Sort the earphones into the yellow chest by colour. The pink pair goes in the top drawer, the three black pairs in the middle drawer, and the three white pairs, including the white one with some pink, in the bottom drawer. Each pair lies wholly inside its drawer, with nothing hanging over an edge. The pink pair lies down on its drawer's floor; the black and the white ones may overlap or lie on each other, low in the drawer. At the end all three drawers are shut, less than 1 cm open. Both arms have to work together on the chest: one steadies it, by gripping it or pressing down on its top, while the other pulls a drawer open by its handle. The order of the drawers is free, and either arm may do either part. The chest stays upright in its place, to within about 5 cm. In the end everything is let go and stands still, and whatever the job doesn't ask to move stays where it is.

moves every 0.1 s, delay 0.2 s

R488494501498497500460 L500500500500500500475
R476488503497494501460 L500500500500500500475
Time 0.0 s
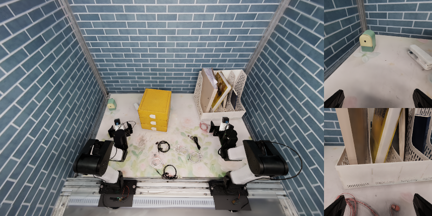C550 R595690376509520598599493492090 L426693375467520592595505532090

R464480505495492501460 L506498499500501500487
R460476507495491501473 L511496498499503500500
R463483505492492501482 L515495497499504499500
R465490503489493500500 L519491495500505499500
R465492503488493500500 L522491494499505499500
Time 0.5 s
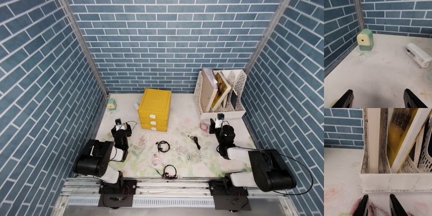C550 R583682377498521598600493504027 L428693375470521593595505530066

R465488503489493500500 L524493493498505499500
R464484503490493500500 L523494492497505499500
R464483502491493500500 L522494492497504499500
R464483502491493500500 L521494493497504499500
R464482502491494500500 L522492494497504499500
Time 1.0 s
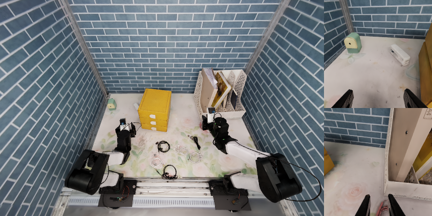C550 R566675380484532593598494519024 L440689372481522596598504519066

R464482503491493499500 L522490495497504499500
R464485503491493499500 L522487497498504498500
R464487503490493498500 L522486497499504498500
R463487502490492498500 L523487496498504499500
R463485502491492498500 L523487496498504499500
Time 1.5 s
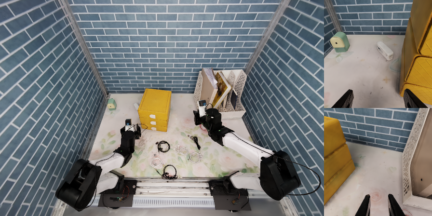C550 R550667382474539588595496530024 L450686369490525596599504509066

R462484501491492498500 L523485496499504499500
R461485500490491498500 L522485496499503498500
R461485500490491498500 L522485496499503498500
R461486500491490497500 L522484496499503498500
R460487499490490497500 L522483496500504498500
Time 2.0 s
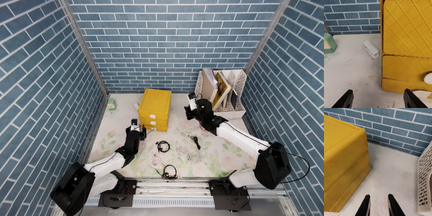C550 R535658385465547581591496541024 L461684366500529596600504499066

R460488498491490497500 L522483496500504498500
R458490498491489496500 L522482496500504498500
R458493498491489496500 L523481496500504498500
R460496498491490495500 L522481497500503498500
R472500496493492496500 L514484498
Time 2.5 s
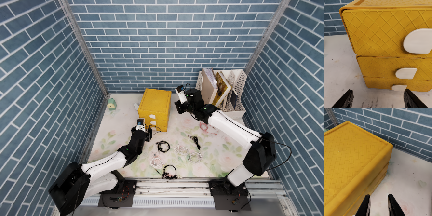C550 R521652387458553573586498551024 L470681364508531595599504491066

R477504495493493496500 L511487499500501499500
R480505495494494496500 L509489499
R478503498496494497500 L510489499500501499500
R479503497497494497500 L510488500
R483503497497495497500 L508489501501500498500
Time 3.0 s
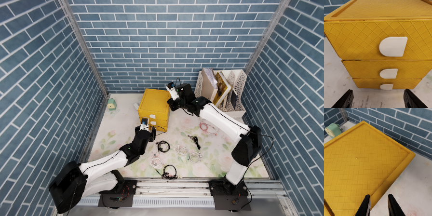C550 R509651388454560565581499559024 L477678362513533594599503485066

R485501498498495498500 L507490501
R486500498498496498500 L506490501501500499500
R487501497498496498500 L506489502
R486500497498496498500 L507488502
R487501497498496498500 L506489502501500498500
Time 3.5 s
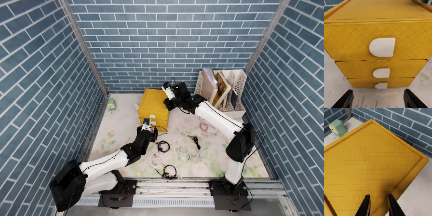C550 R504652389453563561579499562024 L480678361515533593598503483066

R490501497499496499500 L504490502
R493501497499497499500 L502490502
R495501497 L502490502
R495501497 L502489502
R495500498 L502489502
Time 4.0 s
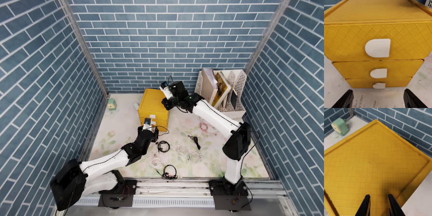C550 R503652389452564560578500563024 L481677361516534593598503482066

R495500498 L502490502
R495499498 L501494501
R497499498 L500497500
R498499499
hold
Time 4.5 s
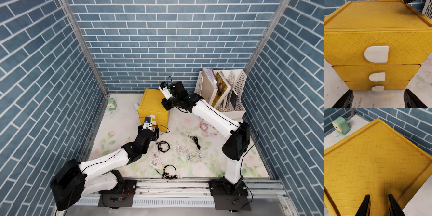C550 R502652388451565559577500564024 L482675362516533593598502482066

hold
hold
hold
hold
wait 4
R494505506504500504500
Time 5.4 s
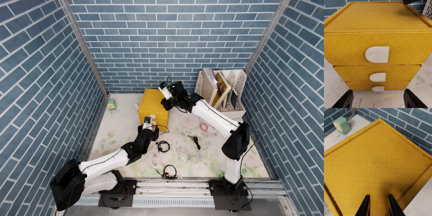C550 R501652388451565558576499565024 L482675362516532593598502483066

R487511511508499507500
R486516513507499506500
R487512512506499505500
R487503512506500505500 L500495511
R490507510504500503500 L499490520500499500500
R493510506 L501491520
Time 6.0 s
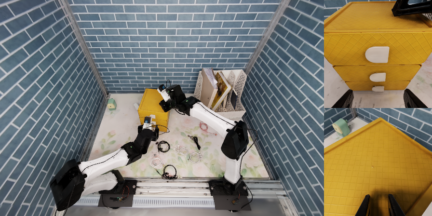C550 R498657392448560561576499565024 L482674362516532593598501483066

R497511502 L502498520
R500511499 L504504517498503503500
R502512498 L504504518498503503500
R504513496 L505502517499503502500
R506514493 L506501514
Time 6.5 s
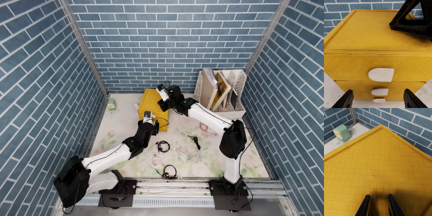C550 R496658394446556563576499565024 L481671370514532594599501485066

R507516492497500497500 L505501513
R507517491497500497500 L504501512
R508518491496500497500 L504500513
R508518490496500496500 L504500513
R508518490495500496500 L504501510
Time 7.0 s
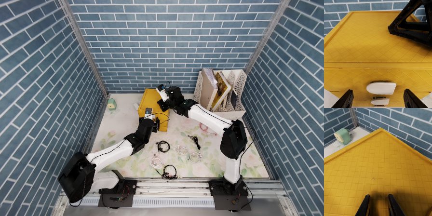C550 R495658394445553565576499565024 L482670373514533593599501485066

R508519491495500495500 L503503507
R508519491495500495500 L502503504
R508519490495500495500 L502503504
R508519490495500495500 L501503504
R508518491495500495500 L501503504
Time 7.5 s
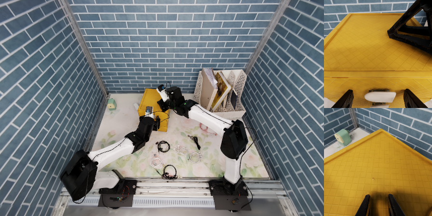C550 R495658394445552565576499565024 L483670375515533593599501484066

R506518493495500495500 L501503503
R505517495495500496500 L501502502
R504516495495500496500 L501502502
R503516496495500496500 L500502502
R503516496495500496500
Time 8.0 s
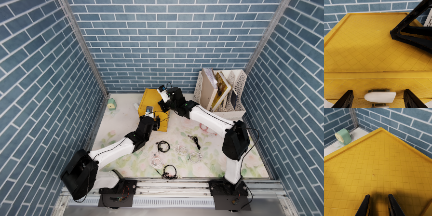C550 R497658393445552565576499565024 L483670376515533593599502483066

R503516496495500496500
R503516496496500496500
R503516496496500496500
R503516496495500496500 L501500499500500500464
R502516497495500496500 L503499497500500500464
R502515497496500496500 L503499497500500500481
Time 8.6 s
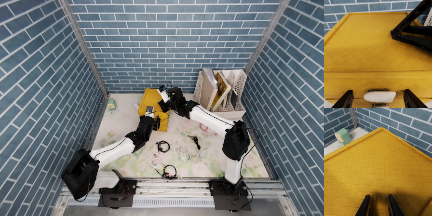C550 R497658393445552565576499565024 L483670376516533593598502483057

R502515497496500496500 L503498497500500499494
R502515497496500496500 L500499487500500499494
R502515497496500496500 L498499476500500499494
R502516497495500496500 L495499462500499500504
R502515497495500496500 L493500451
R502515497496500496500 L494499457
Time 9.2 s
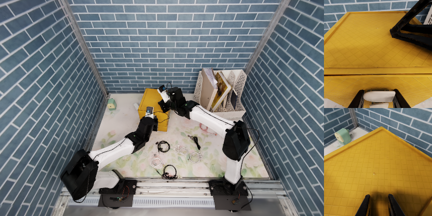C550 R497658393445553565576499565024 L483671374516533593598502483036

R502515497496500497500 L493499457
R502515497496500497500 L492499456
R501515497496500497500 L493499460
R501515498496500497500 L491499459
R501515498496500497500 L492499461
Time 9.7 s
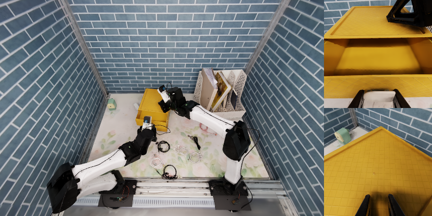C550 R497658392445553565576499565024 L481671357515533593599502483036

R501516498496500497500 L492499461
R501515498496500497500 L493498473
R501516498496500497500 L493498478
R501515498496500497500 L494498480
R501516498496500497500 L494498479
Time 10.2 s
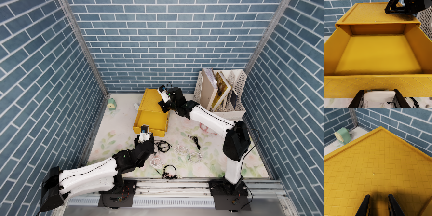C550 R497658392446553565576499565024 L479671344515533593599502484036

R501516498496500497500 L494498482
R501515498496500497500 L495498484
R501515498496500497500 L495498486
R501515498496500497500 L495498487
R501515498496500497500 L495498487
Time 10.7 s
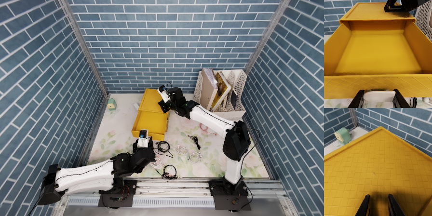C550 R497658392446553565576499565024 L478671339515532593599502483036

R501515498496500497500 L495498487
R501515498496500497500 L495498490
R501515498496500497500 L495498493
R501515498496500497500 L496497496
R501516498496500497500 L496497496
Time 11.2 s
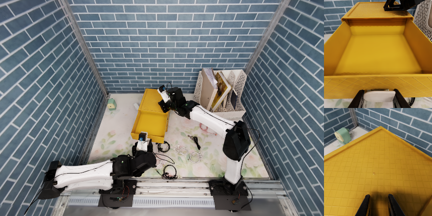C550 R497658392446553565576499565024 L478671335515532594599502484036

R501515498496500497500 L496498496
R501515498496500497500 L496497497
R501515498496500497500 L496498498
R501515498496500497500 L496498498
R501515498496500497500 L497498499
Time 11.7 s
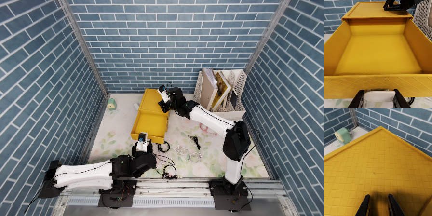C550 R497658392445553565576499565024 L477671335515532593599502483036

R501515499496500497500 L498498500
R502515499496500497500 L499498501
R502515499496500497500 L499498501
R502515499496500497500 L499498501
R502515499496500497500 L499498501
R502515499496500497500 L499498501
R502515499496500497500 L499498501
R502515499496500497500 L499498501
R502515499496500497500 L499498501
R502515499496500497500 L499498501
R502506499496500497500 L500498501501500500519
R501498499496500497500 L500498500501500500519
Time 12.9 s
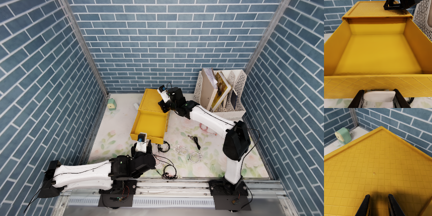C550 R497658392445553565576499565024 L477671334516533593598502483036

R501483499496500497500 L500500500500500499512
R499469502 L500506500
R497463504 L500508500
R510461505503499503500 L500508495
R523458505505498505500 L500508491
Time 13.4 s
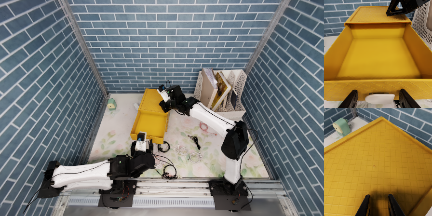C550 R499658390450563559576499565024 L477668335516531594599502483054

R533456506507497506500 L498508489
R542460503507496506500 L493506485
R544466502508496506500 L488503482
R541472501509495506500 L485501480499497500500
R534480501509494506500 L476501484499495501500
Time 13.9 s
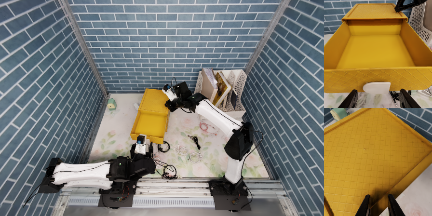C550 R512657387451570552574501567024 L477669330519532593598500480054

R528484503510493506500 L466502489499493502500
R525481506512493507500 L459501492499493502500
R523479509514493508500 L457499496499493502500
R522478512516493509500 L457497500499493503500
R520479514517493509500 L456496503500493503500
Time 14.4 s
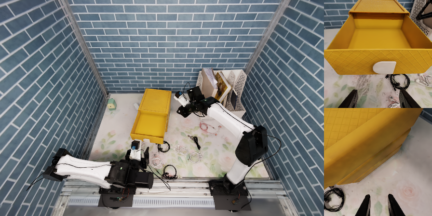C550 R528668381453578542571505570024 L471670324519534592598498481054

R519480516518493509500 L457496505500495503500
R518481518519493509500 L458496506500496504500
R518482519519493508500 L458498507500496506500
R519483520519493507500 L462500509500497508500
R520483521520493507500 L464502511500498509500
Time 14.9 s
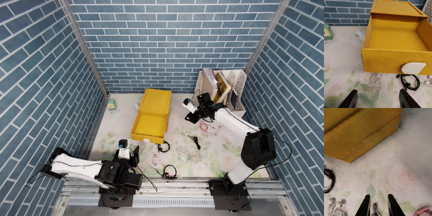C550 R543681376451580535567509574024 L457668325515535592599493487054

R521485522520493506500 L468503512500500510500
R521486522520493506500 L480510511498505512500
R511477525520494506500 L498506509500510514500
R512479525520493505500 L507504514500515512500
R505473527520494505500 L517496514504521509500
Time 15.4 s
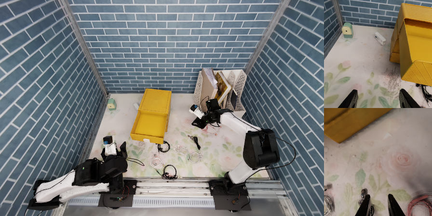C550 R554692373450581530564511576024 L438669329497538592600493506054

R511483524518494504500 L521492520506526508500
R518491523517495503500 L528492527507532506500
R525500521516495503500 L526494531507532503500
R525503522515494502500 L523496533507529502500
R517496525516494502500 L527496527506528501500
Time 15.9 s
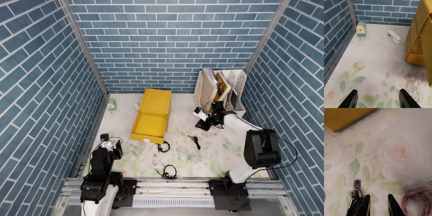C550 R560695372448580530560510579024 L432670332490538592599500510054

R512492526517494502500 L530493523507526500500
R511490526517495502500 L521490520508518500500
R512491526516496502500 L513495519506512499500
R512492527515497502500 L510498517505509499500
R510490527515497502500 L508498514504508499500
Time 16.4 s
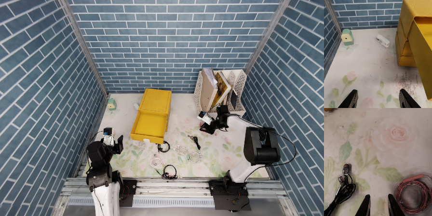C550 R568702370448581527557510582024 L435670341507536593600502492054

R508488527516497502500 L508498512504507499500
R507487527516498502500 L507499511503506499500
R507487527515498502500 L507500510503506498500
R507488527515498502500 L507501509502506498500
R508488528515498502500 L507502509502506498500
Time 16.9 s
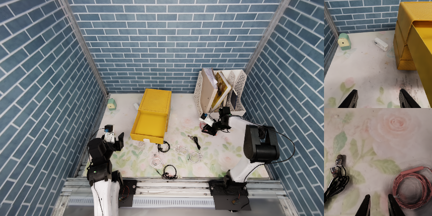C550 R572706369447581525555510583024 L436669346510533594599503488054

R506485528515499502500 L507502507502505498500
R504483528515499502500 L507502505502505498500
R502482528515499502500 L507502503502505498500
R502482528514500502500 L507502502501505498500
R502482528514500502500 L508502502501505498500
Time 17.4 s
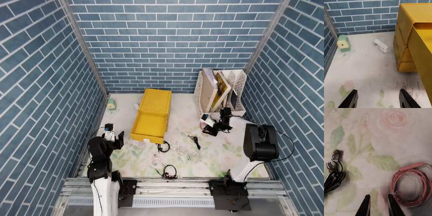C550 R573707369447581525554510584024 L436669347511532594599503488054

R502482528514500502500 L508503502501505498500
R502483527514500502500 L506502502500504498500
R502484524512500501500 L504502501500503499500
R501487519510500500500 L503500501
R501491513507500500500
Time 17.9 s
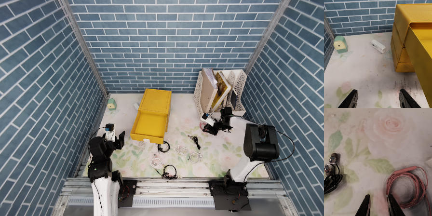C550 R574706372446579529554506584024 L437670348514532594599502484054

R500495507504500500500
R500498502
hold
hold
hold
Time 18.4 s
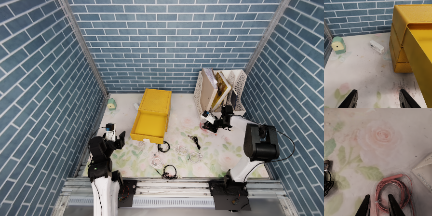C550 R574703376445576535553500585024 L438669348516531594599501483054

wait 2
R502509497499503500500
R504517496499505500500
R504520494499506499500
R502521496499505499500
R500517501499504499500
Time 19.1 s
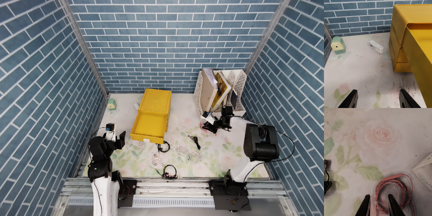C550 R574706375445576536555500584024 L438670348516531594598501483054

R499516504
R498518502498502499500
R499521498497502499500
R499522495496502499500
R498522494496501499500
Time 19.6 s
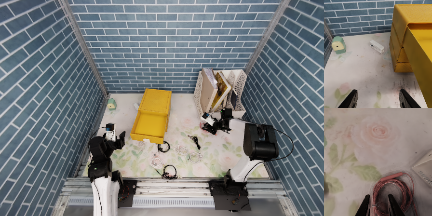C550 R574709377446575539557498582024 L438670348515531594599502483054

R498521495496501498500
R498518495496501498500
R498515494496501498500
R498513494496501499500
R499513494496501499500
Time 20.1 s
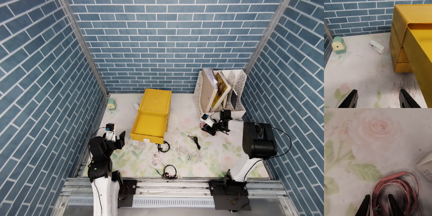C550 R574711377446575539557497582024 L438669348515531594599502483054

R499514493496501499500
R499514493496501499500
R499512494496501499500
R499507497
R500506497497501499500
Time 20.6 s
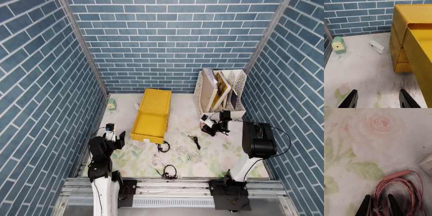C550 R574713376447575539557498582024 L438669348515531594599502483054

R501506496497501499500
R501506496
R501505496
R501505496
R501503496498500499476
R501501496498500499476
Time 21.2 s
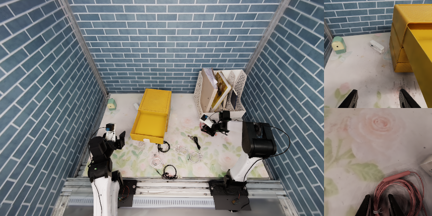C550 R573713376447575539557498582024 L438670348515532594599502483054

R500500495498500500492
R500500496498500500494
R500500496498500500494
R501500496498500499494
R504492494
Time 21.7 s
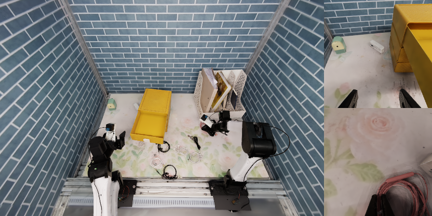C550 R574713377447575539558498581007 L438670348515532594599502483054

R507483493
R507469494
R505455497
R503457503503499500495
R502464507506499501495
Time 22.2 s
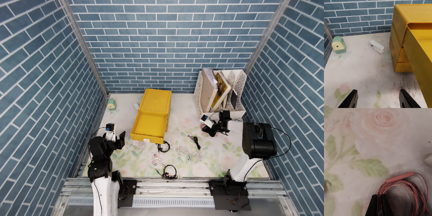C550 R574711373448579533558504581007 L438670348515532594599502483054

R502476505506499501495
R502481505505499501495
R502481508506499501495
R502480509507499501495
R502480510507499501495
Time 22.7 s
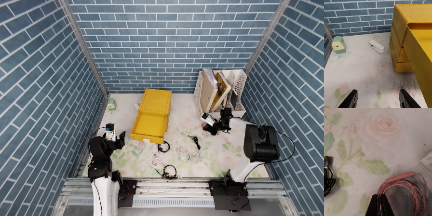C550 R574707372448579532558505581006 L438670348515532594599502483054

R500483509507499501495
R499490505504499501495
R498497501
hold
hold
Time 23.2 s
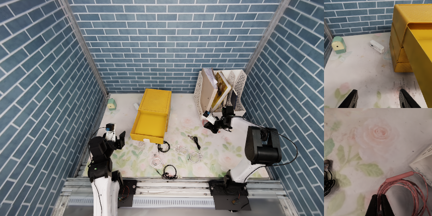C550 R575702375449577537558500581006 L438670348515532594599502483054

hold
hold
hold
R491494496500499500495 L500500500500500500511
R482486490500498501495 L500500500500500500511
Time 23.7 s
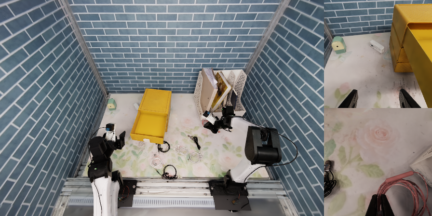C550 R574702375448577537558500582006 L438670348515532594599502483054

R473477485500497501495 L500500500500500500506
R467472480499497501495
R467475478497498500495
R470478479496499500495
R472479481495500499495
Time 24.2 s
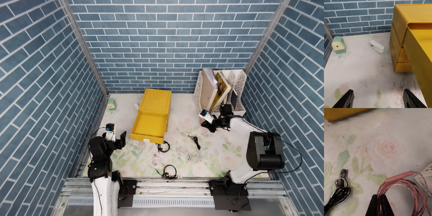C550 R565692371444574537552497585006 L438670348515532594599502483064

R473477483496501499495
R473475484497501499495
R473474484497501499495
R474476486497501499495
R474476486497501499495 L498499494
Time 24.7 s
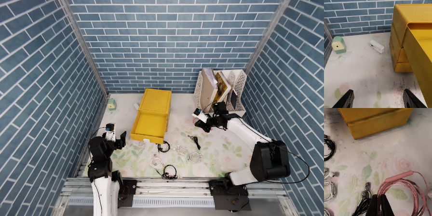C550 R553683366441573534548498588006 L438670348515532594599502483064

R474476485497502499495 L497499489499500500500
R475476485497502499495 L497499485498501500500
R475475485498502499495 L499498480497503500500
R474474486498502499495 L503495476497506501500
R475476486498502498495 L507490473498508501500
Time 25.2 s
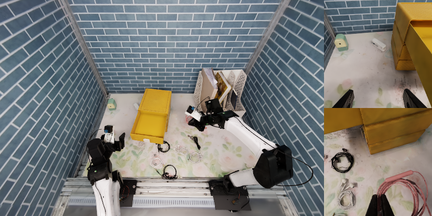C550 R539670360438572530543499590006 L435671344513534593599500486064

R474475487498501498495 L518490474498510501500
R474476487498502498495 L528492475498511500500
R475479488498502498495 L533493476498512500500
R473484489497502498495 L533494479499508500500
R471488491496502497495 L532495482499505499500
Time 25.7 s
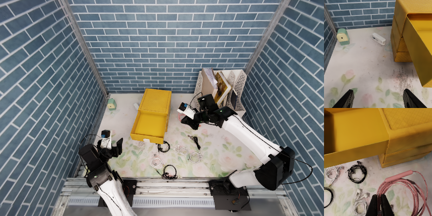C550 R526656354435570529538498592006 L437669335516537592598502483064

R470489493497502497495 L529496484
R467491495497501497495 L510498490497492497500
R480498498498503497495 L487497500498480497500
R477499500498503497495 L480494506501473498500
R474499500498502497495 L481491507503471498500
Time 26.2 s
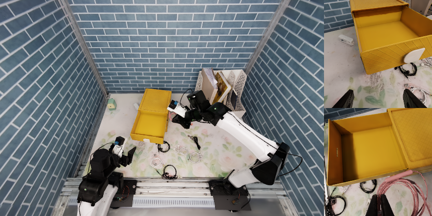C550 R512648350432569525533499594006 L457670326541540582589502454064

R463496501499500498495 L488489506505472498500
R458498500499500498495 L492484506509472498500
R460501501499500497495 L493480508514472496500
R459503502499500497495 L494477513516473493500
R458505503499500497495 L500478514515478490500
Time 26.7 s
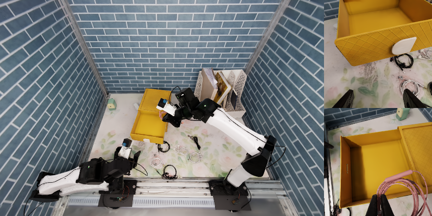C550 R500645349431569522530500596006 L462674323533548581592504460064

R459507503499500497495 L505480513512484490500
R458511502499500497495 L513484511509490492500
R460514502499500496495 L518487510508493495500
R463515502499500496495 L518489509507495496500
R472515502499501496495 L515490507507496499500
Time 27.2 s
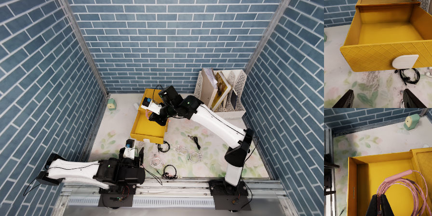C550 R481643349430569517523500597006 L466671326519538590598501479064

R482521502499502494495 L512492507506497500500
R490524503499503493495 L509493507506497501500
R492525503499503493495 L507493508506497501500
R493525503499502493495 L506494507506497503500
R493523503500502494495 L504496506505497504500
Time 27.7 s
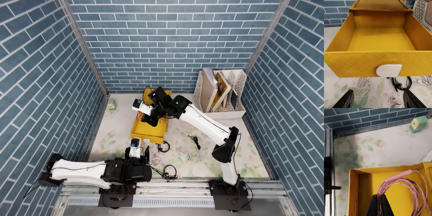C550 R474646350431571515521500598006 L472670327519536591598497480064

R493521503500502494495 L503497506505497505500
R493519502500502494495 L501497506505497504500
R493520502500502494495 L501496506505497503500
R494520502500502494495 L500496506505497503500
R495518502500502495495 L498497505504497504500
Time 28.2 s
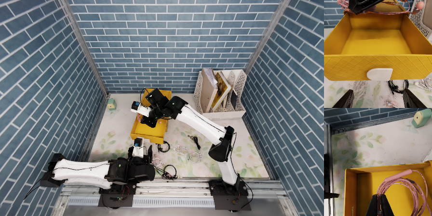C550 R472651350434574513521501598006 L476670327520535592598496480064

R496515502501502496495 L496498505504497505500
R496512502501502497495 L495498504504497505500
R496512502501502497495 L495497504504497505500
R496512502501502497495 L495497504504497504500
R496511502501502497495 L495498504503497504500
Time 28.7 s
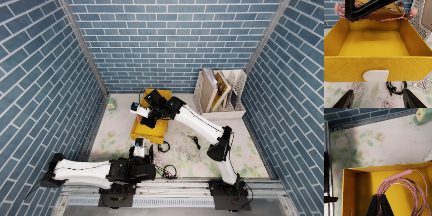C550 R472653350435575513521501598006 L477670328519534592598497481064

R496511502501502497495 L496498503503498503500
R497510502 L497498501
R499505502 L498499500
hold
hold
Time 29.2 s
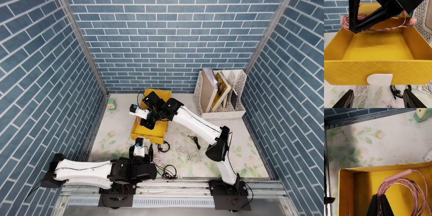C550 R471656350438577515522499597006 L475669329516531594599500483064

hold
hold
hold
R500498500
R500497500
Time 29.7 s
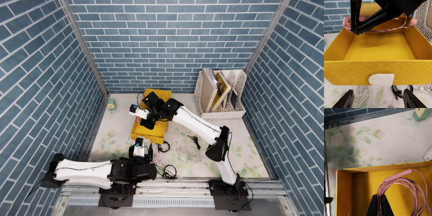C550 R471656350438577515523499597006 L475669329515531594599501484064

R500497500
R500499498500501501495
R499501496500503501495
R500510495500504500495
R500511495501504500495
R501508500502504502495
R501503505503503503495
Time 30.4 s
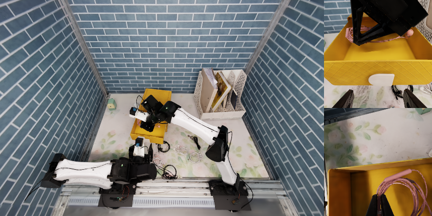C550 R471663349442580514525501597006 L475669329515531594599501484064

R501500508503502503495
R501493507503502504495
R502492508503501503495
R503494507502501502495
R503495507502501502495
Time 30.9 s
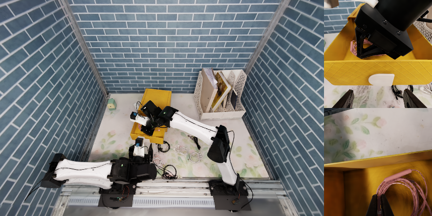C550 R470671349443581515527501596006 L475669329515531594599501484064

R503498506
R504500507
R504499508502501501495
R504498508
R504497506
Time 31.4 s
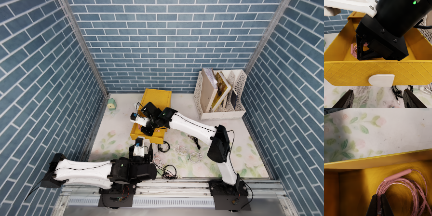C550 R470673350443581515528501596006 L475669329515531594599501484064

R504495505
R504494504
R505494504
R505494504
R505494504
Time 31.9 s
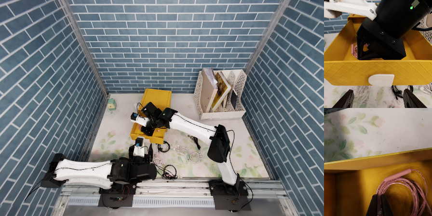C550 R470673350443580516528501596006 L475669329515531594599501484064

R505494504
R504494503
R503495502
R501495499
R500497497
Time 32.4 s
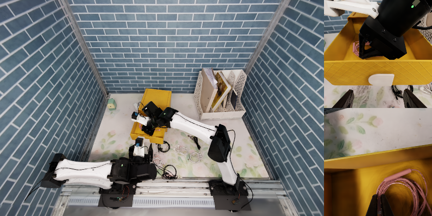C550 R471673352442580517529500596006 L475669329515531594599501484064

R500499498
R500501498
hold
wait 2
R501501499499500499514
R501501500499500499513
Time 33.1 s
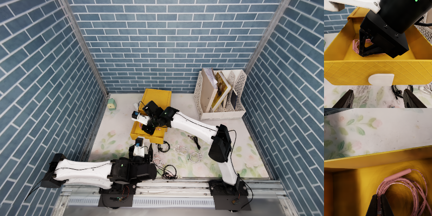C550 R471672352442579518528500596006 L475669329515531594599501484064

R500501500499500499510
hold
R498499500
R497498501
R497491501501500502500
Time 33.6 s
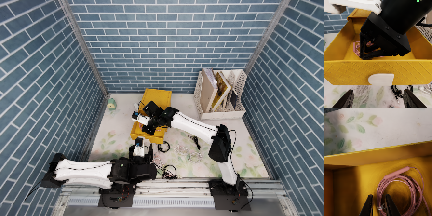C550 R472672352443581517528500596017 L475669329515531594599501483064

R497484501501500503500
R498474500501500504500
R499464500501500505500
R502457498501500506500
R506455496500500506500
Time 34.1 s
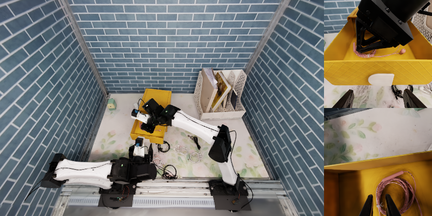C550 R471666352440578519528499596017 L475669329515531594599501483064

R521468493499500504500
R535476492
R544482493
R546487494499499501500
R544495493499497500500
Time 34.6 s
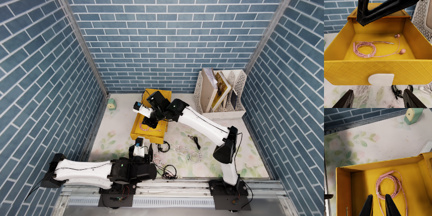C550 R477651351436574521529498596017 L475669329515531594599501483064

R542502492498496499500
R541506492499496500500
R541509492499496500500
R541510491499496500500
R536513494500496501500
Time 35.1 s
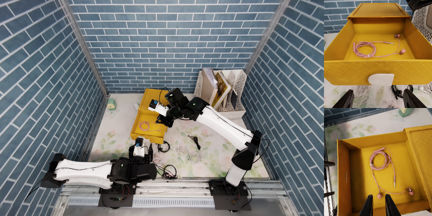C550 R496648350436574520530499595017 L475669329515531594599501483064

R533519495500496501500
R530525495500496500500
R524530497500496500500
R519534498501495501500
R517537499501496502500
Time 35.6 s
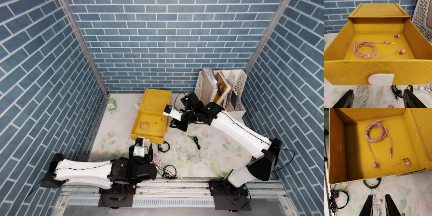C550 R514657347439577518529500596017 L475669329515531594599501483064

R514539500501496502500
R511538501502496502500
R508537502502496502500
R506538503502497501500
R505539503502497501500
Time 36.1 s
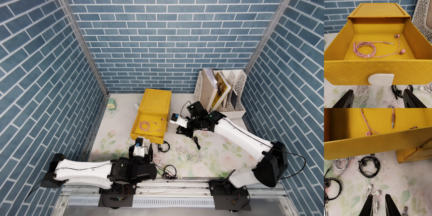C550 R522672346441579516528501596017 L475669329515531594599501483064

R503538503502497501500
R501529503501498501500
R497526503
R495526503500498500500
R496529501
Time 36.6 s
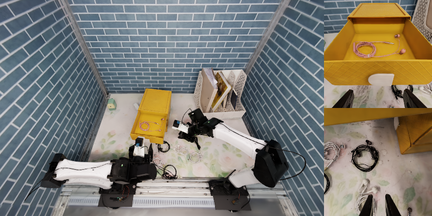C550 R526685347442580516526499597017 L475669329515531594599501483064

R497528499498498498500
R498525499
R499522500
R500521499498499498500
R500521499498500497500
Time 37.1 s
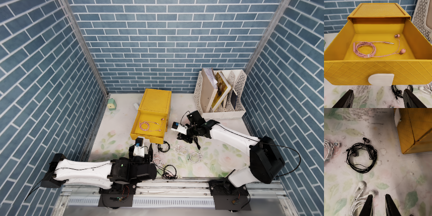C550 R525691348442580516525499597017 L475669329515531594599501483064

R500521498498500497500
R500521497498500497500
R500519496498499498500
R500517495498499498500
R500515495
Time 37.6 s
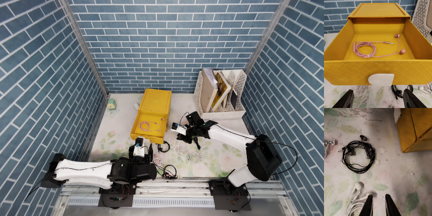C550 R525694349444581516526498597017 L475669329515531594599501483064

R500514495
R500514494497499498500
R500514494497499498500
R501512495498499498500
R501507497
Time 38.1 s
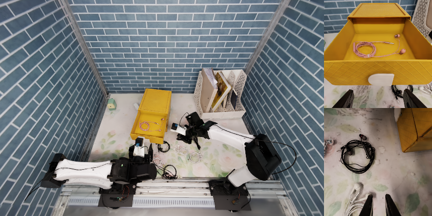C550 R525696349444581516525499597017 L475669329515531594599501483064

hold
hold
hold
hold
hold
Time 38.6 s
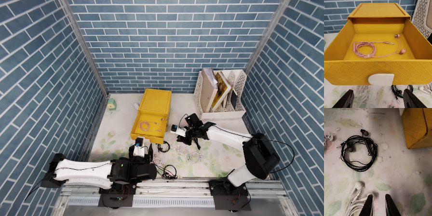C550 R525698348445582515525499597017 L475669329515531594599501483064

L501500507
L502500514
L503501521
L505503523500502502500
L510503530500504503500
L514502537500506502500
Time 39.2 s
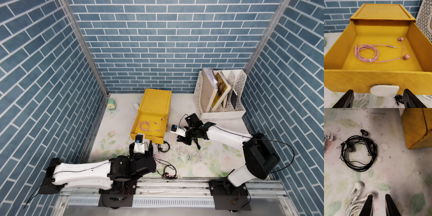C550 R525698348445582515525499597017 L474669335512531594599499488064

L515501535501506502500
L518501536501508502500
L519501538501508502500
L517500543502507501500
L516497530502507499500
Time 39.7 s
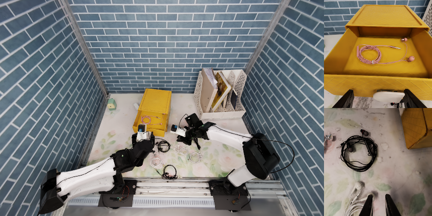C550 R525698348445582515525499597017 L476670349510534594599501489064

L518490531504507497500
L518483535505506495500
L516482546505504496500
L514483535505504496500
L514483533506505496500
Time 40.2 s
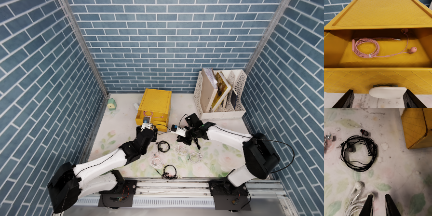C550 R525698348445582515525499597017 L479674363511538592599505487064

L514484534506505496500
L512485534506503496500
L511485528506503497500
L509485517505503497500
L508485512505503497500
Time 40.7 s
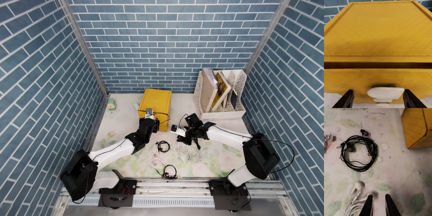C550 R525698348445582515525499597017 L482674374512537592599504486064

L506486509505503497500
L505486508505502497500
L504487497505502497500
L503487489505502497500
L502487484505502497500
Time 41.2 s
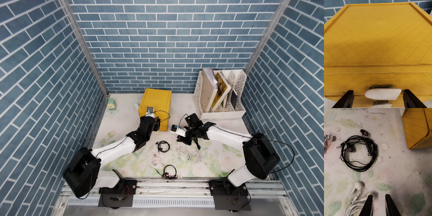C550 R525698348445582515525499597017 L483674376514537592599503484064

L499490480504501498500
L497497481
L495503484
L494505486
L494505488
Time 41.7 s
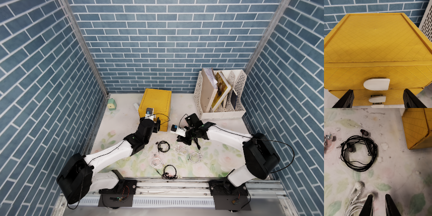C550 R525698348445582515525499597017 L484669370517533593598501481064

L495504488
L495504488
L495504488
L496504491
L496504494
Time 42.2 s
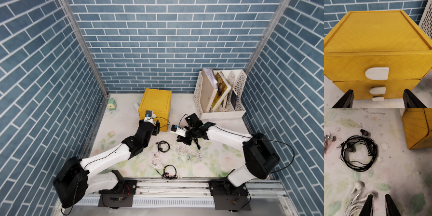C550 R525698348445582515525499597017 L483669367517533593598502482064

L497504496
L497504497
L497504497
L497503497
L498502498
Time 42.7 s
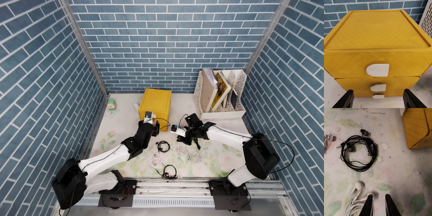C550 R525698348445582515525499597017 L482670366516533593598502482064

hold
hold
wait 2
L501498500
hold
hold
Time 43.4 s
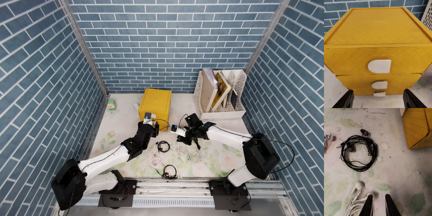C550 R525698348445582515525499597017 L482670365516533593598502483064

hold
hold
hold
hold
R490502501499500499522 L487508500
R481504502499500497522 L475515500
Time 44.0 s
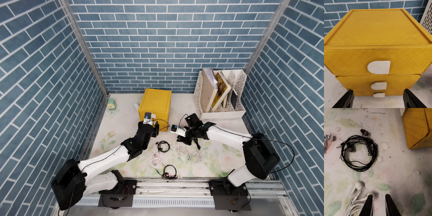C550 R525698348445582515525499597017 L482670365516533593598502483064

R472505504499500495512 L467523502
R468502508499502495500 L468524505
R470500510500504496500 L475522506501504501500
R480499509500504497500 L487514505502506500500
R485500508499504497500 L492508506503506500500
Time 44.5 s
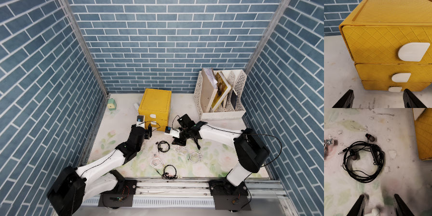C550 R515701348450586511521500598039 L468680366511535593599502488064

R486500508499504497500 L495505508503506499500
R485499507499504497500 L494507508503505500500
R486499505500503498500 L495509507501505501500
R489499505500503498500 L497509506501505501500
R491498506500503499500 L498506506501504501500
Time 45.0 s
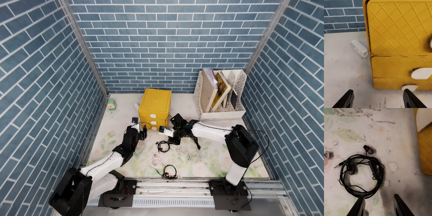C550 R509703349454588511522500598039 L462685368512533593599501487064

R492498506 L499506505501504501500
R492498505 L499506505501504501500
R491497505500502499500 L498507505500503501500
R490497505 L497507505500503501500
R492496505 L499504503500503501500
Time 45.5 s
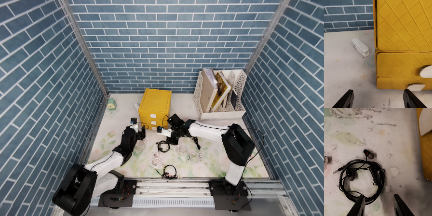C550 R507704349456589511523500597039 L460687369513533594599500486064

R496497504 L501503502500503501500
R497497504 L503502501500503501500
R497497504 L502502501500503502500
R497497505 L502503501500503502500
R496497504 L502503501499503502500
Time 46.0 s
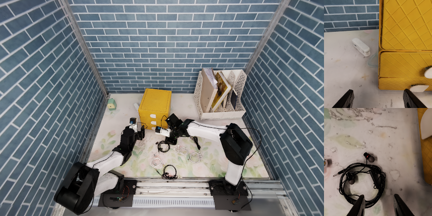C550 R506704349457589510523500597039 L459688370513532594599500486064

R497497504 L501503501
R498498503 L501502501
R499499501
hold
hold
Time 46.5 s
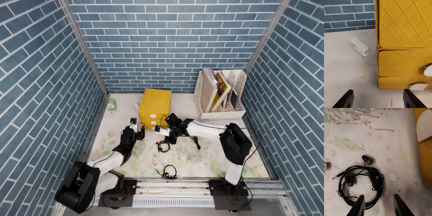C550 R505703350456589511524500597039 L460689370515533593599502483064

hold
L500498501
L500498501
L500498501
L500498501
hold
L500498501
L500498501
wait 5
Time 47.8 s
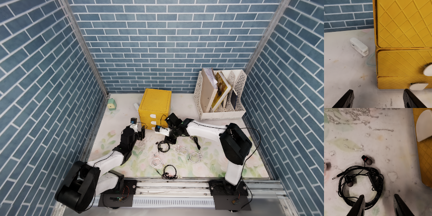C550 R505703350456589511524500597039 L460689370516533593599502483064

R500509500
R500516499
R500520499
R501522498
R500520498
R498516500
R498513500
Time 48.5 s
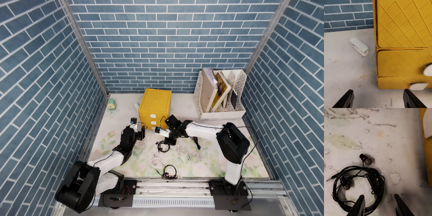C550 R505709350457590511524500597039 L460689370516533593599502483064

R499513499
R501513498
R502514497
R503513498
R502510498
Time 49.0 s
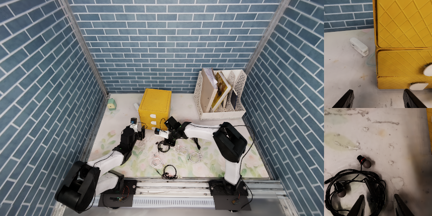C550 R504712350456589511524500597039 L460689370516533593599502483064

R502507498
R502506498
R503505498
R503506497
R503504498
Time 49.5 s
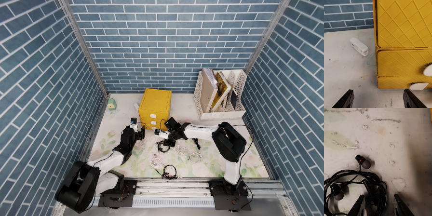C550 R504713350456589512524499597039 L460689370516533593599502483064

R501502499
R501502499
R502502499
R502502499
R502502498
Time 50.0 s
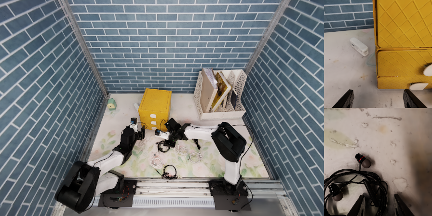C550 R504714350455589512524499597039 L460689370516533593599502483064

R502501498499500499461
R502501498499500499461
R503501499499500499481
R503501499499500499481
R503501499499500499481
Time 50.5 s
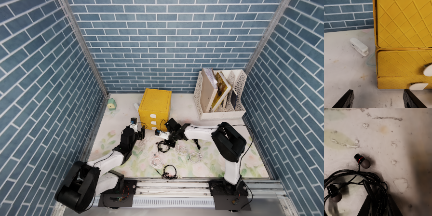C550 R504714350455589512524500597020 L460689370516533593599502483064

R503501499
R511489499500504499490
R519476498500507500490
R530472497500515501490
R534468497502520504490
R534469504503525506490
R532471508504527507490
R527474516505528507490
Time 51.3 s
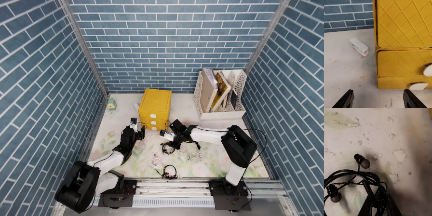C550 R516710345460590516539501592020 L460689370516533593599502483065

R524477522505529506490
R520480529505529506490
R518483534505529505490
R515489537504529504490
R512492540504529504490
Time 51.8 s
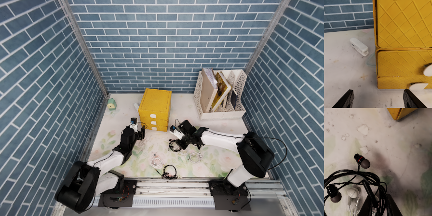C550 R527707347466590528564500577019 L460689370516533593599502483065

R505495541503527503490
R499495541503523503490
R495492538504520504490
R496490531505515504490
R496492524505510504490
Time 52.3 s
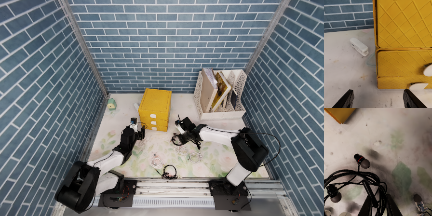C550 R532710357479591534584500554019 L460689370516533593599502483065

R495495519505506504490
R493496518505504504490
R492496519506503504490
R492493518506502504490
R492494518506502504490
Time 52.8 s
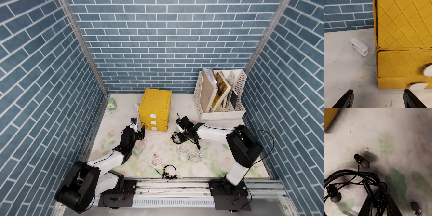C550 R533713360483592535589499546019 L460689370516533593599502483065

R492495517506502504490
R492495517506502504490
R493495517506502504490
R493495516506502504490
R494494515505502504490
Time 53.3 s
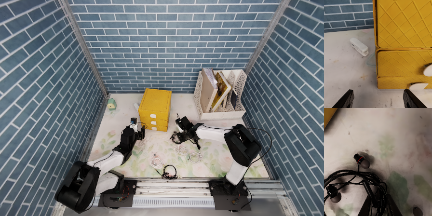C550 R532714361482592536589499546019 L460689370516533593599502483065

R494494514505502504490
R495493513505502504490
R495494513505502504490
R496494511504502503490
R497495508503501502490
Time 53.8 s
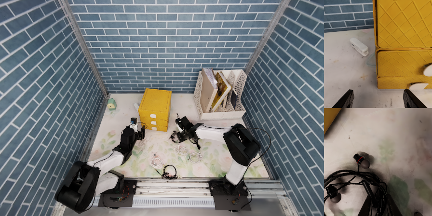C550 R532714363481590538589500545019 L460689370516533593599502483065

R498496505
R498496503
R498497502
R498497502
R498497502
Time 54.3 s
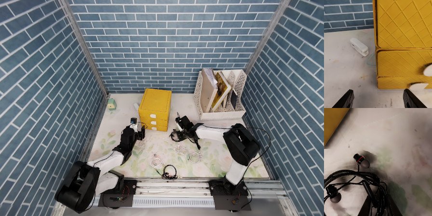C550 R531713364480589540590500544019 L460689370516533593599502483065

R498497501
R499498501
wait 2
R500500499500500500514
R501500499499500500512
R501501499499500500510
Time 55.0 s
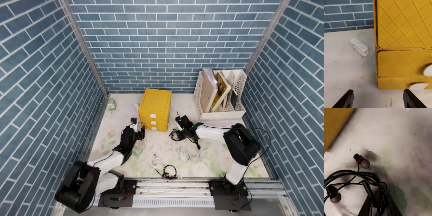C550 R531712365480589541590500544020 L460689370516533593599502483065

R500500499
hold
hold
R501486496
R501472494
R501465493500499500500
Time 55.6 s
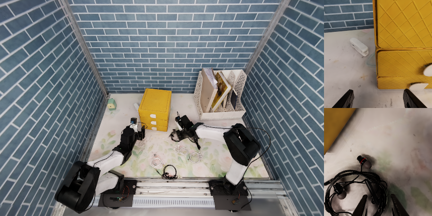C550 R531712365480589541590500544031 L460689370516533593599502483065

R500454497503498502500
R501451499504498502500
R502454501504498502500
R500454502505496502500
R499454502506495502500
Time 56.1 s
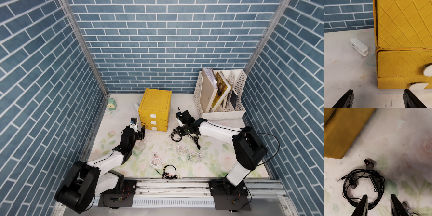C550 R530699366479588543590501543031 L460689370516533593599502483065

R498455503507494502500
R495453505508493503500
R493452506508493504500
R492453506508493504500
R491452507508492504500
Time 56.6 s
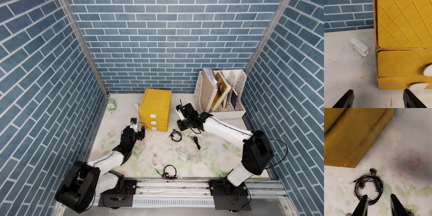C550 R528681369473583549588500547031 L460689370516533593599502483065

R490451507508492504500
R490453507508492504500
R487455508508492505500
R485459509508492504500
R484463510507492504500
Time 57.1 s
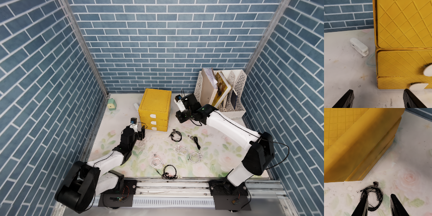C550 R525665374466576556585500552031 L460689370516533593599502483065

R476470512507492504500
R470477513507491504500
R467482512506491504500
R461488514507491504500
R455492515508491505500
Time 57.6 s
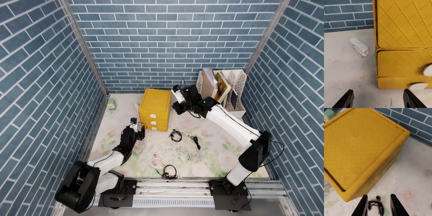C550 R517650381458567560582500557031 L460689370516533593599502483065

R453494515509492506500
R456504518508493506500 L509500496
R459510520508494506500 L519500492
R466508518508495505500 L520500491500500499500
R473504514507496505500 L524501491
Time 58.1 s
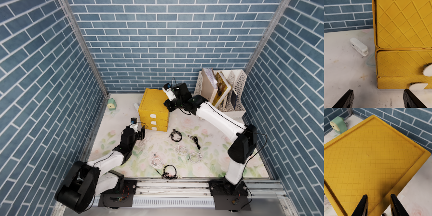C550 R504654388452564561578500562031 L463689369517533593598502481065

R478499509506496505500 L527501493500496499500
R483496507506497504500 L527502494500496500500
R485499505505497503500 L524504503499495500500
R486501504504497503500 L518502511500493500500
R487503503503497502500 L517500515500493500500
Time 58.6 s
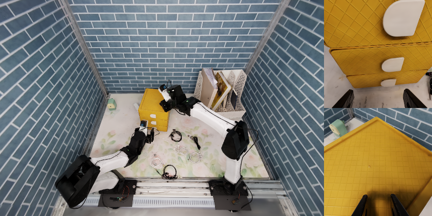C550 R500658392450560562578500563031 L478689365522533592597502476065

R487504502503497501500 L515499512501494499500
R490506500502497501500 L507500513501495499500
R492508497502497501500 L500502513500495500500
R493510496501497500500 L497503513500496500500
R494511495501497500500 L497503512500497500500
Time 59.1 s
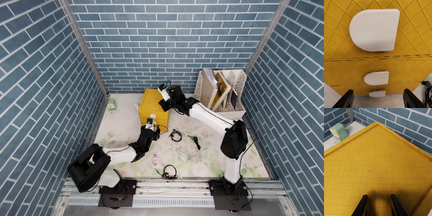C550 R498658393449558563578500563031 L484688370519533593598502480065

R496513492500497499500 L496504512
R497514491500497499500 L498505511
R499515490499497498500 L500504511
R499516489498497497500 L500504510
R499516489497497496500 L500505507
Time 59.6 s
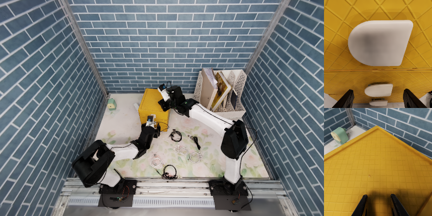C550 R498658394447554565578500563031 L484688374516532593598501483065

R499516489497497496500 L499506504
R499516489497497496500 L499506501
R499516489497497496500 L499506501
R499516489497497496500 L499506501
R499516489497497496500 L499506501
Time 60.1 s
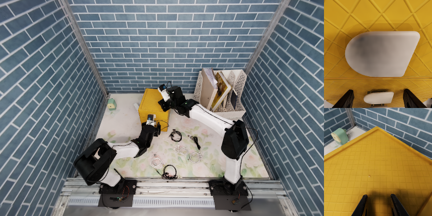C550 R498658394447554566578500563031 L484687375516531593598500483065

R500516490496497496500 L499506501
R500516491496497496500 L499504501
R500514493496498496500
R500514493496498496500
R500514494496498496500
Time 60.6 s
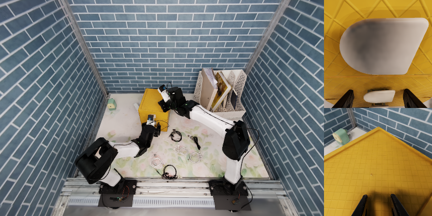C550 R497658393446553566577499563031 L484689376516533593598501483065

R500514494495498497500 L502500499500500500465
R500514494495499497500 L504500498500500500465
R500514494495499497500 L504500498500500500481
R500514494495499497500 L503500499500500500494
R500514494495499497500 L500500489500499500494
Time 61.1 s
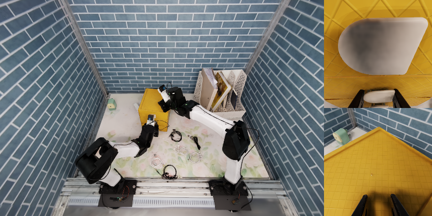C550 R497658393446553566577499564031 L484689376516533593598502482036

R500514494495499497500 L498500478500499500494
R500514494495499497500 L495501463500499500504
R500514495495499497500 L493501453
R500514495495499497500 L494501458
R500514495495499497500 L493501459
R501514495496499497500 L493500458
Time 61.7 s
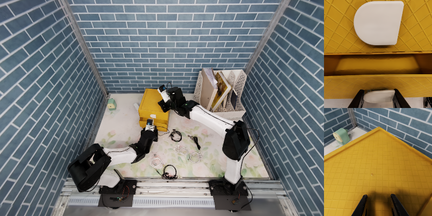C550 R497658393446553566577499564031 L482689364516532593599501483036

R501514495496499497500 L493500461
R500514495496499497500 L493500460
R500514495496499497500 L492500463
R500514495496499497500 L493500463
R501514495496499497500 L494500475
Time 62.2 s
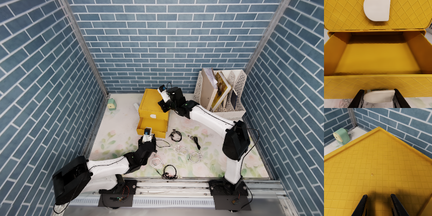C550 R497658393446553566577499564031 L480689350516532593599502483036

R501514496496499497500 L494500479
R501514496496499497500 L495500481
R501514496496499497500 L495500480
R501514496496499497500 L495499483
R501514496496499497500 L495499486
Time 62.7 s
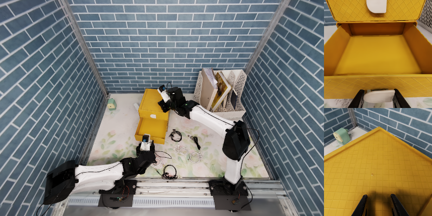C550 R497658393446553566577499564031 L479689342516532593599502483036

R501514496496499497500 L495499487
R501514496496499497500 L495499488
R501514496496499497500 L495499488
R501514496496499497500 L496499489
R501514496496499497500 L496499492
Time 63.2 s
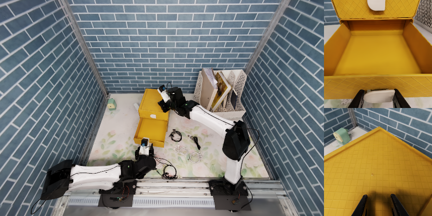C550 R497658393446553565577499564031 L478689337516532593598501483036

R501514496496499497500 L496499495
R501514496496499497500 L497499497
R501514496496499497500 L497499497
R501514496496499497500 L497499497
R501514496496499497500 L497499497
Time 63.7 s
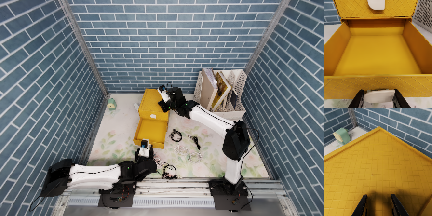C550 R497658393446553565577499564031 L478689335516532594598501483036

R501513496496499497500 L497499498
R501514496496499497500 L497499499
R501514496496499497500 L497499500
R501513496496499497500 L498499501
R501514496496500497500 L498499501
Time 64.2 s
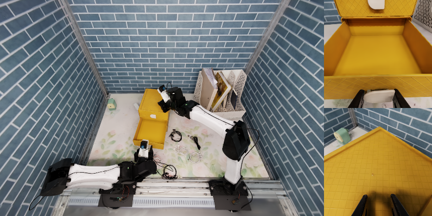C550 R497658393446553565577499564031 L478689334516532593598501482036

R501514496496500497500 L499499501
R501514496496500497500
R501514497496500497500 L499499501
R501514497496500497500
R501513496496500497500
R502505497496500497508 L499499501500500500519
R502497498496500497508 L499499501500500500519
R502483499496500497505 L499500495500500500512
R501468503498500498500 L498502490
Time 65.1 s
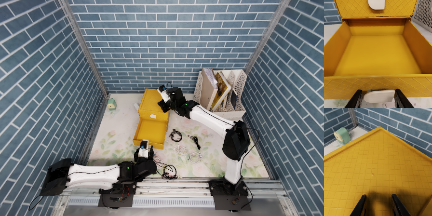C550 R497658392446554565576499564036 L478688334516532593598502482048

R500465508 L498502489
R513461505502502502500 L493504486498500500500
R526458501503503503500 L487505484496499500500
R531457500504504503500 L486506483495500500500
R538457497505505503500 L477506488493500500500
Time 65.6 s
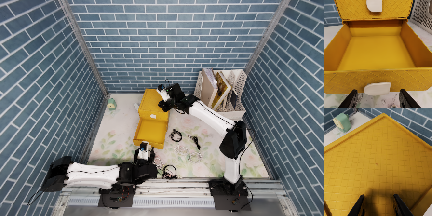C550 R499658388451567555575500567038 L477687330518532593598503480054

R543462496505506503500 L470507493491500502500
R542468496505505504500 L468508495489501502500
R538476497505505504500 L469512497487504505500
R534483498506505504500 L469514498486507507500
R530489499506505503500 L473515498487509509500
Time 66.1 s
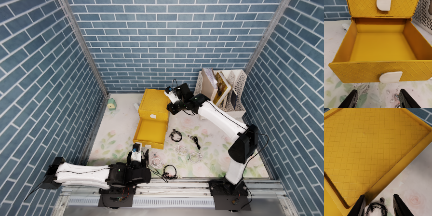C550 R513657381457574551576500564038 L470685328520536591598496480054

R523493502506505504500 L477518497487513511500
R518493505508505505500 L481521497487517513500
R514494507509506505500 L484519497487519511500
R509495509510506506500 L492519496488525509500
R505495513511506507500 L502519496489532507500
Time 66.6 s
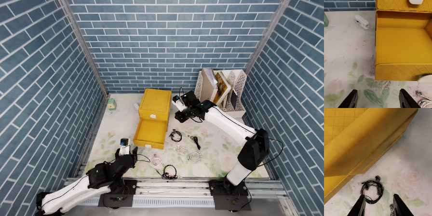C550 R526672370466584541578501562038 L450685331512547587599498488054

R502494515512506507500 L511514497492537503500
R501496516512507507500 L513510502496540499500
R500498518512508507500 L510507508500541497500
R499497519512508507500 L510501512505540495500
R496499520511508507500 L514496519512540494500
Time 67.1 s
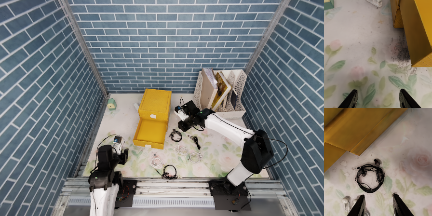C550 R531685364471589535579501561038 L439694331511565576598504482054

R493500521511508507500 L518491524518538496500
R491501521511508507500 L511490527520530498500
R490495524512507507500 L506488523518520499500
R488495525511507507500 L506488523517515499500
R487494527511506507500 L509488522515512498500
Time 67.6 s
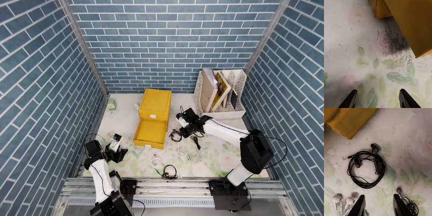C550 R534697359476592531581501559038 L438700335539566564587496451054

R487495526511506507500 L511490521512510496500
R487495525510506507500 L512492518510509495500
R487492526511506507500 L511494515508507494500
R486489527511506507500 L510493513508506493500
R487488527511505507500 L511493511507505493500
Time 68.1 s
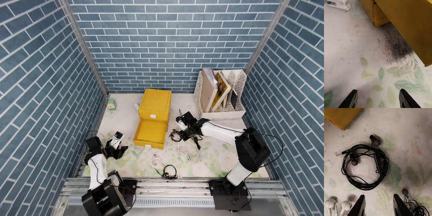C550 R534704358479593529582501557038 L439700341543563565582503442054

R487489527511505507500 L512493510506505492500
R488489526511505506500 L512493509506505492500
R488489526511505507500 L512494508505505492500
R487486527512505507500 L511494506505504492500
R487483528512505507500 L511492504505504493500
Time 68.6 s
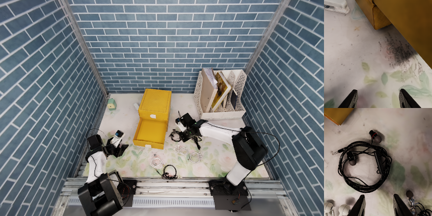C550 R534707357480594528582501557038 L439701345546562564580503440054

R487481529512505507500 L511492503505503492500
R487481529512505508500 L512492502504503492500
R487481529512505508500 L512492502504504492500
R487480529512505508500 L511494501503503493500
R488481527511504507500 L509496500503503494500
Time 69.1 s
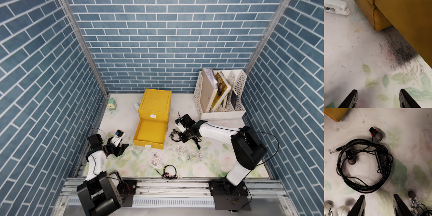C550 R534708357480594528583501556038 L440700346547560565579504439054

R489483524510503506500 L507498499502502495500
R491486519508502505500 L505500498500501497500
R494491512505501504500 L503503497
R497495506503500502500 L501504497
R499498502 L501503498
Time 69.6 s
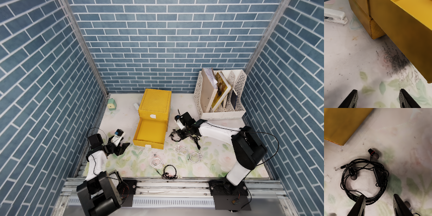C550 R531704363476590537585500553038 L442698347551555566578502438054

L500502498
hold
hold
hold
hold
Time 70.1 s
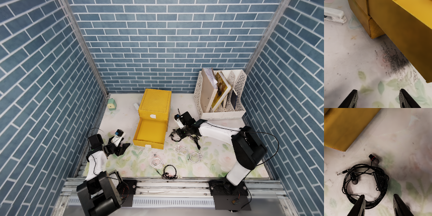C550 R530703363476589539585500553038 L442699346552555565578501438054

hold
hold
hold
hold
R503509502
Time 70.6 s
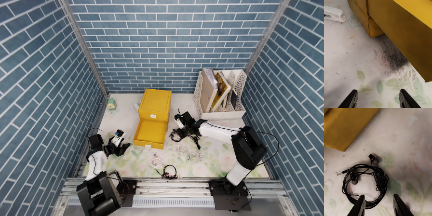C550 R530703364476589539585500553038 L442699346552556565578500438054

R505516504
R506521505499500500500
R503524503
R499524501
R497520500
R497518500
R498517499
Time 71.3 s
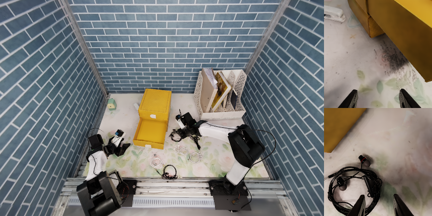C550 R532708366477589540586499552038 L442699346552556565578500438054

R499517497
R500518496
R500516496
R500514496
R500511496
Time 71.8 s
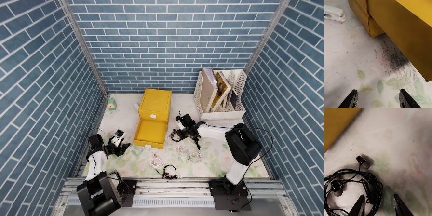C550 R532712366476588540586499552038 L442699346552556565578500438054

R500510496
R500510496
R500510496
R500509496
R500505497
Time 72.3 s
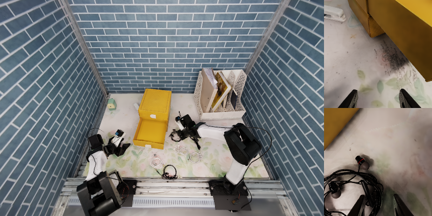C550 R532713366476588540585500552038 L442699346552556565578500438054

R500502498
R500503498
R500502498
R501502498
R501502498
R501502498
R501502498
R501502498
R501502498
R501502498
R501502499
R501502499
R501502499
R501502499
R501502499
R501501499499500499462
R501501499499500499462
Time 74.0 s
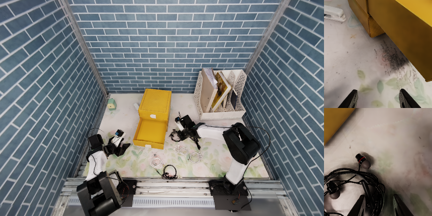C550 R532714366476589539585500553038 L442699346552556565578500438054

R501501498499501499480
R502501499499501499480
R502501499499501499481
R502501499
R503492497
R503483495
R502468496
R502454497
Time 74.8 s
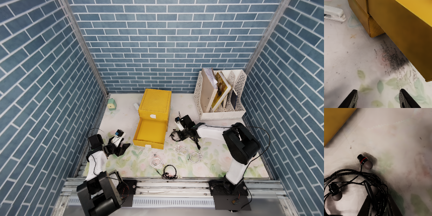C550 R532714366476589539585500553020 L442699346552556565578500438054

R500456500
R496461505505500504490
R494470507506500504490
R494475508506500504490
R492475510507500505490
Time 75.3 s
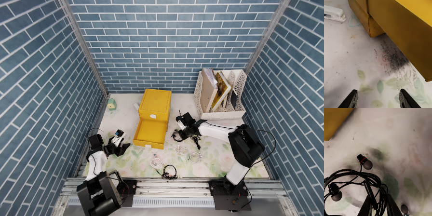C550 R534709362480592533585500553020 L442699346552556565578500438054

R491474511508500506490
R491475512508500506490
R492480510506500505490
R494489507504500503490
R497498504
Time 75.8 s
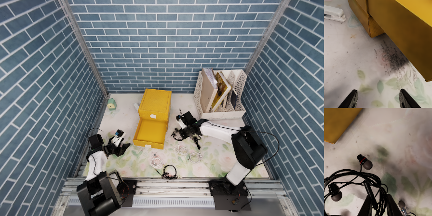C550 R533703364477590537585500553020 L442699346552556565578500438054

hold
hold
R500502499
R500503499
R501503498
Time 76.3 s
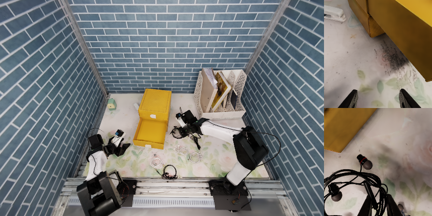C550 R532702365475589539585500553020 L442699346552556565578500438054

R501503498
R501503498
R501503498
R501503498
R501503498
R501503498
R501503498
R501502499
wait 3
R502488496500498500490
R505476493500495500490
R504456486500490500490
R502438483501486501490
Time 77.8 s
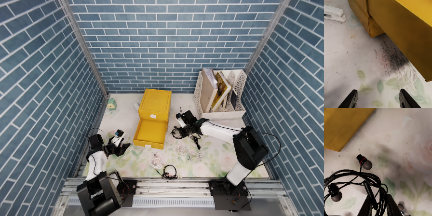C550 R533702364476589538584500554020 L442699346552556565578500438054

R494427482502483501490
R490428479501482501490
R479441475498482499490
R470452473496483497490
R463469477496486497490
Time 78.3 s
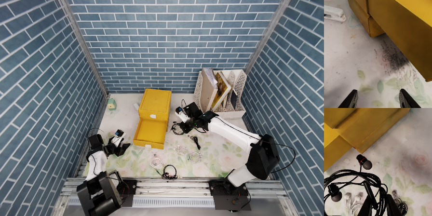C550 R530679361468586539575499566020 L442699346552556565578500438054

R462485483495489496490
R467498487494492495490
R466501492495495495490
R463498495497496497490
R462497497498497498490
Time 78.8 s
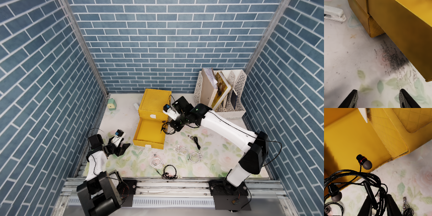C550 R513667355462587531562499578020 L442699346552556565578500438054

R462500498498498498490
R462503500498498498490
R463505500498499498490
R464509500498499498490
R464513500498499498490
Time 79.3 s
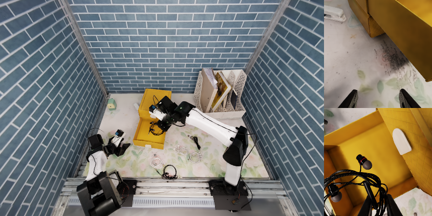C550 R495667355460588527556500583020 L442699346552556565578500438054

R466515500498499497490
R478525501498500497490
R490535501498501498490
R499528501
R498525504
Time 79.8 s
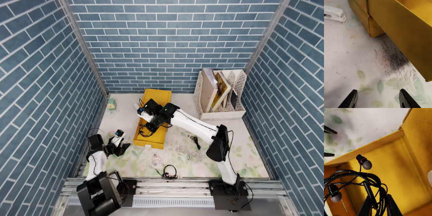C550 R481675354462589523553500585020 L442699346552556565578500438054

R494515506502502503490
R494517506502502503490
R496510505502502503490
R496506505502501503490
R496504505502501503490
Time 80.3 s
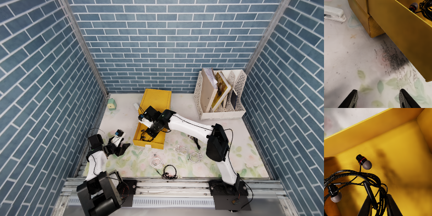C550 R481687354464591522553501585020 L442699346552556565578500438054

R497505504502501503490
R497505504502501502490
R498504504
R497502504502501502490
R498504503
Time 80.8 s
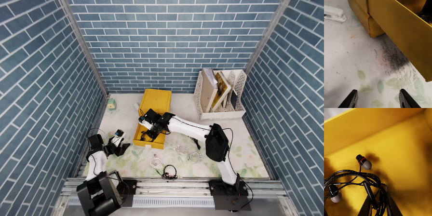C550 R481691354464590523553500585020 L442699346552556565578500438054

R498504503
R499502503
R499500503
R499500502
R500499502
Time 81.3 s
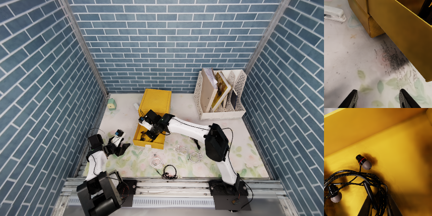C550 R480693355463590523553500585020 L442699346552556565578500438054

R500499502
hold
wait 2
R500499501500501501514 L500500492499502501472
R500499501500501501512 L500500483497504502472
R501490501500501501510 L506501471495507504486
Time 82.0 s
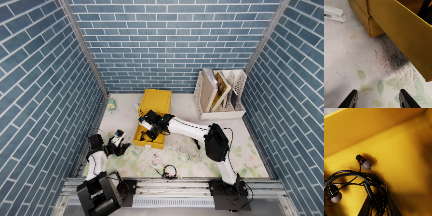C550 R480693355462589524554500584020 L442699346552556565578501437041

R501481500 L515502461492510504500
R502466501 L527504456490512504500
R502452501 L533505455488512505500
R505446501 L536506459488511505500
R510450499 L536508462487510504500
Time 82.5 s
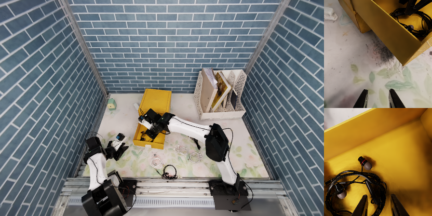C550 R479686356461588525554500584031 L446697336552562559571506430027

R513467497497501496500 L525510471486505502500
R527480496496503493500 L520513475485501501500
R539492495494505491500 L519512479486499502500
R549494495493507490500 L521510480488500503500
R555490497495509493500 L520510482488499504500
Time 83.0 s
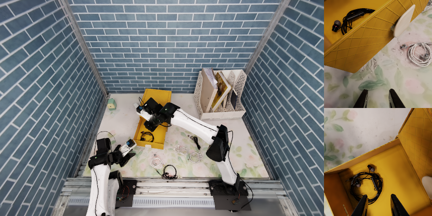C550 R481670355460588526555500583031 L458696326557568547557508419027

R557486498497510496500 L517511486488496505500
R557490498497510497500 L516510490490495506500
R539492499498507498500 L507508498493492505500
R536499500499506498500 L506506502495491505500
R538505499499507498500 L509504503496492505500
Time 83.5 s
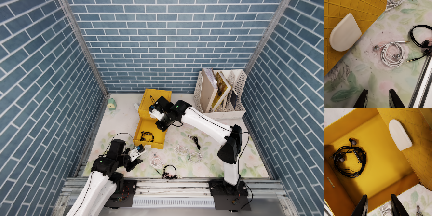C550 R499668355468591525564501577031 L469697317558575532546502411027

R546508498498508498500 L518503498496497506500
R533499501500506500500 L512501502498496504500
R531498502502507502500 L512499506499494504500
R531504498502507502500 L514499507500494504500
R539512494501508501500 L522499502499499505500
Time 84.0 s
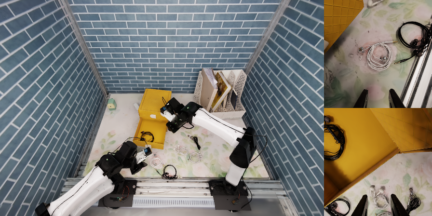C550 R514671354474593526571500570031 L475699314553580527545500411027

R528505497502507502500 L516500504500497504500
R526506501502507502500 L516500506501496503500
R526511500502508502500 L519499505501497503500
R534520496501509501500 L524500503500500504500
R526513498501507501500 L518500505500499503500
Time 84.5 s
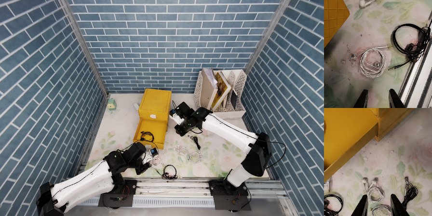C550 R527678350476593527576500565031 L482700311549584521540500409027

R524511500501507501500 L518501507501498503500
R523513502502507502500 L520503506501499504500
R532523499500509500500 L527502505501501505500
R525516499500507500500 L521502506501500504500
R522515500501506501500 L519504508501500504500
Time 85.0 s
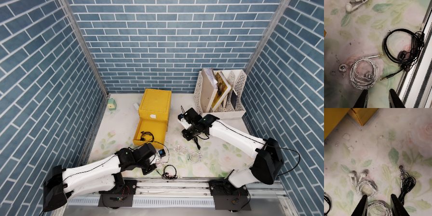C550 R539687347481594528583500556031 L491701310544588516535499406027

R523517500501507501500 L519504508501500504500
R529522498500508500500 L523504508500502505500
R523516499500506500500 L519505507500501505500
R518513501500505501500 L515505507501501505500
R515510501501504501500 L512505506501501504500
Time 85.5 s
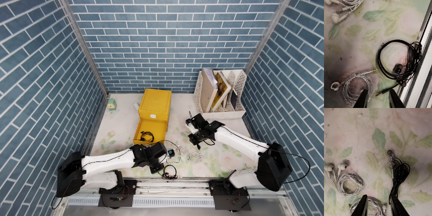C550 R549695345485595528587500549031 L498703311538592512532499405027

R515511500500504501500 L511506506501501505500
R513509499 L508506506501501504500
R510507500500502501500 L507505504501502504500
R508505500 L505505504501502504500
R507504499500501501500 L504505503501502504500
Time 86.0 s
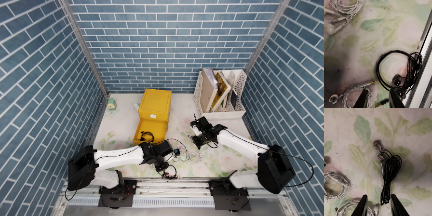C550 R555701345487595528590500543031 L503704312535593510531498405027

R507504499 L502506503501501504500
R507504498 L502506502501501505500
R507505498500500500500 L502506502501501505500
R505503498 L500506502501501504500
R503501499 L497506501501501504500
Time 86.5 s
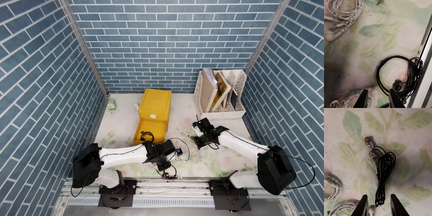C550 R558703345488595529592500540031 L506704313534594509529499404027

R502499500 L495506501501501504500
R502499500 L495506501501500504500
R502499499 L495506501501500504500
R501499498 L495506501501500504500
R500500498 L495505501501500504500
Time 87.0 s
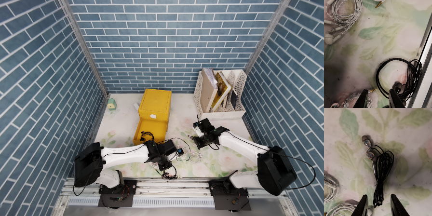C550 R559704345488595529592499539031 L507704313534594509529499404027

R500500498 L496503500
R501501498 L498502500
R501501498
R501501498
R501501498
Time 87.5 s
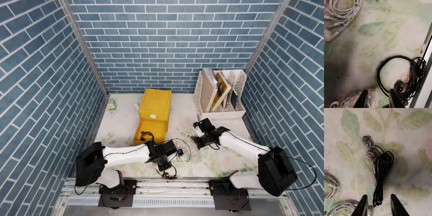C550 R559703345487595529591500541031 L506706313531595510528500404027

R501501498
hold
hold
hold
hold
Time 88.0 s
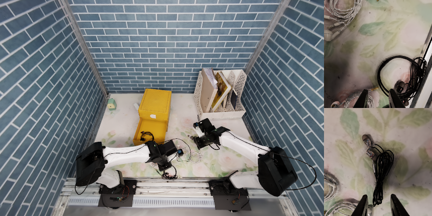C550 R559704345487595529591500541031 L506706314531595510528501404027

R499509499500501500500
R499516497500502500500
R498519498
R497517503501503501500
R494514508502502501500
R494512509502502501500
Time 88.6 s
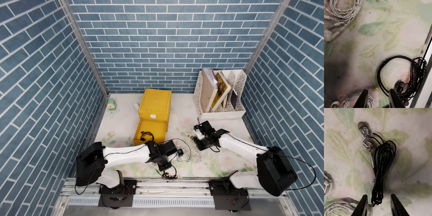C550 R560708342489596526592500540031 L506706314531595510528501404027

R495511508502502501500
R495510506502501501500
R496510505
R497510504
R497509504
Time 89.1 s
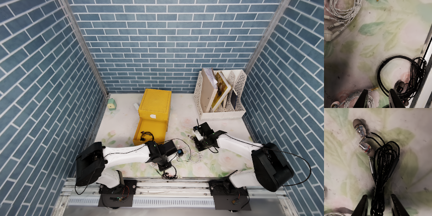C550 R560713343488596527592500539031 L506706314531595510528501404027

R496506504
R496504505
R496503504
R497503503
R497503503
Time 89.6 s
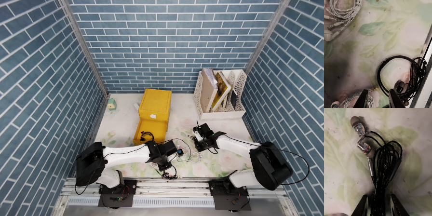C550 R560714343488595527592500539031 L506706314531595510528501404027

R497503503
R498503502
R499503501
R499503500
R500503499
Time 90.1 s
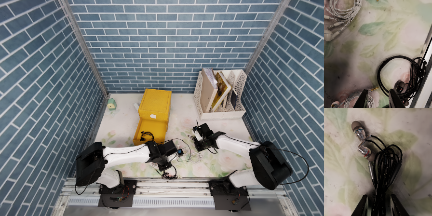C550 R559714344488595529592500538031 L506706314531595510528501404027

R500503499
R500503498
R501503498
R501502497499500500469
R501502497499500500469
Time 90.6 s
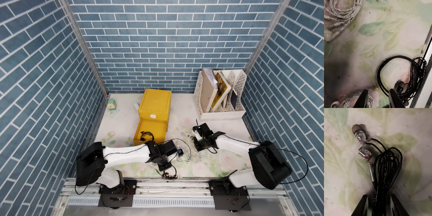C550 R559714345488595529592500538031 L506706314531595510528501404027

R502502496498500499487
R502502496498500499488
R502502496499500499488 L503510502500505500500
R502502496 L507521504500510500500
R502493495 L507527503500510500500
R502485494 L506526500500508499500
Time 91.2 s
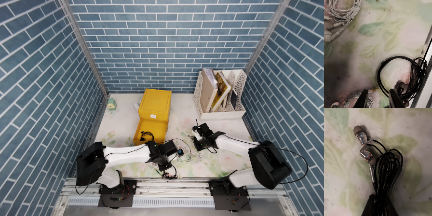C550 R559714345487595530592501538013 L507707314530595509525501403027

R502484494 L501519499500504498500
R502479496 L499513498500502498500
R500476501 L498511498
R498473505 L496511497
R496473508504500502490 L495511497
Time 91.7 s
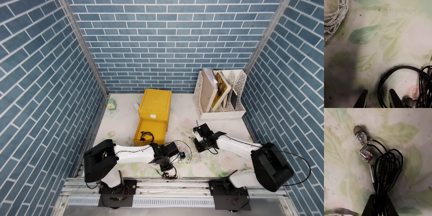C550 R560713341489596526592500538013 L510713315532594509520502402027

R496474508504500502490 L493511496
R496475507504500502490 L493511496
R496475507504500502490 L493511496
R496475508505500503490 L493511496
R496478508505500503490 L493510496
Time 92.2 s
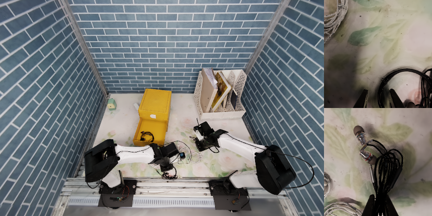C550 R560708341490597524593500538013 L510715315533594509520503402027

R496481508505500503490 L493509496
R496483509505500503490 L493508496498501502500
R495483510505500503490 L493508496498501502500
R495482510506500503490 L493508496498501502500
R495485509505500503490 L494507496
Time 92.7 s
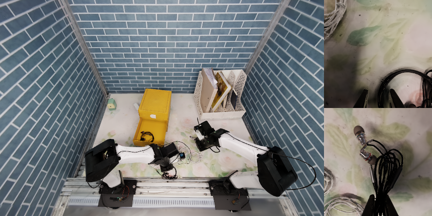C550 R560707341490597524593500538013 L510715315533594509520502402027

R497491505503500502490 L496504497
R499497502 L498501499
L498501500
L498501500
L498501500
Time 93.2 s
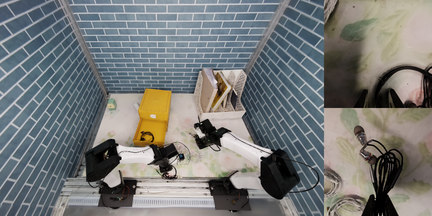C550 R559703343488595529593501538013 L509717314532594508519502402027

L498501500
hold
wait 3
R491491500500496499490 L498501500500500500474
R482481501500492499490 L498501500500500500474
R474472501500488500490 L498501499499500501491
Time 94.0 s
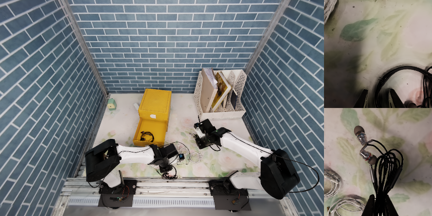C550 R559702343488595529592501538013 L509717314532594507519501402018

R472471499499486499490 L498501499499500501493
R474473495498486498490 L498501498499500501494
R475475493497485497490 L498501498499500501494
R475474493497485497490 L498501498
R475475493496485497490 L498501498
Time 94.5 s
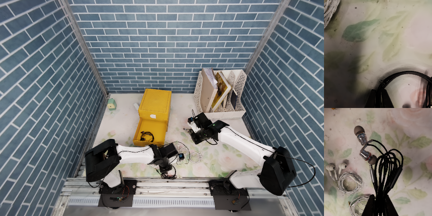C550 R548689346482594530587500550013 L509717314533594508519501402006

R474474494497485497490 L497495498
R474475494497484497490 L496488499
R475476493497484497490 L496482499
R468472494497481497490 L498467501
R462469495496479497490 L503452504
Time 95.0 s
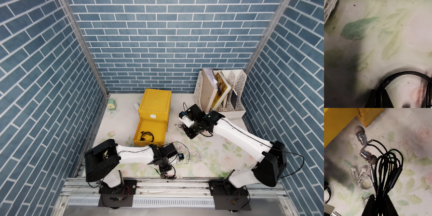C550 R535674348477593527575500566013 L506717313530595506519500402006

R459472496497479497490 L510454507503500495495
R463479495496480496490 L510466507504500494495
R469486493496481495490 L506482505503500496495
R468491494496483495490 L506488504502500497495
R465495495496484496490 L508487506503499496495
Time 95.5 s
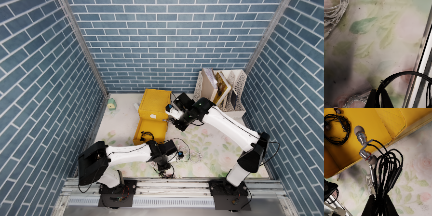C550 R518660351471593522558499581013 L505708313528596505519499402006

R463499495497485497490 L510486506503499495495
R462508495497486498490 L511486507503499495495
R461516494497488499490 L510487506503499495495
R461519495498489499490 L507492505502499497495
R463527499498491500490 L503497503
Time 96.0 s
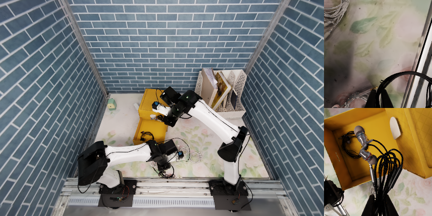C550 R503657352468593517544498590013 L506706313530595506519500402006

R465532503499493501490 L502499502
R468535506499495501490 L501500502
R474541510500497501490 L501500502
R479548510499497499490
R486541507
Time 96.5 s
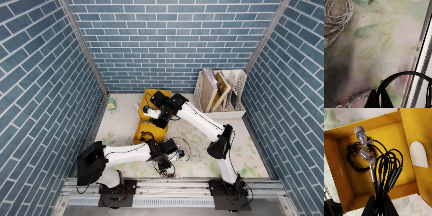C550 R492665354467593515539499592013 L507705314531595506519500402006

R487537506499498499490
R490534505
R492535503499498499490
R493529502
R493524502
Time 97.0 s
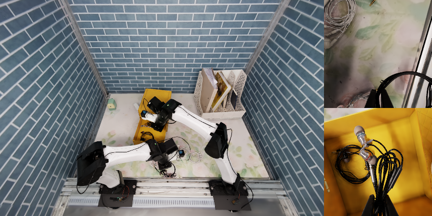C550 R490679356469594513538500593013 L507704314532595507519501402006

R494523502500498499490
R496525500
R496523500
R496523500
R496523500499499498490
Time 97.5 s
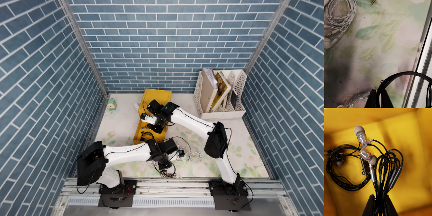C550 R489683356469594513537500593013 L507704314532595507519501402006

R497523500499499498490
R497524500499499497490
R498521499499499497490
R498518499499499497490
R499516498
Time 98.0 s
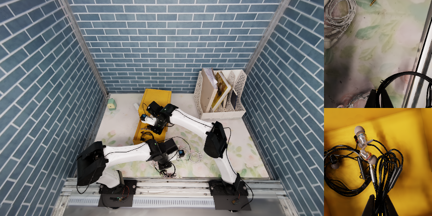C550 R488686357470594512537500593013 L507704314532595507519501402006

R499514498
R499514498
R499514498
R499513498
R499510498
R499504499
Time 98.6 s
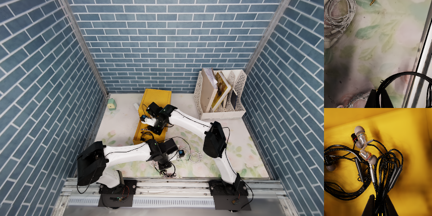C550 R488689357471595512537500593013 L507705314531595507519501402006

hold
hold
hold
R500499499500499501514
R500500500500500501512
R501499499500500500510
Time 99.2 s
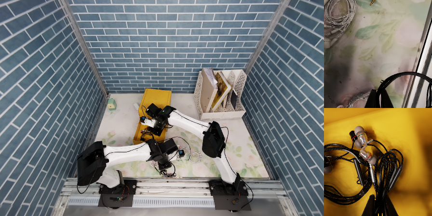C550 R488691357472595511537500593013 L507705314531595507519501402006

R500496500
R499495500
R499495500
R500487501500500502500
R501478501501500503500
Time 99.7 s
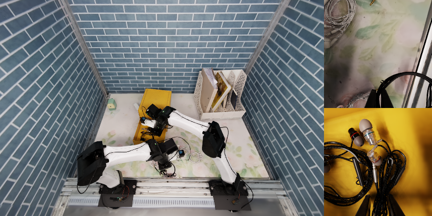C550 R488692356472595511536500593024 L507705314531595507519501402006

R501465501501500504500
R502456499501500505500
R504447498501501506500
R508445495501501507500
R521450490503505510500
R532454487504508513500
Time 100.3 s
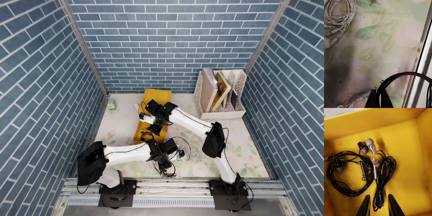C550 R486681357468594514536499593024 L507705314531595507519501402006

R538462488505512516500
R531465495508514519500
R525473504509515519500
R522479507509516518500
R520480509509515517500 L493488499500501499495
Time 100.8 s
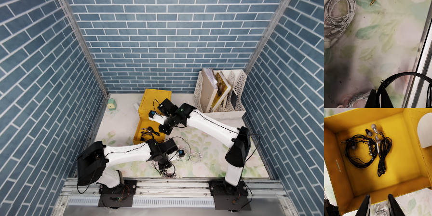C550 R500669349459589521543499590024 L507705314531595507519501402006

R521479510510516517500 L487476499
R517479511509514515500 L480463500501503498495
R514479511509513514500 L477455500501504498495
R512482511508511512500 L473456499500506499495
R509487510506509509500 L477473496498506502495
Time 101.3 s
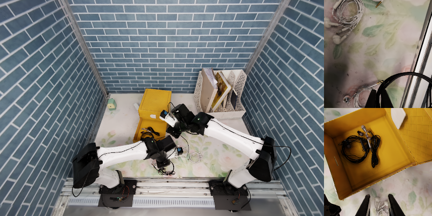C550 R509666347450580534555500583024 L505698316533594509521502402006

R510487510506509508500 L475477497498507503495
R511486509506509508500 L475476500497507503495
R514487508506509509500 L473467505498507501495
R511487508505508508500 L480472501499507500495
R510487509505508508500 L481475503499508500495
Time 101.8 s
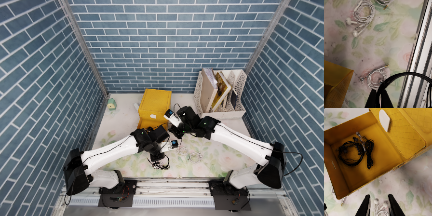C550 R513664347447574541561499579024 L497685320534594509519502402006

R510488508505508507500 L480477507497509502495
R513489507506509507500 L478473515497509501495
R510489507505508507500 L485482509497508501495
R510487508505508507500 L487491509496510502495
R509488508505507507500 L489495514496510503495
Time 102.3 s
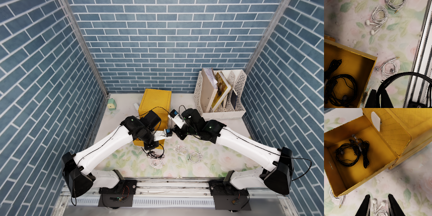C550 R517663347446570547566499575024 L490671331536593511518504402006

R511490508505508507500 L489492526496510502495
R510490507505507506500 L492494518497508501495
R509489508505507506500 L494498517497509501495
R509489508505507506500 L495502519497510501495
R510489507505507506500 L496502529497509501495
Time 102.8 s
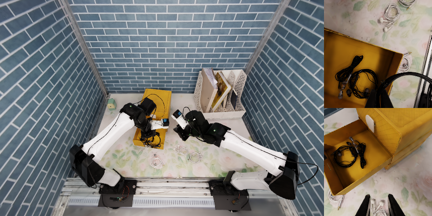C550 R519661347446566552568499573024 L487669342533594508513503401006

R508490507504506506500 L497503521497507500495
R508489508504506506500 L498509517497508500495
R508490508504507506500 L499514518497508500495
R509491507504507506500 L498517525497507500495
R509491506505507506500 L499526517497506499495
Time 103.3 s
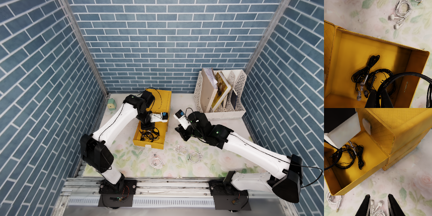C550 R521661347446564555570499571024 L486670354532595506508503400006

R508490507505506506500 L501528505498506498495
R507490507504506505500 L503527496499505498495
R505490507504505505500 L503520493499504498495
R504491507503505505500 L503516495499503497495
R504492507503504505500 L503514495500503497495
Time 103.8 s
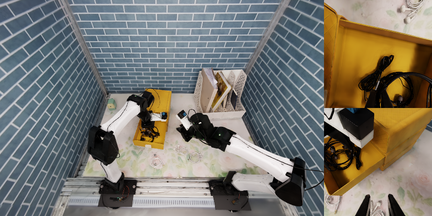C550 R523660346447562558572498569024 L484680360530595503505501400006

R504492506503504504500 L502515493499503498495
R504492506503504504500 L501513492499503498495
R504492505502504504500 L501510493499503498495
R503494504502503503500 L501510492499502498495
R502498503 L501510492498502498495
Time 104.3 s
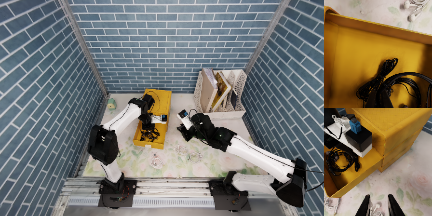C550 R524659347447559560574499567024 L485686361531595503505502400006

L500511491498502498495
L501507492498502498495
L500505491498502498495
L501502491498502498495
L500503490497502498495
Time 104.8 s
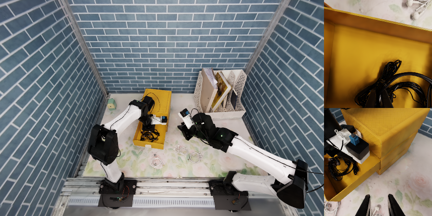C550 R524658348447557562576499565024 L485689361531595504505503400006

L500503489497502499495
L500503489497502499495
L500501490498502499495
L501498493
L501497496
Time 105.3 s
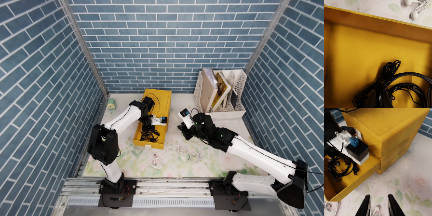C550 R524658348447557562576499565024 L485690360531595503504501400006

L501497497
L500499498
hold
hold
hold
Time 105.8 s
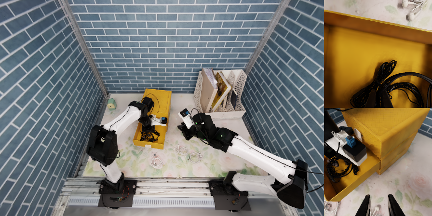C550 R524658348447557562576499565024 L485690359533595502503501400006

L504501499499499500495
L507501498
L509502498500497500496
L510502498500496500496
L510503498500495500495
L509502501501495500496
L508501503501495500495
L505500504501496500496
L502500504501496500496
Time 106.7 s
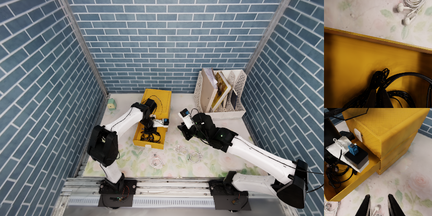C550 R524658348447557562576499565024 L489691357533595501505499400006

L501500505502497501496
L501500505502498501495
L501500504
L500500504
L500500504
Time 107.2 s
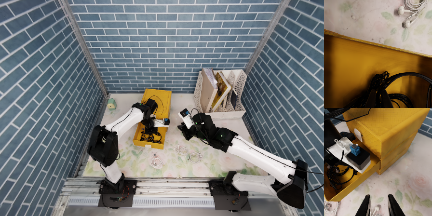C550 R524658348447557562576499565024 L489691357533594502506499400006

L499500503
hold
hold
hold
hold
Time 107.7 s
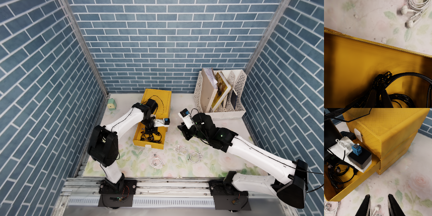C550 R524658348447557562576499565024 L489691358532595503508501400006

L501499500500500499514
L501499500500500499513
L501499500500500499511
hold
hold
hold
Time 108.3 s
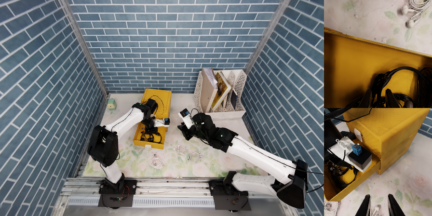C550 R524658348447557562576499565024 L489691358532595503508501400018

L501491500
L501482500
L501468499
L501458498
L499456488498497498500
L497458479497494497500
L496472476496494497500
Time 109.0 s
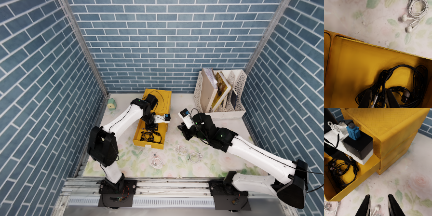C550 R524658348447557562576499565024 L490681360534594507508504400018

L495479472497490493500
L495486470498485490500
R493495511 L494493467499481487500
R486489522 L495495469501479485500
R478482532 L498497475503478484500
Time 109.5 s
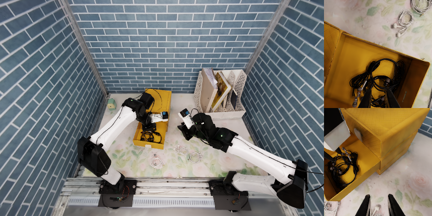C550 R524658349447558562576499565024 L487670349540591512522503403018

R474473535502499502500 L500498480504478484500
R480474525503498502500 L503498490503483488500
R482477524503498502500 L502498493504483488500
R481479526 L499500493505481489500
R483482523 L497503493504484492500
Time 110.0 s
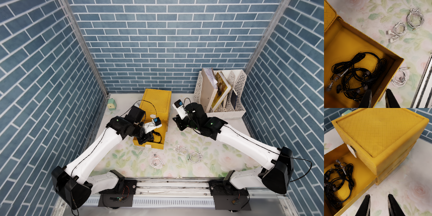C550 R517654361449559563577500564024 L485668338551582526544501410018

R481483526 L496500493507482491500
R480484527 L496501495508480491500
R482485524 L496505497506483493500
R480488526 L493503498507480492500
R479492528 L493503500509477491500
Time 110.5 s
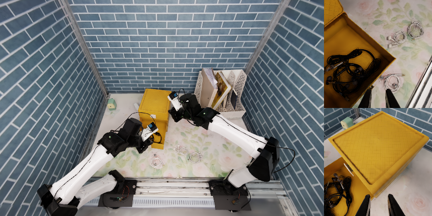C550 R510650373448558563577500564024 L483670329554574539558500419018

R482491524 L494506500507481494500
R481497527 L492504501509479493500
R480501527 L491504505511475492500
R482498524 L492508505509478494500
R482507522 L490509507510476493500
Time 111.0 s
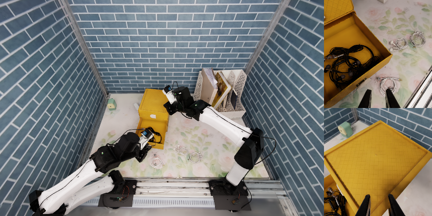C550 R504650383448558563577500564024 L482672324554565554571500429018

R483514519 L487508511513471491500
R483512518 L488514509515470491500
R484509517503499502500 L486515512517468490500
R487502514504499503500 L484513520518466490500
R489503511503499502500 L485511523518468490500
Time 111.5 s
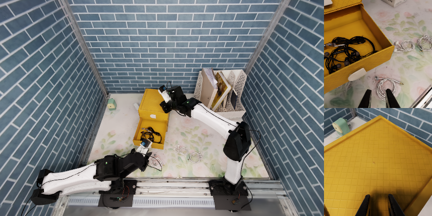C550 R499658390449560561577500564024 L481680320546556569582502443018

R491505509 L487508522517472491500
R494507506 L490504519515477492500
R496509503 L492500515513482492500
R498511501 L493500513512485494500
R499512500 L493501511511488495500
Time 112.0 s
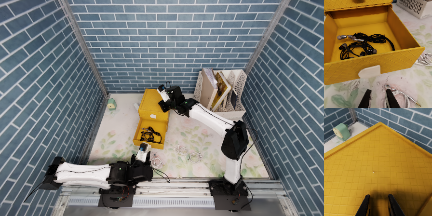C550 R497658392448558563577500564024 L478686325529545585594503467018

R501514498 L494502510510489497500
R503516496498499498500 L494503509510490498500
R504517495497499497500 L494502508509491499500
R504517494497499496500 L494500506508492500500
R504517494496499496500 L494497505507494500500
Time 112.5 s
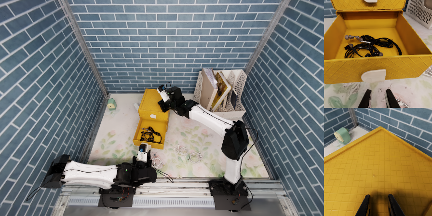C550 R496658393446553565577500564024 L478689327521537590598500478018

R504517494496499495500 L494496504506495500500
R504517494496499495500 L494496504506496500500
R504517494496499495500 L494496504506497501500
R504517494496499495500 L494497503505497502500
R504517495495499495500 L495499502503498502500
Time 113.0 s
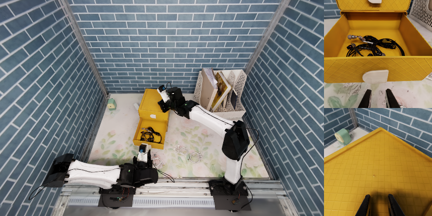C550 R496658393445552565577500564024 L477688328518534592598499482018

R504515495495499495500 L497500501502499502500
R504515495495499496500 L498501500
R503515495495500496500 L499502500
R503515495495500496500
R504515495495500496500
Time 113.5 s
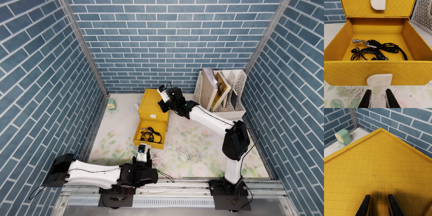C550 R496658393445552565576500565024 L476688329516531594599500483018

R503515495495500496500
R503515495495500496500
R504515495496500496500 L500501500499501501540
R504515495496500496500 L500501500499501501540
R503515495495500496500 L500501500499501501528
R503515496495500496500 L501501499499501501508
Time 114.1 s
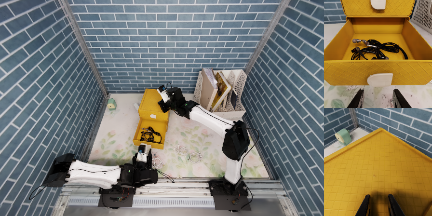C550 R496658393445552565576500565024 L476688329516531594599501483057

R503515496496500496500
R503515496496500496500
R503515496496500496500
R503515496496500496500
R503515496495500496500
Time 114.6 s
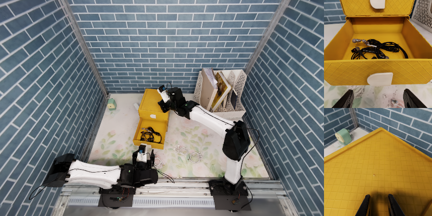C550 R497658393445552565576500565024 L476688329516531594598501483065

R503515496496500496500
R503515496496500496500 L501499508
R503515496495500496500 L501499516500499499500
R503515496495500496500 L503499522
R503515496496500496500 L508497524
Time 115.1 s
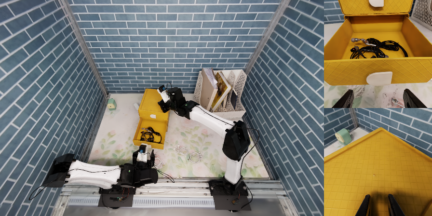C550 R497658393445552565576500565024 L476689330515533593598503483065

R503515496496500496500 L514495531501503498500
R503515496495500496500 L517494538502504497500
R503515496495500496500 L517493535503505497500
R503515496496500496500 L519492537503506497500
R503515496496500496500 L519491539503506496500
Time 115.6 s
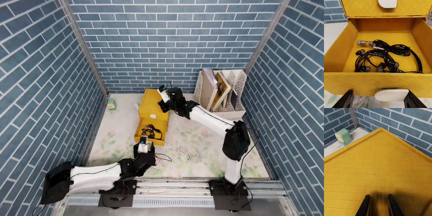C550 R497658393445552565576500565024 L475690343509535593599504488065

R503515496496500496500 L519487545504505494500
R503515496496500496500 L519482535505505493500
R503515496496500496500 L520479537506505493500
R503515496496500496500 L520477540507505493500
R503515496496500496500 L520477549507504492500
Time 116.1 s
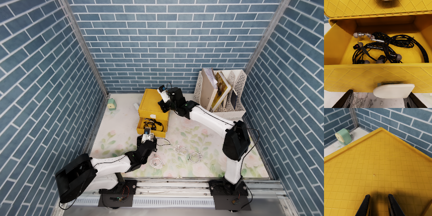C550 R497658392445552565576500565024 L477694355510539592599508486065

R503515496496500496500 L519477538507504492500
R503515496496500496500 L518477537507504492500
R503515496496500496500 L518477538507504493500
R503515496495500496500 L515479538507502493500
R503515496496500496500 L514479532508502494500
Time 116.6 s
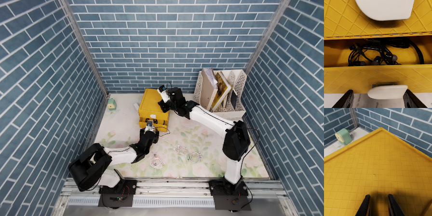C550 R497658392445552565576500565024 L480694368512539591599506485065

R503515496496500496500 L512479521508502494500
R503515496496500496500 L511479516507502494500
R503515496496500496500 L509480513507502494500
R503515496495500496500 L508480512507501494500
R503515496496500496500 L507487502506501495500
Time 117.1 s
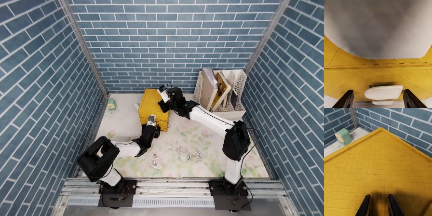C550 R497658392445552565576500565024 L483693375513538591598505483065

R503515496496500496500 L507493493506501495500
R503515497496500496500 L506506492505501495500
R503515496495500496500 L503517493504500495500
R503515496495500496500 L501519499504499495500
R503515496496500496500 L502508502505499494500
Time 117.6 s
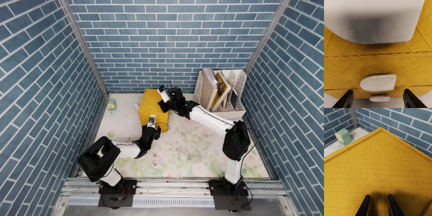C550 R497658392445552565576500565024 L483696373515538591598506482065

R503515496496500496500 L504500505506498493500
R503515496496500496500 L505496508507498492500
R503515496495500496500 L504501508506498493500
R503515496496500496500 L502502507505498494500
R503515496496500496500 L501499507505498494500
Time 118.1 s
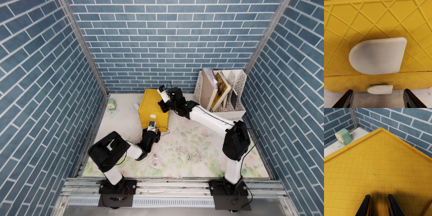C550 R497658392445552565576500565024 L483705372514539591598506482065

R503515496496500496500 L502496506505499494500
R503515496496500496500 L502496508504499494500
R503515496496500496500 L502496510504499495500
R503515496496500496500 L503496512504499495500
R503515496496500496500 L504493511504499495500
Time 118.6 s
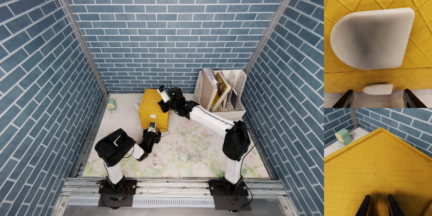C550 R497658392445552565576500565024 L483708373514539591598506482065

R503515496495500496500 L506489510505500494500
R503515496495500496500 L506486510506500494500
R503515496496500496500 L505487509505500494500
R503515496496500496500 L505488508505500494500
R503515496496500496500 L505488508505500495500
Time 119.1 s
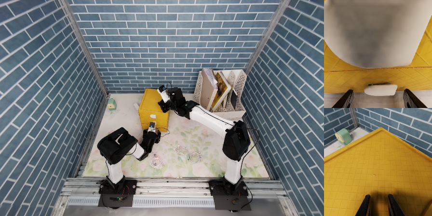C550 R497658392445552565576500565024 L483710374514540591598506483065

R503515496496500496500 L505490507504500495500
R503515496496500496500 L503493505503500497500
R503515496496500496500 L502495503
R503514496496500496500 L502495503
R502515497496500496500 L502498501501500498464
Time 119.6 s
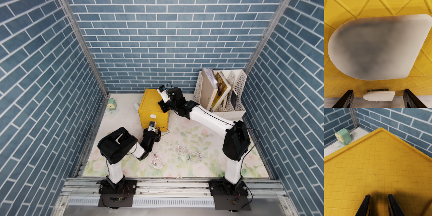C550 R497658392445552565576500565024 L484708375515537592598503483065

R502514496496500496500 L503500499501501498464
R502514496496500496500 L503500498501501498482
R502514496496500496500 L503500498501501499494
R502515497496500496500 L500500487500500499493
R502515497496500496500 L499501476499501500493
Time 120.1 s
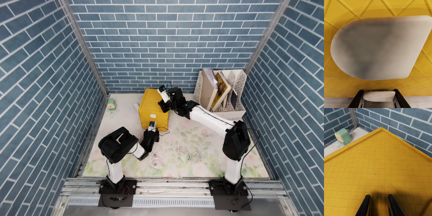C550 R497658393445552565576499565024 L484708376515536592599503483036

R502514497496500496500 L495501462497500500504
R502514497496500496500 L493502452495500500500
R502514497496500496500 L494501457495500500500
R502514497496500496500 L493501458495500501500
R502514497496500496500 L493501456495500501500
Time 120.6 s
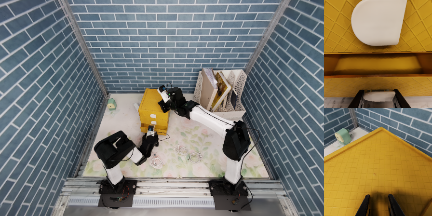C550 R497658393445552565576499565024 L483708366515537592599502483036

R502514497496500496500 L493502459496500501500
R502515496495500496500 L493502458496500501490
R502514496496500496500 L493501461496500501504
R502514497496500496500 L492501461496500501500
R502514497496500496500 L493501473497500502500
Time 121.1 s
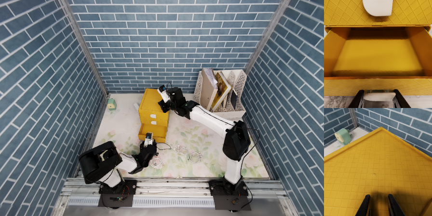C550 R497658392445553565576499565024 L480708350514542589599501484036

R502515497496500496500 L494502477497500502500
R501515497496500496500 L495502479
R501514497496500497500 L495501479
R501514497496500497500 L495501481498501502500
R501514498496500497500 L494501484
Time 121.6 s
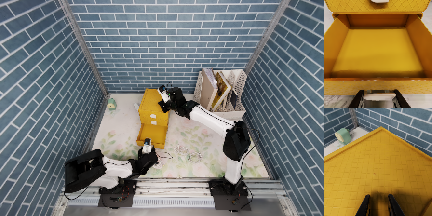C550 R497658392445553565576499565024 L479708342514545588599501484036

R501514498496500497500 L495501486
R501514497496500497500 L495501486
R501514497496500496500 L495501487
R501514497496500496500 L495501487499501502500
R502514498496500496500 L496501490
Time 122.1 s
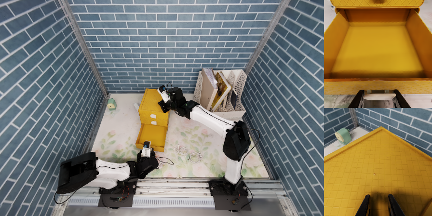C550 R497658392445553565576500565024 L478708337515546587599501483036

R502514498496500497500 L496501493
R501514498496500497500 L497500495
R501514497496500496500 L497500496
R501514497496500496500 L497500496
R501514497496500496500 L497500496
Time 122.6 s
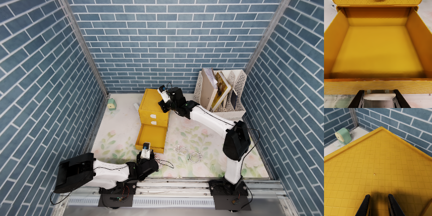C550 R497658392445553565576500565024 L478708335515547587599500483036

R501514498496500496500 L497500497
R501514498496500497500 L498500498
R501514498496500497500
R501514498496500496500
R501514497496500496500
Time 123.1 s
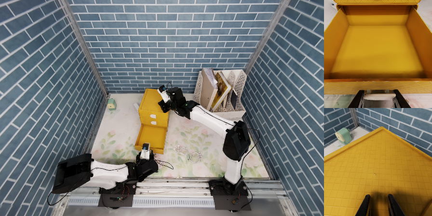C550 R497658392445553565576500565024 L477708334515547587598500483036

R501506498496500496507 L499500500501500501519
R501498498496500496507 L499500500501500501519
R501483499496500497500 L498500501501500501512
R499469502 L497500501
R496465505 L497501501
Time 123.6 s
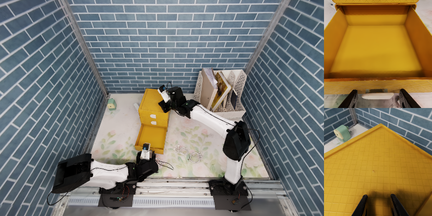C550 R499658391448558562576499565030 L478708334516547587598501482054

R503460495501497501500 L497501497
R511457486502495502500 L496501493
R514456482502494502500 L496501491
R520455478503493503500 L493500487
R523460473502492502500 L491498485499497500500
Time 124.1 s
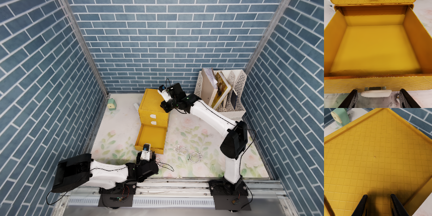C550 R503657386452571552574499568030 L478708332517547587598502480054

R523465474502492502500 L490496484
R520473474502492502500 L485489487497499501500
R517481475503491502500 L479485491496500502500
R515485477503491502500 L477482493496502503500
R513489481504491502500 L476484496495504506500
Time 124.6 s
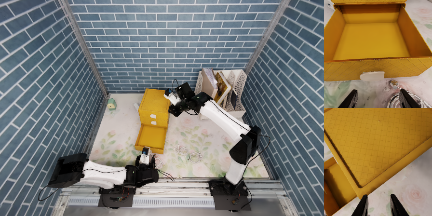C550 R515658372456581539568501574030 L477703327520547586598498478054

R509491485505491503500 L475488498493507510500
R507494487506492503500 L476491500493508511500
R505498489506492503500 L477492502493511511500
R504499491506492503500 L479494502494514511500
R502500494507492504500 L483494503494516510500
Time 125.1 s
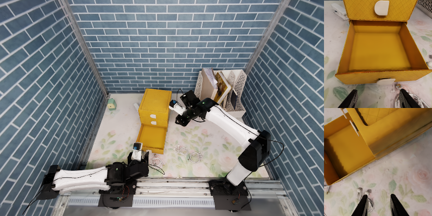C550 R524667361461588527561503579030 L470693328524548584597493476054

R501501495507492503500 L488496502495519510500
R499503495507492503500 L493497502495522508500
R496503498508492504500 L498497502496524506500
R496506499508492503500 L503495503497527503500
R495507501509492503500 L510493504499531501500
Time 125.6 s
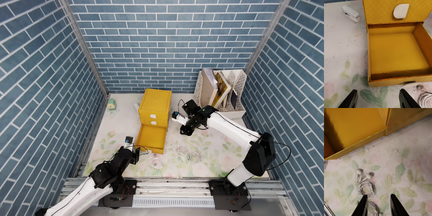C550 R532682349469594513553505585030 L455690334521555581597501474054

R494506504509492503500 L512492506501531499500
R494508504509492502500 L515490508503532497500
R493509506510492502500 L515486512506531496500
R492510506510493502500 L513482514508528496500
R488502511511494504500 L513481512510523496500
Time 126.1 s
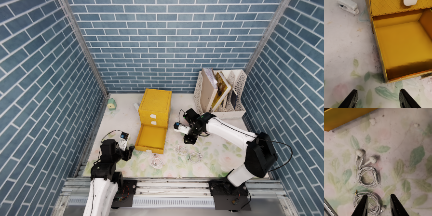C550 R538693342477597504546507588030 L449692337530562572592501461054

R486499515512495504500 L511482511510520496500
R484497517512495505500 L508483510510517496500
R485500515511496504500 L505485511508514497500
R485500515510496504500 L505487510507512497500
R484498516510497505500 L505487508507510497500
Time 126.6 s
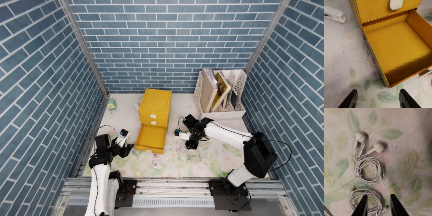C550 R541701337484599500540507591030 L449691341544561566583500445054

R483498517510497505500 L504487507507508496500
R483498517509497505500 L504488507506508496500
R483498517509498505500 L504489507505508496500
R483498517509498505500 L504489507505507496500
R483497517509498506500 L504490506505506496500
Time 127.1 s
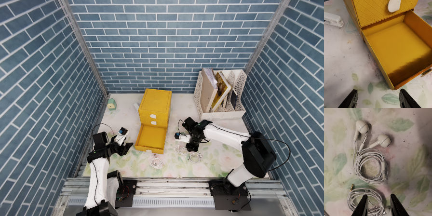C550 R543704335488599499537506593030 L448690343548560564579502439054

R482495518509498506500 L505489504505505496500
R481493520510499507500 L506489503505505495500
R480492520510499507500 L506489503505504495500
R480492520510499508500 L506490503504504495500
R480491520510499508500 L506491502503503495500
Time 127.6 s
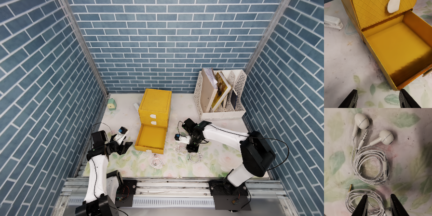C550 R543706334490599498536506593030 L448690344550559563577503437054

R480491520509499508500 L505492502503503496500
R481491518509499507500 L504494501502502497500
R484491516507500506500 L503496501
R488492513506500505500 L501498501
R492494510504501503500 L500500500
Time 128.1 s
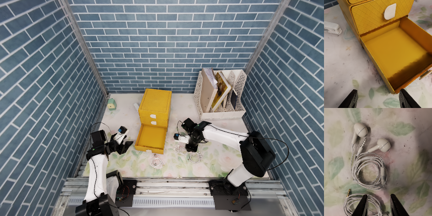C550 R541705336487599502535503594030 L449688344554555563576502434054

R496497505
R499498502
hold
hold
hold
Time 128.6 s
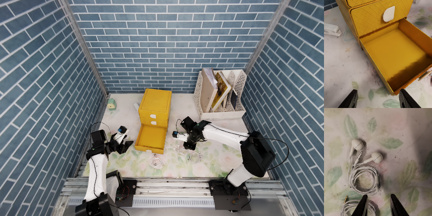C550 R539704339484598507535500594031 L449687345554555563575501434054

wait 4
R498510499
R495517499
R494521499
R497522499
R500521498
R501518499
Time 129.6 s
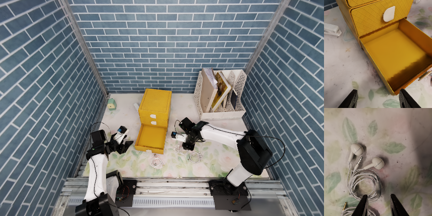C550 R537707339484599506535500594031 L449687345554555563575501434054

R500516499
R501515498
R502515497
R504516495
R504514496
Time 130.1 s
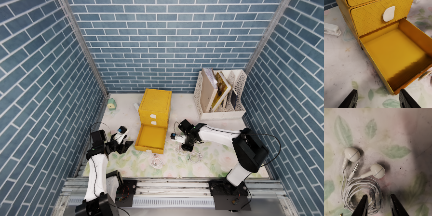C550 R536712340484598507536500593031 L449687345554555563575501434054

R503511496
R503508497
R503507497
R504508496
R504508496
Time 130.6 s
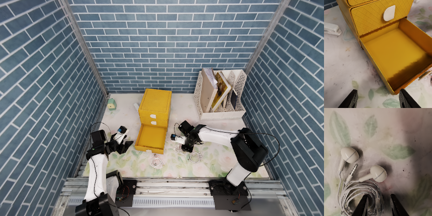C550 R536713340483598507536499593031 L449687345554555563575501434054

R503506496
R502504497
R502504497
R502503498499499500470
R502502497499499500470
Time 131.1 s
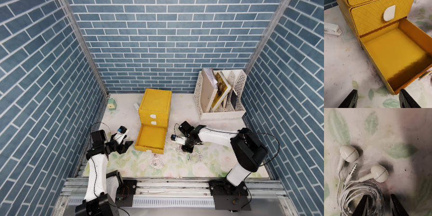C550 R537714339483598507536500593031 L449687345554555563575501434054

R503502498499500499486
R503502498499500499486
R503502498499500499486
R503502498
R504493498
R506484498
R506470499
R507456499
R503459503
R501469504502500502490
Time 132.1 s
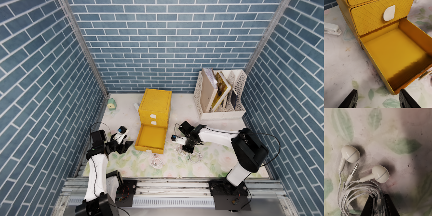C550 R538712338485599504536501593015 L449687345554555563575501434054

R503483501
R503489500
R501488503
R499488504
R498488505503500502490
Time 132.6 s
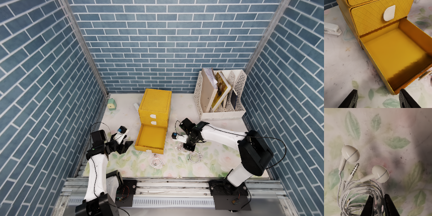C550 R538706337485599504536502593015 L449687345554555563575501434054

R497490505503499502490
R498494503
R499498501
hold
hold
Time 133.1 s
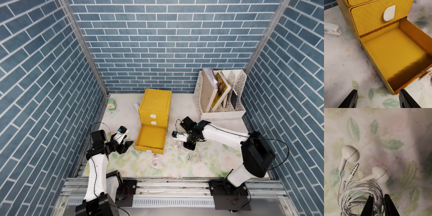C550 R538703339483598506535500594015 L449687345554555563575501434054

R492490501500499501490
R483480502501497502490
R470467504501495503490
R462462503500493503490
R459471500498493500490
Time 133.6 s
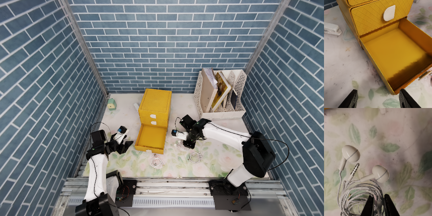C550 R534696341481598509534498594015 L449687345554555563575501434054

R461485497495494498490
R467496494494495496490
R467502495493496495490
R463503497494497496490
R462505499495497496490
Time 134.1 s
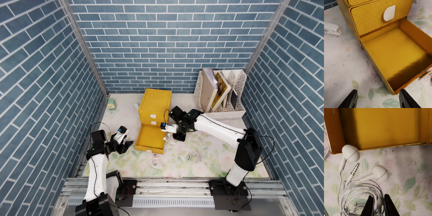C550 R519684345477597509525496597015 L449687345554555563575501434054

R461509499496497496490
R460512499496498495490
R462514499496498495490
R463522500496498495490
R465529499496498494490
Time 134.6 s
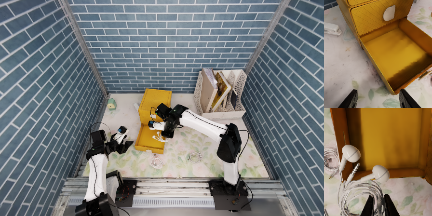C550 R502683348478597507518497598015 L449687345554555563575501434054

R471530499496499494490
R483539497496500495490
R495546496497501496490
R501538496497502496490
R498537498
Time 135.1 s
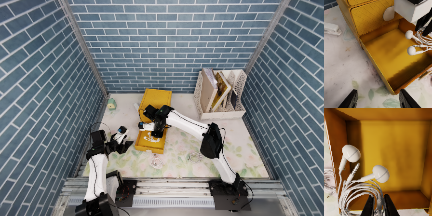C550 R491691349482598503515499599015 L449687345554555563575501434054

R494531502
R496537501
R497530500
R496526501
R495524501
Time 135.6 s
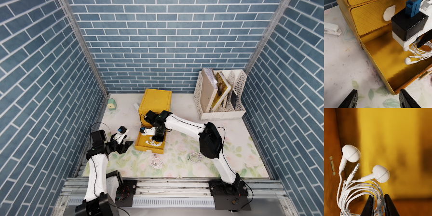C550 R492700348484599502515500599015 L449687345554555563575501434054

R497526500
R499525499
R499525499
R500526499
R499526499
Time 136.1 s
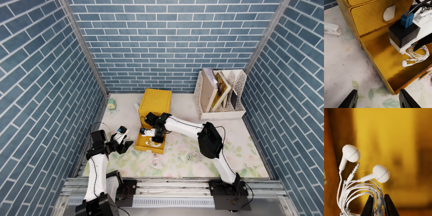C550 R491704349482598503515500599015 L449687345554555563575501434054

R500526498
R500523497
R501522497
R501520497
R501520497498501498490
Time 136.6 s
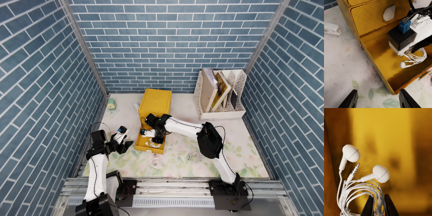C550 R490706349481598504515499599015 L449687345554555563575501434054

R501520497498501498490
R502518497498501498490
R501511498
R499503499
R498498500
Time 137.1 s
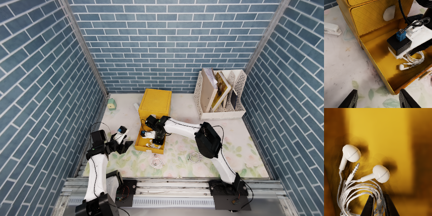C550 R491712348484599502516500599015 L449687345554555563575501434054

R498498501
hold
hold
hold
R500499500500500500514 L501500500500500500528
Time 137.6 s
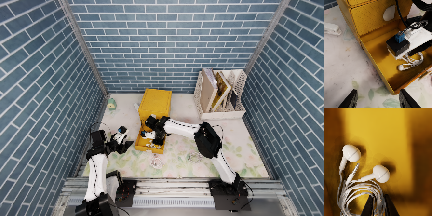C550 R491712349483599502516500599015 L449687345554555563575501434054

R500499500500500500512 L501500500500500500528
R500499500500500500510 L500500500500500500515
R500499500
hold
hold
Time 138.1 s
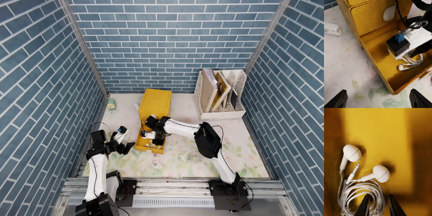C550 R491712349483599502516500599026 L449687345554555563575501434082

R499490499
R499482499
R498469499 L506501494
R500460497 L512501489498500501500
R502454495 L518503480496500502500
R504451493 L523503474494499503500
R518457494499497499500 L521507472491497502500
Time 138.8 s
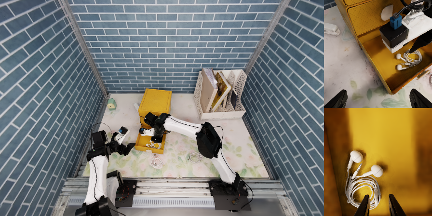C550 R489703350481598504516499599026 L451687343554556563575503434082

R532465496499495499500 L517510473489495502500
R541473497498494499500 L511511478489493502500
R546475499499492502500 L509514480489492502500
R547478500501490505500 L509513482490491502500
R545484496501487506500 L509512483491491503500
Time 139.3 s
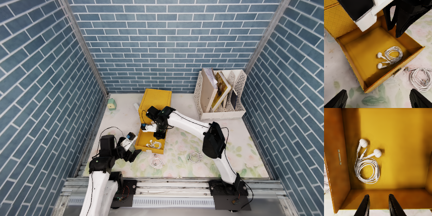C550 R497690350481598502514501599026 L462686332554560559571504430082

R540488494502485508500 L508512486492490503500
R536492493503484509500 L506512488493489504500
R537495492503483509500 L505513491494488504500
R535498490503482509500 L505513494495488504500
R534501488503482509500 L506513496496487504500
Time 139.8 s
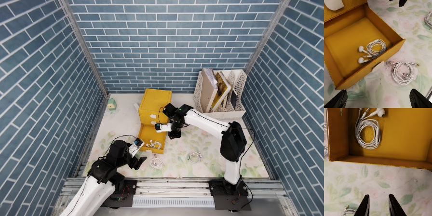C550 R515689348479598498504503600026 L470690323553567552569501427082

R533504485503482508500 L507512498496487504500
R532507482502481507500 L509513500497487503500
R530509480503481506500 L511512503498487502500
R529510478503481505500 L513510505499489501500
R530512476502481505500 L516510506500490500500
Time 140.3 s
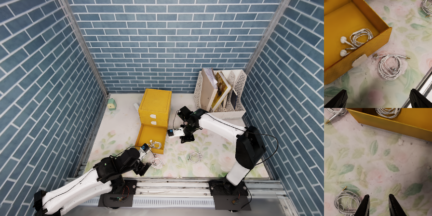C550 R531693342474596494487503599026 L475696317547575547569501428082

R530512477502482505500 L518510508500492499500
R528512478502483505500 L518510507501494499500
R518508483502486504500 L514505508501494498500
R514506485502487504500 L513503508502496497500
R513505487502489504500 L512502509502496497500
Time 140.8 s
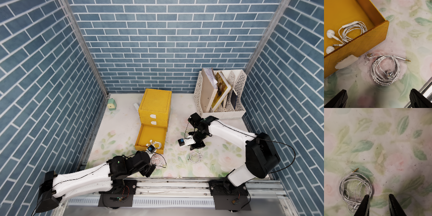C550 R545700333474596489468502595026 L481702316540580545573501432082

R515506485501490503500 L511503508502497498500
R513505486501492503500 L509503507502497499500
R510503488501492503500 L507502506502497499500
R508503489501493503500 L507501506502498499500
R508502490500494503500 L506501506502498499500
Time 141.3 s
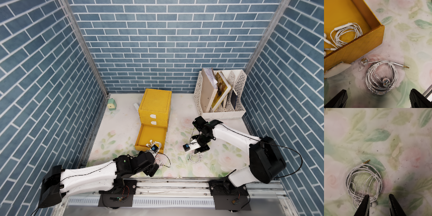C550 R550702330474596488460501592026 L485704317540580544574500432082

R507503490500495502500 L505501506502498499500
R508503490500495502500 L505500506502498499500
R507502489500495502500 L505500505502498499500
R506501491500496502500 L504499505502498498500
R503499493500497502500 L503498504502498498500
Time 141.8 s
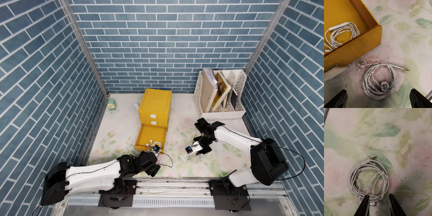C550 R553704328474596487456500590026 L486706317539581544574501433082

R502499493499498502500 L502498504502498499500
R502499493 L501499503
R502499493 L501499504
R501499494 L500498504
R501499495 L500498503
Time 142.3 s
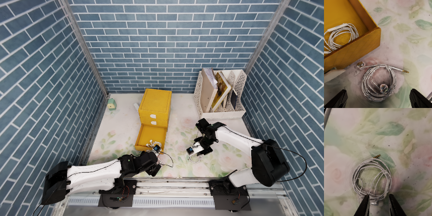C550 R553704328473595487454499589026 L487706318539581544574501433082

R501500496 L500499502
R501501497
R501501498
R501500498
hold
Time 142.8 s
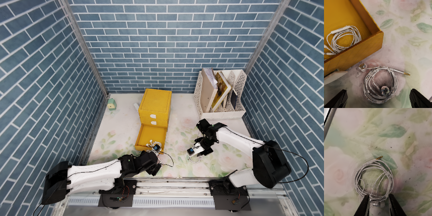C550 R553704327472595487453499588026 L487706318539580546575502434082

hold
hold
hold
hold
R500500501501500500540
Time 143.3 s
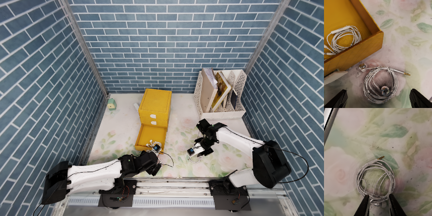C550 R553704326472595486453500588026 L487706318539580546575502434082

R500500501501500500540
R500500501501500500540
R500500501501500500521
R500500501500500500511
hold
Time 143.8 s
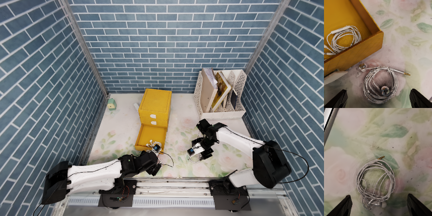C550 R553704326472595486453500588079 L487706318539580546575502434082

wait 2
R500509498500501500500 L500509499500502500500
R501517495500502500500 L500516499500504500500
R501520494 L499521498500505500500
R498517499 L501520499500504500500
R495513505503502501500 L504514502500503498500
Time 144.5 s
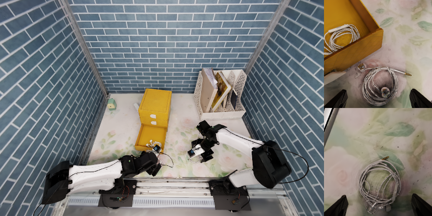C550 R554707324473595484454501589085 L487709318539580546574502433082

R494512506503502501500 L506511503500502498500
R495512504 L505509503
R496513502 L504509502
R497512501 L502509501
R498512500 L500510500
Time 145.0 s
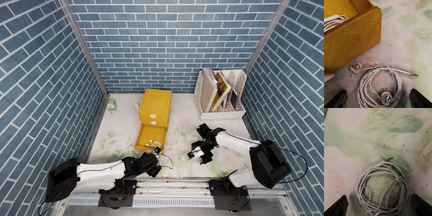C550 R554712324472595487456500590085 L487714318540580544573502432082

R498511500 L500509500
R497508501 L500506500
R497506501 L500503500
R497504501 L498503499
R497504501 L498504499
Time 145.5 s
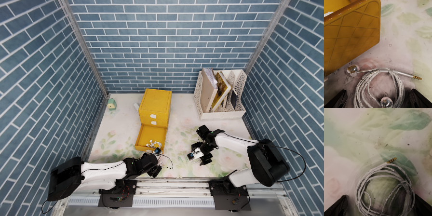C550 R555714323472595487456499590085 L488716319541580545573501431082

R497504502 L497504499
R497504502 L498503499
R497504501 L497503498
R498504501 L497503498
R498504501 L497503498
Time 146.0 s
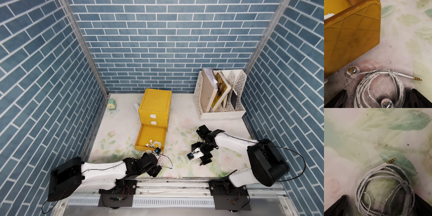C550 R554714323472595487456500590085 L488716319541579545572501431082

R499504501 L497503498
R499504501 L497503498
R499504501 L497503498
R499504501 L497503499
R499504501 L497503499
R499504501 L497503499
R499504501 L497503499
R499504501 L497503499
R499504501 L497503499
R499503501500499500466 L497502499499500501466
R499502501500499500466 L497501499499500501466
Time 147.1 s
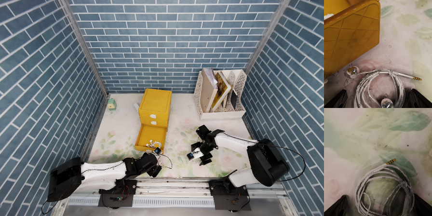C550 R554714323472595487456500590085 L488716319542579545572501431082

R499502501501499500482 L498501498499500501482
R499502502501499500485 L498501498499500501485
R499502502501499500485 L498501498500500501485
R499502502501499500485 L498501498500500501485
R501493503 L497493495
R502484504501500500490 L496484493499501501490
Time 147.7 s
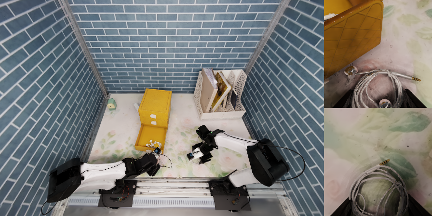C550 R554714323471595486456500590067 L488716319542579545572501431064

R503470506 L498470495
R504457507 L504455500
R504463504 L511458504502500497490
R506477498 L512468505503500496490
R508491493497500497490 L509482504503500496490
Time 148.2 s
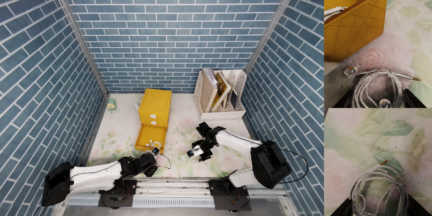C550 R553705327470595490456496590067 L484710317539582542572502430064

R507495494497500498490 L510484504503500495490
R505494497 L514482506504500493490
R503494500 L516480507504500492490
R501495502 L516481507504499492490
R500496502 L514483507504499493490
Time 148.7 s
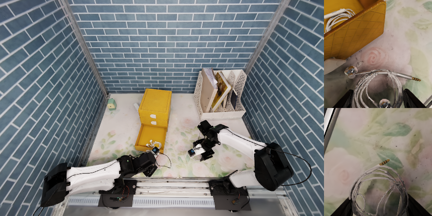C550 R555704324472595486456501590067 L483709316536584541572503430064

R500498502 L509490505503499495490
L504495504502499498490
L501498503
L500499502
hold
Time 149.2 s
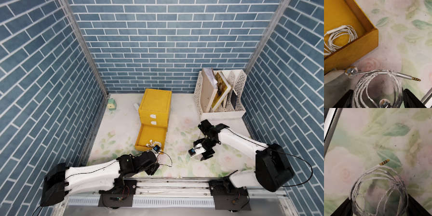C550 R555703325472595486456500590067 L487705317541580543572501431064

hold
hold
hold
L498491498501502500490
L496481497501504500490
L494464502501510500490
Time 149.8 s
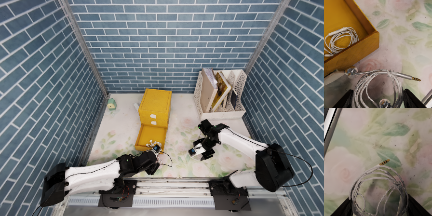C550 R555703325472595486456500590067 L487705318541580544572501431064

L492455506501515501490
L491466517500518503490
L494482521498522505490
L497495522497525507490
L503502523496527506490
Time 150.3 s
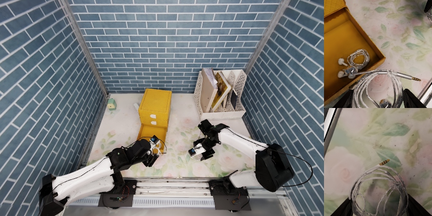C550 R555703325472595487456500590067 L485686328548574547569501427064

L508501524497528503490
L510500527498527500490
L512499530500525498490
L512500530500523497490
L511502526501521497490
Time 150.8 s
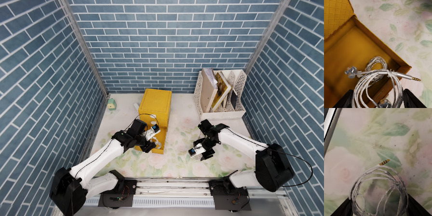C550 R555703325472595487456499590067 L484688343548581532553502415064

L510500520501518496490
L510503513501516496490
L509506507500513496490
L508510504499510496490
L506509502499508496490
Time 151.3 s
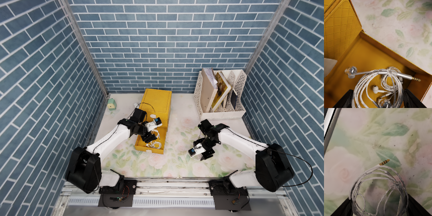C550 R555703325471595487456499590067 L486690354552581525539503408064

L506507502499507496490
L506506502499507496490
L506506502499506496490
L506506502499506496490
L505505501499505496490
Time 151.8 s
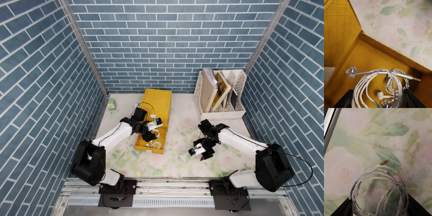C550 R555703325471595487456499590067 L487693357553582523535503406064

L505503499498505496490
L505501497498504496490
L505499496498504496490
L505500495498504496490
L505500495498504496490
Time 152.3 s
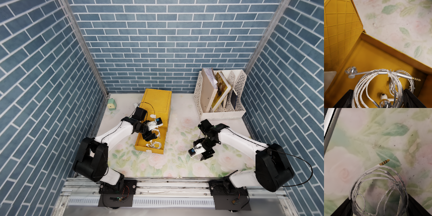C550 R555703325471595487456499590067 L487695358554581522534504406064

L505500495497504496490
L504500495498503497490
L502501496498502498490
L501501496
L500501497
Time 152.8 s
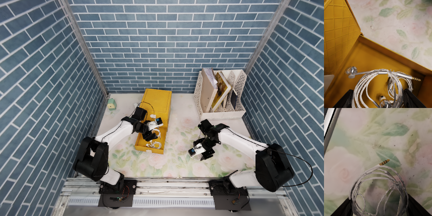C550 R555703325471595487456499590067 L488694358556580520531502405064

L499502498
L499502498
L498502498
L499502498
L499502499
hold
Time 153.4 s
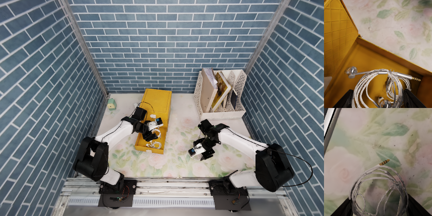C550 R555703325471595487456499590067 L488694357558579519530501405064

hold
L501505500
L503508500
L504520500
L504528500
L503532500
L503521501
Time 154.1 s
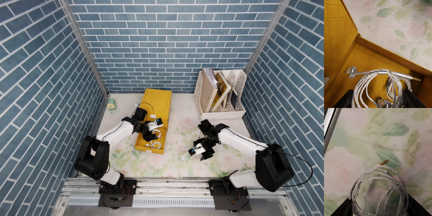C550 R555703325471595487456499590067 L488697357557580519530500405064

L504515504
L504512505503500499490
L504515503
L503516501
L503513500
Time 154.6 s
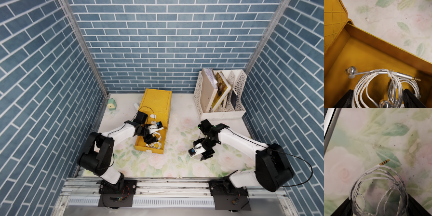C550 R555703325472595487456499590067 L489705357557580518530500405064

L503511500
L503511500
L503512499
L503510499
L503507499
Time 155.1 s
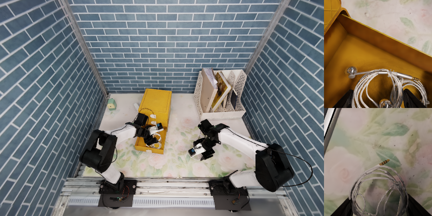C550 R555703325472595487456499590067 L489709358557580518530500405064

L503505498
L502506497
L502506497
L501506497
L501505496
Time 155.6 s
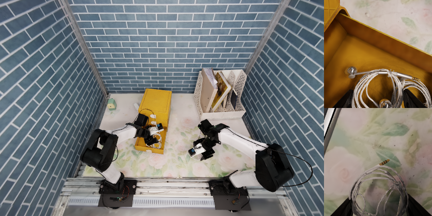C550 R555703325472595487456499590067 L489710358558579519530501405064

L500505496
L499505496
L498505496
L498505496
L498505496498500502514
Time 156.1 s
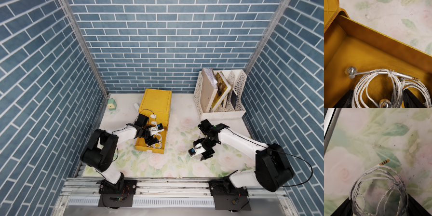C550 R555703325472595487456499590067 L490710358558579520530502405064

L498504497498500502509
L498504497498500502506
L498498501
L499494504
L499494504
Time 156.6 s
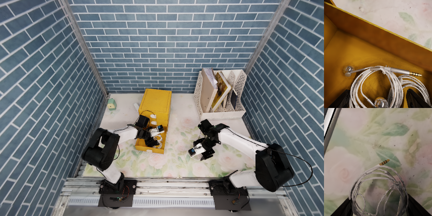C550 R555703325472595487456499590067 L490713356557581517530499404072

L500494504
L500484504
L499476504
L499461505503499499500
L499451506503499499500
R488496504500504500490 L498447501503498498500
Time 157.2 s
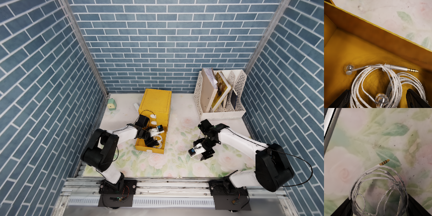C550 R555703325472595487456499590067 L490709356556581517530499405072

R476492509500508499490 L497450494501497498500
R478492510500508499490 L496467491499497499500
R473489512501512500490 L494479482499492497500
R471488513500516500490 L493487473500487496500
R466486514500518500490 L491490468501485495500
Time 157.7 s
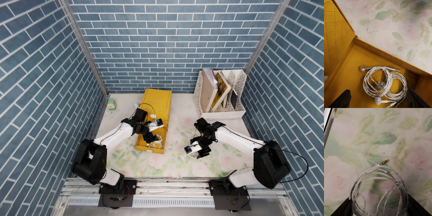C550 R549700328471595489462499592067 L489693355558579521533502405072

R462483516500520501490 L493490469503482493500
R462482516499523502490 L494490475504480493500
R467484514499521502490 L495493480504481493500
R466485514499521503490 L495493484504480493500
R464485515499521503490 L494494487505479493500
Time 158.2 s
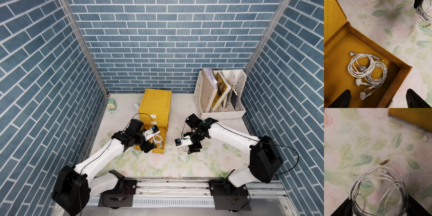C550 R534694334468594494481499598067 L485690339557575533549501413072

R464485514499520503490 L494496488505479494500
R461484517500521503490 L493496490505478494500
R461485518501521503490 L492497492505477494500
R461486519501521503490 L490500492505477494500
R459488519501521503490 L489503493505476494500
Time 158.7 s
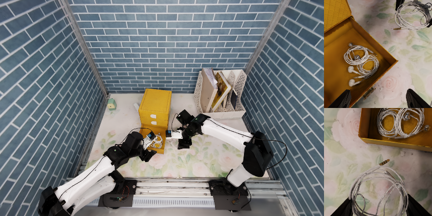C550 R523689338465594499502501600067 L484689331555569546563501423072

R457490519501521503490 L487506495506475495500
R456491519502521503490 L486506497506474495500
R455494518502519502490 L484509501506473496500
R455496518502518501490 L483510504507472495500
R454498518502517501490 L483511505508472495500
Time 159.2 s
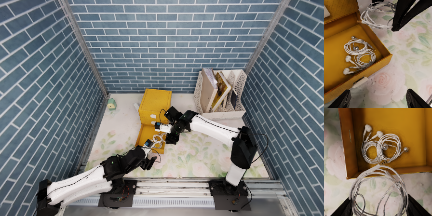C550 R505685345464593508526501597067 L483691323549563561577501437072

R470501511501513500490 L486507508507477496500
R472504508500511499490 L486507511508478496500
R469506508500510498490 L487508512508479495500
R459506511501510498490 L490512510509480495500
R457514509500509497490 L493513511509481495500
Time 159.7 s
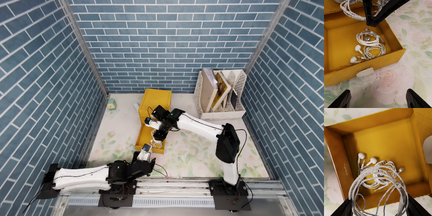C550 R492685350466593513539501592067 L479696322536559572589502454072

R462520507499508496490 L494512513510481494500
R472519506499507496490 L495507513509484493500
R486525504499505496490 L498504514509487492500
R496527501500504496490 L499502514509488492500
R499527500500503497490 L499501513508490493500
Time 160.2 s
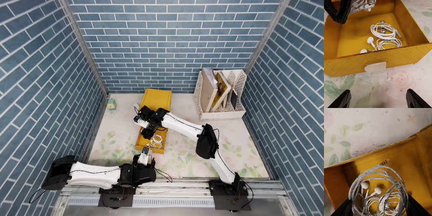C550 R476691355468594514546502589067 L476705324521556580595506470072

R498522501 L499498511507492494500
R495521502 L498498509506493496500
R493520503 L498497508506494496500
R493521503502501500490 L497497508506495498500
R493519504 L496497507505495498500
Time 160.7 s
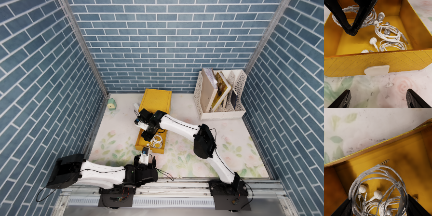C550 R477698355472595513548502588067 L477707326518552584597502477072

R494518504 L495497507505495499500
R495517503 L495498506505495500500
R496517503 L495499506505496500500
R496517503502500499490 L495498506505496500500
R496515503 L495497506505496499500
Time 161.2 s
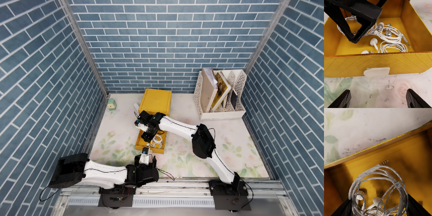C550 R476702355472595513548502588067 L477708327517551584598502479072

R496513503 L495497506504496500500
R496509503 L494497505504497500500
R496505503 L494497505504497501500
R495505503 L494497504504497501500
R495505503 L496497504504497501500
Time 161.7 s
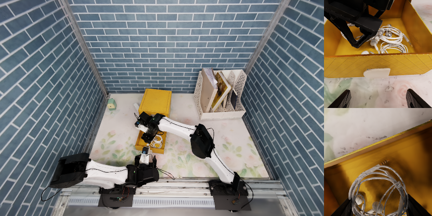C550 R476705355474596512548502588067 L477708327517550585598501480072

R496505502 L497498503503498501500
R497504501 L498499502
R498503499
R499502498
R500502497
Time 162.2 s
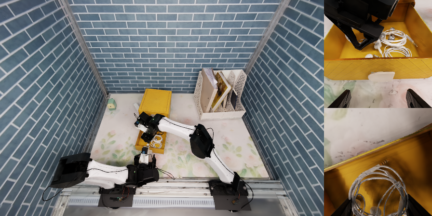C550 R475706356473595514549501587067 L476707328514547587598502483072

R501501498
R501501499
hold
hold
R501500500500501500514
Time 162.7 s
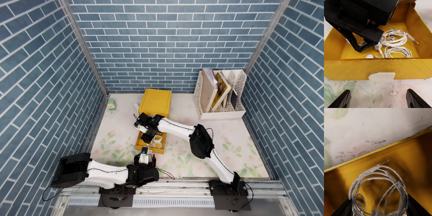C550 R475706356473595515548500588067 L476707328514547587599502483072

R501499500500501500509
R501500500500500500506
hold
hold
hold
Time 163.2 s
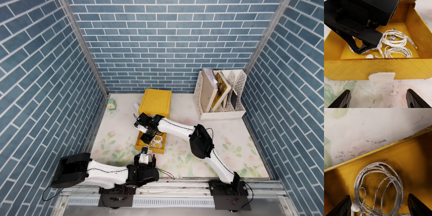C550 R475706356473595514548500588076 L476707328514547587599502483072

hold
R500488500
R500479500501500502500
R500464499
R500450499502500504500
R510442498503500506500
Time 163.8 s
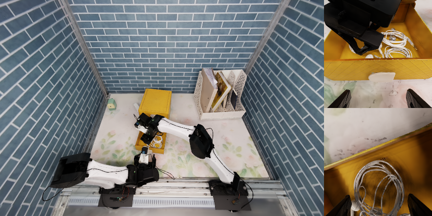C550 R476706355474596514548500588076 L476707328514547587599502483072

R524444493503500506500
R537449489503499506500
R539454491504499508500
R535461495505499510500
R534469498506499511500
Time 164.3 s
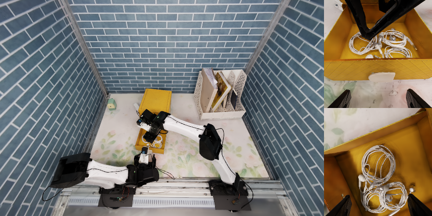C550 R485691350472595516548500588076 L476707328514547587599502483072

R533473498506499512500
R531475498506498512500
R520475501506498512500
R513481506507498513500
R510489508507498512500
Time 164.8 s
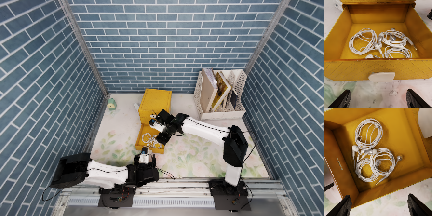C550 R500687347467592519550500587076 L476707328514547587599502483072

R511495508506498511500
R508492509507498511500
R503488509507498511500
R500485508507498511500
R499485508506498510500
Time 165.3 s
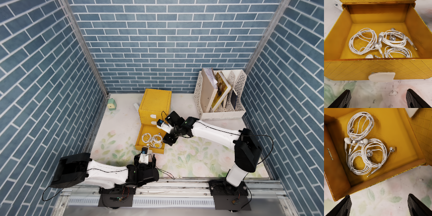C550 R508690348461589522550500586076 L476707328514547587599502483072

R501486508506498509500
R502487507505498509500
R503487506505498508500
R500486505505498508500
R497484505504498507500
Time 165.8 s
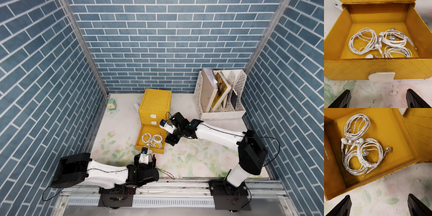C550 R511691349456586525550500586076 L476707328514547587599502483072

R495484504504498506500
R496484504504498505500
R497485504503498505500
R497485504503498505500
R497487503503499504500
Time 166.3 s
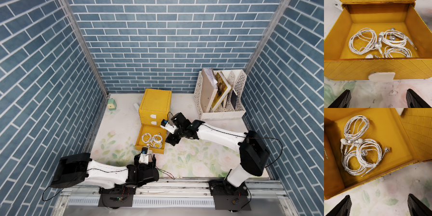C550 R511690349454585526550500587076 L476707328514547587599502483072

R497490502502499503500
R498495501
R499498500
hold
hold
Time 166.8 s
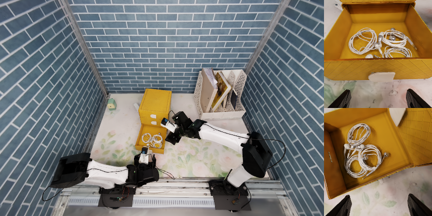C550 R510687350450582528548500588076 L476707328514547587599502483072

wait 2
L501500507500500500493
L502500514501500500493
L505499521502501499500
L510497523503503498500
L515496531504504498500
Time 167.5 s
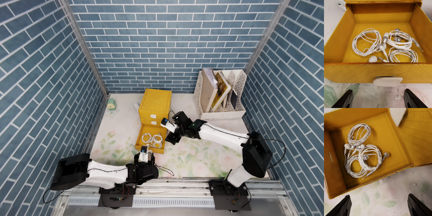C550 R510687350450582528548500588076 L474708332510547588599503487066

L517495538506505498500
L518493535506505498500
L519491538507506498500
L520488541508506497500
L522485548509506495500
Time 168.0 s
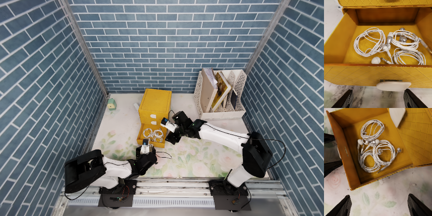C550 R510687350450582528548500588076 L475710343509546588599505488066

L525481538510506493500
L529476541512507491500
L528475545512506491500
L526476554513504491500
L524475542512504492500
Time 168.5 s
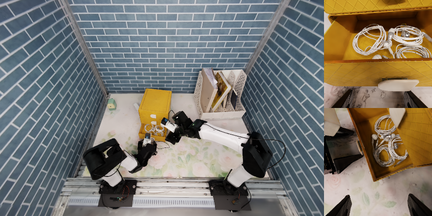C550 R510687350450582528548500588076 L476713356509545589599508486066

L524475540511505492500
L522475542510505493500
L519480540508503494500
L516486532506503495500
L515487520505504496500
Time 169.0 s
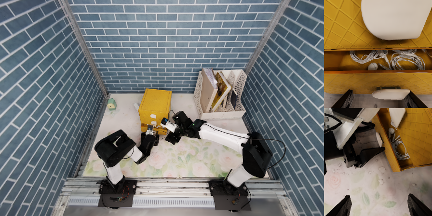C550 R510687350450582528548500588076 L480710371511540591599505486066

L512489514505503496500
L511489511505503497500
L510490509504502497500
L509490498505502497500
L508490490505502497500
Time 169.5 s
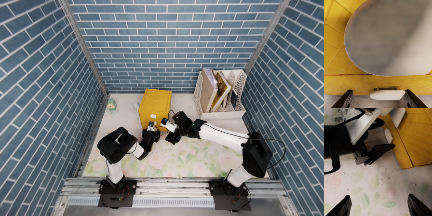C550 R510687350450582528548500588076 L482709375513539591599504485066

L507490485504502497500
L505489484505502497500
L504484488506500495500
L503485491506499495500
L504486493505499495500
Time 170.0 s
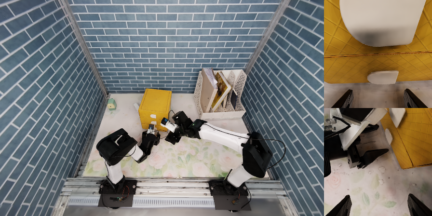C550 R510687350450582528548500588076 L482711369514540590598506482066

L504485495505499495500
L504486494505499495500
L503488493505499495500
L503490494504499495500
L503489497504499495500
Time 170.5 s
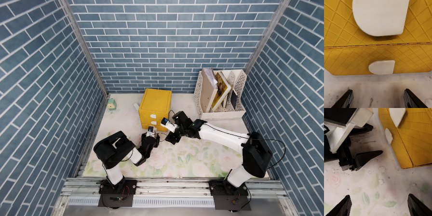C550 R510687350450582528548500588076 L481710366514539591598505482066

L505486501505499495500
L505487502505500495500
L505489502504500496500
L505489502504500496500
L506489502504500496500
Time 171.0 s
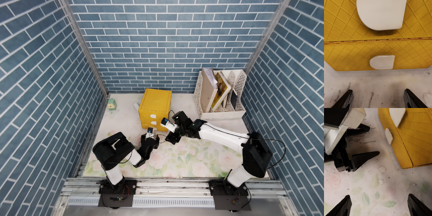C550 R510687350450582528548500588076 L481709364514539591598505483066

L505490502504500496500
L504492502503500496500
L502494502502500497500
L501497501
hold
hold
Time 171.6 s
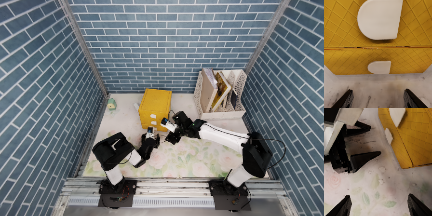C550 R510687350450582528548500588076 L482707365515535592598502483066

hold
hold
hold
hold
hold
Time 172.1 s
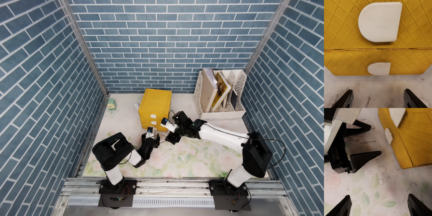C550 R510687350450582528548500588076 L482707365516535592599501483066

hold
hold
hold
hold
hold
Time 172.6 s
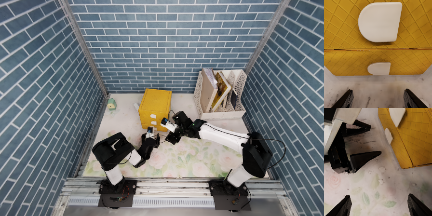C550 R510687350450582528548500588076 L482707365516535592599501483066

hold
hold
hold
hold
hold
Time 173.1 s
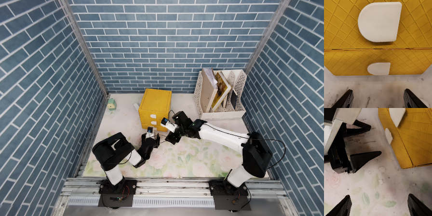C550 R510687350450582528548500588076 L482707365516535592598501483066

done
